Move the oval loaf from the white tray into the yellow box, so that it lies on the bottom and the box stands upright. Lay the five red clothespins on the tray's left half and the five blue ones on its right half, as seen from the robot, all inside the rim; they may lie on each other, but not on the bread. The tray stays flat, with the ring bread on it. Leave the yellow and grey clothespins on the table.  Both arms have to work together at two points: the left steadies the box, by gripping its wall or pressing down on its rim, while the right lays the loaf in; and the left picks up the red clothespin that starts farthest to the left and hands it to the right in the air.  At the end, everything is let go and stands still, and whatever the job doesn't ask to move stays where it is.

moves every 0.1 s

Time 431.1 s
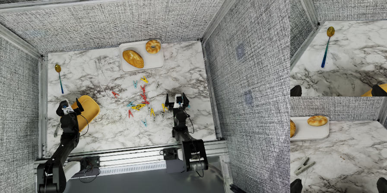C580 R550763299494525597600500506091 L383762287463536586593512535092

R495500505499498499500 L500493500502500500460
R490500510499496499500 L500486499504500500460
R481499521498493497500 L500479494504499498467
R472497530498490496500 L499473490504498496487
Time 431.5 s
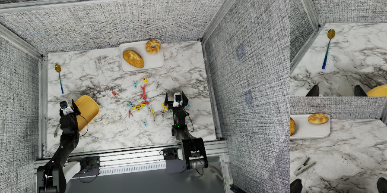C580 R547764302492527596600499509091 L383758286463534587593511535044

R470495530499489495500 L499475489503498495493
R469498530498488495500 L499486485498497492500
R469501530496488494500 L498495482493496489500
R466501533496486494500 L497498479490495487500
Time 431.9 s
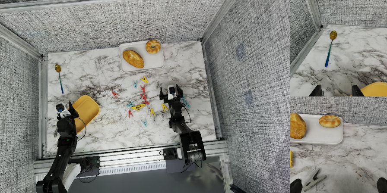C580 R538762313482529594598495520091 L383753282463536585592506538040

R474500522497489495500 L497499485492495490500
R474502521496489495500 L497503483490495489500
R472504523495489495500 L497506480488495488500
R465502531496487494500 L497503475488494486500
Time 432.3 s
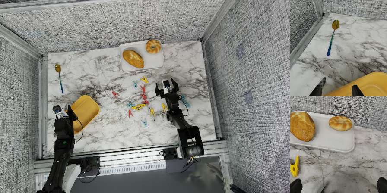C580 R531762321474533591595492530091 L382753276463548580591501542040

R474501522497490496500 L497499482492495489500
R474503521496489495500 L498501481491496489500
R472504523496488495500 L499504478489496488500
R465502531496486494500 L498501475488495486500
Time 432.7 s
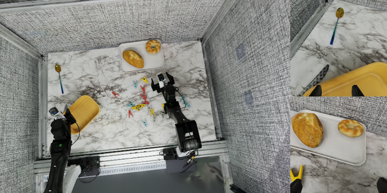C580 R523762330467537587591489540091 L382753270465559573589496546040

R472502520497489496500 L499498481492496489500
R473503519496489495500 L500502481491496489500
R472505521495488495500 L501508479490495488500
R466503530495486494500 L500507476489494486500
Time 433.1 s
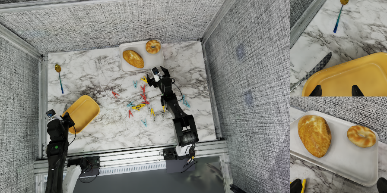C580 R515762339460541582586486549091 L381755265469569565586492550040

R473503520496489496500 L500502483493495489500
R472506517495489495500 L501504483492496489500
R470508518494488495500 L501507482491496488500
R465506527495486494500 L500509479490495487500
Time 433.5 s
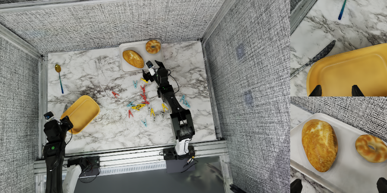C580 R508762346454544577581484557091 L381756260473576558583488554040

R473505518496489496500 L501507484492496490500
R473508516495488495500 L503509483491496489500
R471512517494487495500 L502510482490495488500
R467511524494486494500 L500510481490494486500
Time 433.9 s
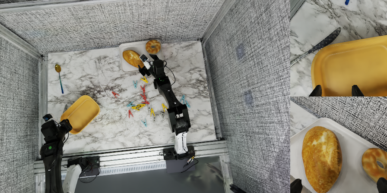C580 R499762357448548570573482566091 L381760254479585549579485560040

R474511513494489496500 L501507485492496489500
R477515507494489495500 L502508484491496489500
R480517506494490496500 L503508483491496488500
R480516510495490496500 L502508482491496488500
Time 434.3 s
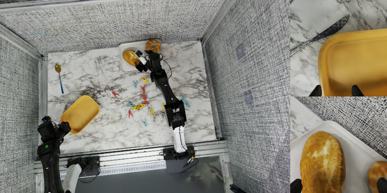C580 R493764363444552564566481573091 L380763249485591540574483565040

R482516506495492497500 L502506484492497490500
R486514500495493498500 L503505486493498491500
R488510498496494499500 L503504488493498491500
R490507498497495499500 L502504489494498492500
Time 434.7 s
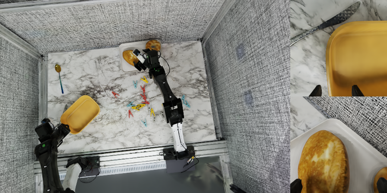C580 R490767365442556560562483576091 L380766245492594533570482570040

R491506499498496499500 L503503490494499493500
R491506499499496500500 L503503490494499493500
R491506499499497500500 L502501492496500495500
R491505499499497500500 L502501492496500495500
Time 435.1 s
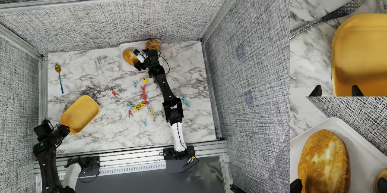C580 R490768365442557559561483577091 L380767243496596528567482572040

R492503499499497500500 L502500492496500495500
R492502500500497500500 L502500493496500496500
R493502499 L502499495497500497500
R493503499 L502498497
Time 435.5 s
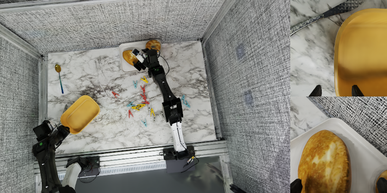C580 R489768365442557558561482578091 L380768241498597526566482573040

R494503499 L501497498
R496502499 L501497498
L501497498
L501498498
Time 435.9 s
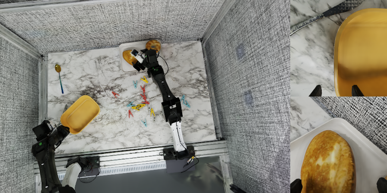C580 R487769364441557557559483579091 L380767241499597526566482573040

L501499498
hold
hold
hold
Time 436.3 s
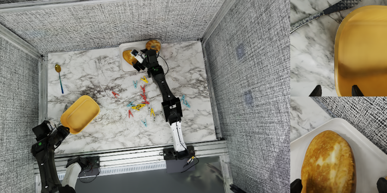C580 R487769364441557557559483579091 L381767241500597525566482573040

hold
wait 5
R500505497497499500500 L499501503497499498500
R499511493495498500500 L499502505494499496500
R499517492494498500500 L499507505492498495500
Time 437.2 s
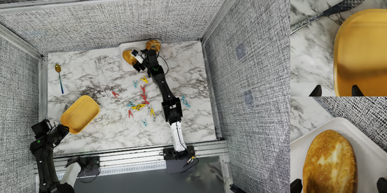C580 R487770364440558555558484580091 L380767242502598521566483573040

R500521493494499499500 L501511502492498495500
R501524494494499499500 L503512499492498495500
R501525495494500499500 L504510499493498495500
R501523495494500499500 L503508500495498496500
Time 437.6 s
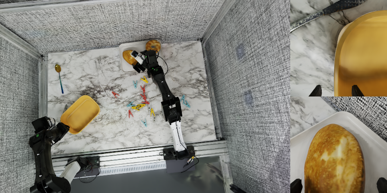C580 R487774363440560553558487581091 L379771243506599514565485575040

R501519496495500499500 L503506499496498497500
R501516496496500499500 L504507499496498497500
R501515497497500499500 L503508499496498497500
R500514497497500500500 L503509499496498498500
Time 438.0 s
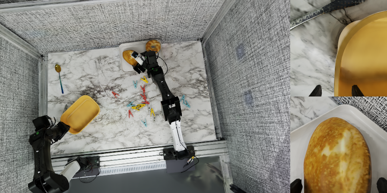C580 R487777362440562551558488581091 L380773243508599511564487575040

R500514497 L503506499497499498500
R501513497 L503504499
R501511498 L502502499
R500510498 L502502500
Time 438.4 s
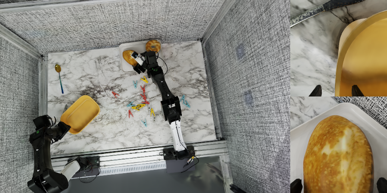C580 R487778362440562551558489581091 L380774243509599509564487576040

R500510498 L502502500
R501510498 L502502500
R501508498 L502501500
R501505499 L502501499
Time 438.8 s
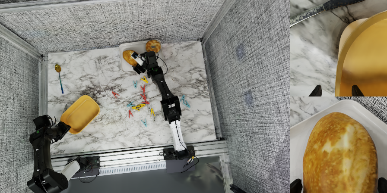C580 R487779362440563550557490581091 L380774243509599509563487576040

R500504499
R500503499
R500503499
hold
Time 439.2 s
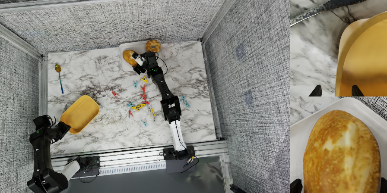C580 R487780361440563550557490581091 L380774243509599509563487577040

hold
hold
hold
R500499500500500500471 L501501499500500500465
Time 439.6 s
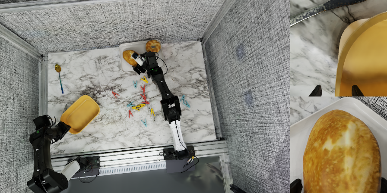C580 R487780361440563550558490581085 L380774243509599509563487577031

R500500500500500500471 L501501499500500500465
R500500500500500499484 L501501499500500500484
R501500500500500499490
R501500500500500499490
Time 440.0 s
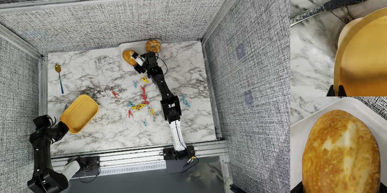C580 R487780361440563550558491581074 L380774243509599509563487577005

R501500500500500499490
L500501499499500500506
L500501499
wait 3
R500494500501500500505
R500488501
R500473502504500501500
R499459503507500502500
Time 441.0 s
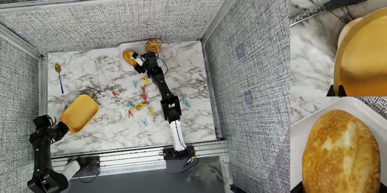C580 R487780361440563550558491581074 L380774243509599510563487577005

R491448496511496502500
R483437490514493502500
R472436481517489502500
R461437477519486502500
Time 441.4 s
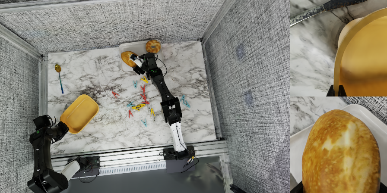C580 R484775357439562549553487584074 L380774243509599510563487577005

R458444475520485503500
R458450474520484503500
R461452474519484503500
R462450475520484503500
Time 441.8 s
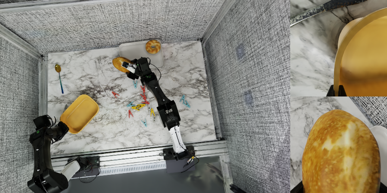C580 R472773347433560544540478589074 L380774243509599510563487577005

R471449485518488504500
R470448483518487505500
R469449481518486505500
R465451474518485504500
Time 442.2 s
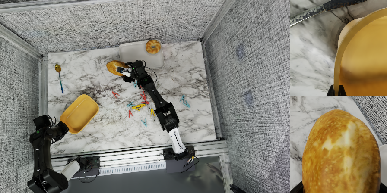C580 R464769341429557541529470591074 L380774243509599510563487577005

R470453480516488504500
R468452478516487505500
R468452477516486505500
R466452472517485504500
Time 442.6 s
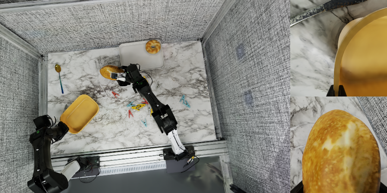C580 R455767333425555536517462591074 L380774243509599510563487577005

R473454479515488505500
R470454476515487505500
R469454475516486505500
R466455471517485505500
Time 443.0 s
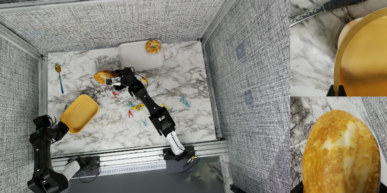C580 R446765326422554531505455589074 L380774243509599510562487577005

R462455467517483505500
R460456465517483505500
R461457466517483505500
R462458468517483505500
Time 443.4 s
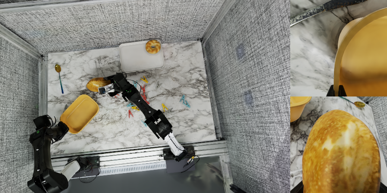C580 R435765314418553523489448585074 L380774243509599510562487577005

R461458470518483506500
R461460470517483506500
R461467469516483505500
R461475468514483503500
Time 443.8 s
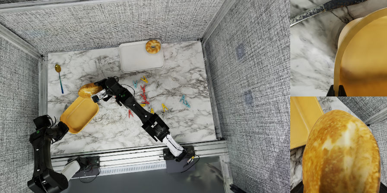C580 R423758305414549517478436574074 L380774243509599510562487577005

R462483467513483502500
R463491466512484500500
R465495465511484499500
R465494466511484499500
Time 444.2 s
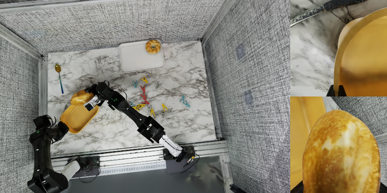C580 R411758295413549508466429561074 L380774243509599510562487577005

R465493466511484500500
R465492466511484500500
R467494466510484500500
R470501468508485499500
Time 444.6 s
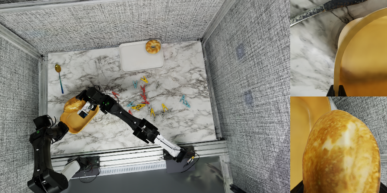C580 R400758285413550500456424548074 L380774243509599510562487577005

R474508469507486498500
R484508478504490498500
R493514486501493497500
R499514492500496498500
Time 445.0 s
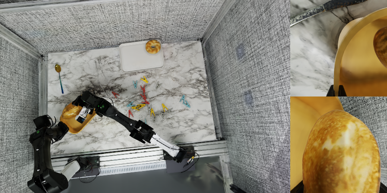C580 R395764279416554495449424541074 L380774243509599510562487577005

R498512495499497499500
R498506496
R498508497
R498506497499498501500
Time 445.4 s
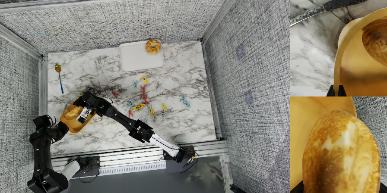C580 R395769278417556494447426541074 L380774243509599510562487577005

R498504498
R498506498499498501500
R498507498
R498507498
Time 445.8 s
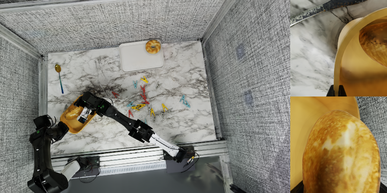C580 R395770278418556493446426541074 L380774243509599510563487577005

R499509498
R499511498499499500500
R499512497
R500512498
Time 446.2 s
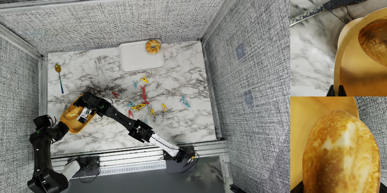C580 R394770278417555493447426540074 L380774243509599510562487577005

R500512498
R500512498
R500512498
R501512499
R501512499
R502511498
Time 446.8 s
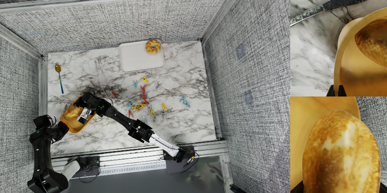C580 R394772277417555491446426540074 L380774243509599510562487577005

R501508499
R500497500
R500494501
R500494501
R500494501
R500494501
R500494501
R500494501
R500494501
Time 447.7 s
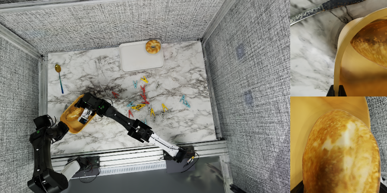C580 R394774276418556491445427541074 L380774243509599510563487577005

R500494501
R500494501
R500495501
R500495501
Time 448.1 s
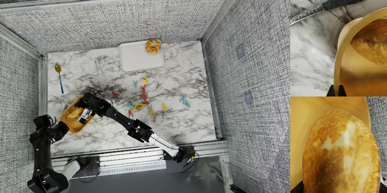C580 R394774276418557491445427541074 L380774243509599510563487577005

R500495501
R500495501
R500495501
R500495500
R500495500
R500495501
R500495500500500501519
R500496500500500501519
R500496501500500501512
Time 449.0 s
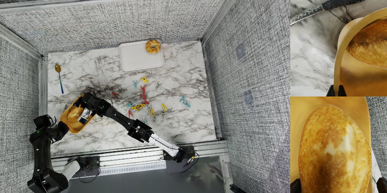C580 R394774277418557491445427541091 L380774243509599510563487577005

R500496500
R499496500
R499496500
R499496500
R499496500
R499492500
R499487500501499502500
R499475502502500504500
R499463503503500506500
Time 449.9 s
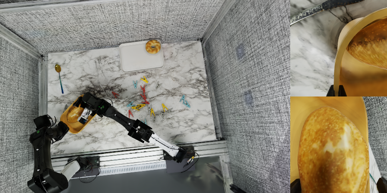C580 R394772277418556491445427541091 L380774243510599510563487577005

R501451507505501508500
R502445510506501509500
R503447512506502509500
R503453513505502508500
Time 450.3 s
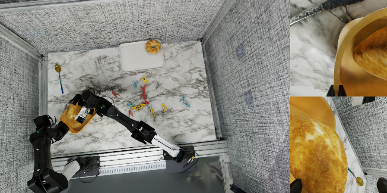C580 R396755279413550495452421538091 L380774243510599510563487577005

R502468510504501506500
R500481507503500504500
R498491503502500503500
R498494501
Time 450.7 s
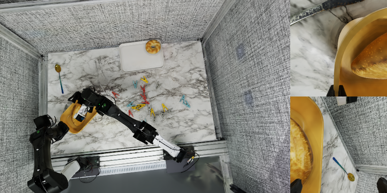C580 R397749281412547497455419537091 L380774243510599510563487577005

R497495501
R497495500
R497497501
R497496500
R497496501
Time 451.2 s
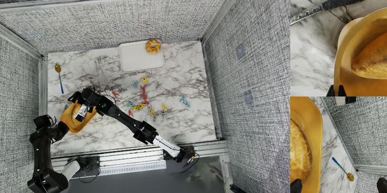C580 R397748281412547498456418537091 L380774243510599510563487577005

R497497501
R498498500
R498499500
hold
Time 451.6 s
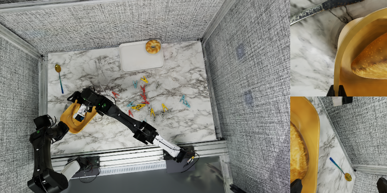C580 R396747281411545498457417536091 L380774243510599510563487577005

R499502499
R499502499
R500503499
R500504499
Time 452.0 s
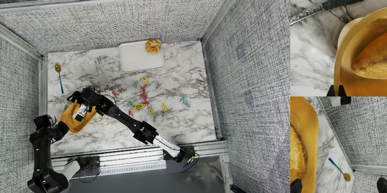C580 R396746281411545498457417535091 L380774243510599510563487577005

R500505499
R500505500
R500505499
R500505499
R500505500
R500505500
R500504500
R500504500
R500504500
R500504500
R500504499
R500504500
R501499500 L500500498500500500536
R501493500500500500500 L500500498500500500536
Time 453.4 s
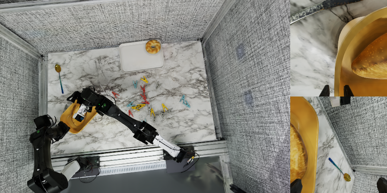C580 R396746281411545498457417535091 L381774243510599509562487577030

R507484500499502503500 L499499499500500500521
R514476500499504506500 L498498501
R527474503495510509500 L498493503504500502500
R535461508493515515500 L497488504506500504500
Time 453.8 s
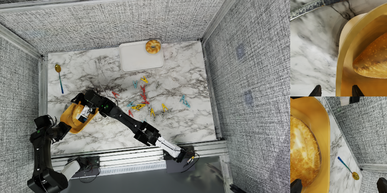C580 R402751279412547498456420542091 L381774242510599508562487577041

R540451515493519520500 L496474507512500507500
R540449520493522522500 L495463508517500510500
R540456521492523522500 L497456511520500512500
R540463519490523522500 L499454513520500512500
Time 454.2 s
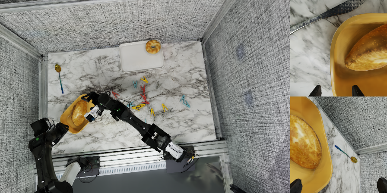C580 R416747282408537511475421557091 L380765244502597523564481574041

R539473517489523521500 L511465521515500510500
R538477517490523520500 L519473529511499507500
R528475515493518518500 L516481528508498505500
R525475514495517517500 L515484531506495504500
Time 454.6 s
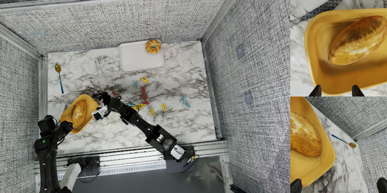C580 R426749284407529524495427569091 L388760249498596529569480570041

R525476513495516517500 L516488534505493504500
R529481512494517516500 L523490539504494503500
R523480512496513513500 L515490532506494503500
R523480512497514513500 L514489533506493503500
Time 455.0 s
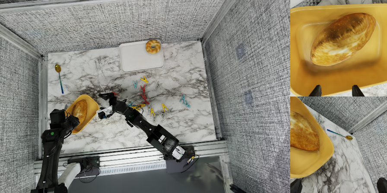C580 R433751286409524532508433574091 L397760256497596526569483570041

R525481512496515514500 L517489535506493502500
R530486510495516515500 L525489541505494502500
R524484511496513513500 L518490533506495502500
R525483512496514513500 L518490532506494502500
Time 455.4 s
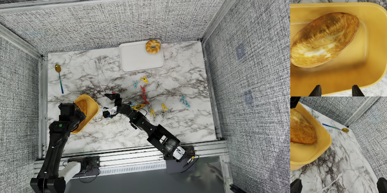C580 R440754287411522541520439577091 L405760264495597525568485571041

R526481512496515514500 L520491533505494501500
R531487510495516514500 L526491539504494501500
R525485510497513513500 L521492531504496501500
R525485511496514513500 L520492528504495501500
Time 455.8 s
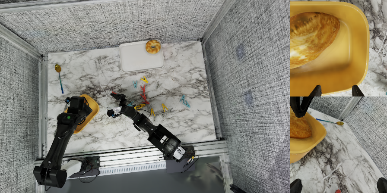C580 R446757288414520548530445578091 L413761272494597525568485572041

R527484511496515514500 L521492529503495501500
R532489510494516514500 L527493535503495501500
R526487510496513513500 L521494528503497501500
R526485511497514513500 L521495525502496501500
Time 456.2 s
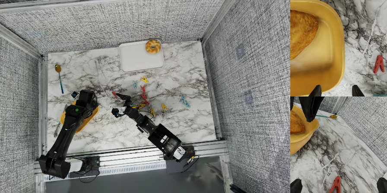C580 R453760289419518556543454577091 L422761280494597524567486573041

R527485511497515514500 L522494527502496501500
R532492509495516514500 L528494534501496501500
R527490509496514512500 L522495525501497501500
R525489510497513512500 L522496523501497501500
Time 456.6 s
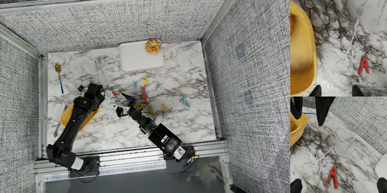C580 R460762290425517563554461575091 L431761289494597523566486574041

R524489509497513512500 L522496523500496502500
R527493508496514512500 L528496530500497502500
R523493507497511510500 L521498523501497502500
R519492507498510509500 L519505518499497502500
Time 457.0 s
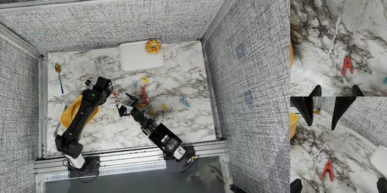C580 R465763291429516569562468572091 L440761297493597523566487574041

R515491507499508508500 L515508515497497503500
R514492506500507507500 L517510520498497503500
R512493505500506505500 L511516514497497503500
R511493504500506504500 L505516505497498503500
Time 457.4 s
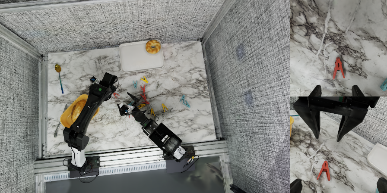C580 R466763292431514571565471570091 L445766302492598519565491576041

R510494503501505504500 L501513502498498503500
R510494503501505504500 L500510504499498502500
R509494503501504504500 L500509505
R507494503501504503500 L501508506500499502500
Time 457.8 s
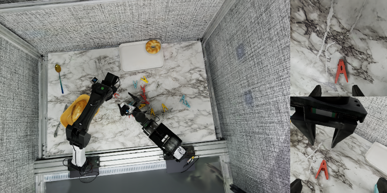C580 R468762292432513572567472568091 L445770301490598515564495576041

R505494503501503502500 L501504506
R502495501 L501504506
R501496500 L500505505501499502500
R500496500 L500505505
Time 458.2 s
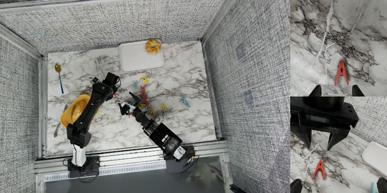C580 R469762293434512574569473567091 L445772301489598514565496576041

R500496499 L500506505
R499496499 L500504505
R499497499 L500502505
L500501505
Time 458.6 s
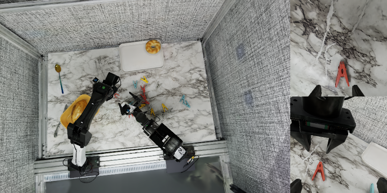C580 R469761293434512574570473566091 L445773301489599513565497576041

L500501505
L500501505
L500501504
L500501503
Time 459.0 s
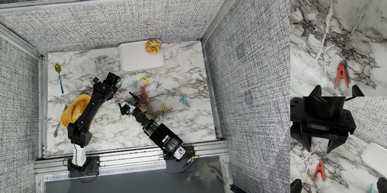C580 R469761293434512574570473566091 L445773302488598514564497577041

L500500503
hold
hold
hold
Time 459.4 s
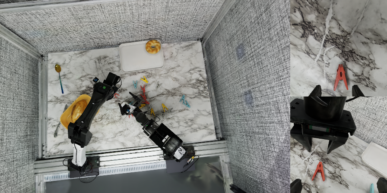C580 R469761293434512574570473566091 L445774302488598515564497577041

L501498500
L501498501
L503506502499500499500
L506514503497500498500
L506521501496500498500
L506523499495501498500
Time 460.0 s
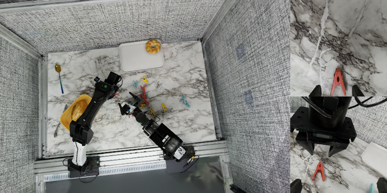C580 R469761293434512574570473566091 L446778304487598513564498577041

L506519498496501498500
L506515499497501498500
L506512499497501497500
L506510499497501497500
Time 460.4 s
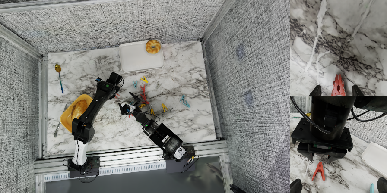C580 R469761293434512574570473566091 L446783304487599510564500577041

L505507499498501497500
L504507499498500498500
L504508498498500498500
L503509498497500498500
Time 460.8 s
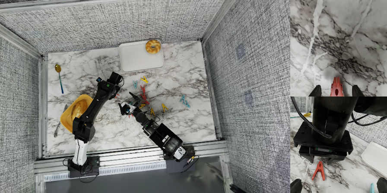C580 R469761293434512574570473566091 L447785304487599510564501577041

L503507498497500498500
L503504498498501498500
L503502497
L502501496
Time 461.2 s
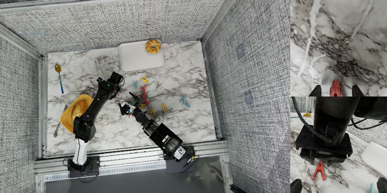C580 R469761293434512574570473566091 L447786304487599509564501577041

L502501496
L502501496
L502501496
L501500496
L500500497
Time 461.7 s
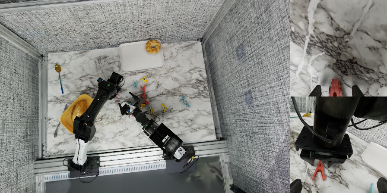C580 R469761293434512574570473566091 L448786304489599508564501577041

L500500498
hold
L499498499
L499498500
L499498500
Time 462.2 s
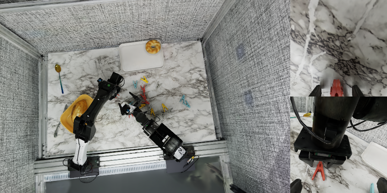C580 R469761293434512574570473566091 L448787303489599507564501577041

L500497501
L500497501
L500497501
L500497501
L500497501
L500497501
L500497501
L500497501
L500497501
L500498501
L500497501
L500498501
L500498501
L500498501501500500460
L500498501501500500460
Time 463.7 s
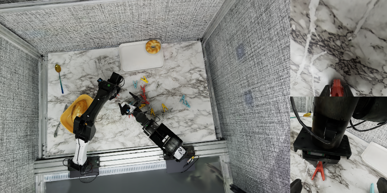C580 R469761293434512574570473566091 L447787303489599507564502576017

L500498501501499500481
L500498501501499500485
L500498501501499500485
L500499501500500500485
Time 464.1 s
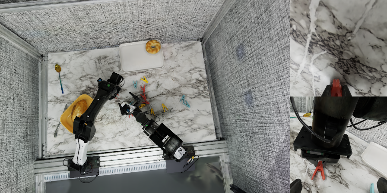C580 R469761293434512574570473566091 L447786303489599508564501576016

hold
hold
hold
hold
hold
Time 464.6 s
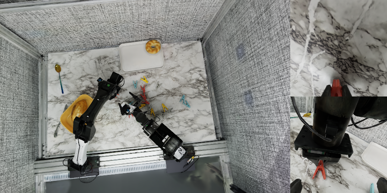C580 R469761293434512574570473566091 L448786304489599508564501576016

L499502499
L499503498
L499503498
L500503499
L500503499
L500503499
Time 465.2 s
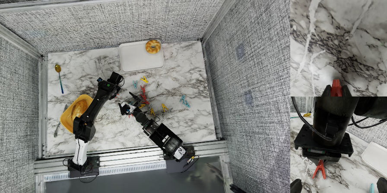C580 R469761293434512574570473566091 L448785304489599508564501576016

L500503499
L499504499
L499503499
L500503499
L500503499
L500503499
L499503499
L500503499
L500503499
L500503499
L499503500
L499503499
L500503499
L500503499
R498500503500500501460 L500498501501500500490
R495501506500499501460 L500492502503499499490
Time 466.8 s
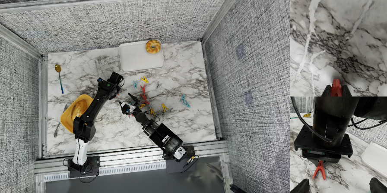C580 R469760293434511574570473566063 L448785303489599508564501576016

R489502512501499502474 L502478506506500497490
R484507517500499502494 L503463510510500495490
R484514520499500501500 L503451516512502491490
R487517518499500500500 L504444519513504489490
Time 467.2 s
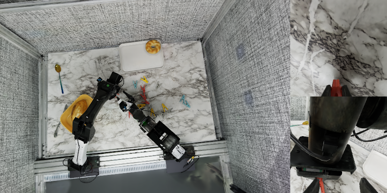C580 R463758298433506574570473566047 L448782304491599511565498576016

R491517515498500500500 L504446519512505488490
R494517511 L503455518510504489490
R497516508 L502460517508505489490
R498517506497500499500 L503462515507505490490
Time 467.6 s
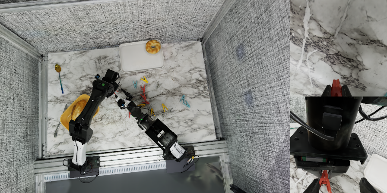C580 R460757301432503574570473566047 L448775308499599516567489573016

R499519505497500499500 L503463514507506490490
R499520505496501499500 L502467511506505491490
R500519505497501499500 L501472508504505492490
R500516505497501499500 L501472508504504492490
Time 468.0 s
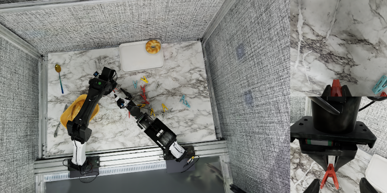C580 R459758302432503573570473566047 L448771311505598517569484570015

R500516504497501499500 L502473509505504492490
R501517504497500499500 L501477508504504493490
R501518503496500499500 L501481506503503494490
R501519503496500499500 L502482506504502495490
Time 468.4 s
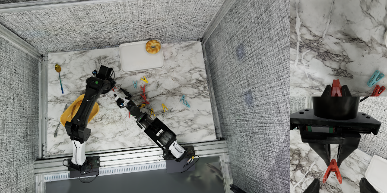C580 R459758303432503573570473566047 L448767312509598518570481568015

R502518503496501499500 L502486505503502496490
R502518503496501499500 L501489504503501497490
R502518502496501499500 L501488504503501497490
R502518502497501499500 L501489505503501497490
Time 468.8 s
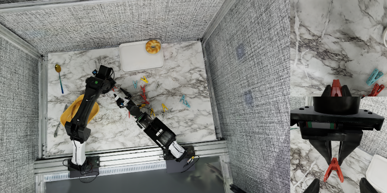C580 R459759303432504573570474566047 L448767311510598518571480568015

R502515502497501499500 L501489505503501497490
R502507502 L501489504503500498490
L501492503
R500498500 L501494502
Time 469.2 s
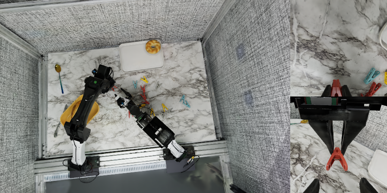C580 R459763304433506574570475567047 L448766312512597519571478567015

R500498500 L501494501
R500498500 L500495501
R500498500 L500496500
R500498500 L500496500
R500498500 L500496500
R500498500 L500496500
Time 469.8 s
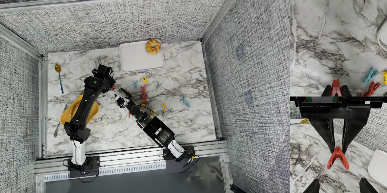C580 R459763304433506574570475567047 L448765313512597520571477567015

L500497500
hold
hold
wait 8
R495499504
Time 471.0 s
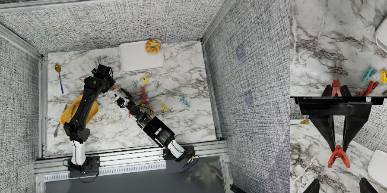C580 R459762304433506574570475566047 L448764313513597521571477567015

R490498509
R486499513
R486508512498500497500
R489517510496500495500
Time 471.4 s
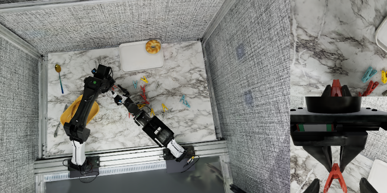C580 R455756308433500574572475565047 L448764313513597521571477567015

R492521508495500494500
R493520507496499495500
R493519506496499495500
R496518504496500495500
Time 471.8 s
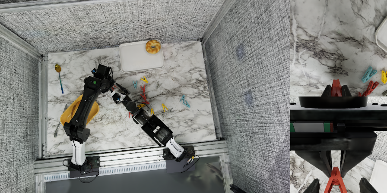C580 R453757310433501574572475565047 L448764313513597521571477567015

R496518504496500495500
R495517505497500496500
R495516504497500496500
R497517502497500496500
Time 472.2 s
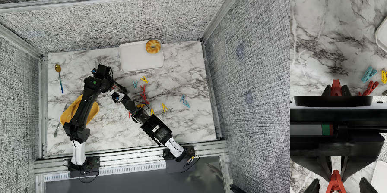C580 R452758311433501574572475565047 L448764313513597520571477567015

R499517501497500496500
R499516501497500496500
R499516501497500496500
R499515500497500496500
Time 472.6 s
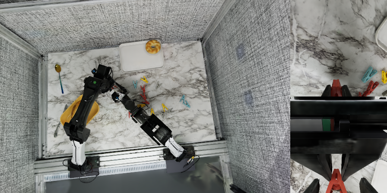C580 R451759312433502574571475566047 L448764313512597520571477567015

R499513500497500496500
R500509500498500497500
R500504500
hold
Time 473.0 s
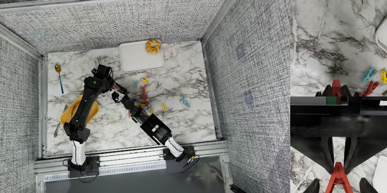C580 R451762312433506574571475566047 L448764313512597520571477567015

hold
hold
hold
R499499500500500500460
R500499500500500500460
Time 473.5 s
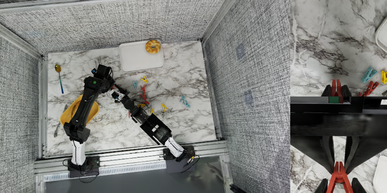C580 R451762312433506574570475566022 L448764313512597521570477567016

R500499500500500501474
R500499499500500501485
R500499499500500501485
R500499500500500500485
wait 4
L501501499499500500529
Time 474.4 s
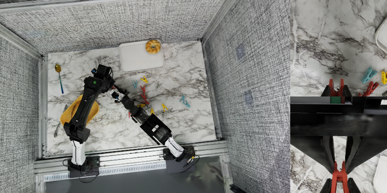C580 R451762312433506574570475567016 L448764313512597521570477567019

L501501499499500500529
L500501499499500499522
hold
hold
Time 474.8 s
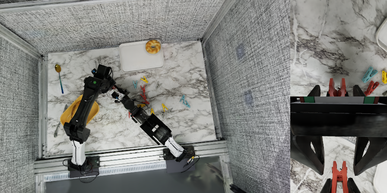C580 R451762312433506574570475567016 L448764312512597520570477567043

hold
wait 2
L495496501501502501500
L491492501502504502500
L479484496505509505500
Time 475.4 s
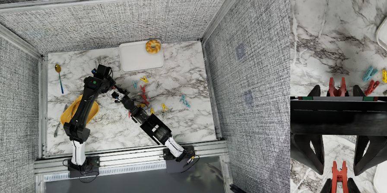C580 R451762312433507574570475567016 L448764312513597519572478566043

L468476493507513507500
L470475494508511506500
R504500506 L467470494511512507500
R508502514498503501490 L461475488511513509500
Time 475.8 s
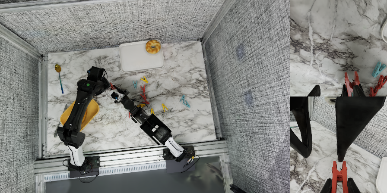C580 R451762312432507573569475568016 L439760308511597521579479557043

R508502515498503501490 L461480486510514509500
R508504524495503502490 L462481488512516509500
R509508530492502503490 L463481490514517509500
R510511533490502503490 L464483489513517509500
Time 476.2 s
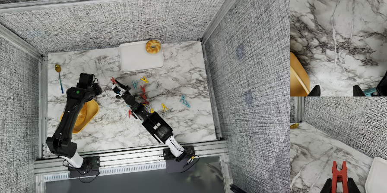C580 R455759320435506576574478564016 L427758300508597525587482545043

R512517536488502503490 L465482490514517509500
R510522535486501503490 L465482491514517509500
R509523536485500503490 L464484489513517510500
R509523537485500503490 L464483488513517510500
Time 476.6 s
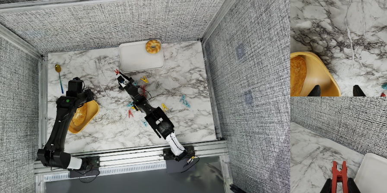C580 R460761334439510579577487562016 L415755293506595531594484531043

R510523537485500504490 L464483488513517510500
R510523537484501504490 L464484487513518510500
R505523522487499502490 L476486495511514507500
R505523522487499502490 L478487495511514507500
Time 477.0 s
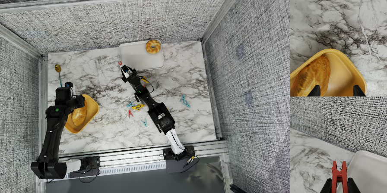C580 R465762346441514580580495560016 L405753288502593537597489520043

R505523525486499502490 L477488493511516507500
R507522534486500503490 L470488486510517508500
R510525536485502504490 L469485487511516508500
R509529532484502504490 L476485491511516507500
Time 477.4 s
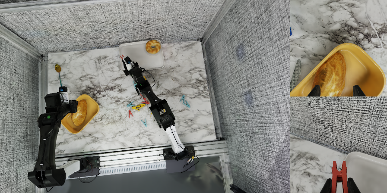C580 R468763359443519580582504557016 L394751282502590543600495507043

R505533524484501503490 L484488494510515506500
R501532516486499502490 L489491497508512505500
R498531510487499502490 L493492500507510503500
R497529507489499502490 L495492502506508503500
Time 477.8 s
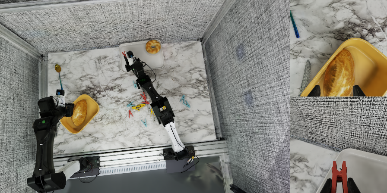C580 R470768366444525579583511555016 L390750280503589545600498499043

R496527505490500502490 L497493503506506502500
R496525504492500502490 L498493503506505502500
R497523503493500502490 L498493503506504501500
R498521503494500502490 L497492503506503501500
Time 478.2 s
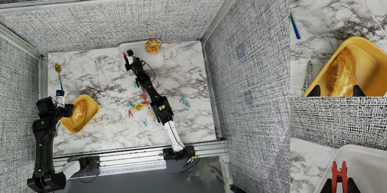C580 R470772368445528578583515553016 L389749279503589546600499495043

R497520503494500501490 L498493504506502501500
R497520503494500501490 L499493504505502501500
R498518501495500501490 L499493504505502501500
R498517500496499501490 L499493505505502501500
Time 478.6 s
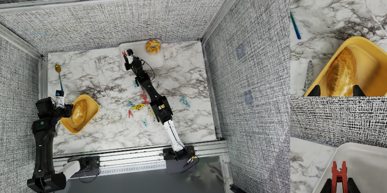C580 R469774369445530578583517552016 L389749279503588547600499494043

R499515499496499501490 L499493505505502501500
R499514499497499501490 L499494504504502501500
R498513499 L500496503503501500500
R498512499 L500498501
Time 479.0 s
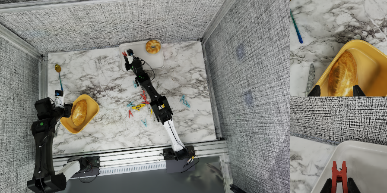C580 R469776369445531577583518552016 L388748280504587550600500493043

R498511499
R499506499
hold
R500497501
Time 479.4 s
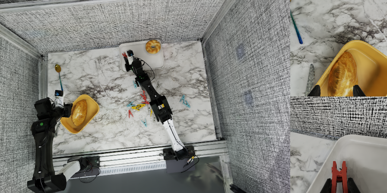C580 R469779369444533576583520552016 L388748280504586550600500493043

R500496501
R500497500
hold
hold
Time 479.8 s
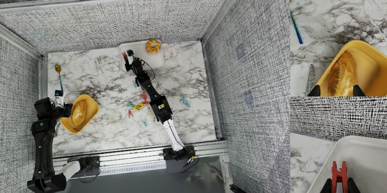C580 R469778369444532576583520552016 L388748280504586550600500493043

R500499500500500500529
R500499500500500500529
R500499500500500500523
hold
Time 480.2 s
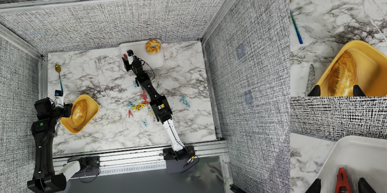C580 R469778369444532576583520552044 L388747280504586550600500493043

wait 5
R499493500501500500500
R499488501502500501500
R498473503505500502500
R498459504507500503500
R497443504510500505500
R496428504512500506500
R498424492510501504500
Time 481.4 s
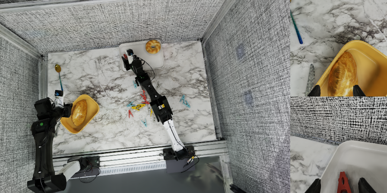C580 R469773369444530577583520553044 L388747280504586550600500493043

R499429479507502503500
R502448464501502500500
R502468458497503498500
R499485453494503496500
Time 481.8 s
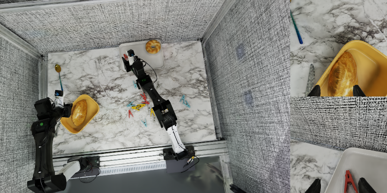C580 R471761360445531578584519551044 L388747280504586550600500493043

R497492467496502497500
R501495467495502496500
R505495464493503495500
R508497455491504494500
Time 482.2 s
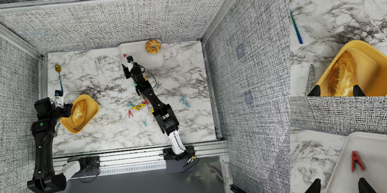C580 R472763349448540575585519549044 L388748280504586550600500493043

R503489466494503496500
R501489464495503496500
R504494461493503495500
R508502452490504493500
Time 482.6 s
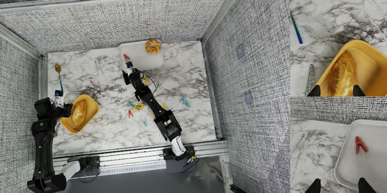C580 R472762338451548573587519546044 L389748280504586550600500493043

R506498464492503495500
R505497464493503495500
R508500461492504494500
R510504452489504493500
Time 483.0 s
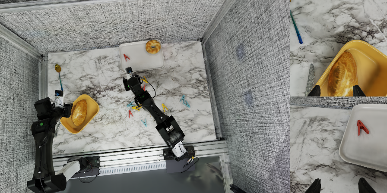C580 R473763327455557569589519542044 L389748280504586550600500493043

R506501462492503494500
R507500462492503494500
R510503459491504493500
R512506450489504492500
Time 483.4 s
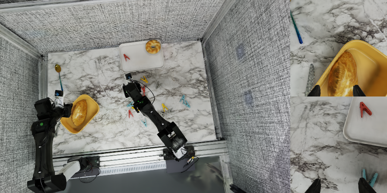C580 R474764316459565564590518539044 L389748280504586550600500493043

R509503461492503494500
R510503461492504494500
R513505459491505493500
R515507451489505491500
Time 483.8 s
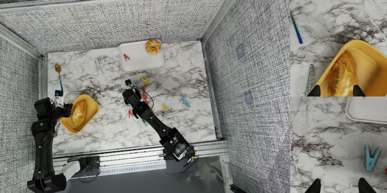C580 R475765305464572559592517536044 L389748280504586550600500493043

R511504460491503493500
R512504461491503493500
R515507458490504492500
R517509450489505490500
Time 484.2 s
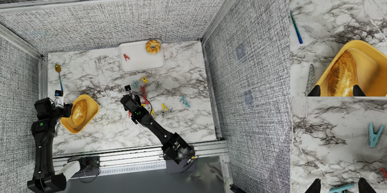C580 R476766294468579553593516533044 L389748280504586550600500493043

R514506459492503492500
R514506461492504492500
R516507464492504492500
R516508463492504491500
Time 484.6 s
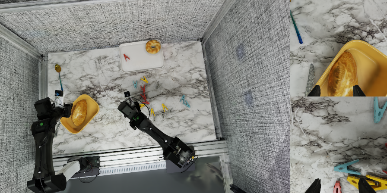C580 R476768283473584546594514530044 L389748280504586550600500493043

R515507464492503492500
R514505473494503493500
R513506479495503493500
R511508482496503493500
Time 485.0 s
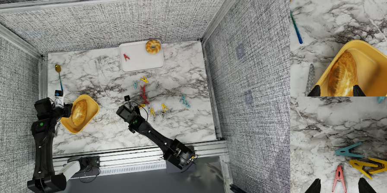C580 R477769277476588541595513528044 L389748280504586550600500493043

R508508483496502493500
R507508485497501493500
R507509488497501493500
R506507491498501494500
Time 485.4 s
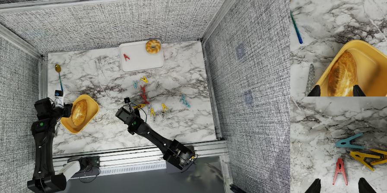C580 R477771273479590538596511526044 L388748280504586550600500493043

R504509495498501494500
R502509497498500494500
R502508498499500494500
R503506497499500495500
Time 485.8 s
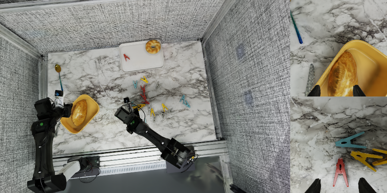C580 R477773273481591537596510526044 L388748280504586550600500493043

R504504496500500495500
R504503496500500496500
R504503496500500496500
R504504496500500495500
R504503497500500496500
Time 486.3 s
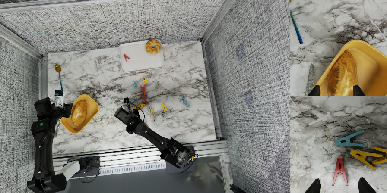C580 R477773272483592536596508526044 L388748280504586550600500493043

R503502498500500497500
R503501499
hold
hold
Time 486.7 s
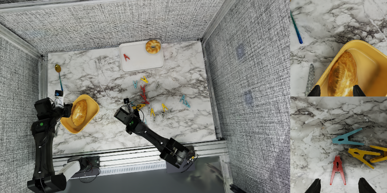C580 R478774272485592536597506525044 L388748280504586550600500493043

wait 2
R498507500499499499500
R497515500498498498500
R496520500497498497500
R495520500497498498500
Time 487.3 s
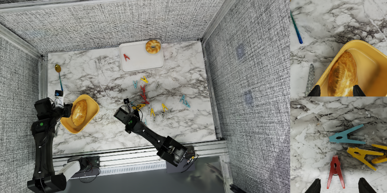C580 R479778272489593534597502525044 L388748280504586550600500493043

R493515501498498500500
R491510502499497501500
R491508502499497502500
R491508502499497502500
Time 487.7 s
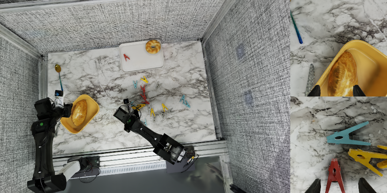C580 R478782272491594533597501525044 L388748280504586550600500493043

R492506501499497502500
R493506501499498501500
R493507501
R493506501
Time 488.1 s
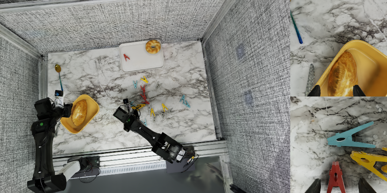C580 R478785272492594532597500526044 L388748280504586550600500493043

R494504500499498502500
R494502500499498502500
R495501500499498502500
R495501500499498502500
R495501500499498502500
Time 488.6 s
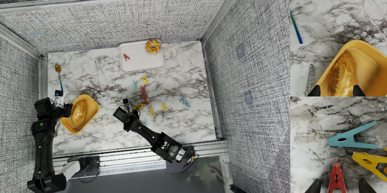C580 R477785272491594532597500526044 L388748280504586550600500493043

R495501500
R497501501
R498500501
hold
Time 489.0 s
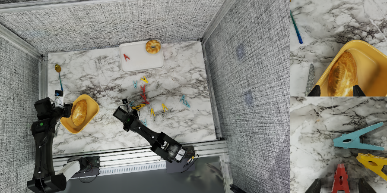C580 R476785272489595531596502528044 L388748280504586550600500493043

hold
R501500501500500500460
R501500501500500500460
R501500500500500500478
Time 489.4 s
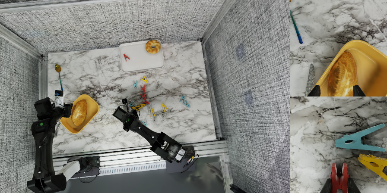C580 R476785272489594531596502528016 L388748280504586550600500493043

R501501499500500499485
R501500499500500499485
R501500499500500499485
R502500500
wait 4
R500495501501500501490
R499490502502500502490
R496477506504500505490
R493464509506500509490
R492458522509500510490
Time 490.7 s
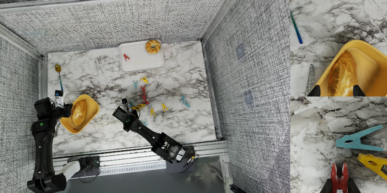C580 R475783272487594532596503529016 L388748280504586550600500493043

R492455534511499511490
R495466532510499509490
R499477537509499507490
R499482539510498506490
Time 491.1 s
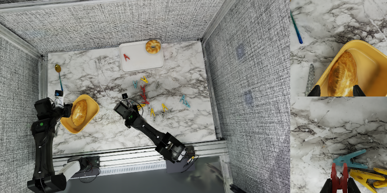C580 R475776282482591538596506529016 L388748280504586550600500493043

R497481548511497507490
R495485538509497506490
R494490537508497505490
R494494538508496504490
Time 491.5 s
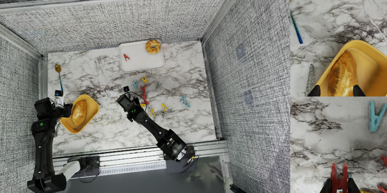C580 R477773293480587545595507530016 L388748280504586550600500493043

R494494546509496505490
R496493537508497505490
R496491538508497505490
R494490540509496505490
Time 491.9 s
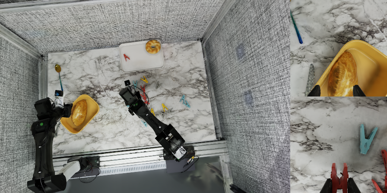C580 R478773304478584549595506532016 L388748280504586550600500493043

R493490548510496506490
R495492538508497505490
R496492538508497505490
R494490540509496505490
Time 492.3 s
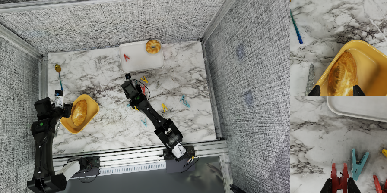C580 R478773316477581553594505533016 L388748280504586550600500493043

R493489547510495506490
R496491538509497505490
R497491538509497505490
R495490540509496505490
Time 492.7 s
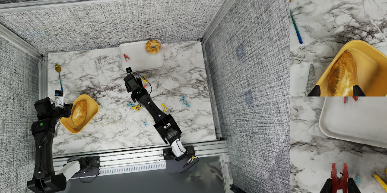C580 R479772327475578558594505535016 L388748280504586550600500493043

R494488548510495506490
R496490538509497505490
R498490538509497505490
R496490539509496504490
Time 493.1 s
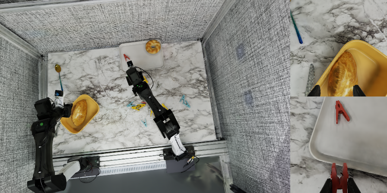C580 R480772338473574562593504536016 L388748280504586550600500493043

R495489548511496505490
R497490537509497505490
R500491537509497504490
R498490540509496504490
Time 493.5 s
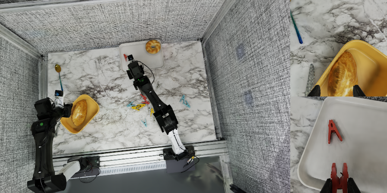C580 R481771350471569566592503538016 L388748280504586550600500493043

R496488548511496505490
R498492535508496504490
R501498531506497503490
R499501528505496503490
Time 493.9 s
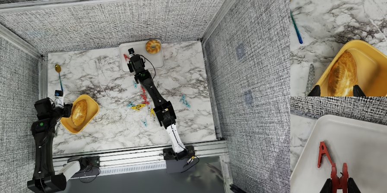C580 R481770362468563571592502539016 L388748280504586550600500493043

R497501530506496503490
R499504523504497502490
R500508515502497501490
R499509510
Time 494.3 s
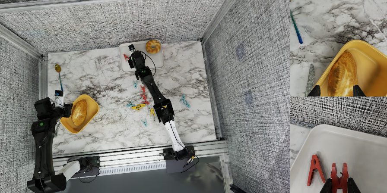C580 R481772369467561572591501541016 L388748280504586550600500493043

R498508507
R499508507
R500507507
R500504507
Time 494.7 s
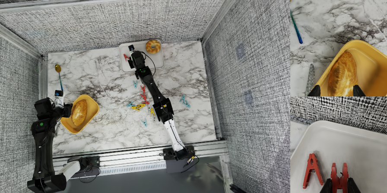C580 R481776370467562571591501542016 L388748280504586550600500493043

R499504506501499502490
R499504505
R499502504
R499502504
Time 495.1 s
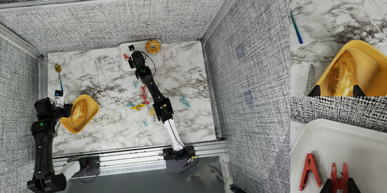C580 R481777370467562571591501542016 L388748280504586550600500493043

R499501503
R499501503
R499500504
R499500504
R499500504
R499498504
R499495503
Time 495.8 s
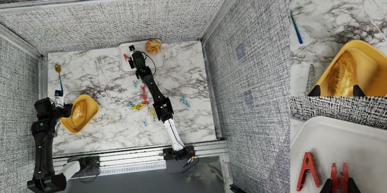C580 R481779371466562571591502542016 L388748280504586550600500493043

R498494503
R499496501
R499497500
hold
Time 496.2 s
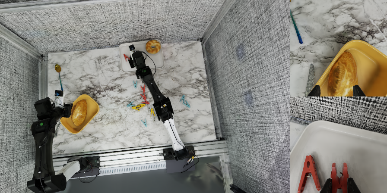C580 R481778371465560572590502543016 L388748280504586550600500493043

hold
hold
R500499499499500500529
R500499499499500500529
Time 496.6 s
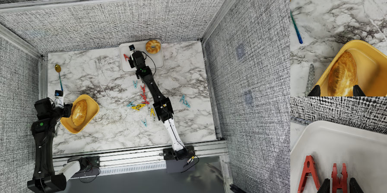C580 R481778371465560572590502543022 L388748280504586550600500493043

R500499499499500500522
hold
hold
hold
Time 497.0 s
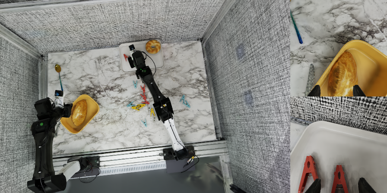C580 R481777371465560572590502543044 L388748280504586550600500493043

hold
hold
R500496500
R500490501502500501500
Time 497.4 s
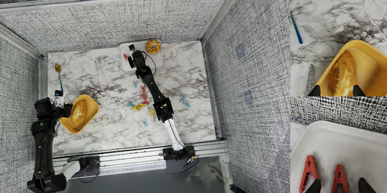C580 R481776371465561571590502543044 L388748280504586550600500493043

R499475503505500502500
R498464504507500503500
R499453500507500503500
R501442495507501503500
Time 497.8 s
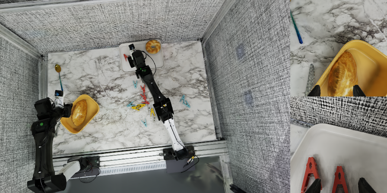C580 R481774371464560572590502543044 L388748280504586550600500493043

R506445480502502502500
R509456467497503500500
R510471466494503499500
R512485463491504497500
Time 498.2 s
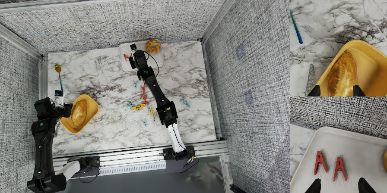C580 R484763364465562570591504541044 L388748280504586550600500493043

R511497458488504495500
R513504451485504494500
R509499463489503496500
R510495463490504496500
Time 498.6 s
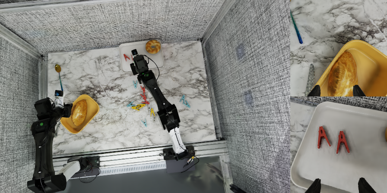C580 R487766352470573562592505538044 L388748280504586550600500493043

R512495461489504496500
R515498452486505494500
R511496462490504495500
R511496460489504495500
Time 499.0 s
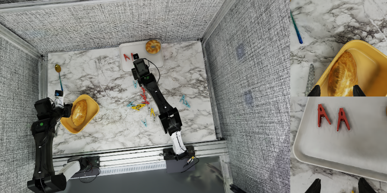C580 R490767342475581553593506535044 L388748280504586550600500493043

R513499457488504495500
R517502449485504494500
R513499460489503495500
R513499459489504494500
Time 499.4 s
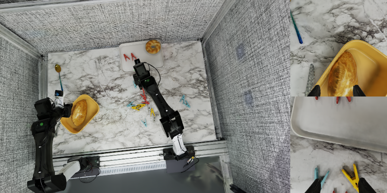C580 R494768331480588543595506532044 L388748280504586550600500493043

R513500458488504494500
R515503454487504493500
R514501459488503494500
R513502465490503495500
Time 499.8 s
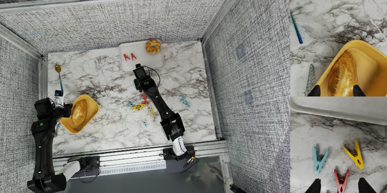C580 R496770321484593533596506529044 L388748280504586550600500493043

R512503470491502495500
R510504473492502495500
R508502476493501496500
R507501478494501496500
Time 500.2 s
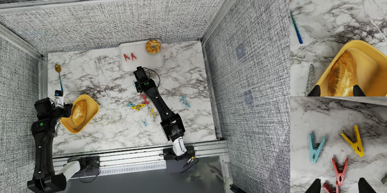C580 R498772317488596527596505527044 L388748280504586550600500493043

R507501479495501496500
R506500481496501497500
R505501483496501497500
R505501485497501497500
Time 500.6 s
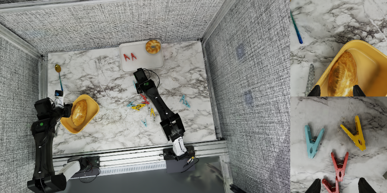C580 R499774314489597523597504526044 L388748280504586550600500493043

R504500487497500497500
R504500487497500497500
R504500488498500497500
R504500489498500498500
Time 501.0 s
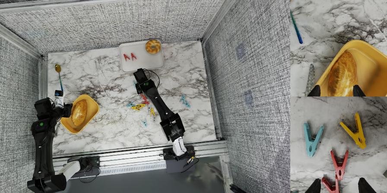C580 R499774314490597522597504526044 L388748280504586550600500493043

R503500490
R503500490
R503499491
R502496494
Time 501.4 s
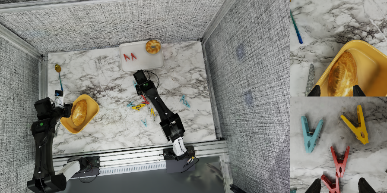C580 R499775311491598520597504526044 L388748280504586550600500493043

R502495498
R501496500
hold
hold
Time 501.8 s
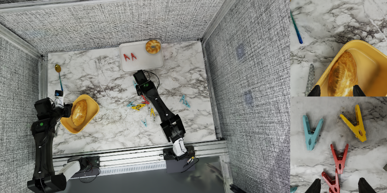C580 R500774311491597521597503526044 L388748280504586550600500493043

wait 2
R499508503499499499500
R498514506499499498500
R497520507498498497500
R497525508497498497500
R496527508497498497500
R496525507497498498500
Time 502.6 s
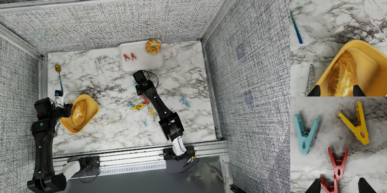C580 R500778311494598518597501525044 L388748280504586550600500493043

R496520508499498498500
R496518509
R496515509
R495516509499498499500
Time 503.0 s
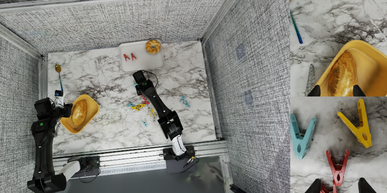C580 R500781312495598518597501525044 L388748280504586550600500493043

R495518508
R496518507499498499500
R497516505498498499500
R497514505
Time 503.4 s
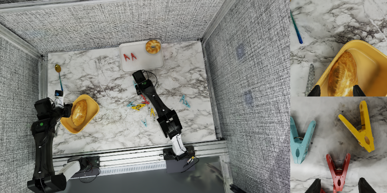C580 R500782313495598517597501525044 L388748280504586550600500493043

R497513505
R497513504
R497512504
R498511503
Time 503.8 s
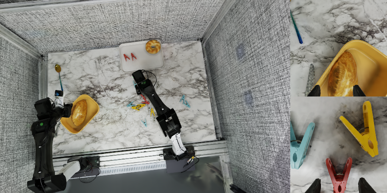C580 R499785313496599516597500526044 L388748280504586550600500493043

R498506503
R498501503
R498498503
R499499502
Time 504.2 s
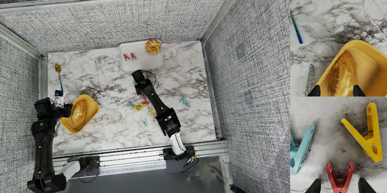C580 R499786314496599516596500527044 L388748280504586550600500493043

hold
R500499500500500500460
R500500500500500500460
R500500500500500500478
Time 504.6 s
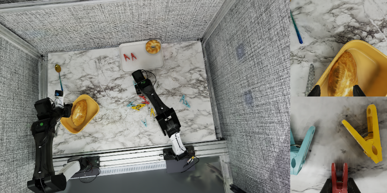C580 R499785314495599516596500527016 L388748280504586550600500493043

R500500499500500500485
R500500499500500500485
R500500499500500500485
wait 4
R500494500501500501490
R499489502503500502490
R496475507507500504490
R493461511510500506490
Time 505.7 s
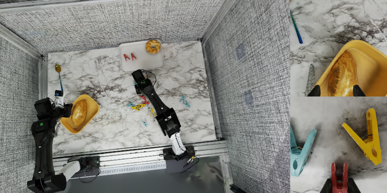C580 R498785315494598518596500527016 L388748280504586550600500493043

R486457521514502509490
R478457531516503512490
R476464533515504512490
R472472537515505512490
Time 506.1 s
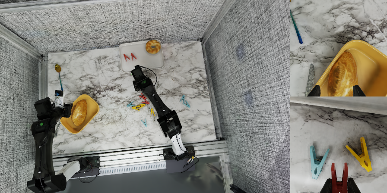C580 R494775322487594531596505526016 L388748280504586550600500493043

R471481538513505512490
R468490541513506512490
R474498532509505510490
R475500532509505510490
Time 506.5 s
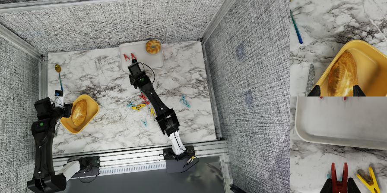C580 R487772332480589541597511523016 L388748280504586550600500493043

R473496535510506511490
R468492542512506512490
R473492534510505510490
R473495532510505510490
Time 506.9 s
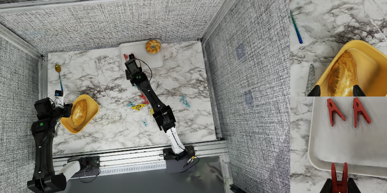C580 R479772342474583550596518521016 L388748280504586550600500493043

R475497531509505510490
R475498533510505510490
R480499528508505509490
R485503520506504506490
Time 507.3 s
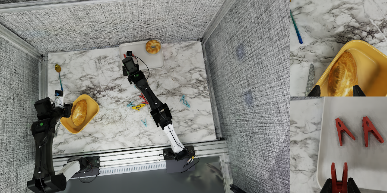C580 R473774350470577556595523519016 L388748280504586550600500493043

R488505516505504505490
R490506513504503504490
R491506511503503503490
R493505511503503503490
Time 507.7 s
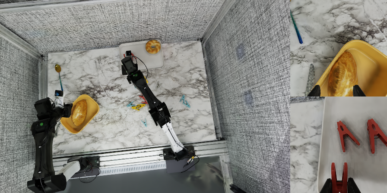C580 R471777352469576557595525518016 L388748280504586550600500493043

R494502510503503502490
R496503508503502502490
R496505506502502501490
R497506505
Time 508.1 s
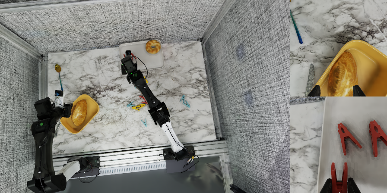C580 R471778353469575558595526518016 L388748280504586550600500493043

R497506505
R497504505502502501490
R497500505503502501490
R497497506503502502490
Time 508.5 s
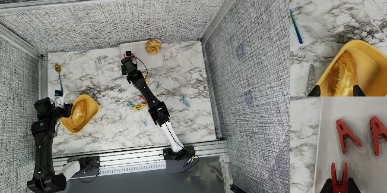C580 R471780353469576557595525518016 L388748280504586550600500493043

R497497505503502502490
R498498505503502501490
R498499504502502501490
R499500503
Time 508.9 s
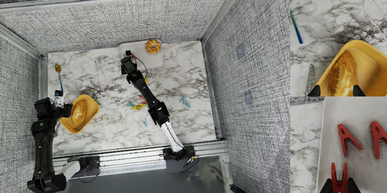C580 R470779354469575559595526517016 L388748280504586550600500493043

R500501502
hold
hold
R500498501
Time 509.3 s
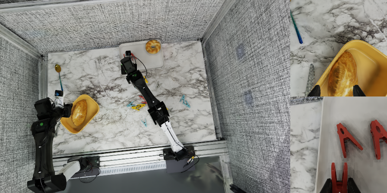C580 R470779354469574559595526517016 L388748280504586550600500493043

R500498501
hold
hold
R501502499
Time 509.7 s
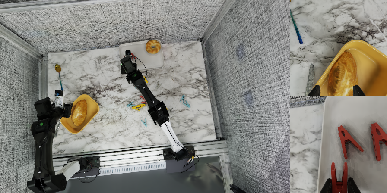C580 R470779355469574560595526517016 L388748280504586550600500493043

R501502499
R501502499
R501502499
R501502499
R501502499
R501502499
R501502499
R501502499
R501502499
R501502499
R501502499
R501502499500500500529
R501501499500500500529
R500499500500500500522
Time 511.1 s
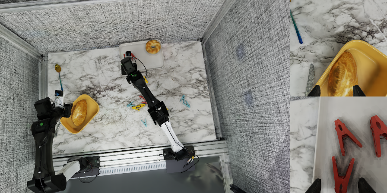C580 R471782354470576558595525516043 L388748280504586550600500493043

R498491503
R498490503
R498491503
R499494501
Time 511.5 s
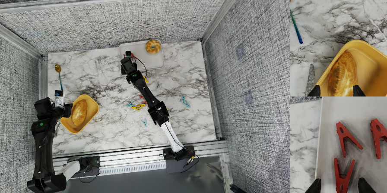C580 R470780354469575559595526517044 L388748280504586550600500493043

R499496501
R500493500501500501500
R500488501502500501500
R498473503504500503500
R497458504507500504500
R499447501508499504500
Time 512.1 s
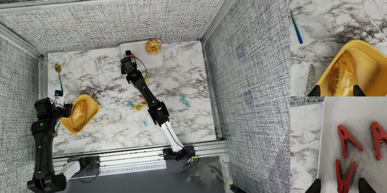C580 R470778355469574560595526517044 L388748280504586550600500493043

R502436496509497504500
R510443483506495501500
R516457471502492497500
R515473470500491496500
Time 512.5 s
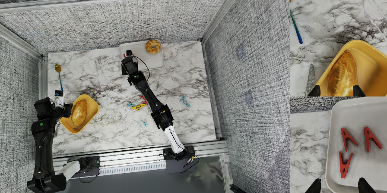C580 R473766349468573560595525520044 L388748280504586550600500493043

R515486468498490494500
R517494465496489493500
R520497460495488492500
R515492470497490494500
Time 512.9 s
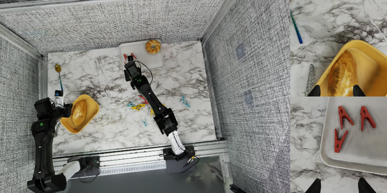C580 R478767338469579553594519527044 L388748280504586550600500493043

R517490469497490494500
R520492466496490493500
R526497457493489491500
R521495467494491493500
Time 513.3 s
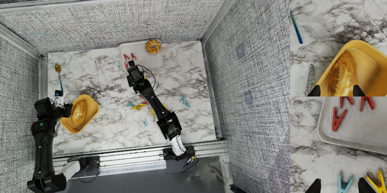C580 R483767329471584546593513535044 L388748280504586550600500493043

R521496467494491493500
R523498463494491492500
R527503454492490490500
R522499463493491492500
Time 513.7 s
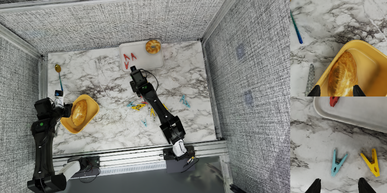C580 R489768319475589539591508541044 L388748280504586550600500493043

R521498464494491492500
R521500463493491492500
R524504458492491491500
R521502462493491492500
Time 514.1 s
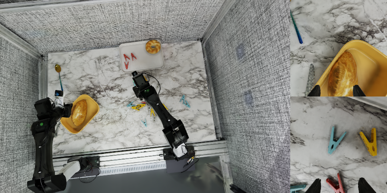C580 R494769311479592532588505547044 L388748280504586550600500493043

R518503468493492493500
R515504473494493494500
R513506476494495495500
R512506476494495495500
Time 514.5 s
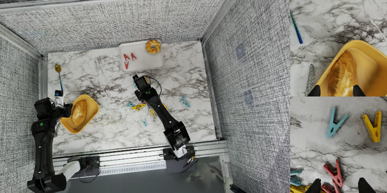C580 R497771305482595526586503551044 L388748280504586550600500493043

R511503479495496496500
R510501481496496496500
R509500484497497497500
R509501485497498497500
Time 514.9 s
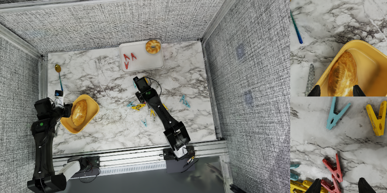C580 R498772303483596523585502553044 L388748280504586550600500493043

R509503486496498497500
R508503487496498497500
R507502487497498498500
R507502488497498498500
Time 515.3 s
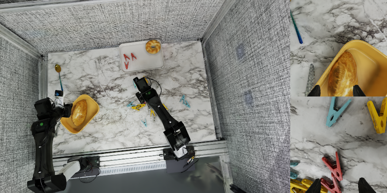C580 R498773302484596522585502553044 L388748280504586550600500493043

R507502488497499498500
R506501489497499498500
R506501489497499498500
R505500491
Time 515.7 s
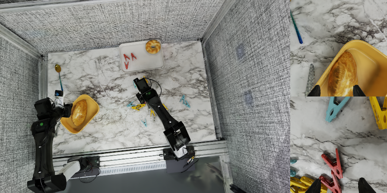C580 R499774301485597520585502553044 L388748280504586550600500493043

R504498494
R502497497
R501498499
hold
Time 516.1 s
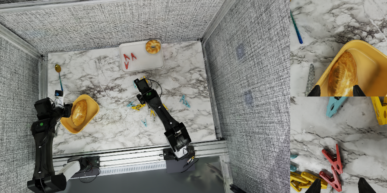C580 R500773300486597519584502554044 L388748280504586550600500493043

hold
hold
R498503501500496500505
R496504501500493500505
R493508503499486499500
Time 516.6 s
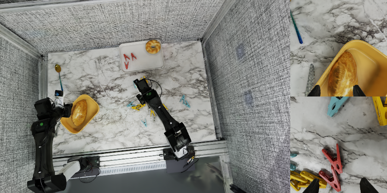C580 R500773300486597519582501557048 L388748280504586550600500493043

R490512504499480498500
R487516506498476498500
R485520507497473498500
R487523506496478498500
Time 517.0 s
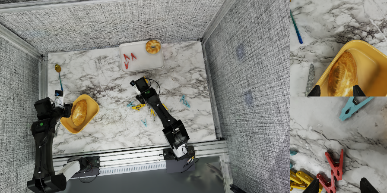C580 R497776301485598516568499573048 L388748280504586550600500493043

R490522504496484499500
R492521502496489499500
R492518502496492500500
R492516503497494500500
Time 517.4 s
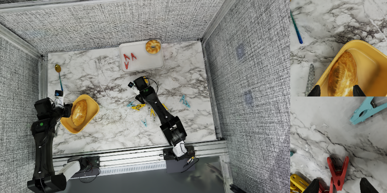C580 R496780301485598511559499580048 L388748280504586550600500493043

R493515503497496500500
R494516502497497500500
R494517503497499500500
R494515503497499501500
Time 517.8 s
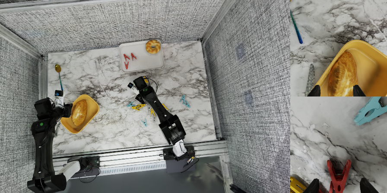C580 R496783301486599509558500582048 L388748280504586550600500493043

R494513504
R494510504
R493508504
R493508504
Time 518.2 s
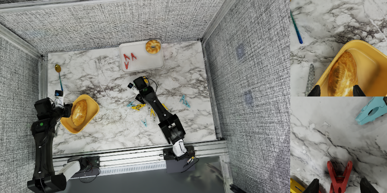C580 R496784301487599509557501582048 L388748280504586550600500493043

R493508504
R494507503
R496504502
R497501502
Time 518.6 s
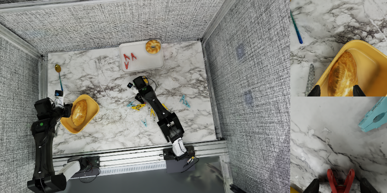C580 R495786301485599507557502582048 L388748280504586550600500493043

R499499502
hold
hold
R500501500500500499460
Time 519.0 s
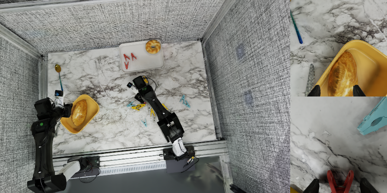C580 R494785302485599508557502582038 L388748280504586550600500493043

R500501500500500499460
R501501500500500499472
R502501499500500499485
R502501499500500499486
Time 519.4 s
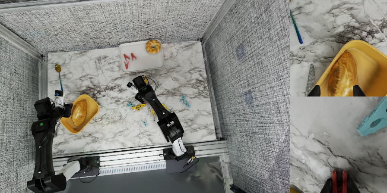C580 R494785302485598508557502582016 L388748280504586550600500493043

R502501499500500499486
R502501499
R502501499
R502501499
R502501499
R502501499
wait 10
R500495500501500501490
R499489501502500502490
R496475506506501504490
R493462512509502506490
R488457526512505509490
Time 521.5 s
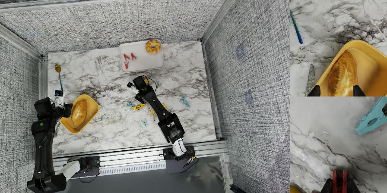C580 R494783302484598510557501582016 L388748280504586550600500493043

R484455539515508512490
R482460541514509512490
R481466547514512512490
R481473551513514513490
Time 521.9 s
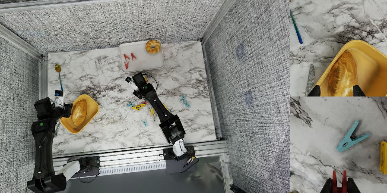C580 R490775312477595522562497578016 L388748280504586550600500493043

R480480556512515513490
R486489543509512510490
R486490543509513510490
R485487545510514511490
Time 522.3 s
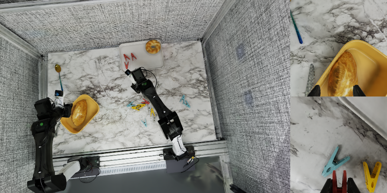C580 R487775321474592530569496572016 L388748280504586550600500493043

R481483556512515513490
R485483546510512511490
R486483546510513511490
R486483547510514511490
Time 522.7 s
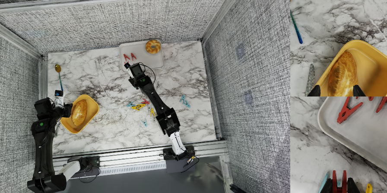C580 R483774333471587539578498563016 L388748280504586550600500493043

R482482555512515513490
R487484544510512510490
R489487543510512510490
R490487542510512510490
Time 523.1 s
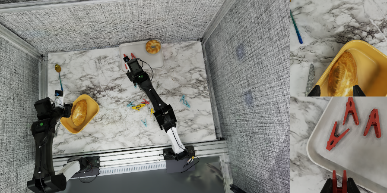C580 R479773344470582548584499555016 L388748280504586550600500493043

R489487545510513511490
R491488538509511509490
R494493530507509507490
R496495523506507506490
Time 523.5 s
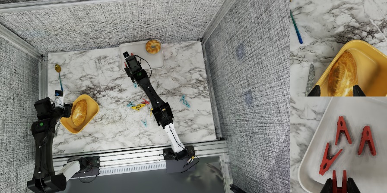C580 R477775352470579554588500548016 L388748280504586550600500493043

R497497520505506505490
R497497519505506505490
R496495520505505505490
R497492518505504505490
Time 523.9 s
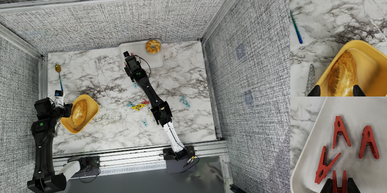C580 R476778354471579555589501546016 L388748280504586550600500493043

R498492515505504505490
R499494512504504504490
R499495512503503504490
R499496511503503503490
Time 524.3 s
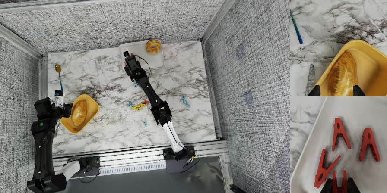C580 R476779354471578555589501545016 L388748280504586550600500493043

R499495511504503503490
R500494511504503503490
R500494510503503503490
R500494510503503503490
R500494510503503504490
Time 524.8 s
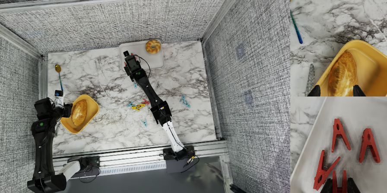C580 R476779355471578555590502545016 L388748280504586550600500493043

R500494509503502503490
R500494508503501503490
R499494506503501502490
R498495504
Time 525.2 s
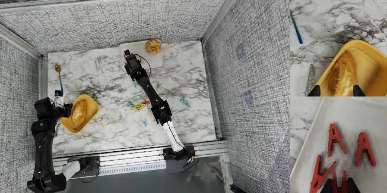C580 R477778357471576558590503543016 L388748280504586550600500493043

R497496501
R498497500
R498498499
R499499499
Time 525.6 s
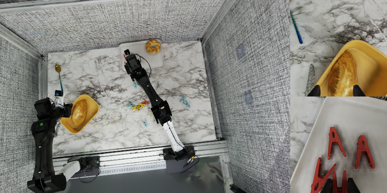C580 R477778358470575559590503543016 L388748280504586550600500493043

hold
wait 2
R500499499499499500526
R500499499499500500526
R500499499499500500520
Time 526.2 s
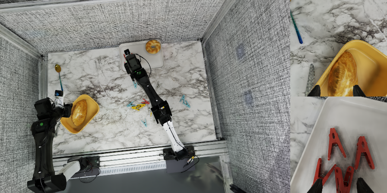C580 R476777358470575559590503543040 L388748280504586550600500493043

R499501498
R501503498
R501504498
R500504498
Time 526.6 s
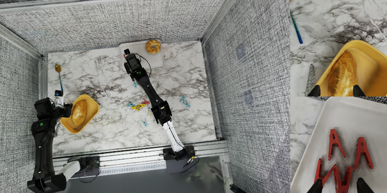C580 R476776358470575559590503543040 L388748280504586550600500493043

R500504498
R499498500501499500500
R499490501502500501500
R498474503505500502500
R497457505508500504500
R500447499509498504500
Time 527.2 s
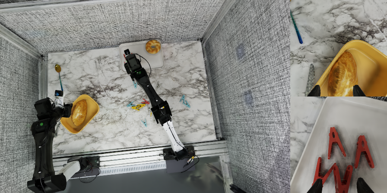C580 R477777357470576558590503543040 L388748280504586550600500493043

R502437493510497505500
R507440479508495503500
R509447472507493502500
R510460467506492500500
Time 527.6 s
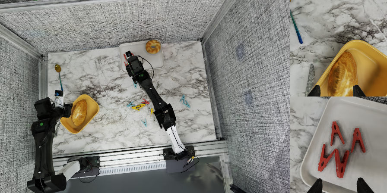C580 R480768349470576557589502545040 L388748280504586550600500493043

R510472466504491499500
R510480464503490498500
R511482463502490498500
R507479472503491500500
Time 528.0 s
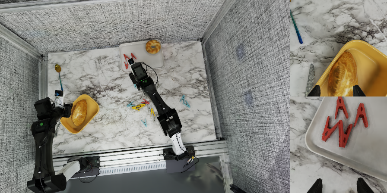C580 R486769337470580551586501550040 L388748280504586550600500493043

R506477471503491500500
R507479468503490500500
R511484460501490498500
R507483468502491499500
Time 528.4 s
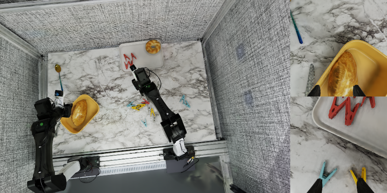C580 R490769326469583546583500556040 L388748280504586550600500493043

R507483468502491499500
R507487463501490498500
R511490455499489497500
R507488464500490498500
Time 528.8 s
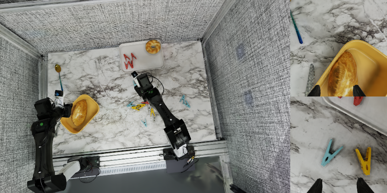C580 R493769316469586541579499561040 L388748280504586550600500493043

R508489463500490498500
R510493460499490498500
R512497455497490497500
R510495461498491498500
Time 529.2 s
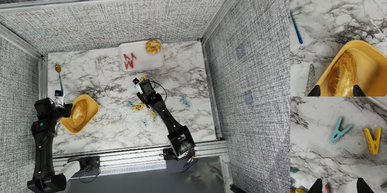C580 R497770305469588536575499566040 L388748280504586550600500493043

R507496468498492498500
R506499472498493498500
R506501474497493498500
R505501476498494498500
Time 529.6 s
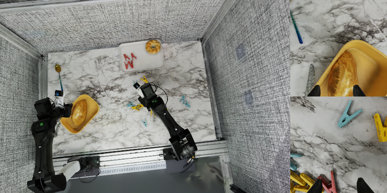C580 R499772299471590532572499569040 L388748280504586550600500493043

R504499479498494499500
R503497481499495499500
R503496484500495500500
R502497485499496500500
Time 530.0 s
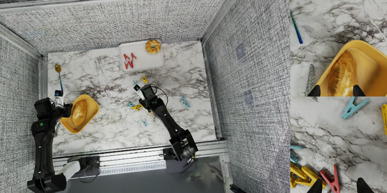C580 R500773296472591530571499571040 L388748280504586550600500493043

R502499486499496500500
R501499487499496500500
R501500487499496500500
R500499489499496500500
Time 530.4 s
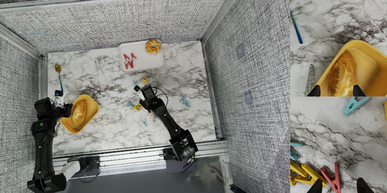C580 R500774295472592529570499571040 L388748280504586550600500493043

R500498489500497500500
R500497490500497501500
R500497490500497501500
R500497491500497501500
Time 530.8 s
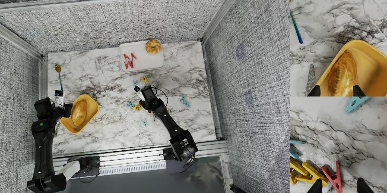C580 R500775294472592527570500572040 L388748280504586550600500493043

R500495493
R499494496
R499496498
hold
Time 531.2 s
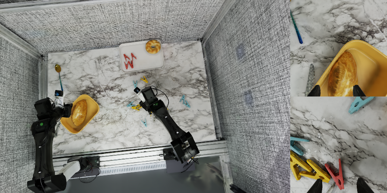C580 R500773293470591528568500573040 L388748280504586550600500493043

R500502499
R501502499
R501502499
hold
hold
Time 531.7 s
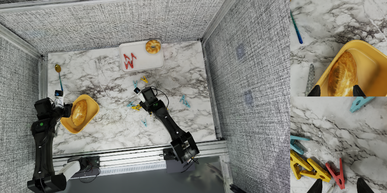C580 R500773293470591528568500573040 L388748280504586550600500493043

hold
hold
R497506504499498499473
R495511507499497498473
R493514509498496498486
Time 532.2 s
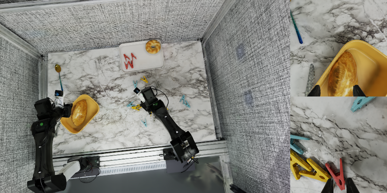C580 R500775293471592526567500574014 L388748280504586550600500493043

R493512509499496499500
R492509510500496499500
R492506510500497500500
R491507512500497500500
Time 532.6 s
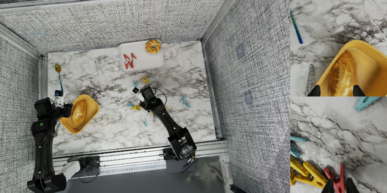C580 R499778294472593524564500576014 L388748280504586550600500493043

R492508511500497500500
R492508511500497500500
R493507510500497500500
R493505510
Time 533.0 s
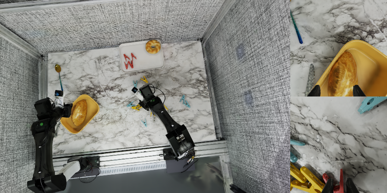C580 R497780295472593522562501578014 L388748280504586550600500493043

R494504509
R495503508
R495502508
R495502508
R495502508
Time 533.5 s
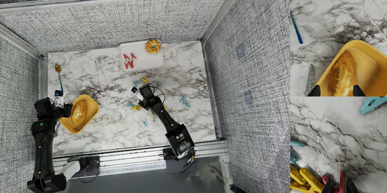C580 R497780295472593521562501579014 L388748280504586550600500493043

R495502507
R497502506
R498500504
R499499503
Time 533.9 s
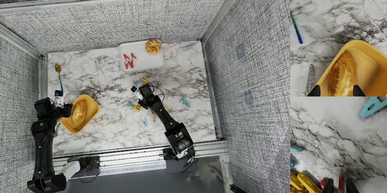C580 R496781297471593522562501579014 L388748280504586550600500493043

R499499502
hold
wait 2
R501502500
R502504500500500499500
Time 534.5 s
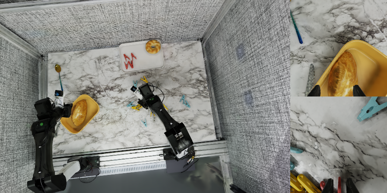C580 R496781297471593522561501579014 L388748280504586550600500493043

R502506499499500498500
R503509498
R503510498498500497500
R503509498498500498500
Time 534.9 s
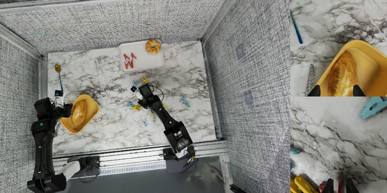C580 R496783297472594521561501579014 L388748280504586550600500493043

R503508498
R503506498499500498500
R503504499
R503503499
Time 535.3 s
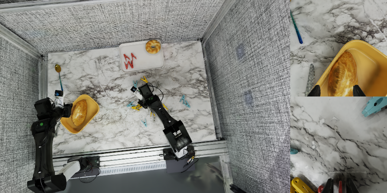C580 R496785297472594519561502579014 L388748280504586550600500493043

R503503499
R502502499
R502502499
R503502499
R503502499
R502502499
R502502499
R502502499
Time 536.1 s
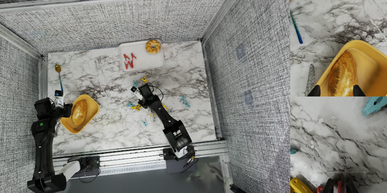C580 R496785297473594520561501579014 L388748280504586550600500493043

R502501498
R501501498
R501501498
R501502498
R501501498
R501501498
R501501498
R501501498
hold
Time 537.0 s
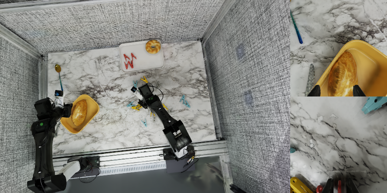C580 R497785296474594520561501579014 L388748280504586550600500493043

hold
R500500500499500500487
R500499500499500500487
hold
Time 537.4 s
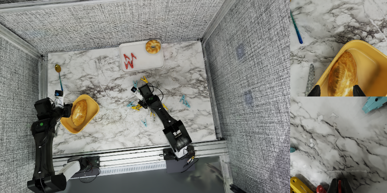C580 R497785296474595519561501579003 L388748280504586550600500493043

hold
hold
hold
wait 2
R498499501
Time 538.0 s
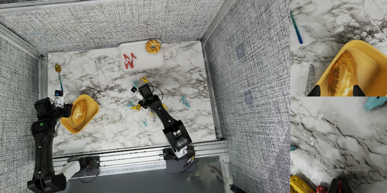C580 R497785296474595518561501579003 L388748280504586550600500493043

R498499501
R498499501
R498499502
R499499502
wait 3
R498494502502500501498
R498488503504500502498
R496475508507501504498
R494461513510502506498
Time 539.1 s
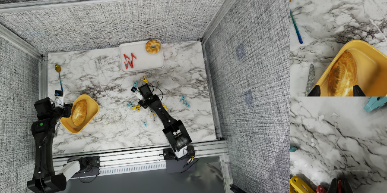C580 R497785296473595519561502579003 L388748280504586550600500493043

R491455527512507509498
R490454539513511512498
R492466532510511510498
R495478534506514509498
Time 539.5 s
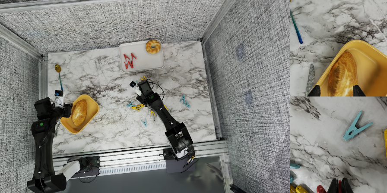C580 R493775304467590530566499575003 L388748280504586550600500493043

R496486539504517509498
R496489541504517509498
R497495544503519510498
R498496544502521510498
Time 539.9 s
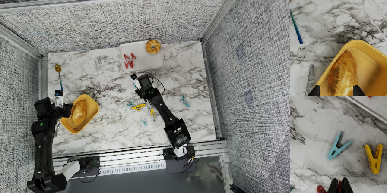C580 R492773315466587536576503565003 L388748280504586550600500493043

R497494543503520510498
R497492546503521510498
R497491548504522510498
R498492545504520509498
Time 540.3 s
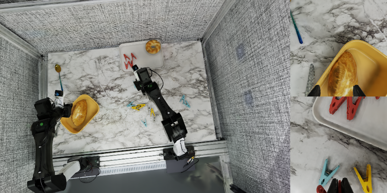C580 R490772328464583543585510551003 L388748280504586550600500493043

R500493546503521509498
R500493547503522509498
R501493545503521509498
R503495543502521509498
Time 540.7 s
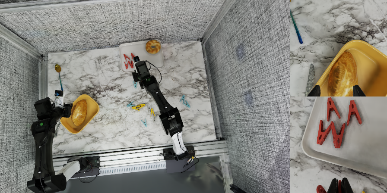C580 R488770341465578551591517537003 L388748280504586550600500493043

R503497544501522509498
R503497541501521508498
R505501538501521507498
R506504533499520506498
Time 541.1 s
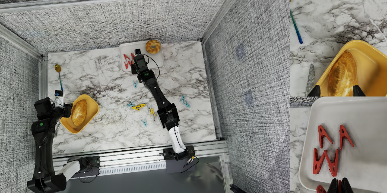C580 R486769353467574558594524522003 L388748280504586550600500493043

R506505532499518505498
R508505523499515503498
R511511514498512501498
R511514509498510500498
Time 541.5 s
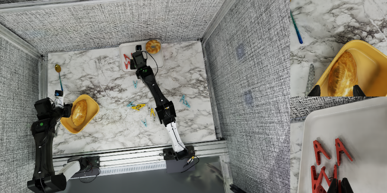C580 R486771360471574561595528512003 L388748280504586550600500493043

R510514510499508500498
R509514510499507500498
R509511510499507500498
R509507509500506500498
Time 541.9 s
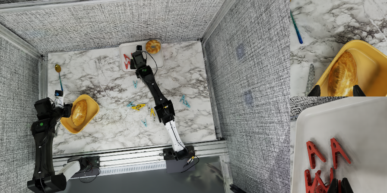C580 R486775361472575560595529509003 L388748280504586550600500493043

R509506507500506499498
R509508506500505499498
R508508506501505499498
R508508505501505499498
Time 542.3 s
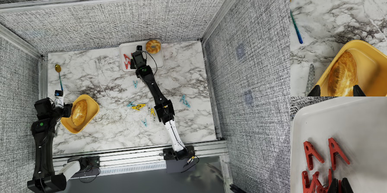C580 R486777361472575560595529507003 L388748280504586550600500493043

R508506506501505499498
R508506505501504499498
R508505505501504499498
R507505505501504499498
R508505505501504499498
R507505505501504499498
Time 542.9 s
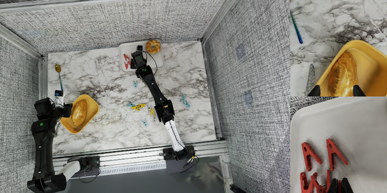C580 R487777361474575560596529506003 L388748280504586550600500493043

R506505504
R503504503
R501503501
hold
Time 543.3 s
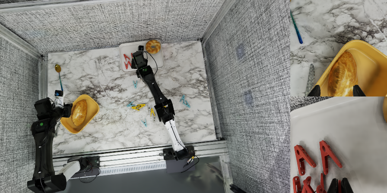C580 R489778362476575561596528503003 L388748280504586550600500493043

R499499500
R498498500
R498498500
R499498499
R499498499
R499498499
R499498499
R499498500
R499498499
R499498500
R499498500
R499498500
R499498500
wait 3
R499498500500499500514
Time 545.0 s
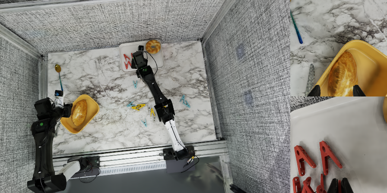C580 R489778362476575561596528503004 L388748280504586550600500493043

R499499500500499500514
R500500499500500500511
R500502499
R500502499
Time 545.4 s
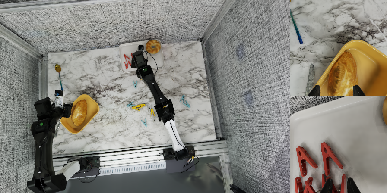C580 R488777363476575562596528503016 L388748280504586550600500493043

R500502499
R500502499
R501502499
R501497500500500501500
R500491500501500501500
R498475502504500502500
R497460504507500503500
R498448498509499504500
R500437493511498504500
R502438480510497504500
R502444474511496504500
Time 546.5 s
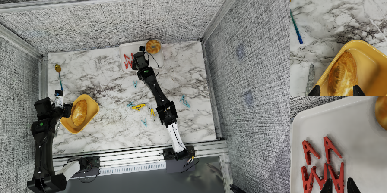C580 R491771357475575562596529504016 L388748280504586550600500493043

R501456472509495502500
R498468469508494501500
R496475467507493501500
R499479462505493500500
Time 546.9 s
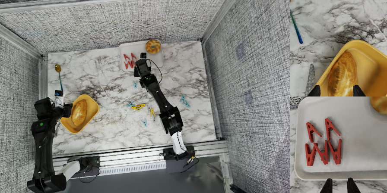C580 R493769344474576560596527508016 L388748280504586550600500493043

R497475475507494501500
R498472476508494501500
R498474472507494501500
R501479462505494500500
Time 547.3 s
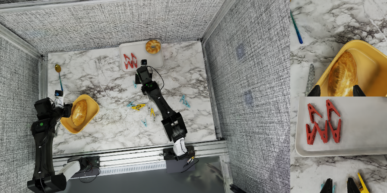C580 R495769333473577558596525512016 L388748280504586550600500493043

R498478473506495501500
R498478473506494501500
R500481471505494501500
R502485462504494499500
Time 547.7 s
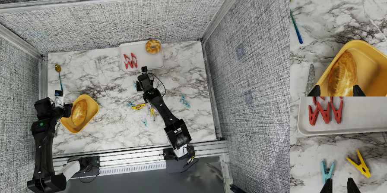C580 R496768321472578556596524515016 L388748280504586550600500493043

R499483471504495500500
R499482472505494500500
R502484469504495500500
R505489460503494499500
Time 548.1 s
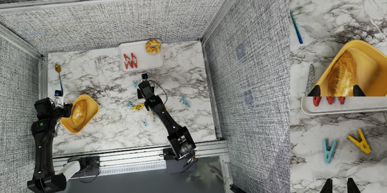C580 R497768310471579553595522520016 L388748280504586550600500493043

R502487470504495500500
R502488471504495499500
R503490469503495499500
R505492460502495498500
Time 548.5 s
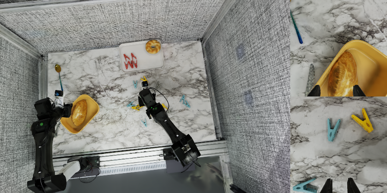C580 R498768299469580551595521525016 L388748280504586550600500493043

R504491470503496498500
R505492469502496498500
R508496466501496497500
R510499457500496496500
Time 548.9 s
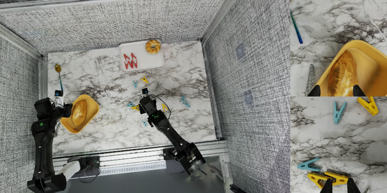C580 R499768288468581549594520529016 L388748280504586550600500493043

R508497466500497497500
R508497467500497497500
R510499465500498497500
R512502456499497496500
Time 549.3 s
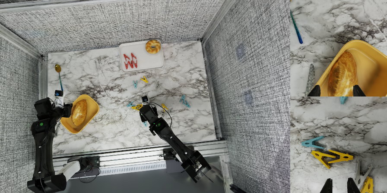C580 R500768276467582546592517535016 L388748280504586550600500493043

R510500466499498497500
R511500467499499497500
R512502466499499497500
R513505462498499496500
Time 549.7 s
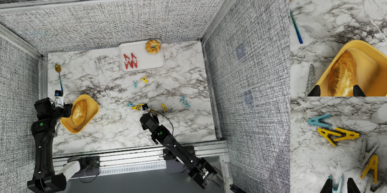C580 R501768265467584544591516539016 L388748280504586550600500493043

R512503467499499496500
R511505475498501496500
R511508480498501495500
R511509484498502495500
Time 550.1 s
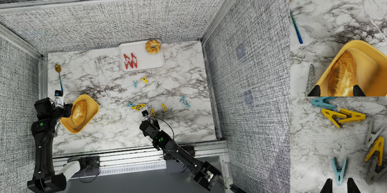C580 R502770257468586541590514541016 L388748280504586550600500493043

R510507487499501496500
R509505489500501497500
R508503490
R507502493
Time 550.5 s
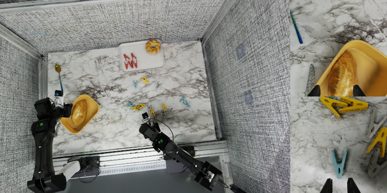C580 R503772253470587539590512542016 L388748280504586550600500493043

R507504495500502497500
R506506497499502497500
R506506497499501497500
R505505497500501497500
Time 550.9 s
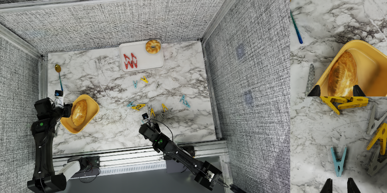C580 R504773252471588538590512541016 L388748280504586550600500493043

R505504497
R505503498
R506504499
R506503499
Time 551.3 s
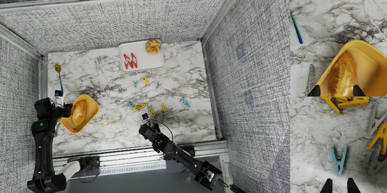C580 R504773252472588538590511541016 L388748280504586550600500493043

R505503499
R503501499
hold
hold
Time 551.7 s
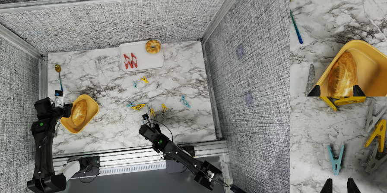C580 R505774252474588539591509540016 L388748280504586550600500493043

hold
hold
hold
R496504503502499501527
R492510505503497502527
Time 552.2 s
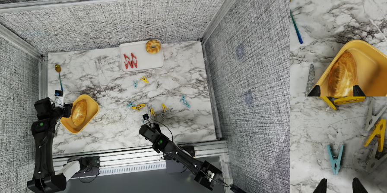C580 R505774252474588539591509540036 L388748280504586550600500493043

R489515507503496502514
R487516509503496501500
R486513509502496501500
R486509509502496501500
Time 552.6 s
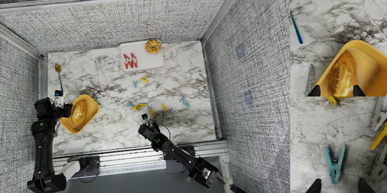C580 R504780253475589539590507542043 L388748280504586550600500493043

R488507508502497501500
R489507507502497501500
R491504505502497501500
R493505504501497500500
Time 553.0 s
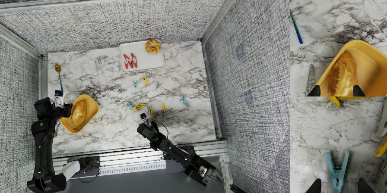C580 R503782254475589539590507543043 L388748280504586550600500493043

R494507504500498499500
R494508503
R494505503
R493501504
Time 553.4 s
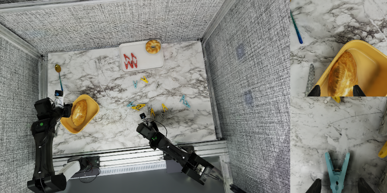C580 R503784254476590538590506543043 L388748280504586550600500493043

R494500504
R494500504
R495500503
R495501503
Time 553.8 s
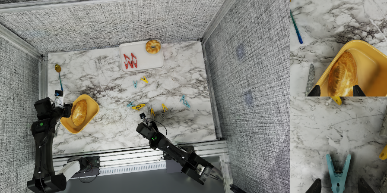C580 R502784254476589538590506543043 L388748280504586550600500493043

R496500502
R497499502
R497499502
R498499501
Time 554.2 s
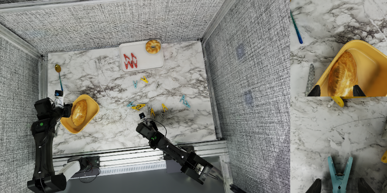C580 R501785254475589538589506544043 L388748280504586550600500493043

hold
hold
hold
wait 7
R499499500500500500460
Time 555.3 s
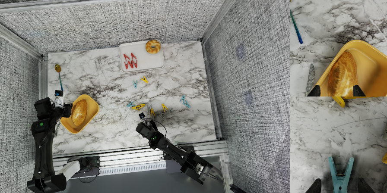C580 R501785254475589538589506545032 L388748280504586550600500493043

R500499500500500500460
R500500500499500499480
R501500500499500499483
R501500499499500499483
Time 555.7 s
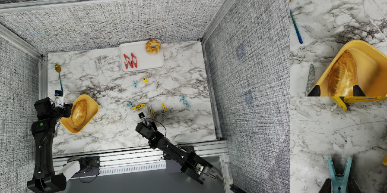C580 R500784255474589538589507545019 L388748280504586550600500493043

R502502498499500499483
R503503498
R502502499
R502502499
R502502499
R502502499
R501502499
R501502499
R501502499
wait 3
R500495501501500501490
R498490502503500503490
R495476508506500508490
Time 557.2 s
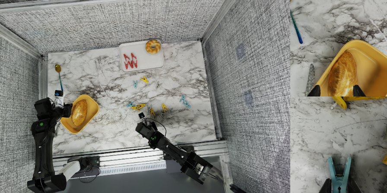C580 R500783255474589538589507545018 L388748280504586550600500493043

R491463513508500512490
R494463526508502511490
R498469537506504509490
R498477536505503506490
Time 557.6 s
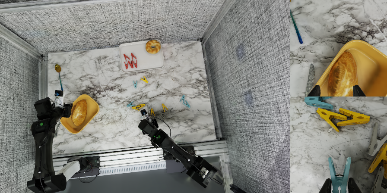C580 R501776262468584544590512541018 L388748280504586550600500493043

R498482538504502504490
R498487540503502503490
R500488548503503503490
R497487539504502503490
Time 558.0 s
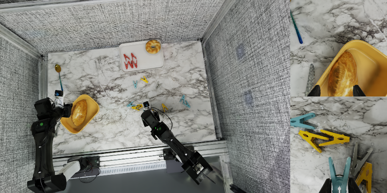C580 R504775273472585545593512536018 L388748280504586550600500493043

R496486540504501503490
R497486543504501503490
R501487551504503503490
R500488541504502502490
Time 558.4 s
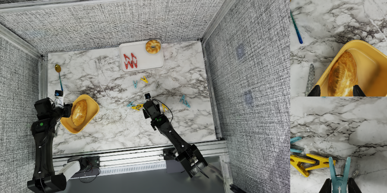C580 R506775284474585546594512532018 L388748280504586550600500493043

R499488540504502502490
R500487543504502502490
R504488550503504501490
R504490540503503501490
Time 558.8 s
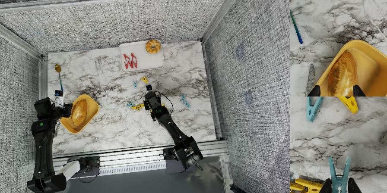C580 R508774297476584548595511527018 L388748280504586550600500493043

R503491537502503501490
R504493538501503500490
R507493546501504500490
R506493537501503500490
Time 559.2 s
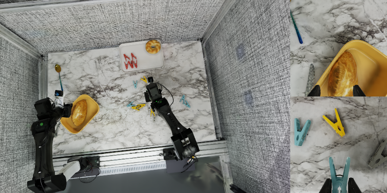C580 R510774309479584549597511523018 L388748280504586550600500493043

R507494536501503500490
R507494537500504499490
R508494545501505499490
R508495536501504499490
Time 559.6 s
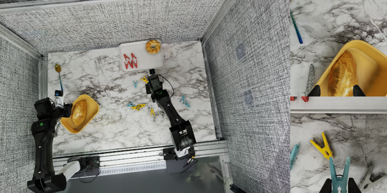C580 R512773321482584550598510518018 L388748280504586550600500493043

R508496534500504499490
R509496536499504499490
R510495545500505499490
R511496535500504499490
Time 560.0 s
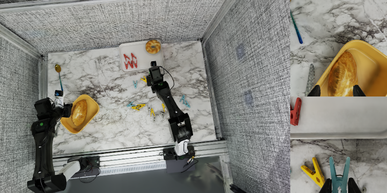C580 R515773333484585551599510514018 L388748280504586550600500493043

R512498533499505498490
R511498534499505498490
R511498543500506498490
R512499533499505498490
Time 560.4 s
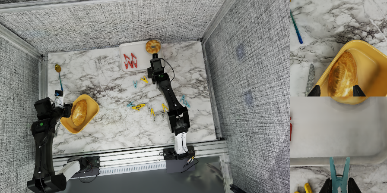C580 R517773345487585552599510510018 L388748280504586550600500493043

R514502531498506497490
R513504529497505497490
R512504532498505498490
R513506524497505498490
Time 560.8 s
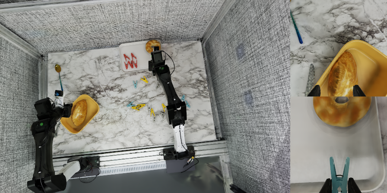C580 R519773356490585552599509506017 L388748280504586550600500493043

R512510514496504497490
R510512508496504497490
R507513505497503498490
R506513505497503498490
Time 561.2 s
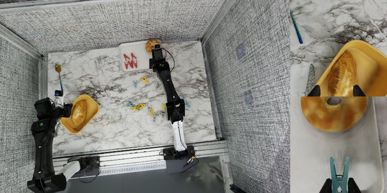C580 R520777359492587549600507503017 L388748280504586550600500493043

R506510506498502499490
R506506507
R507506505
R506506504500502499490
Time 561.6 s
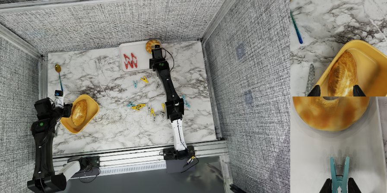C580 R521780359493588547600507503017 L388748280504586550600500493043

R505506504
R504506504
R504504504
R504504504
R504504504
R504504504
R504504504
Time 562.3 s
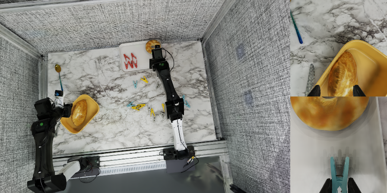C580 R521781359493588547600506503017 L388748280504586550600500493043

R504504504
R503503504
R503501503
R501498503
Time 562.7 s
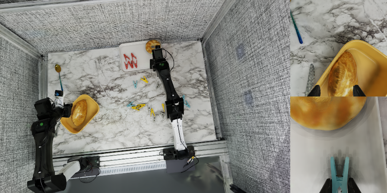C580 R522783360495588546600505502017 L388748280504586550600500493043

R499495503
R499495502
R499495502
R499495501
R499495501
R499496501
R499496501
R499498500
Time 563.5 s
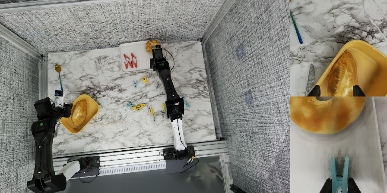C580 R522782360494588548600506501017 L388748280504586550600500493043

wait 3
R500501498
R500501498
R500501498
hold
hold
R500501498
R500501498499500500528
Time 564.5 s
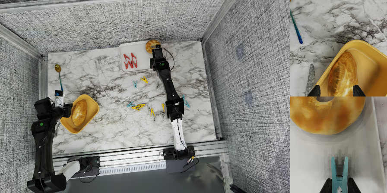C580 R522782361494588548600506501019 L388748280504586550600500493043

R500501498499500500528
R500501499499500500521
R500501499
hold
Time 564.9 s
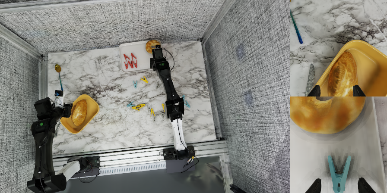C580 R522782360494588548600506501043 L388748280504586550600500493043

hold
hold
hold
R499493502501500501500
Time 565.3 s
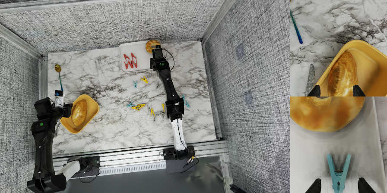C580 R522782360495588547600506501043 L388748280504586550600500493043

R499487503503500501500
R498474505505500501500
R498460507508500502500
R493449502509500503500
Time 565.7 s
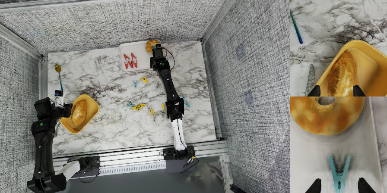C580 R522779361494587549600506501043 L388748280504586550600500493043

R488442497510500503500
R481449484507499502500
R475461473504499501500
R470476468502498500500
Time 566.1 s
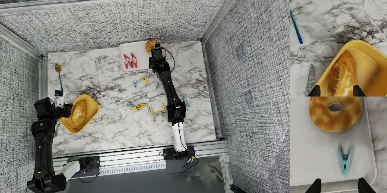C580 R518769355493586550600507501043 L388748280504586550600500493043

R468487467501498500500
R471490468501499500500
R474488469501500500500
R481484479
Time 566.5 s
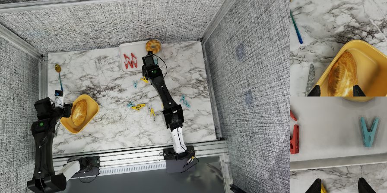C580 R509772343493589544600506504043 L388748280504586550600500493043

R480482479503501500500
R479484476502501500500
R476487469501500499500
R480488473
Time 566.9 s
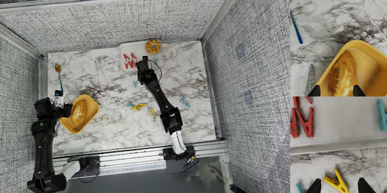C580 R501772335493590542600505505043 L388748280504586550600500493043

R480488472500500500500
R481489472500501500500
R482490469499501499500
R484491470
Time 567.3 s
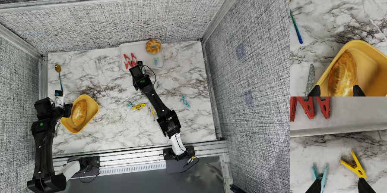C580 R494772326493591540600505506043 L388748280504586550600500493043

R487493474499500499500
R492495479499501499500
R496496483
R497496485500501498500
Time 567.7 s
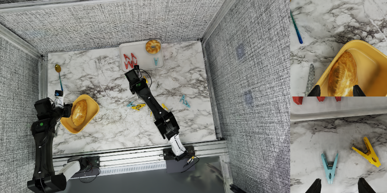C580 R490774321493593537600505506043 L388748280504586550600500493043

R496494486
R496492489501500499500
R498492491
R500494492
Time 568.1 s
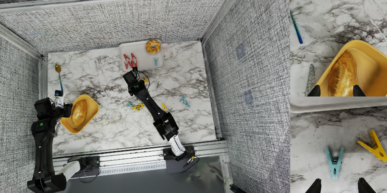C580 R488775318494593536600504506043 L388748280504586550600500493043

R501497492500500499500
R501497492
R500495494
R501496495
R501495495
R501495495
R500494496
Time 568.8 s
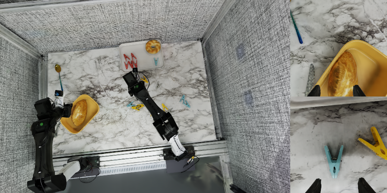C580 R488776317494594535600504506043 L388748280504586550600500493043

R500494496
R500492497
R500492499
R500492501
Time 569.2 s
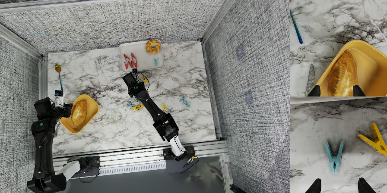C580 R488775316495593535600503506043 L388748280504586550600500493043

R500496502
hold
R500502501
R500502501
hold
R500502500
hold
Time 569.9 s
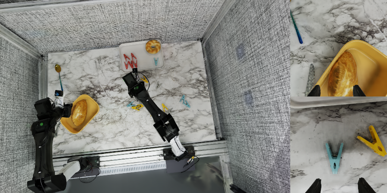C580 R488774316494593536600504506043 L388748280504586550600500493043

R500502500
hold
R500502500
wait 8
R497508503
R494514507499499499500
R493520508
R493522508499498498500
R495519506
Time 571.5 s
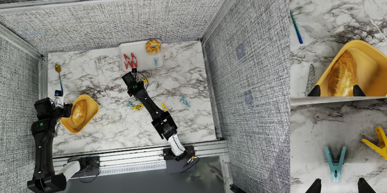C580 R487780318496594534600502506043 L388748280504586550600500493043

R494513507500498499500
R494510507
R494509507500498500500
R495508505
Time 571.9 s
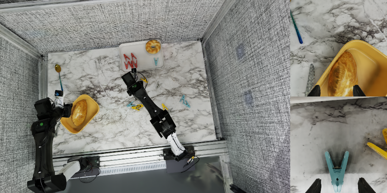C580 R486783319496594534600502506043 L388748280504586550600500493043

R496508505
R497510503499498499500
R497509503
R497507503
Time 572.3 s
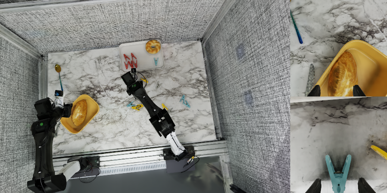C580 R486785319497594533600501506043 L388748280504586550600500493043

R498505502
R497503502
R497503502
R497503502
R498503502
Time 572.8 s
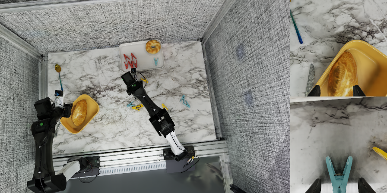C580 R486785320497594533600501507043 L388748280504586550600500493043

R498502501
hold
hold
hold
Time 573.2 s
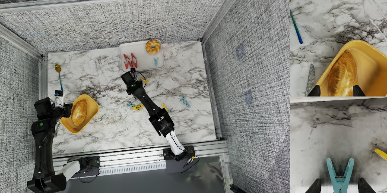C580 R485785320497594533600501508043 L388748280504586550600500493043

R500500499500500500460
R500500499500500500460
R500500499500500500480
R500500499500500500483
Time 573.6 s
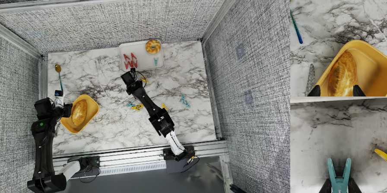C580 R485785320497594533600501508018 L388748280504586550600500493043

R500500499500500500483
R500500499500500500483
hold
hold
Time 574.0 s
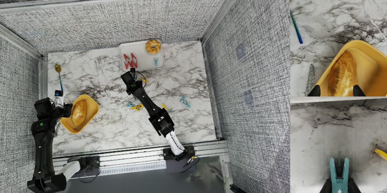C580 R485785320496594534600501508017 L388748280504586550600500493043

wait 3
R500495500
R499489501502500501490
R499475507504500503490
R500461512507499504490
R508457523509497503490
R516453534511495502490
R518457535511495501490
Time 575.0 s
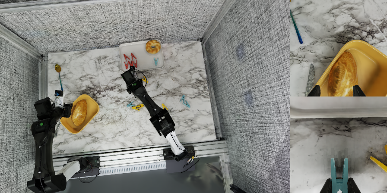C580 R486781324494593537599501512017 L388748280504586550600500493043

R526465539510494499490
R528472539510493497490
R528475542510491496490
R521481535508492496490
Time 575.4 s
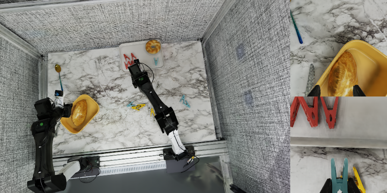C580 R494774335494590544598498518016 L388748280504586550600500493043

R522487536508492495490
R524496536506492494490
R528501539506491493490
R526500533505493494490
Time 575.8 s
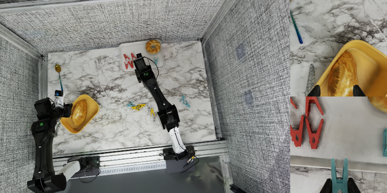C580 R501773345495588548596491525016 L388748280504586550600500493043

R527500533505493494490
R523498533505492495490
R521499534505492495490
R520501527504494495490
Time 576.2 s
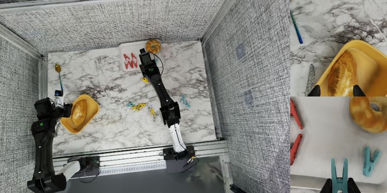C580 R507773354496585552594485531016 L388748280504586550600500493043

R517508518502495496490
R512511512500496497490
R508512511500497498490
R507511512
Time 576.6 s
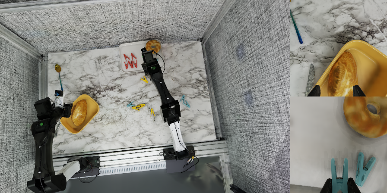C580 R510777357498586551592482535016 L388748280504586550600500493043

R508508511
R508504511501499500490
R506503510
R505504508
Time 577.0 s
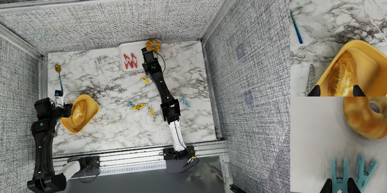C580 R511779358498586551591481536016 L388748280504586550600500493043

R504507506
R504506506
R505508505
R505508503
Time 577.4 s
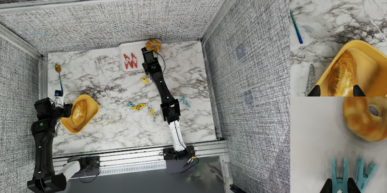C580 R511779359498585552591481536016 L388748280504586550600500493043

R506508503
R506508503
R505506503
R505506503
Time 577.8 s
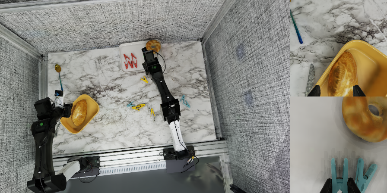C580 R512780359497585552591481536016 L388748280504586550600500493043

R504505501
R502504500
hold
hold
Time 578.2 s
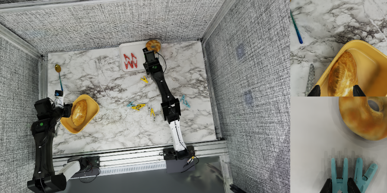C580 R513781359498586552592481535016 L388748280504586550600500493043

R499498501
R499498500
R499498500
R499498500
R499498500
R499498500
R499498500
R499498500
R499498500
R499498500
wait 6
R500499500499500500524
R500499500499500500524
R500501500499500499519
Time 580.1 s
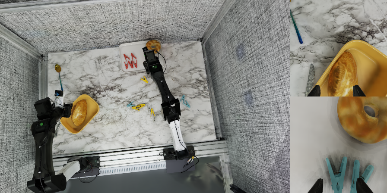C580 R512779360497585553592481535039 L388748280504586550600500493043

R501506497
R501508497
R502506498
R501504499
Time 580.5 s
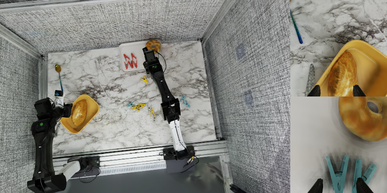C580 R513781359498586551592481535039 L388748280504586550600500493043

hold
R499493501502500501500
R499487502
R499472504505500502500
R498457507508500503500
R501445504510500504500
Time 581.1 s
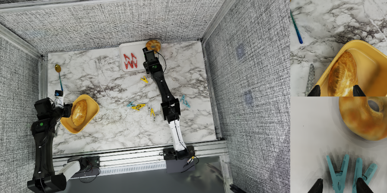C580 R513780359498586551592481535039 L388748280504586550600500493043

R504434500512499504500
R512438487511497504500
R520447480510496503500
R523459480509496503500
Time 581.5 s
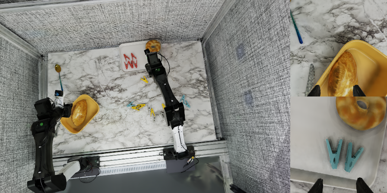C580 R516771352496585552591481538039 L388748280504586550600500493043

R525469481508496503500
R524476479507496502500
R524478474506495502500
R516475485507495502500
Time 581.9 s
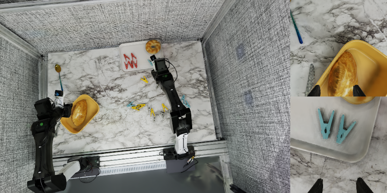C580 R525771341495586550590482541039 L388748280504586550600500493043

R516473485508495502500
R518474482508495502500
R523479471505495501500
R518478481506496501500
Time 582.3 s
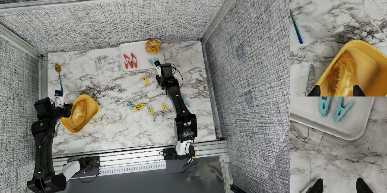C580 R532770333493587549588483544039 L388748280504586550600500493043

R518478482506495501500
R519481479506494502500
R524485469504494501500
R519483478504495501500
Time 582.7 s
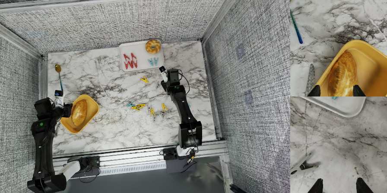C580 R539770324491588547586483547039 L388748280504586550600500493043

R517482480505495501500
R517485476504494501500
R523490466502494501500
R518488475503495501500
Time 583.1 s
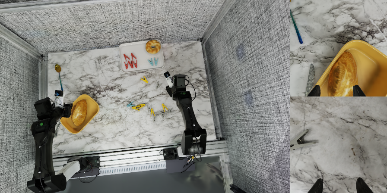C580 R546769315489588546585484551039 L388748280504586550600500493043

R517488475503494500500
R517490471502493500500
R522494463501493500500
R518492471502495500500
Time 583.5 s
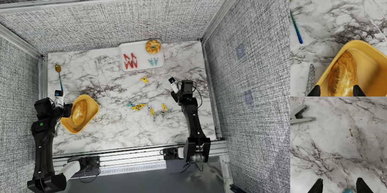C580 R553769307488588545583484554039 L388748280504586550600500493043

R516493471501494500500
R516495468500493500500
R521497461499493501500
R517496468500494501500
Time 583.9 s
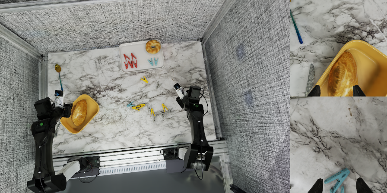C580 R559769299487589544581484556039 L388748280504586550600500493043

R514497468500493501500
R512499467499492501500
R513500464498493501500
R513499468499494501500
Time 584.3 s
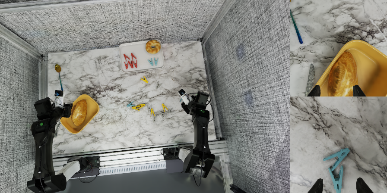C580 R567769290486590542579485560039 L388748280504586550600500493043

R507501473499493501500
R503503477498494502500
R501504480498494502500
R500504483498496502500
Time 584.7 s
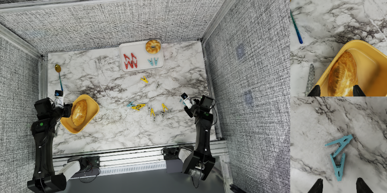C580 R570770285484591539576486563039 L388748280504586550600500493043

R499503484498496502500
R498503485498497503500
R497502487499498503500
R496504489498498503500
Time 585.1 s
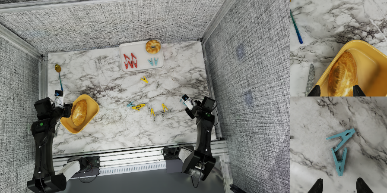C580 R571771282484591537575487565039 L388748280504586550600500493043

R495507490497498503500
R496506491498499503500
R496506491498499503500
R495504492498499503500
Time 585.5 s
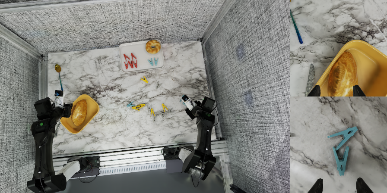C580 R571772282483592536575488565039 L388748280504586550600500493043

R495503492499499503500
R495503492499500503500
R495502493499500503500
R495501494
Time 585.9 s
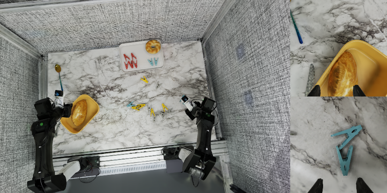C580 R571773281481592535575490566039 L388748280504586550600500493043

R497498497
R498498498
R500497499
R500498500
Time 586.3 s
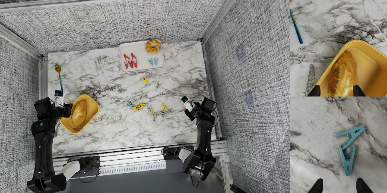C580 R570773280480592535575491566039 L388748280504586550600500493043

hold
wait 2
R504506504497500500500
R507512508494499500500
R509518510492499500500
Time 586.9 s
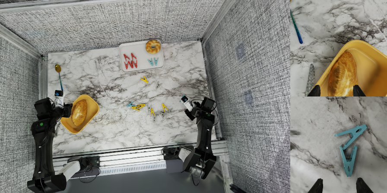C580 R570775280479593532575494566039 L388748280504586550600500493043

R510519511493500500500
R510515509494500499500
R510512509496500498500
R510509510497500497500
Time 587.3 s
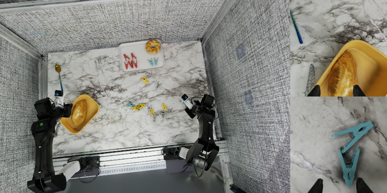C580 R571781281477594525575501566039 L388748280504586550600500493043

R509509509497500497500
R509506508498500497500
R508507508499499497500
R507508507499499498500
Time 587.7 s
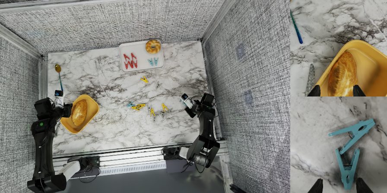C580 R572783282477595522575503567039 L388748280504586550600500493043

R507509507
R507507507
R507504507500500498500
R507503507
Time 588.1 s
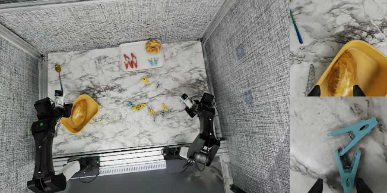C580 R572784282476595522574503567039 L388748280504586550600500493043

R506503506
R506502507
R506502507
R506501506
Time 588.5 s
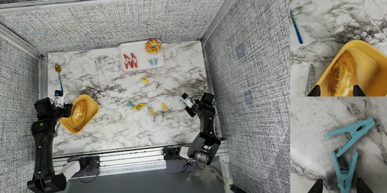C580 R572785283477595521575503567039 L388748280504586550600500493043

R504501503
R503500501
hold
hold
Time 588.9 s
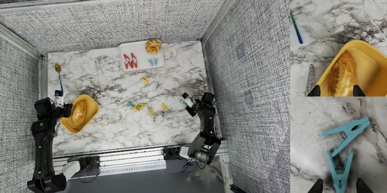C580 R573785284478595522574502567039 L388748280504586550600500493043

hold
R499500500499500500462
R499500500499500500462
R499500499499500500484
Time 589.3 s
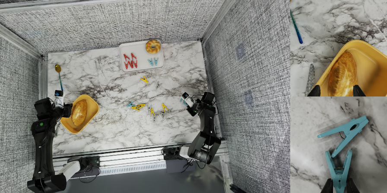C580 R574785284479595522575502567015 L388748280504586550600500493043

R498500498499500500486
R498501498499500500486
R498500498499500500486
R498500498
R499500498
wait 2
R500495501502500500490
R500490503504500499490
R500477508509500497490
R500465513513500495490
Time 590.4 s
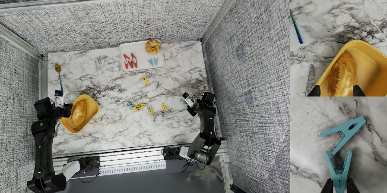C580 R574782284480595524575499567015 L388748280504586550600500493043

R492463522515503495490
R483468529513504497490
R484480526509504498490
R483486530508507499490
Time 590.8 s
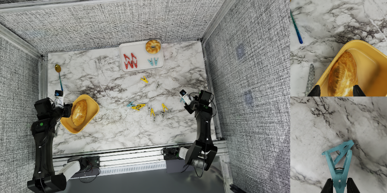C580 R569775290483593533575491566015 L388748280504586550600500493043

R481488535508509500490
R474489541508510501490
R472491544507510502490
R473494543506512502490
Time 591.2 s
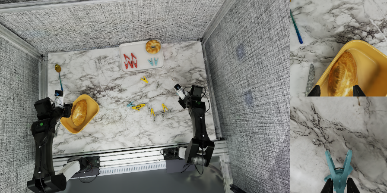C580 R560773299484592536578489561015 L388748280504586550600500493043

R473494543506512502490
R483494533506510501490
R482493534507510502490
R480494535507511502490
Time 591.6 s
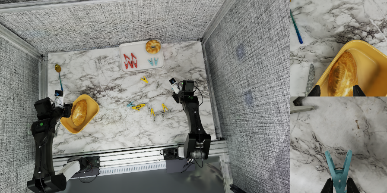C580 R552773307486591539583489555015 L388748280504586550600500493043

R474494542507511502490
R478494534507508502490
R480493534507509502490
R479492536507510502490
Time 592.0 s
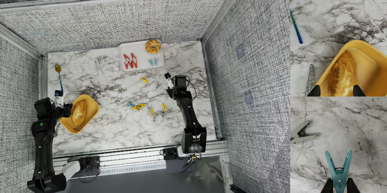C580 R545773315488590541586489549015 L388748280504586550600500493043

R473492543507510502490
R477494533507507502490
R477495531506508502490
R477495533506510502490
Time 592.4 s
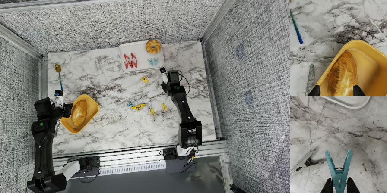C580 R537773324489589544589489544015 L388748280504586550600500493043

R472494541506510502490
R478496530505508502490
R478497527504508502490
R478497528504509502490
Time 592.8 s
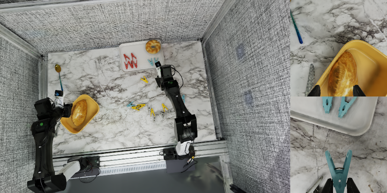C580 R529772333490587548592489538015 L388748280504586550600500493043

R472496536505510503490
R477498526504507502490
R477499525503508502490
R477499527503509502490
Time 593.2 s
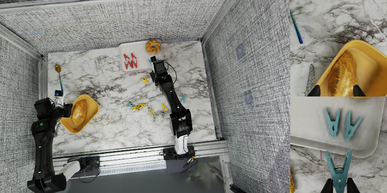C580 R521771341491586550594490533015 L388748280504586550600500493043

R472498536504510502490
R478500525503508502490
R480505520502507501490
R485507518501508500490
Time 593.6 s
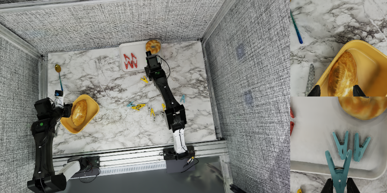C580 R514771348492585552596492528015 L388748280504586550600500493043

R484507523502508500490
R485508519502506500490
R489511511501505500490
R494512508500504500490
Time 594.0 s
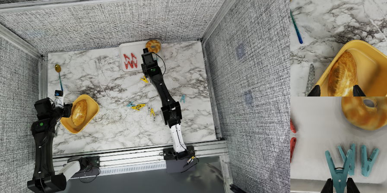C580 R509774354495585552597492523015 L388748280504586550600500493043

R497512508501504500490
R497511509501503500490
R496510508502503499490
R496507508502502499490
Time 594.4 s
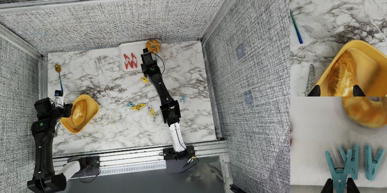C580 R509778354496586551597492521015 L388748280504586550600500493043

R496507507
R496507507
R497506507
R497504507503501500490
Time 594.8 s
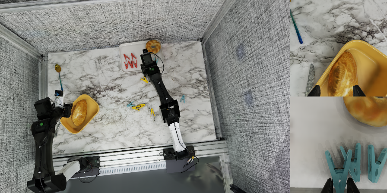C580 R508779354497587550597492521015 L388748280504586550600500493043

R497503507503501500490
R497503507503501500490
R497503507503501500490
R497503507503501500490
R497501507503501500490
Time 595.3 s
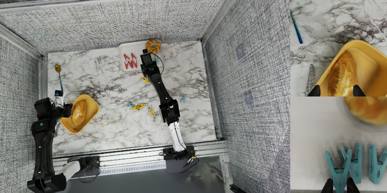C580 R508781354497587550597491521015 L388748280504586550600500493043

R497498506503501501490
R497495506503501501490
R499495504
R500497502
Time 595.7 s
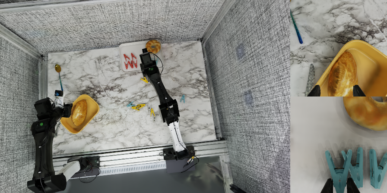C580 R508780356497585552598491520015 L388748280504586550600500493043

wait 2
R501501498
R501502498
R501502498
R501502498
R501501498
R501502498
R501502498
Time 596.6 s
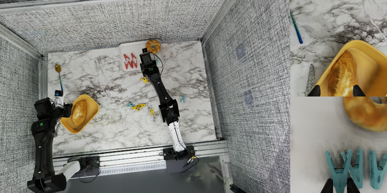C580 R508780356497585552598491520015 L388748280504586550600500493043

hold
hold
hold
hold
R500499500500500500530
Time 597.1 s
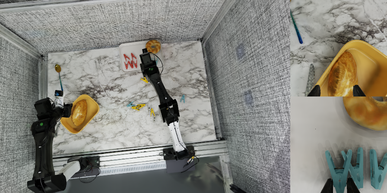C580 R508781356497585552598491520018 L388748280504586550600500493043

R500499500500500500530
R500499500500500500523
hold
hold
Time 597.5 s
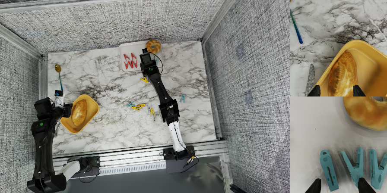C580 R508781356497585552598491520043 L388748280504586550600500493043

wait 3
R500493501501500500500
R499488501502500501500
R499473504505500502500
R498457506508500503500
R501446503510501504500
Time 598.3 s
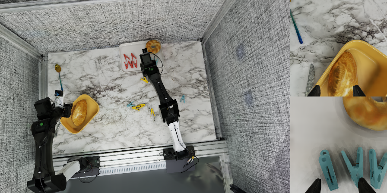C580 R508779356497585553598491520043 L388748280504586550600500493043

R505436500511501505500
R515444489509503505500
R523458482508505505500
R523475480505505504500
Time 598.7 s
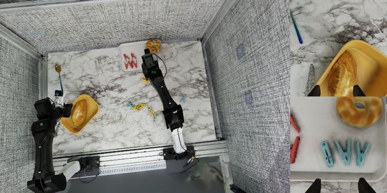C580 R511768349496583555598492518043 L388748280504586550600500493043

R528483482504507504500
R529485484505507505500
R532486479504508505500
R522481488505506505500
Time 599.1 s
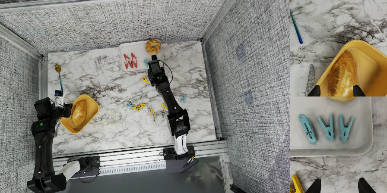C580 R521769339500585553599493511043 L388748280504586550600500493043

R521479489506505505500
R522482485506505505500
R528488475503506505500
R522487485504505504500
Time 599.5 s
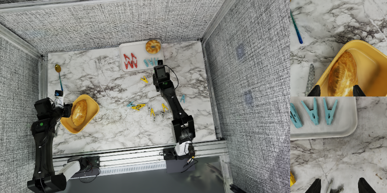C580 R529769331501586552600495506043 L388748280504586550600500493043

R521485487505505504500
R522488484504505504500
R528491475502506504500
R522489483503505504500
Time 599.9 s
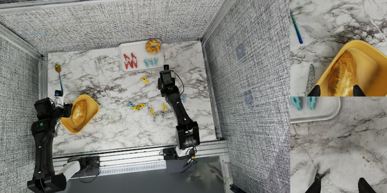C580 R535769324503586550600496501043 L388748280504586550600500493043

R522488484504505504500
R522490481503505504500
R528493474502506504500
R522492483502505504500
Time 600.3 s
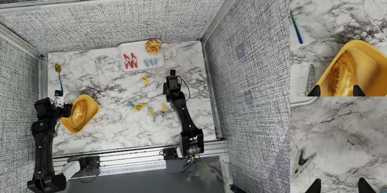C580 R545769314505587549600498494043 L388748280504586550600500493043

R521492483503505504500
R522494480502504504500
R528497471500505503500
R522494480501504503500
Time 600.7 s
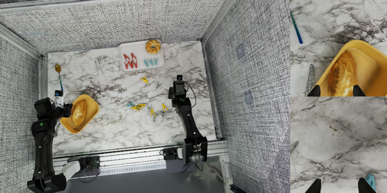C580 R553769306506588548599500487043 L388748280504586550600500493043

R520495480501504502500
R520499477500503502500
R523501473499503502500
R522499477499503502500
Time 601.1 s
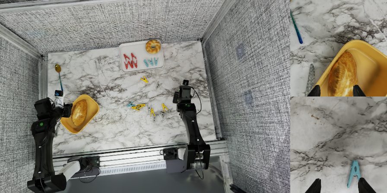C580 R560770299508588546598502481043 L388748280504586550600500493043

R515500483
R511503485498500502500
R508505487
R507504489498499501500
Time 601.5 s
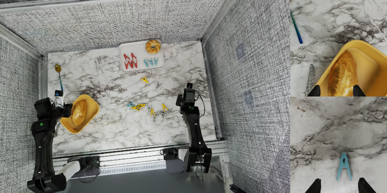C580 R564771294508589544598502478043 L388748280504586550600500493043

R506502490
R505501491499499501500
R504500493
R503502495
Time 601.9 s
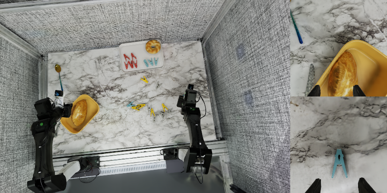C580 R566772292508590543597502478043 L388748280504586550600500493043

R502504495499499501500
R502503496
R502501498
R501501498
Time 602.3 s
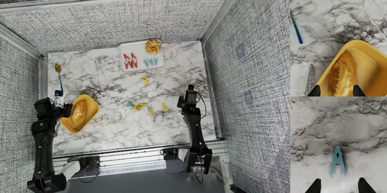C580 R566773292508591542597502477043 L388748280504586550600500493043

R501501498
hold
hold
hold
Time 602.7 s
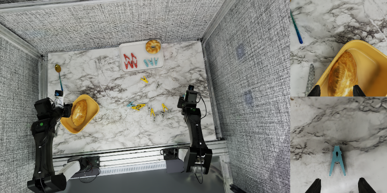C580 R567774291507591541597502478043 L388748280504586550600500493043

hold
R500498502
R500498502
R500498502
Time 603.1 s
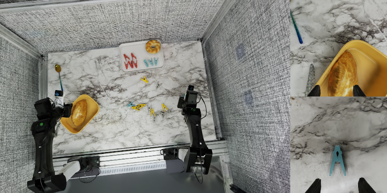C580 R566774291507591542598503478043 L388748280504586550600500493043

R500498501
hold
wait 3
R500506506498500500500
R500512511497499500500
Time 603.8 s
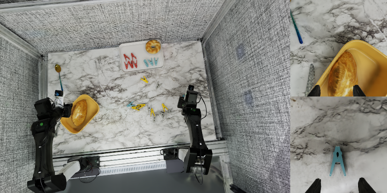C580 R567774291507591542598503479043 L388748280504586550600500493043

R500518514495499501500
R500519515495499501500
R500515515497499501500
R500511513498499500500
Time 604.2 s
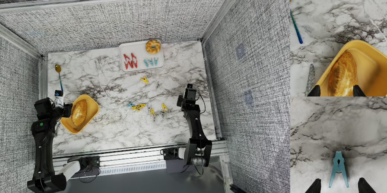C580 R566780293506593536598502479043 L388748280504586550600500493043

R501509512
R501508511498499500500
R500506510
R500506509
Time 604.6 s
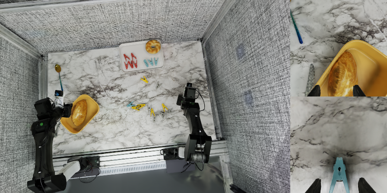C580 R567783295506593535598502479043 L388748280504586550600500493043

R500508507498500500500
R500509506
R500507505
R500504506
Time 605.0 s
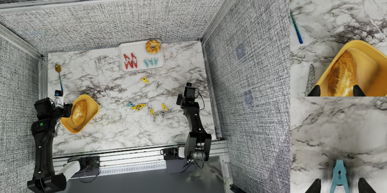C580 R567784295505594534598502479043 L388748280504586550600500493043

R500503506
R500503505
R500503505
R500503504
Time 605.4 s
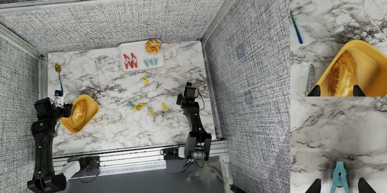C580 R567784296505594534598502479043 L388748280504586550600500493043

R500502504
R500501502
hold
hold
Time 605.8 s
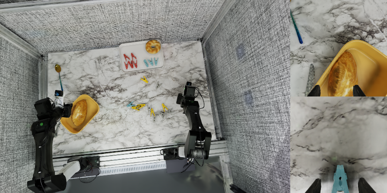C580 R567785297505594534598502479043 L388748280504586550600500493043

hold
R499500499499500501460
R499500499499500501460
R500500499499500500479
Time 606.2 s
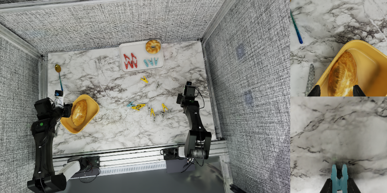C580 R567785297505594534598502479016 L388748280504586550600500493043

R500501497498500500485
R500502497498500500485
R500501498499500500485
hold
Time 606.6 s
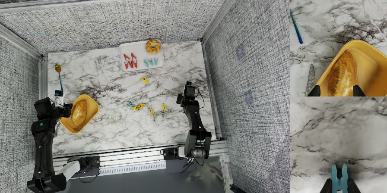C580 R567785297505594533598502479016 L388748280504586550600500493043

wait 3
R500495500501500500490
R500490502503500500490
R499477507508500499490
R499464513512499499490
R492459524514497499490
R485460534514495499490
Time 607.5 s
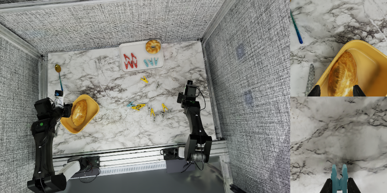C580 R566778300506591540598503480016 L388748280504586550600500493043

R484471531511495499490
R478482531508494500490
R476492531505493500490
R472495537504492500490
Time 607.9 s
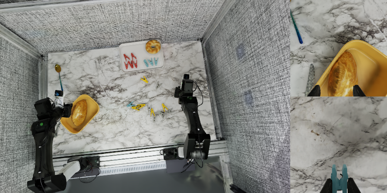C580 R560773310503588547599503487016 L388748280504586550600500493043

R478495529504494500490
R478494529504494500490
R477494531504493500490
R472493538504492500490
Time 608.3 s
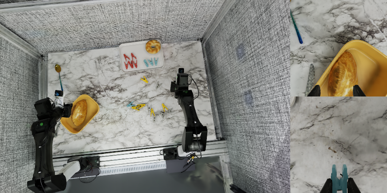C580 R553772320500587549600504493016 L388748280504586550600500493043

R477495528503493499490
R477495526503493499490
R476496528503492499490
R471496536503491500490
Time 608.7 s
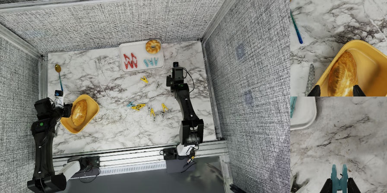C580 R546771330497586550600503500016 L388748280504586550600500493043

R476497527503492500490
R476497525502492500490
R475497526502492500490
R470495535503490500490
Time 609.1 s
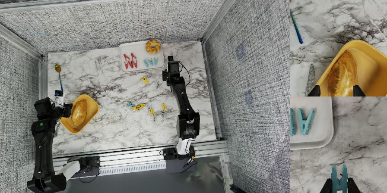C580 R539770340494585552600503508016 L388748280504586550600500493043

R475498525502492500490
R474499523501492500490
R474499525501491499490
R469497534502490499490
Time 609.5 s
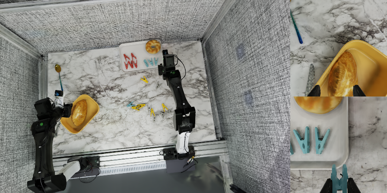C580 R532769350490584553599503515016 L388748280504586550600500493043

R475499523502492500490
R476504519500492500490
R478507517499492499490
R477506523500492499490
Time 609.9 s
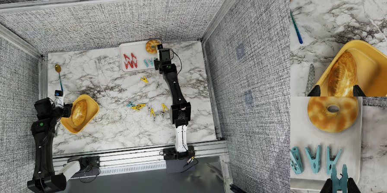C580 R526769359486583554598502522016 L388748280504586550600500493043

R479508516500493499490
R484513507498494499490
R488514502497496500490
R491513503498497500490
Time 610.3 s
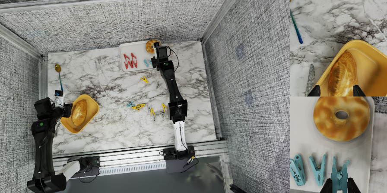C580 R522772362485584552597502525016 L388748280504586550600500493043

R491512503499497500490
R491511504
R491508504
R492508503500497500490
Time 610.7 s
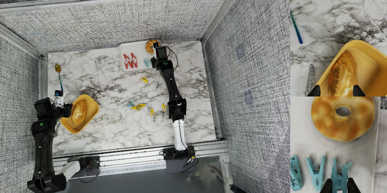C580 R522776363485585550597502526016 L388748280504586550600500493043

R492508502
R492507502
R493506502
R493505502
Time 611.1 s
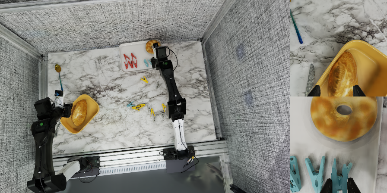C580 R522777363485585550596502527016 L388748280504586550600500493043

R493504502
R493504502
R493504502
R493504502
R493503502
R495501503
R497499503
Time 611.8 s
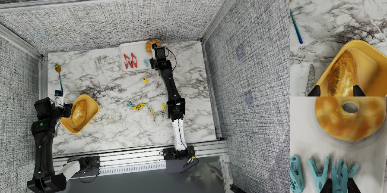C580 R520779362484586549596502528016 L388748280504586550600500493043

R500497503
R501497503
R501498501
hold
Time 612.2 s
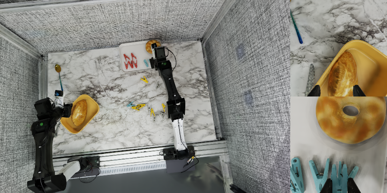C580 R519778363484585550596502529016 L388748280504586550600500493043

hold
hold
hold
R501500500499501500526
R501500500499501500526
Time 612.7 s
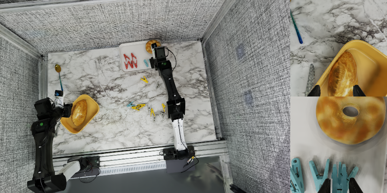C580 R519778363483585551596502529030 L388748280504586550600500493043

R501500500499501500520
R502502498
R502504497
R501504497
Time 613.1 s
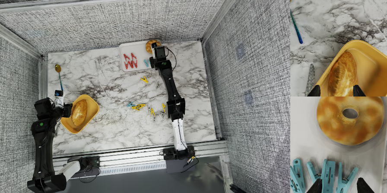C580 R519777363483585550596502529041 L388748280504586550600500493043

R500503498
hold
R501495500501500500500
R501489502502500501500
R500474504505500501500
R498458505508500502500
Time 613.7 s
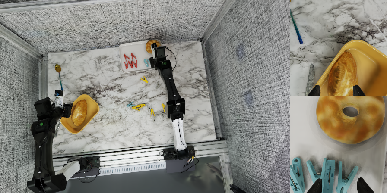C580 R519777363483585550596502529041 L388748280504586550600500493043

R495447502510498502500
R493438499512496501500
R487441486510489499500
R480449475508483496500
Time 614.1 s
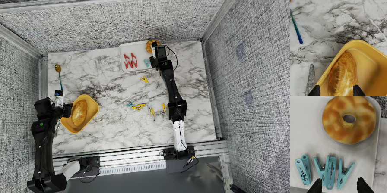C580 R519769361482584552595500532041 L388748280504586550600500493043

R473465466505478494500
R469476463504476493500
R476481472504480494500
R478481472504480494500
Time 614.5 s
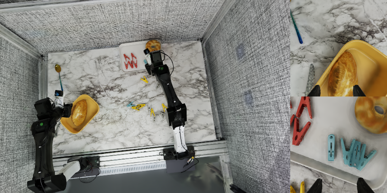C580 R511768350479587545586495551041 L388748280504586550600500493043

R479479471504479494500
R483478474504482495500
R479477470504480495500
R478479465502479494500
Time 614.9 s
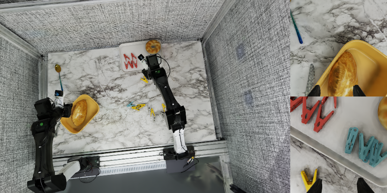C580 R505768342477589540576490565041 L388748280504586550600500493043

R482482468502482495500
R481483466501481495500
R481486462500479494500
R485486467500482495500
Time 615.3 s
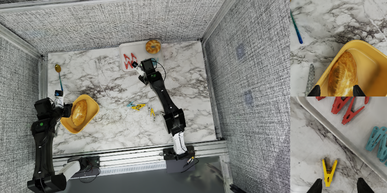C580 R499768332477591534562487577041 L388748280504586550600500493043

R482486463499481494500
R481486460499479493500
R485487464499482494500
R485487461499481493500
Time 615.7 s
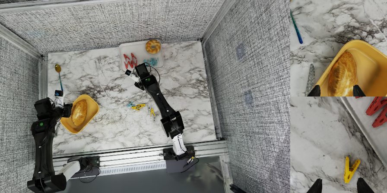C580 R492769323477594526546487588041 L388748280504586550600500493043

R486488459499480493500
R490488465499483494500
R488489462499482493500
R487490460499481492500
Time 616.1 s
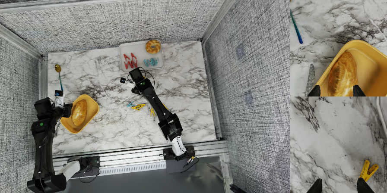C580 R486770313479596519529487595041 L388748280504586550600500493043

R491490464499483493500
R489490461498482492500
R489490459498481492500
R493489465499484493500
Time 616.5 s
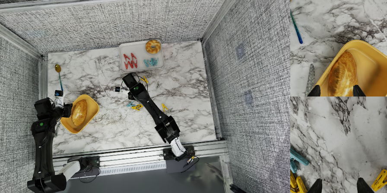C580 R480771303484598513511489599041 L388748280504586550600500493043

R491489464499483493500
R494489466499484493500
R495490467498485493500
R497489473499488495500
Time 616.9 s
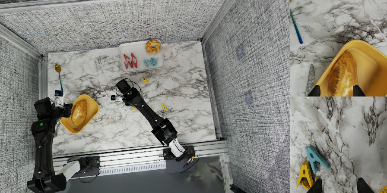C580 R475772294489599508496491600041 L388748280504586550600500493043

R499491479499490495500
R501493483499491496500
R501495485498492496500
R499496486498493496500
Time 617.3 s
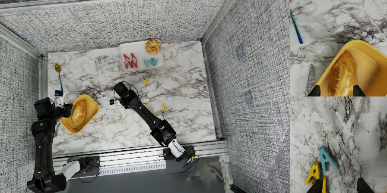C580 R473772290492599506488493599041 L388748280504586550600500493043

R499498487498494496500
R500500488498495497500
R502505489497495496500
R503508491497496496500
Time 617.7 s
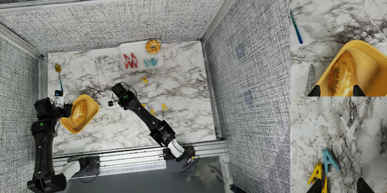C580 R472772288492600505485493599041 L388748280504586550600500493043

R503508492497497496500
R503505492498497497500
R502501493498497497500
R502499493499497498500
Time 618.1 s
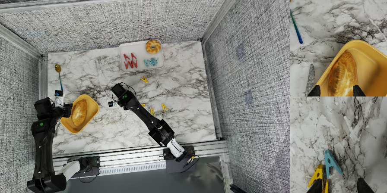C580 R472774288494600504484495599041 L388748280504586550600500493043

R503499494499498498500
R503500493499498498500
R503500494
R503500495
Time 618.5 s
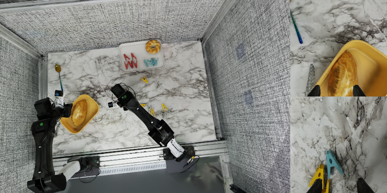C580 R472774287495600504482495598041 L388748280504586550600500493043

R503500496
R503499498
R502499498
R501498499
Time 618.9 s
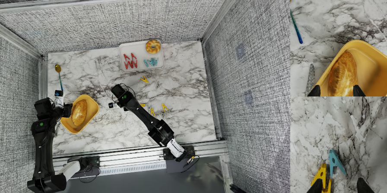C580 R473775286496600502482497598041 L388748280504586550600500493043

R501498500
R500496501
R499496501
R499495502
R499496502
R499496501
R499496501
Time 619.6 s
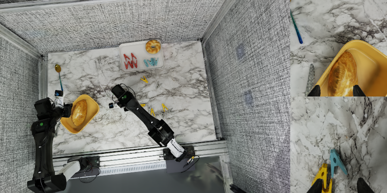C580 R473775286496600502482497598041 L388748280504586550600500493043

R499496501
R499498501
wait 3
R498508499498499500500
R496515497495499500500
R495522496494498500500
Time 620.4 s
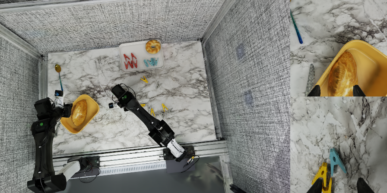C580 R473774286495600502482497598041 L388748280504586550600500493043

R495527495493498499500
R496531495493499498500
R496531496493499498500
R496527497494499499500
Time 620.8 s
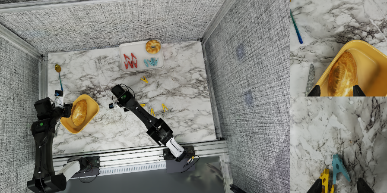C580 R472778285497600498481501598041 L388748280504586550600500493043

R495525497494499499500
R496521497495499500500
R496522498496499499500
R496521499496499499500
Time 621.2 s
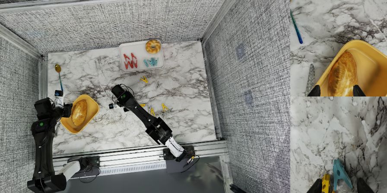C580 R472781285497600497481502598041 L388748280504586550600500493043

R497522498496499499500
R498521498496499499500
R497518498496499499500
R498516498496500499500
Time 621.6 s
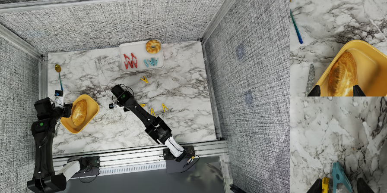C580 R472782285497600496480503598041 L388748280504586550600500493043

R498516497496500499500
R497515498497500500500
R497515498497500500500
R498513499
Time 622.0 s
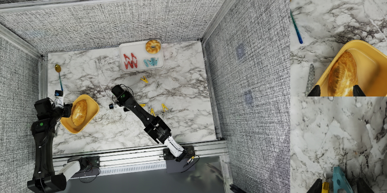C580 R471785284497600495480505598041 L388748280504586550600500493043

R499509499
R499503500
hold
R499498501
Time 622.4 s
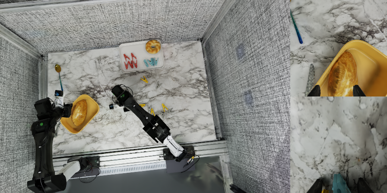C580 R471787284497600493480506598041 L388748280504586550600500493043

R500498501
hold
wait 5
R500499500500500500460
R500499500500500500460
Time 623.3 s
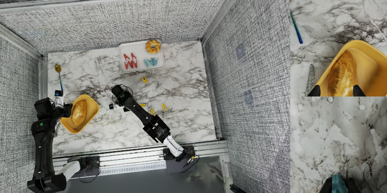C580 R471787284497600493480506598017 L388748280504586550600500493043

R500499500500500500483
R500499500500500500485
R500499500500500500485
R500499500500500500485
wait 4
R499494501501500501490
R498489502502500502490
R497475506505500505490
R495463509508501507490
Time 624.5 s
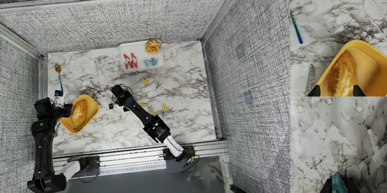C580 R470785285496600494480505598017 L388748280504586550600500493043

R499457521510505510490
R504457532512509511490
R506469530510509509490
R511480536509512508490
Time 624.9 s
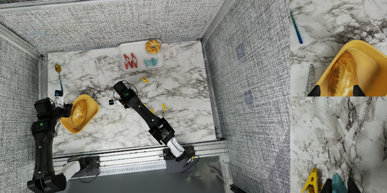C580 R472775291488599503486495599017 L388748280504586550600500493043

R512486538508513508490
R514487542509515508490
R516486547509517509490
R516485548510517509490
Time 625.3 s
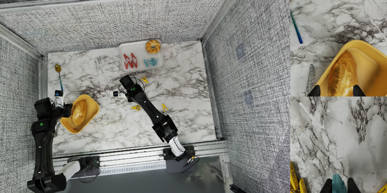C580 R478774303484598510500490599017 L388748280504586550600500493043

R514485548510517509490
R513486548511517510490
R514487549511517510490
R514490549510517509490
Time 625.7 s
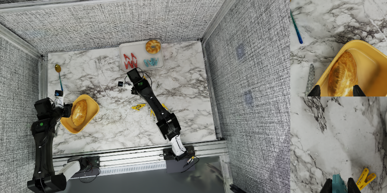C580 R485770315480596521516482597017 L388748280504586550600500493043

R515490550510518509490
R514493551509518509490
R515499549508518508490
R516503549507518508490
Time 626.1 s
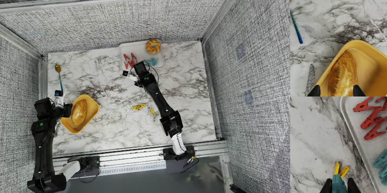C580 R491766329477592532533476591017 L388748280504586550600500493043

R517502549508518508490
R517500549508518508490
R517497551509518508490
R518497552509518508490
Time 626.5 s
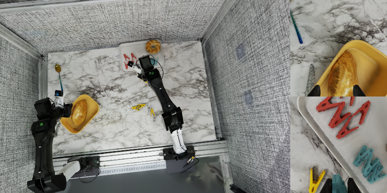C580 R497765342476588541549474583017 L388748280504586550600500493043

R518498551509518507490
R519502548508518507490
R518505544507517506490
R516507538506515505490
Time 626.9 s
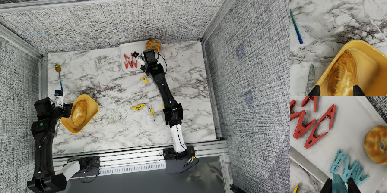C580 R502764355478584550562473574017 L388748280504586550600500493043

R513507531505513504490
R510511523504510503490
R507514518502508502490
R506515516502507502490
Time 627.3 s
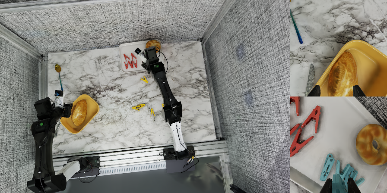C580 R504766359480583553567473569017 L388748280504586550600500493043

R506515516502506501490
R507515513502506501490
R507511513502505501490
R506511512502505501490
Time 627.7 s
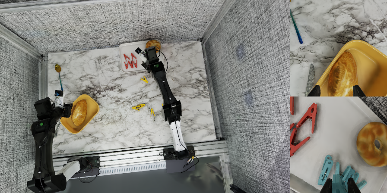C580 R505769360480583552569474568017 L388748280504586550600500493043

R505513511502504500490
R505514510502504500490
R504512510502504500490
R504511510502504500490
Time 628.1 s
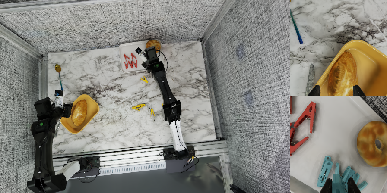C580 R505770361481583552569474568017 L388748280504586550600500493043

R504511510502504500490
R504509510503504501490
R504506510503503501490
R504505509503503501490
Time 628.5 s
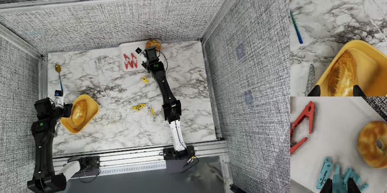C580 R505771361480583553570474567017 L388748280504586550600500493043

R504506507502503500490
R503507505
R502508502
R501507500
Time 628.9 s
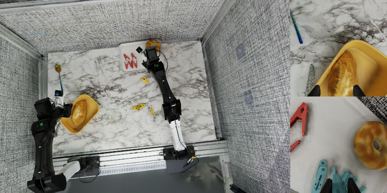C580 R506773363482582554571473565017 L388748280504586550600500493043

R500502499
hold
hold
hold
R500499499500500500520
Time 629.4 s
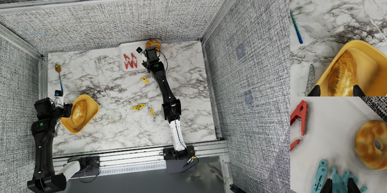C580 R506773363482582554571473565018 L388748280504586550600500493043

R500499499500500500520
R500498499500500500516
R500496500
R500495501
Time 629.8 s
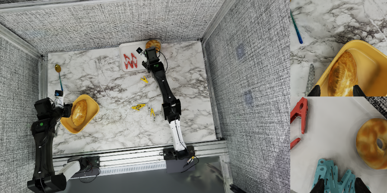C580 R506774363482583553571474565035 L388748280504586550600500493043

R500495501
R499495501
R499495501
R500490501502500501500
R499484502503500501500
R499468503506500502500
R498452505509500503500
R503442500511500504500
R507434496512500504500
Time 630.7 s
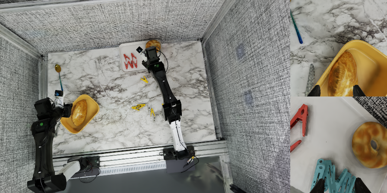C580 R507769362481581556572472564035 L388748280504586550600500493043

R517446485510500503500
R525462479508500502500
R527481475504499501500
R526490476503498501500
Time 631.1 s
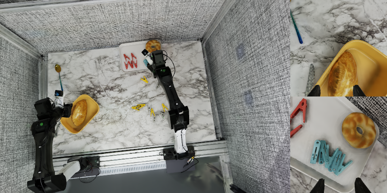C580 R515761354483579558574471561035 L388748280504586550600500493043

R524491476504497501500
R523491472503496501500
R516486480505496501500
R516484482505496501500
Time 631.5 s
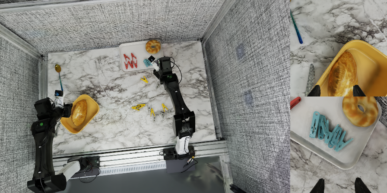C580 R524763344483581557574472562035 L388748280504586550600500493043

R517487479504496501500
R522493471502496501500
R518492477502497501500
R518492477503496501500
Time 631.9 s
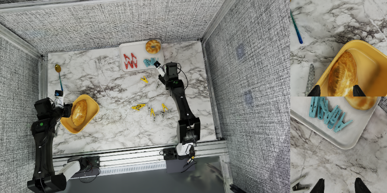C580 R532763336484582555574473562035 L388748280504586550600500493043

R518493476503496501500
R520497470502496500500
R517494477502496500500
R513493481502496500500
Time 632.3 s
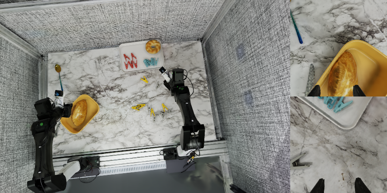C580 R540764327484582554574473562035 L388748280504586550600500493043

R510494484502495501500
R509497483502496501500
R508497485502496501500
R505495488502496500500
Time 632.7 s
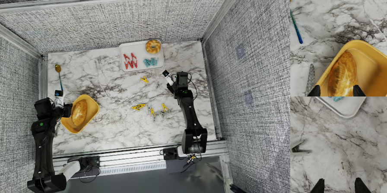C580 R544765322484583554574474562035 L388748280504586550600500493043

R502494491502496500500
R501494491502496501500
R502495491502496501500
R503496490501496501500
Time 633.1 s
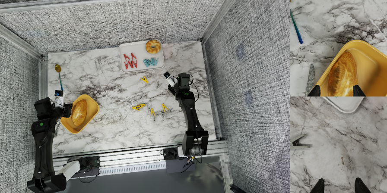C580 R546765320484583554573474563035 L388748280504586550600500493043

R503496491501496501500
R500495493502496501500
R498496493501497501500
R496496495501497501500
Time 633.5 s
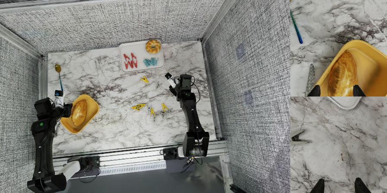C580 R547765319484583554573474563035 L388748280504586550600500493043

R496495496502497501500
R496495496502497501500
R496495496502497501500
R497495498501497500500
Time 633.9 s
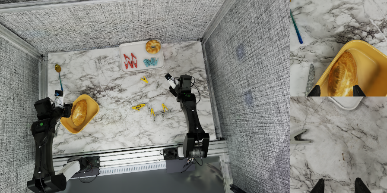C580 R547764318482582554573474564035 L388748280504586550600500493043

R497497500
R498499500
hold
hold
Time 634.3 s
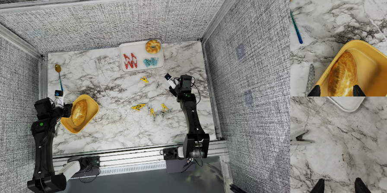C580 R547764318482582554572473565035 L388748280504586550600500493043

hold
hold
hold
hold
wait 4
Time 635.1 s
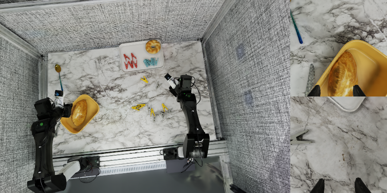C580 R546764318482582554572473565035 L388748280504586550600500493043

hold
hold
hold
hold
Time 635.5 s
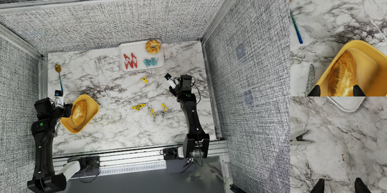C580 R546764318482582554572473565035 L388748280504586550600500493043

done
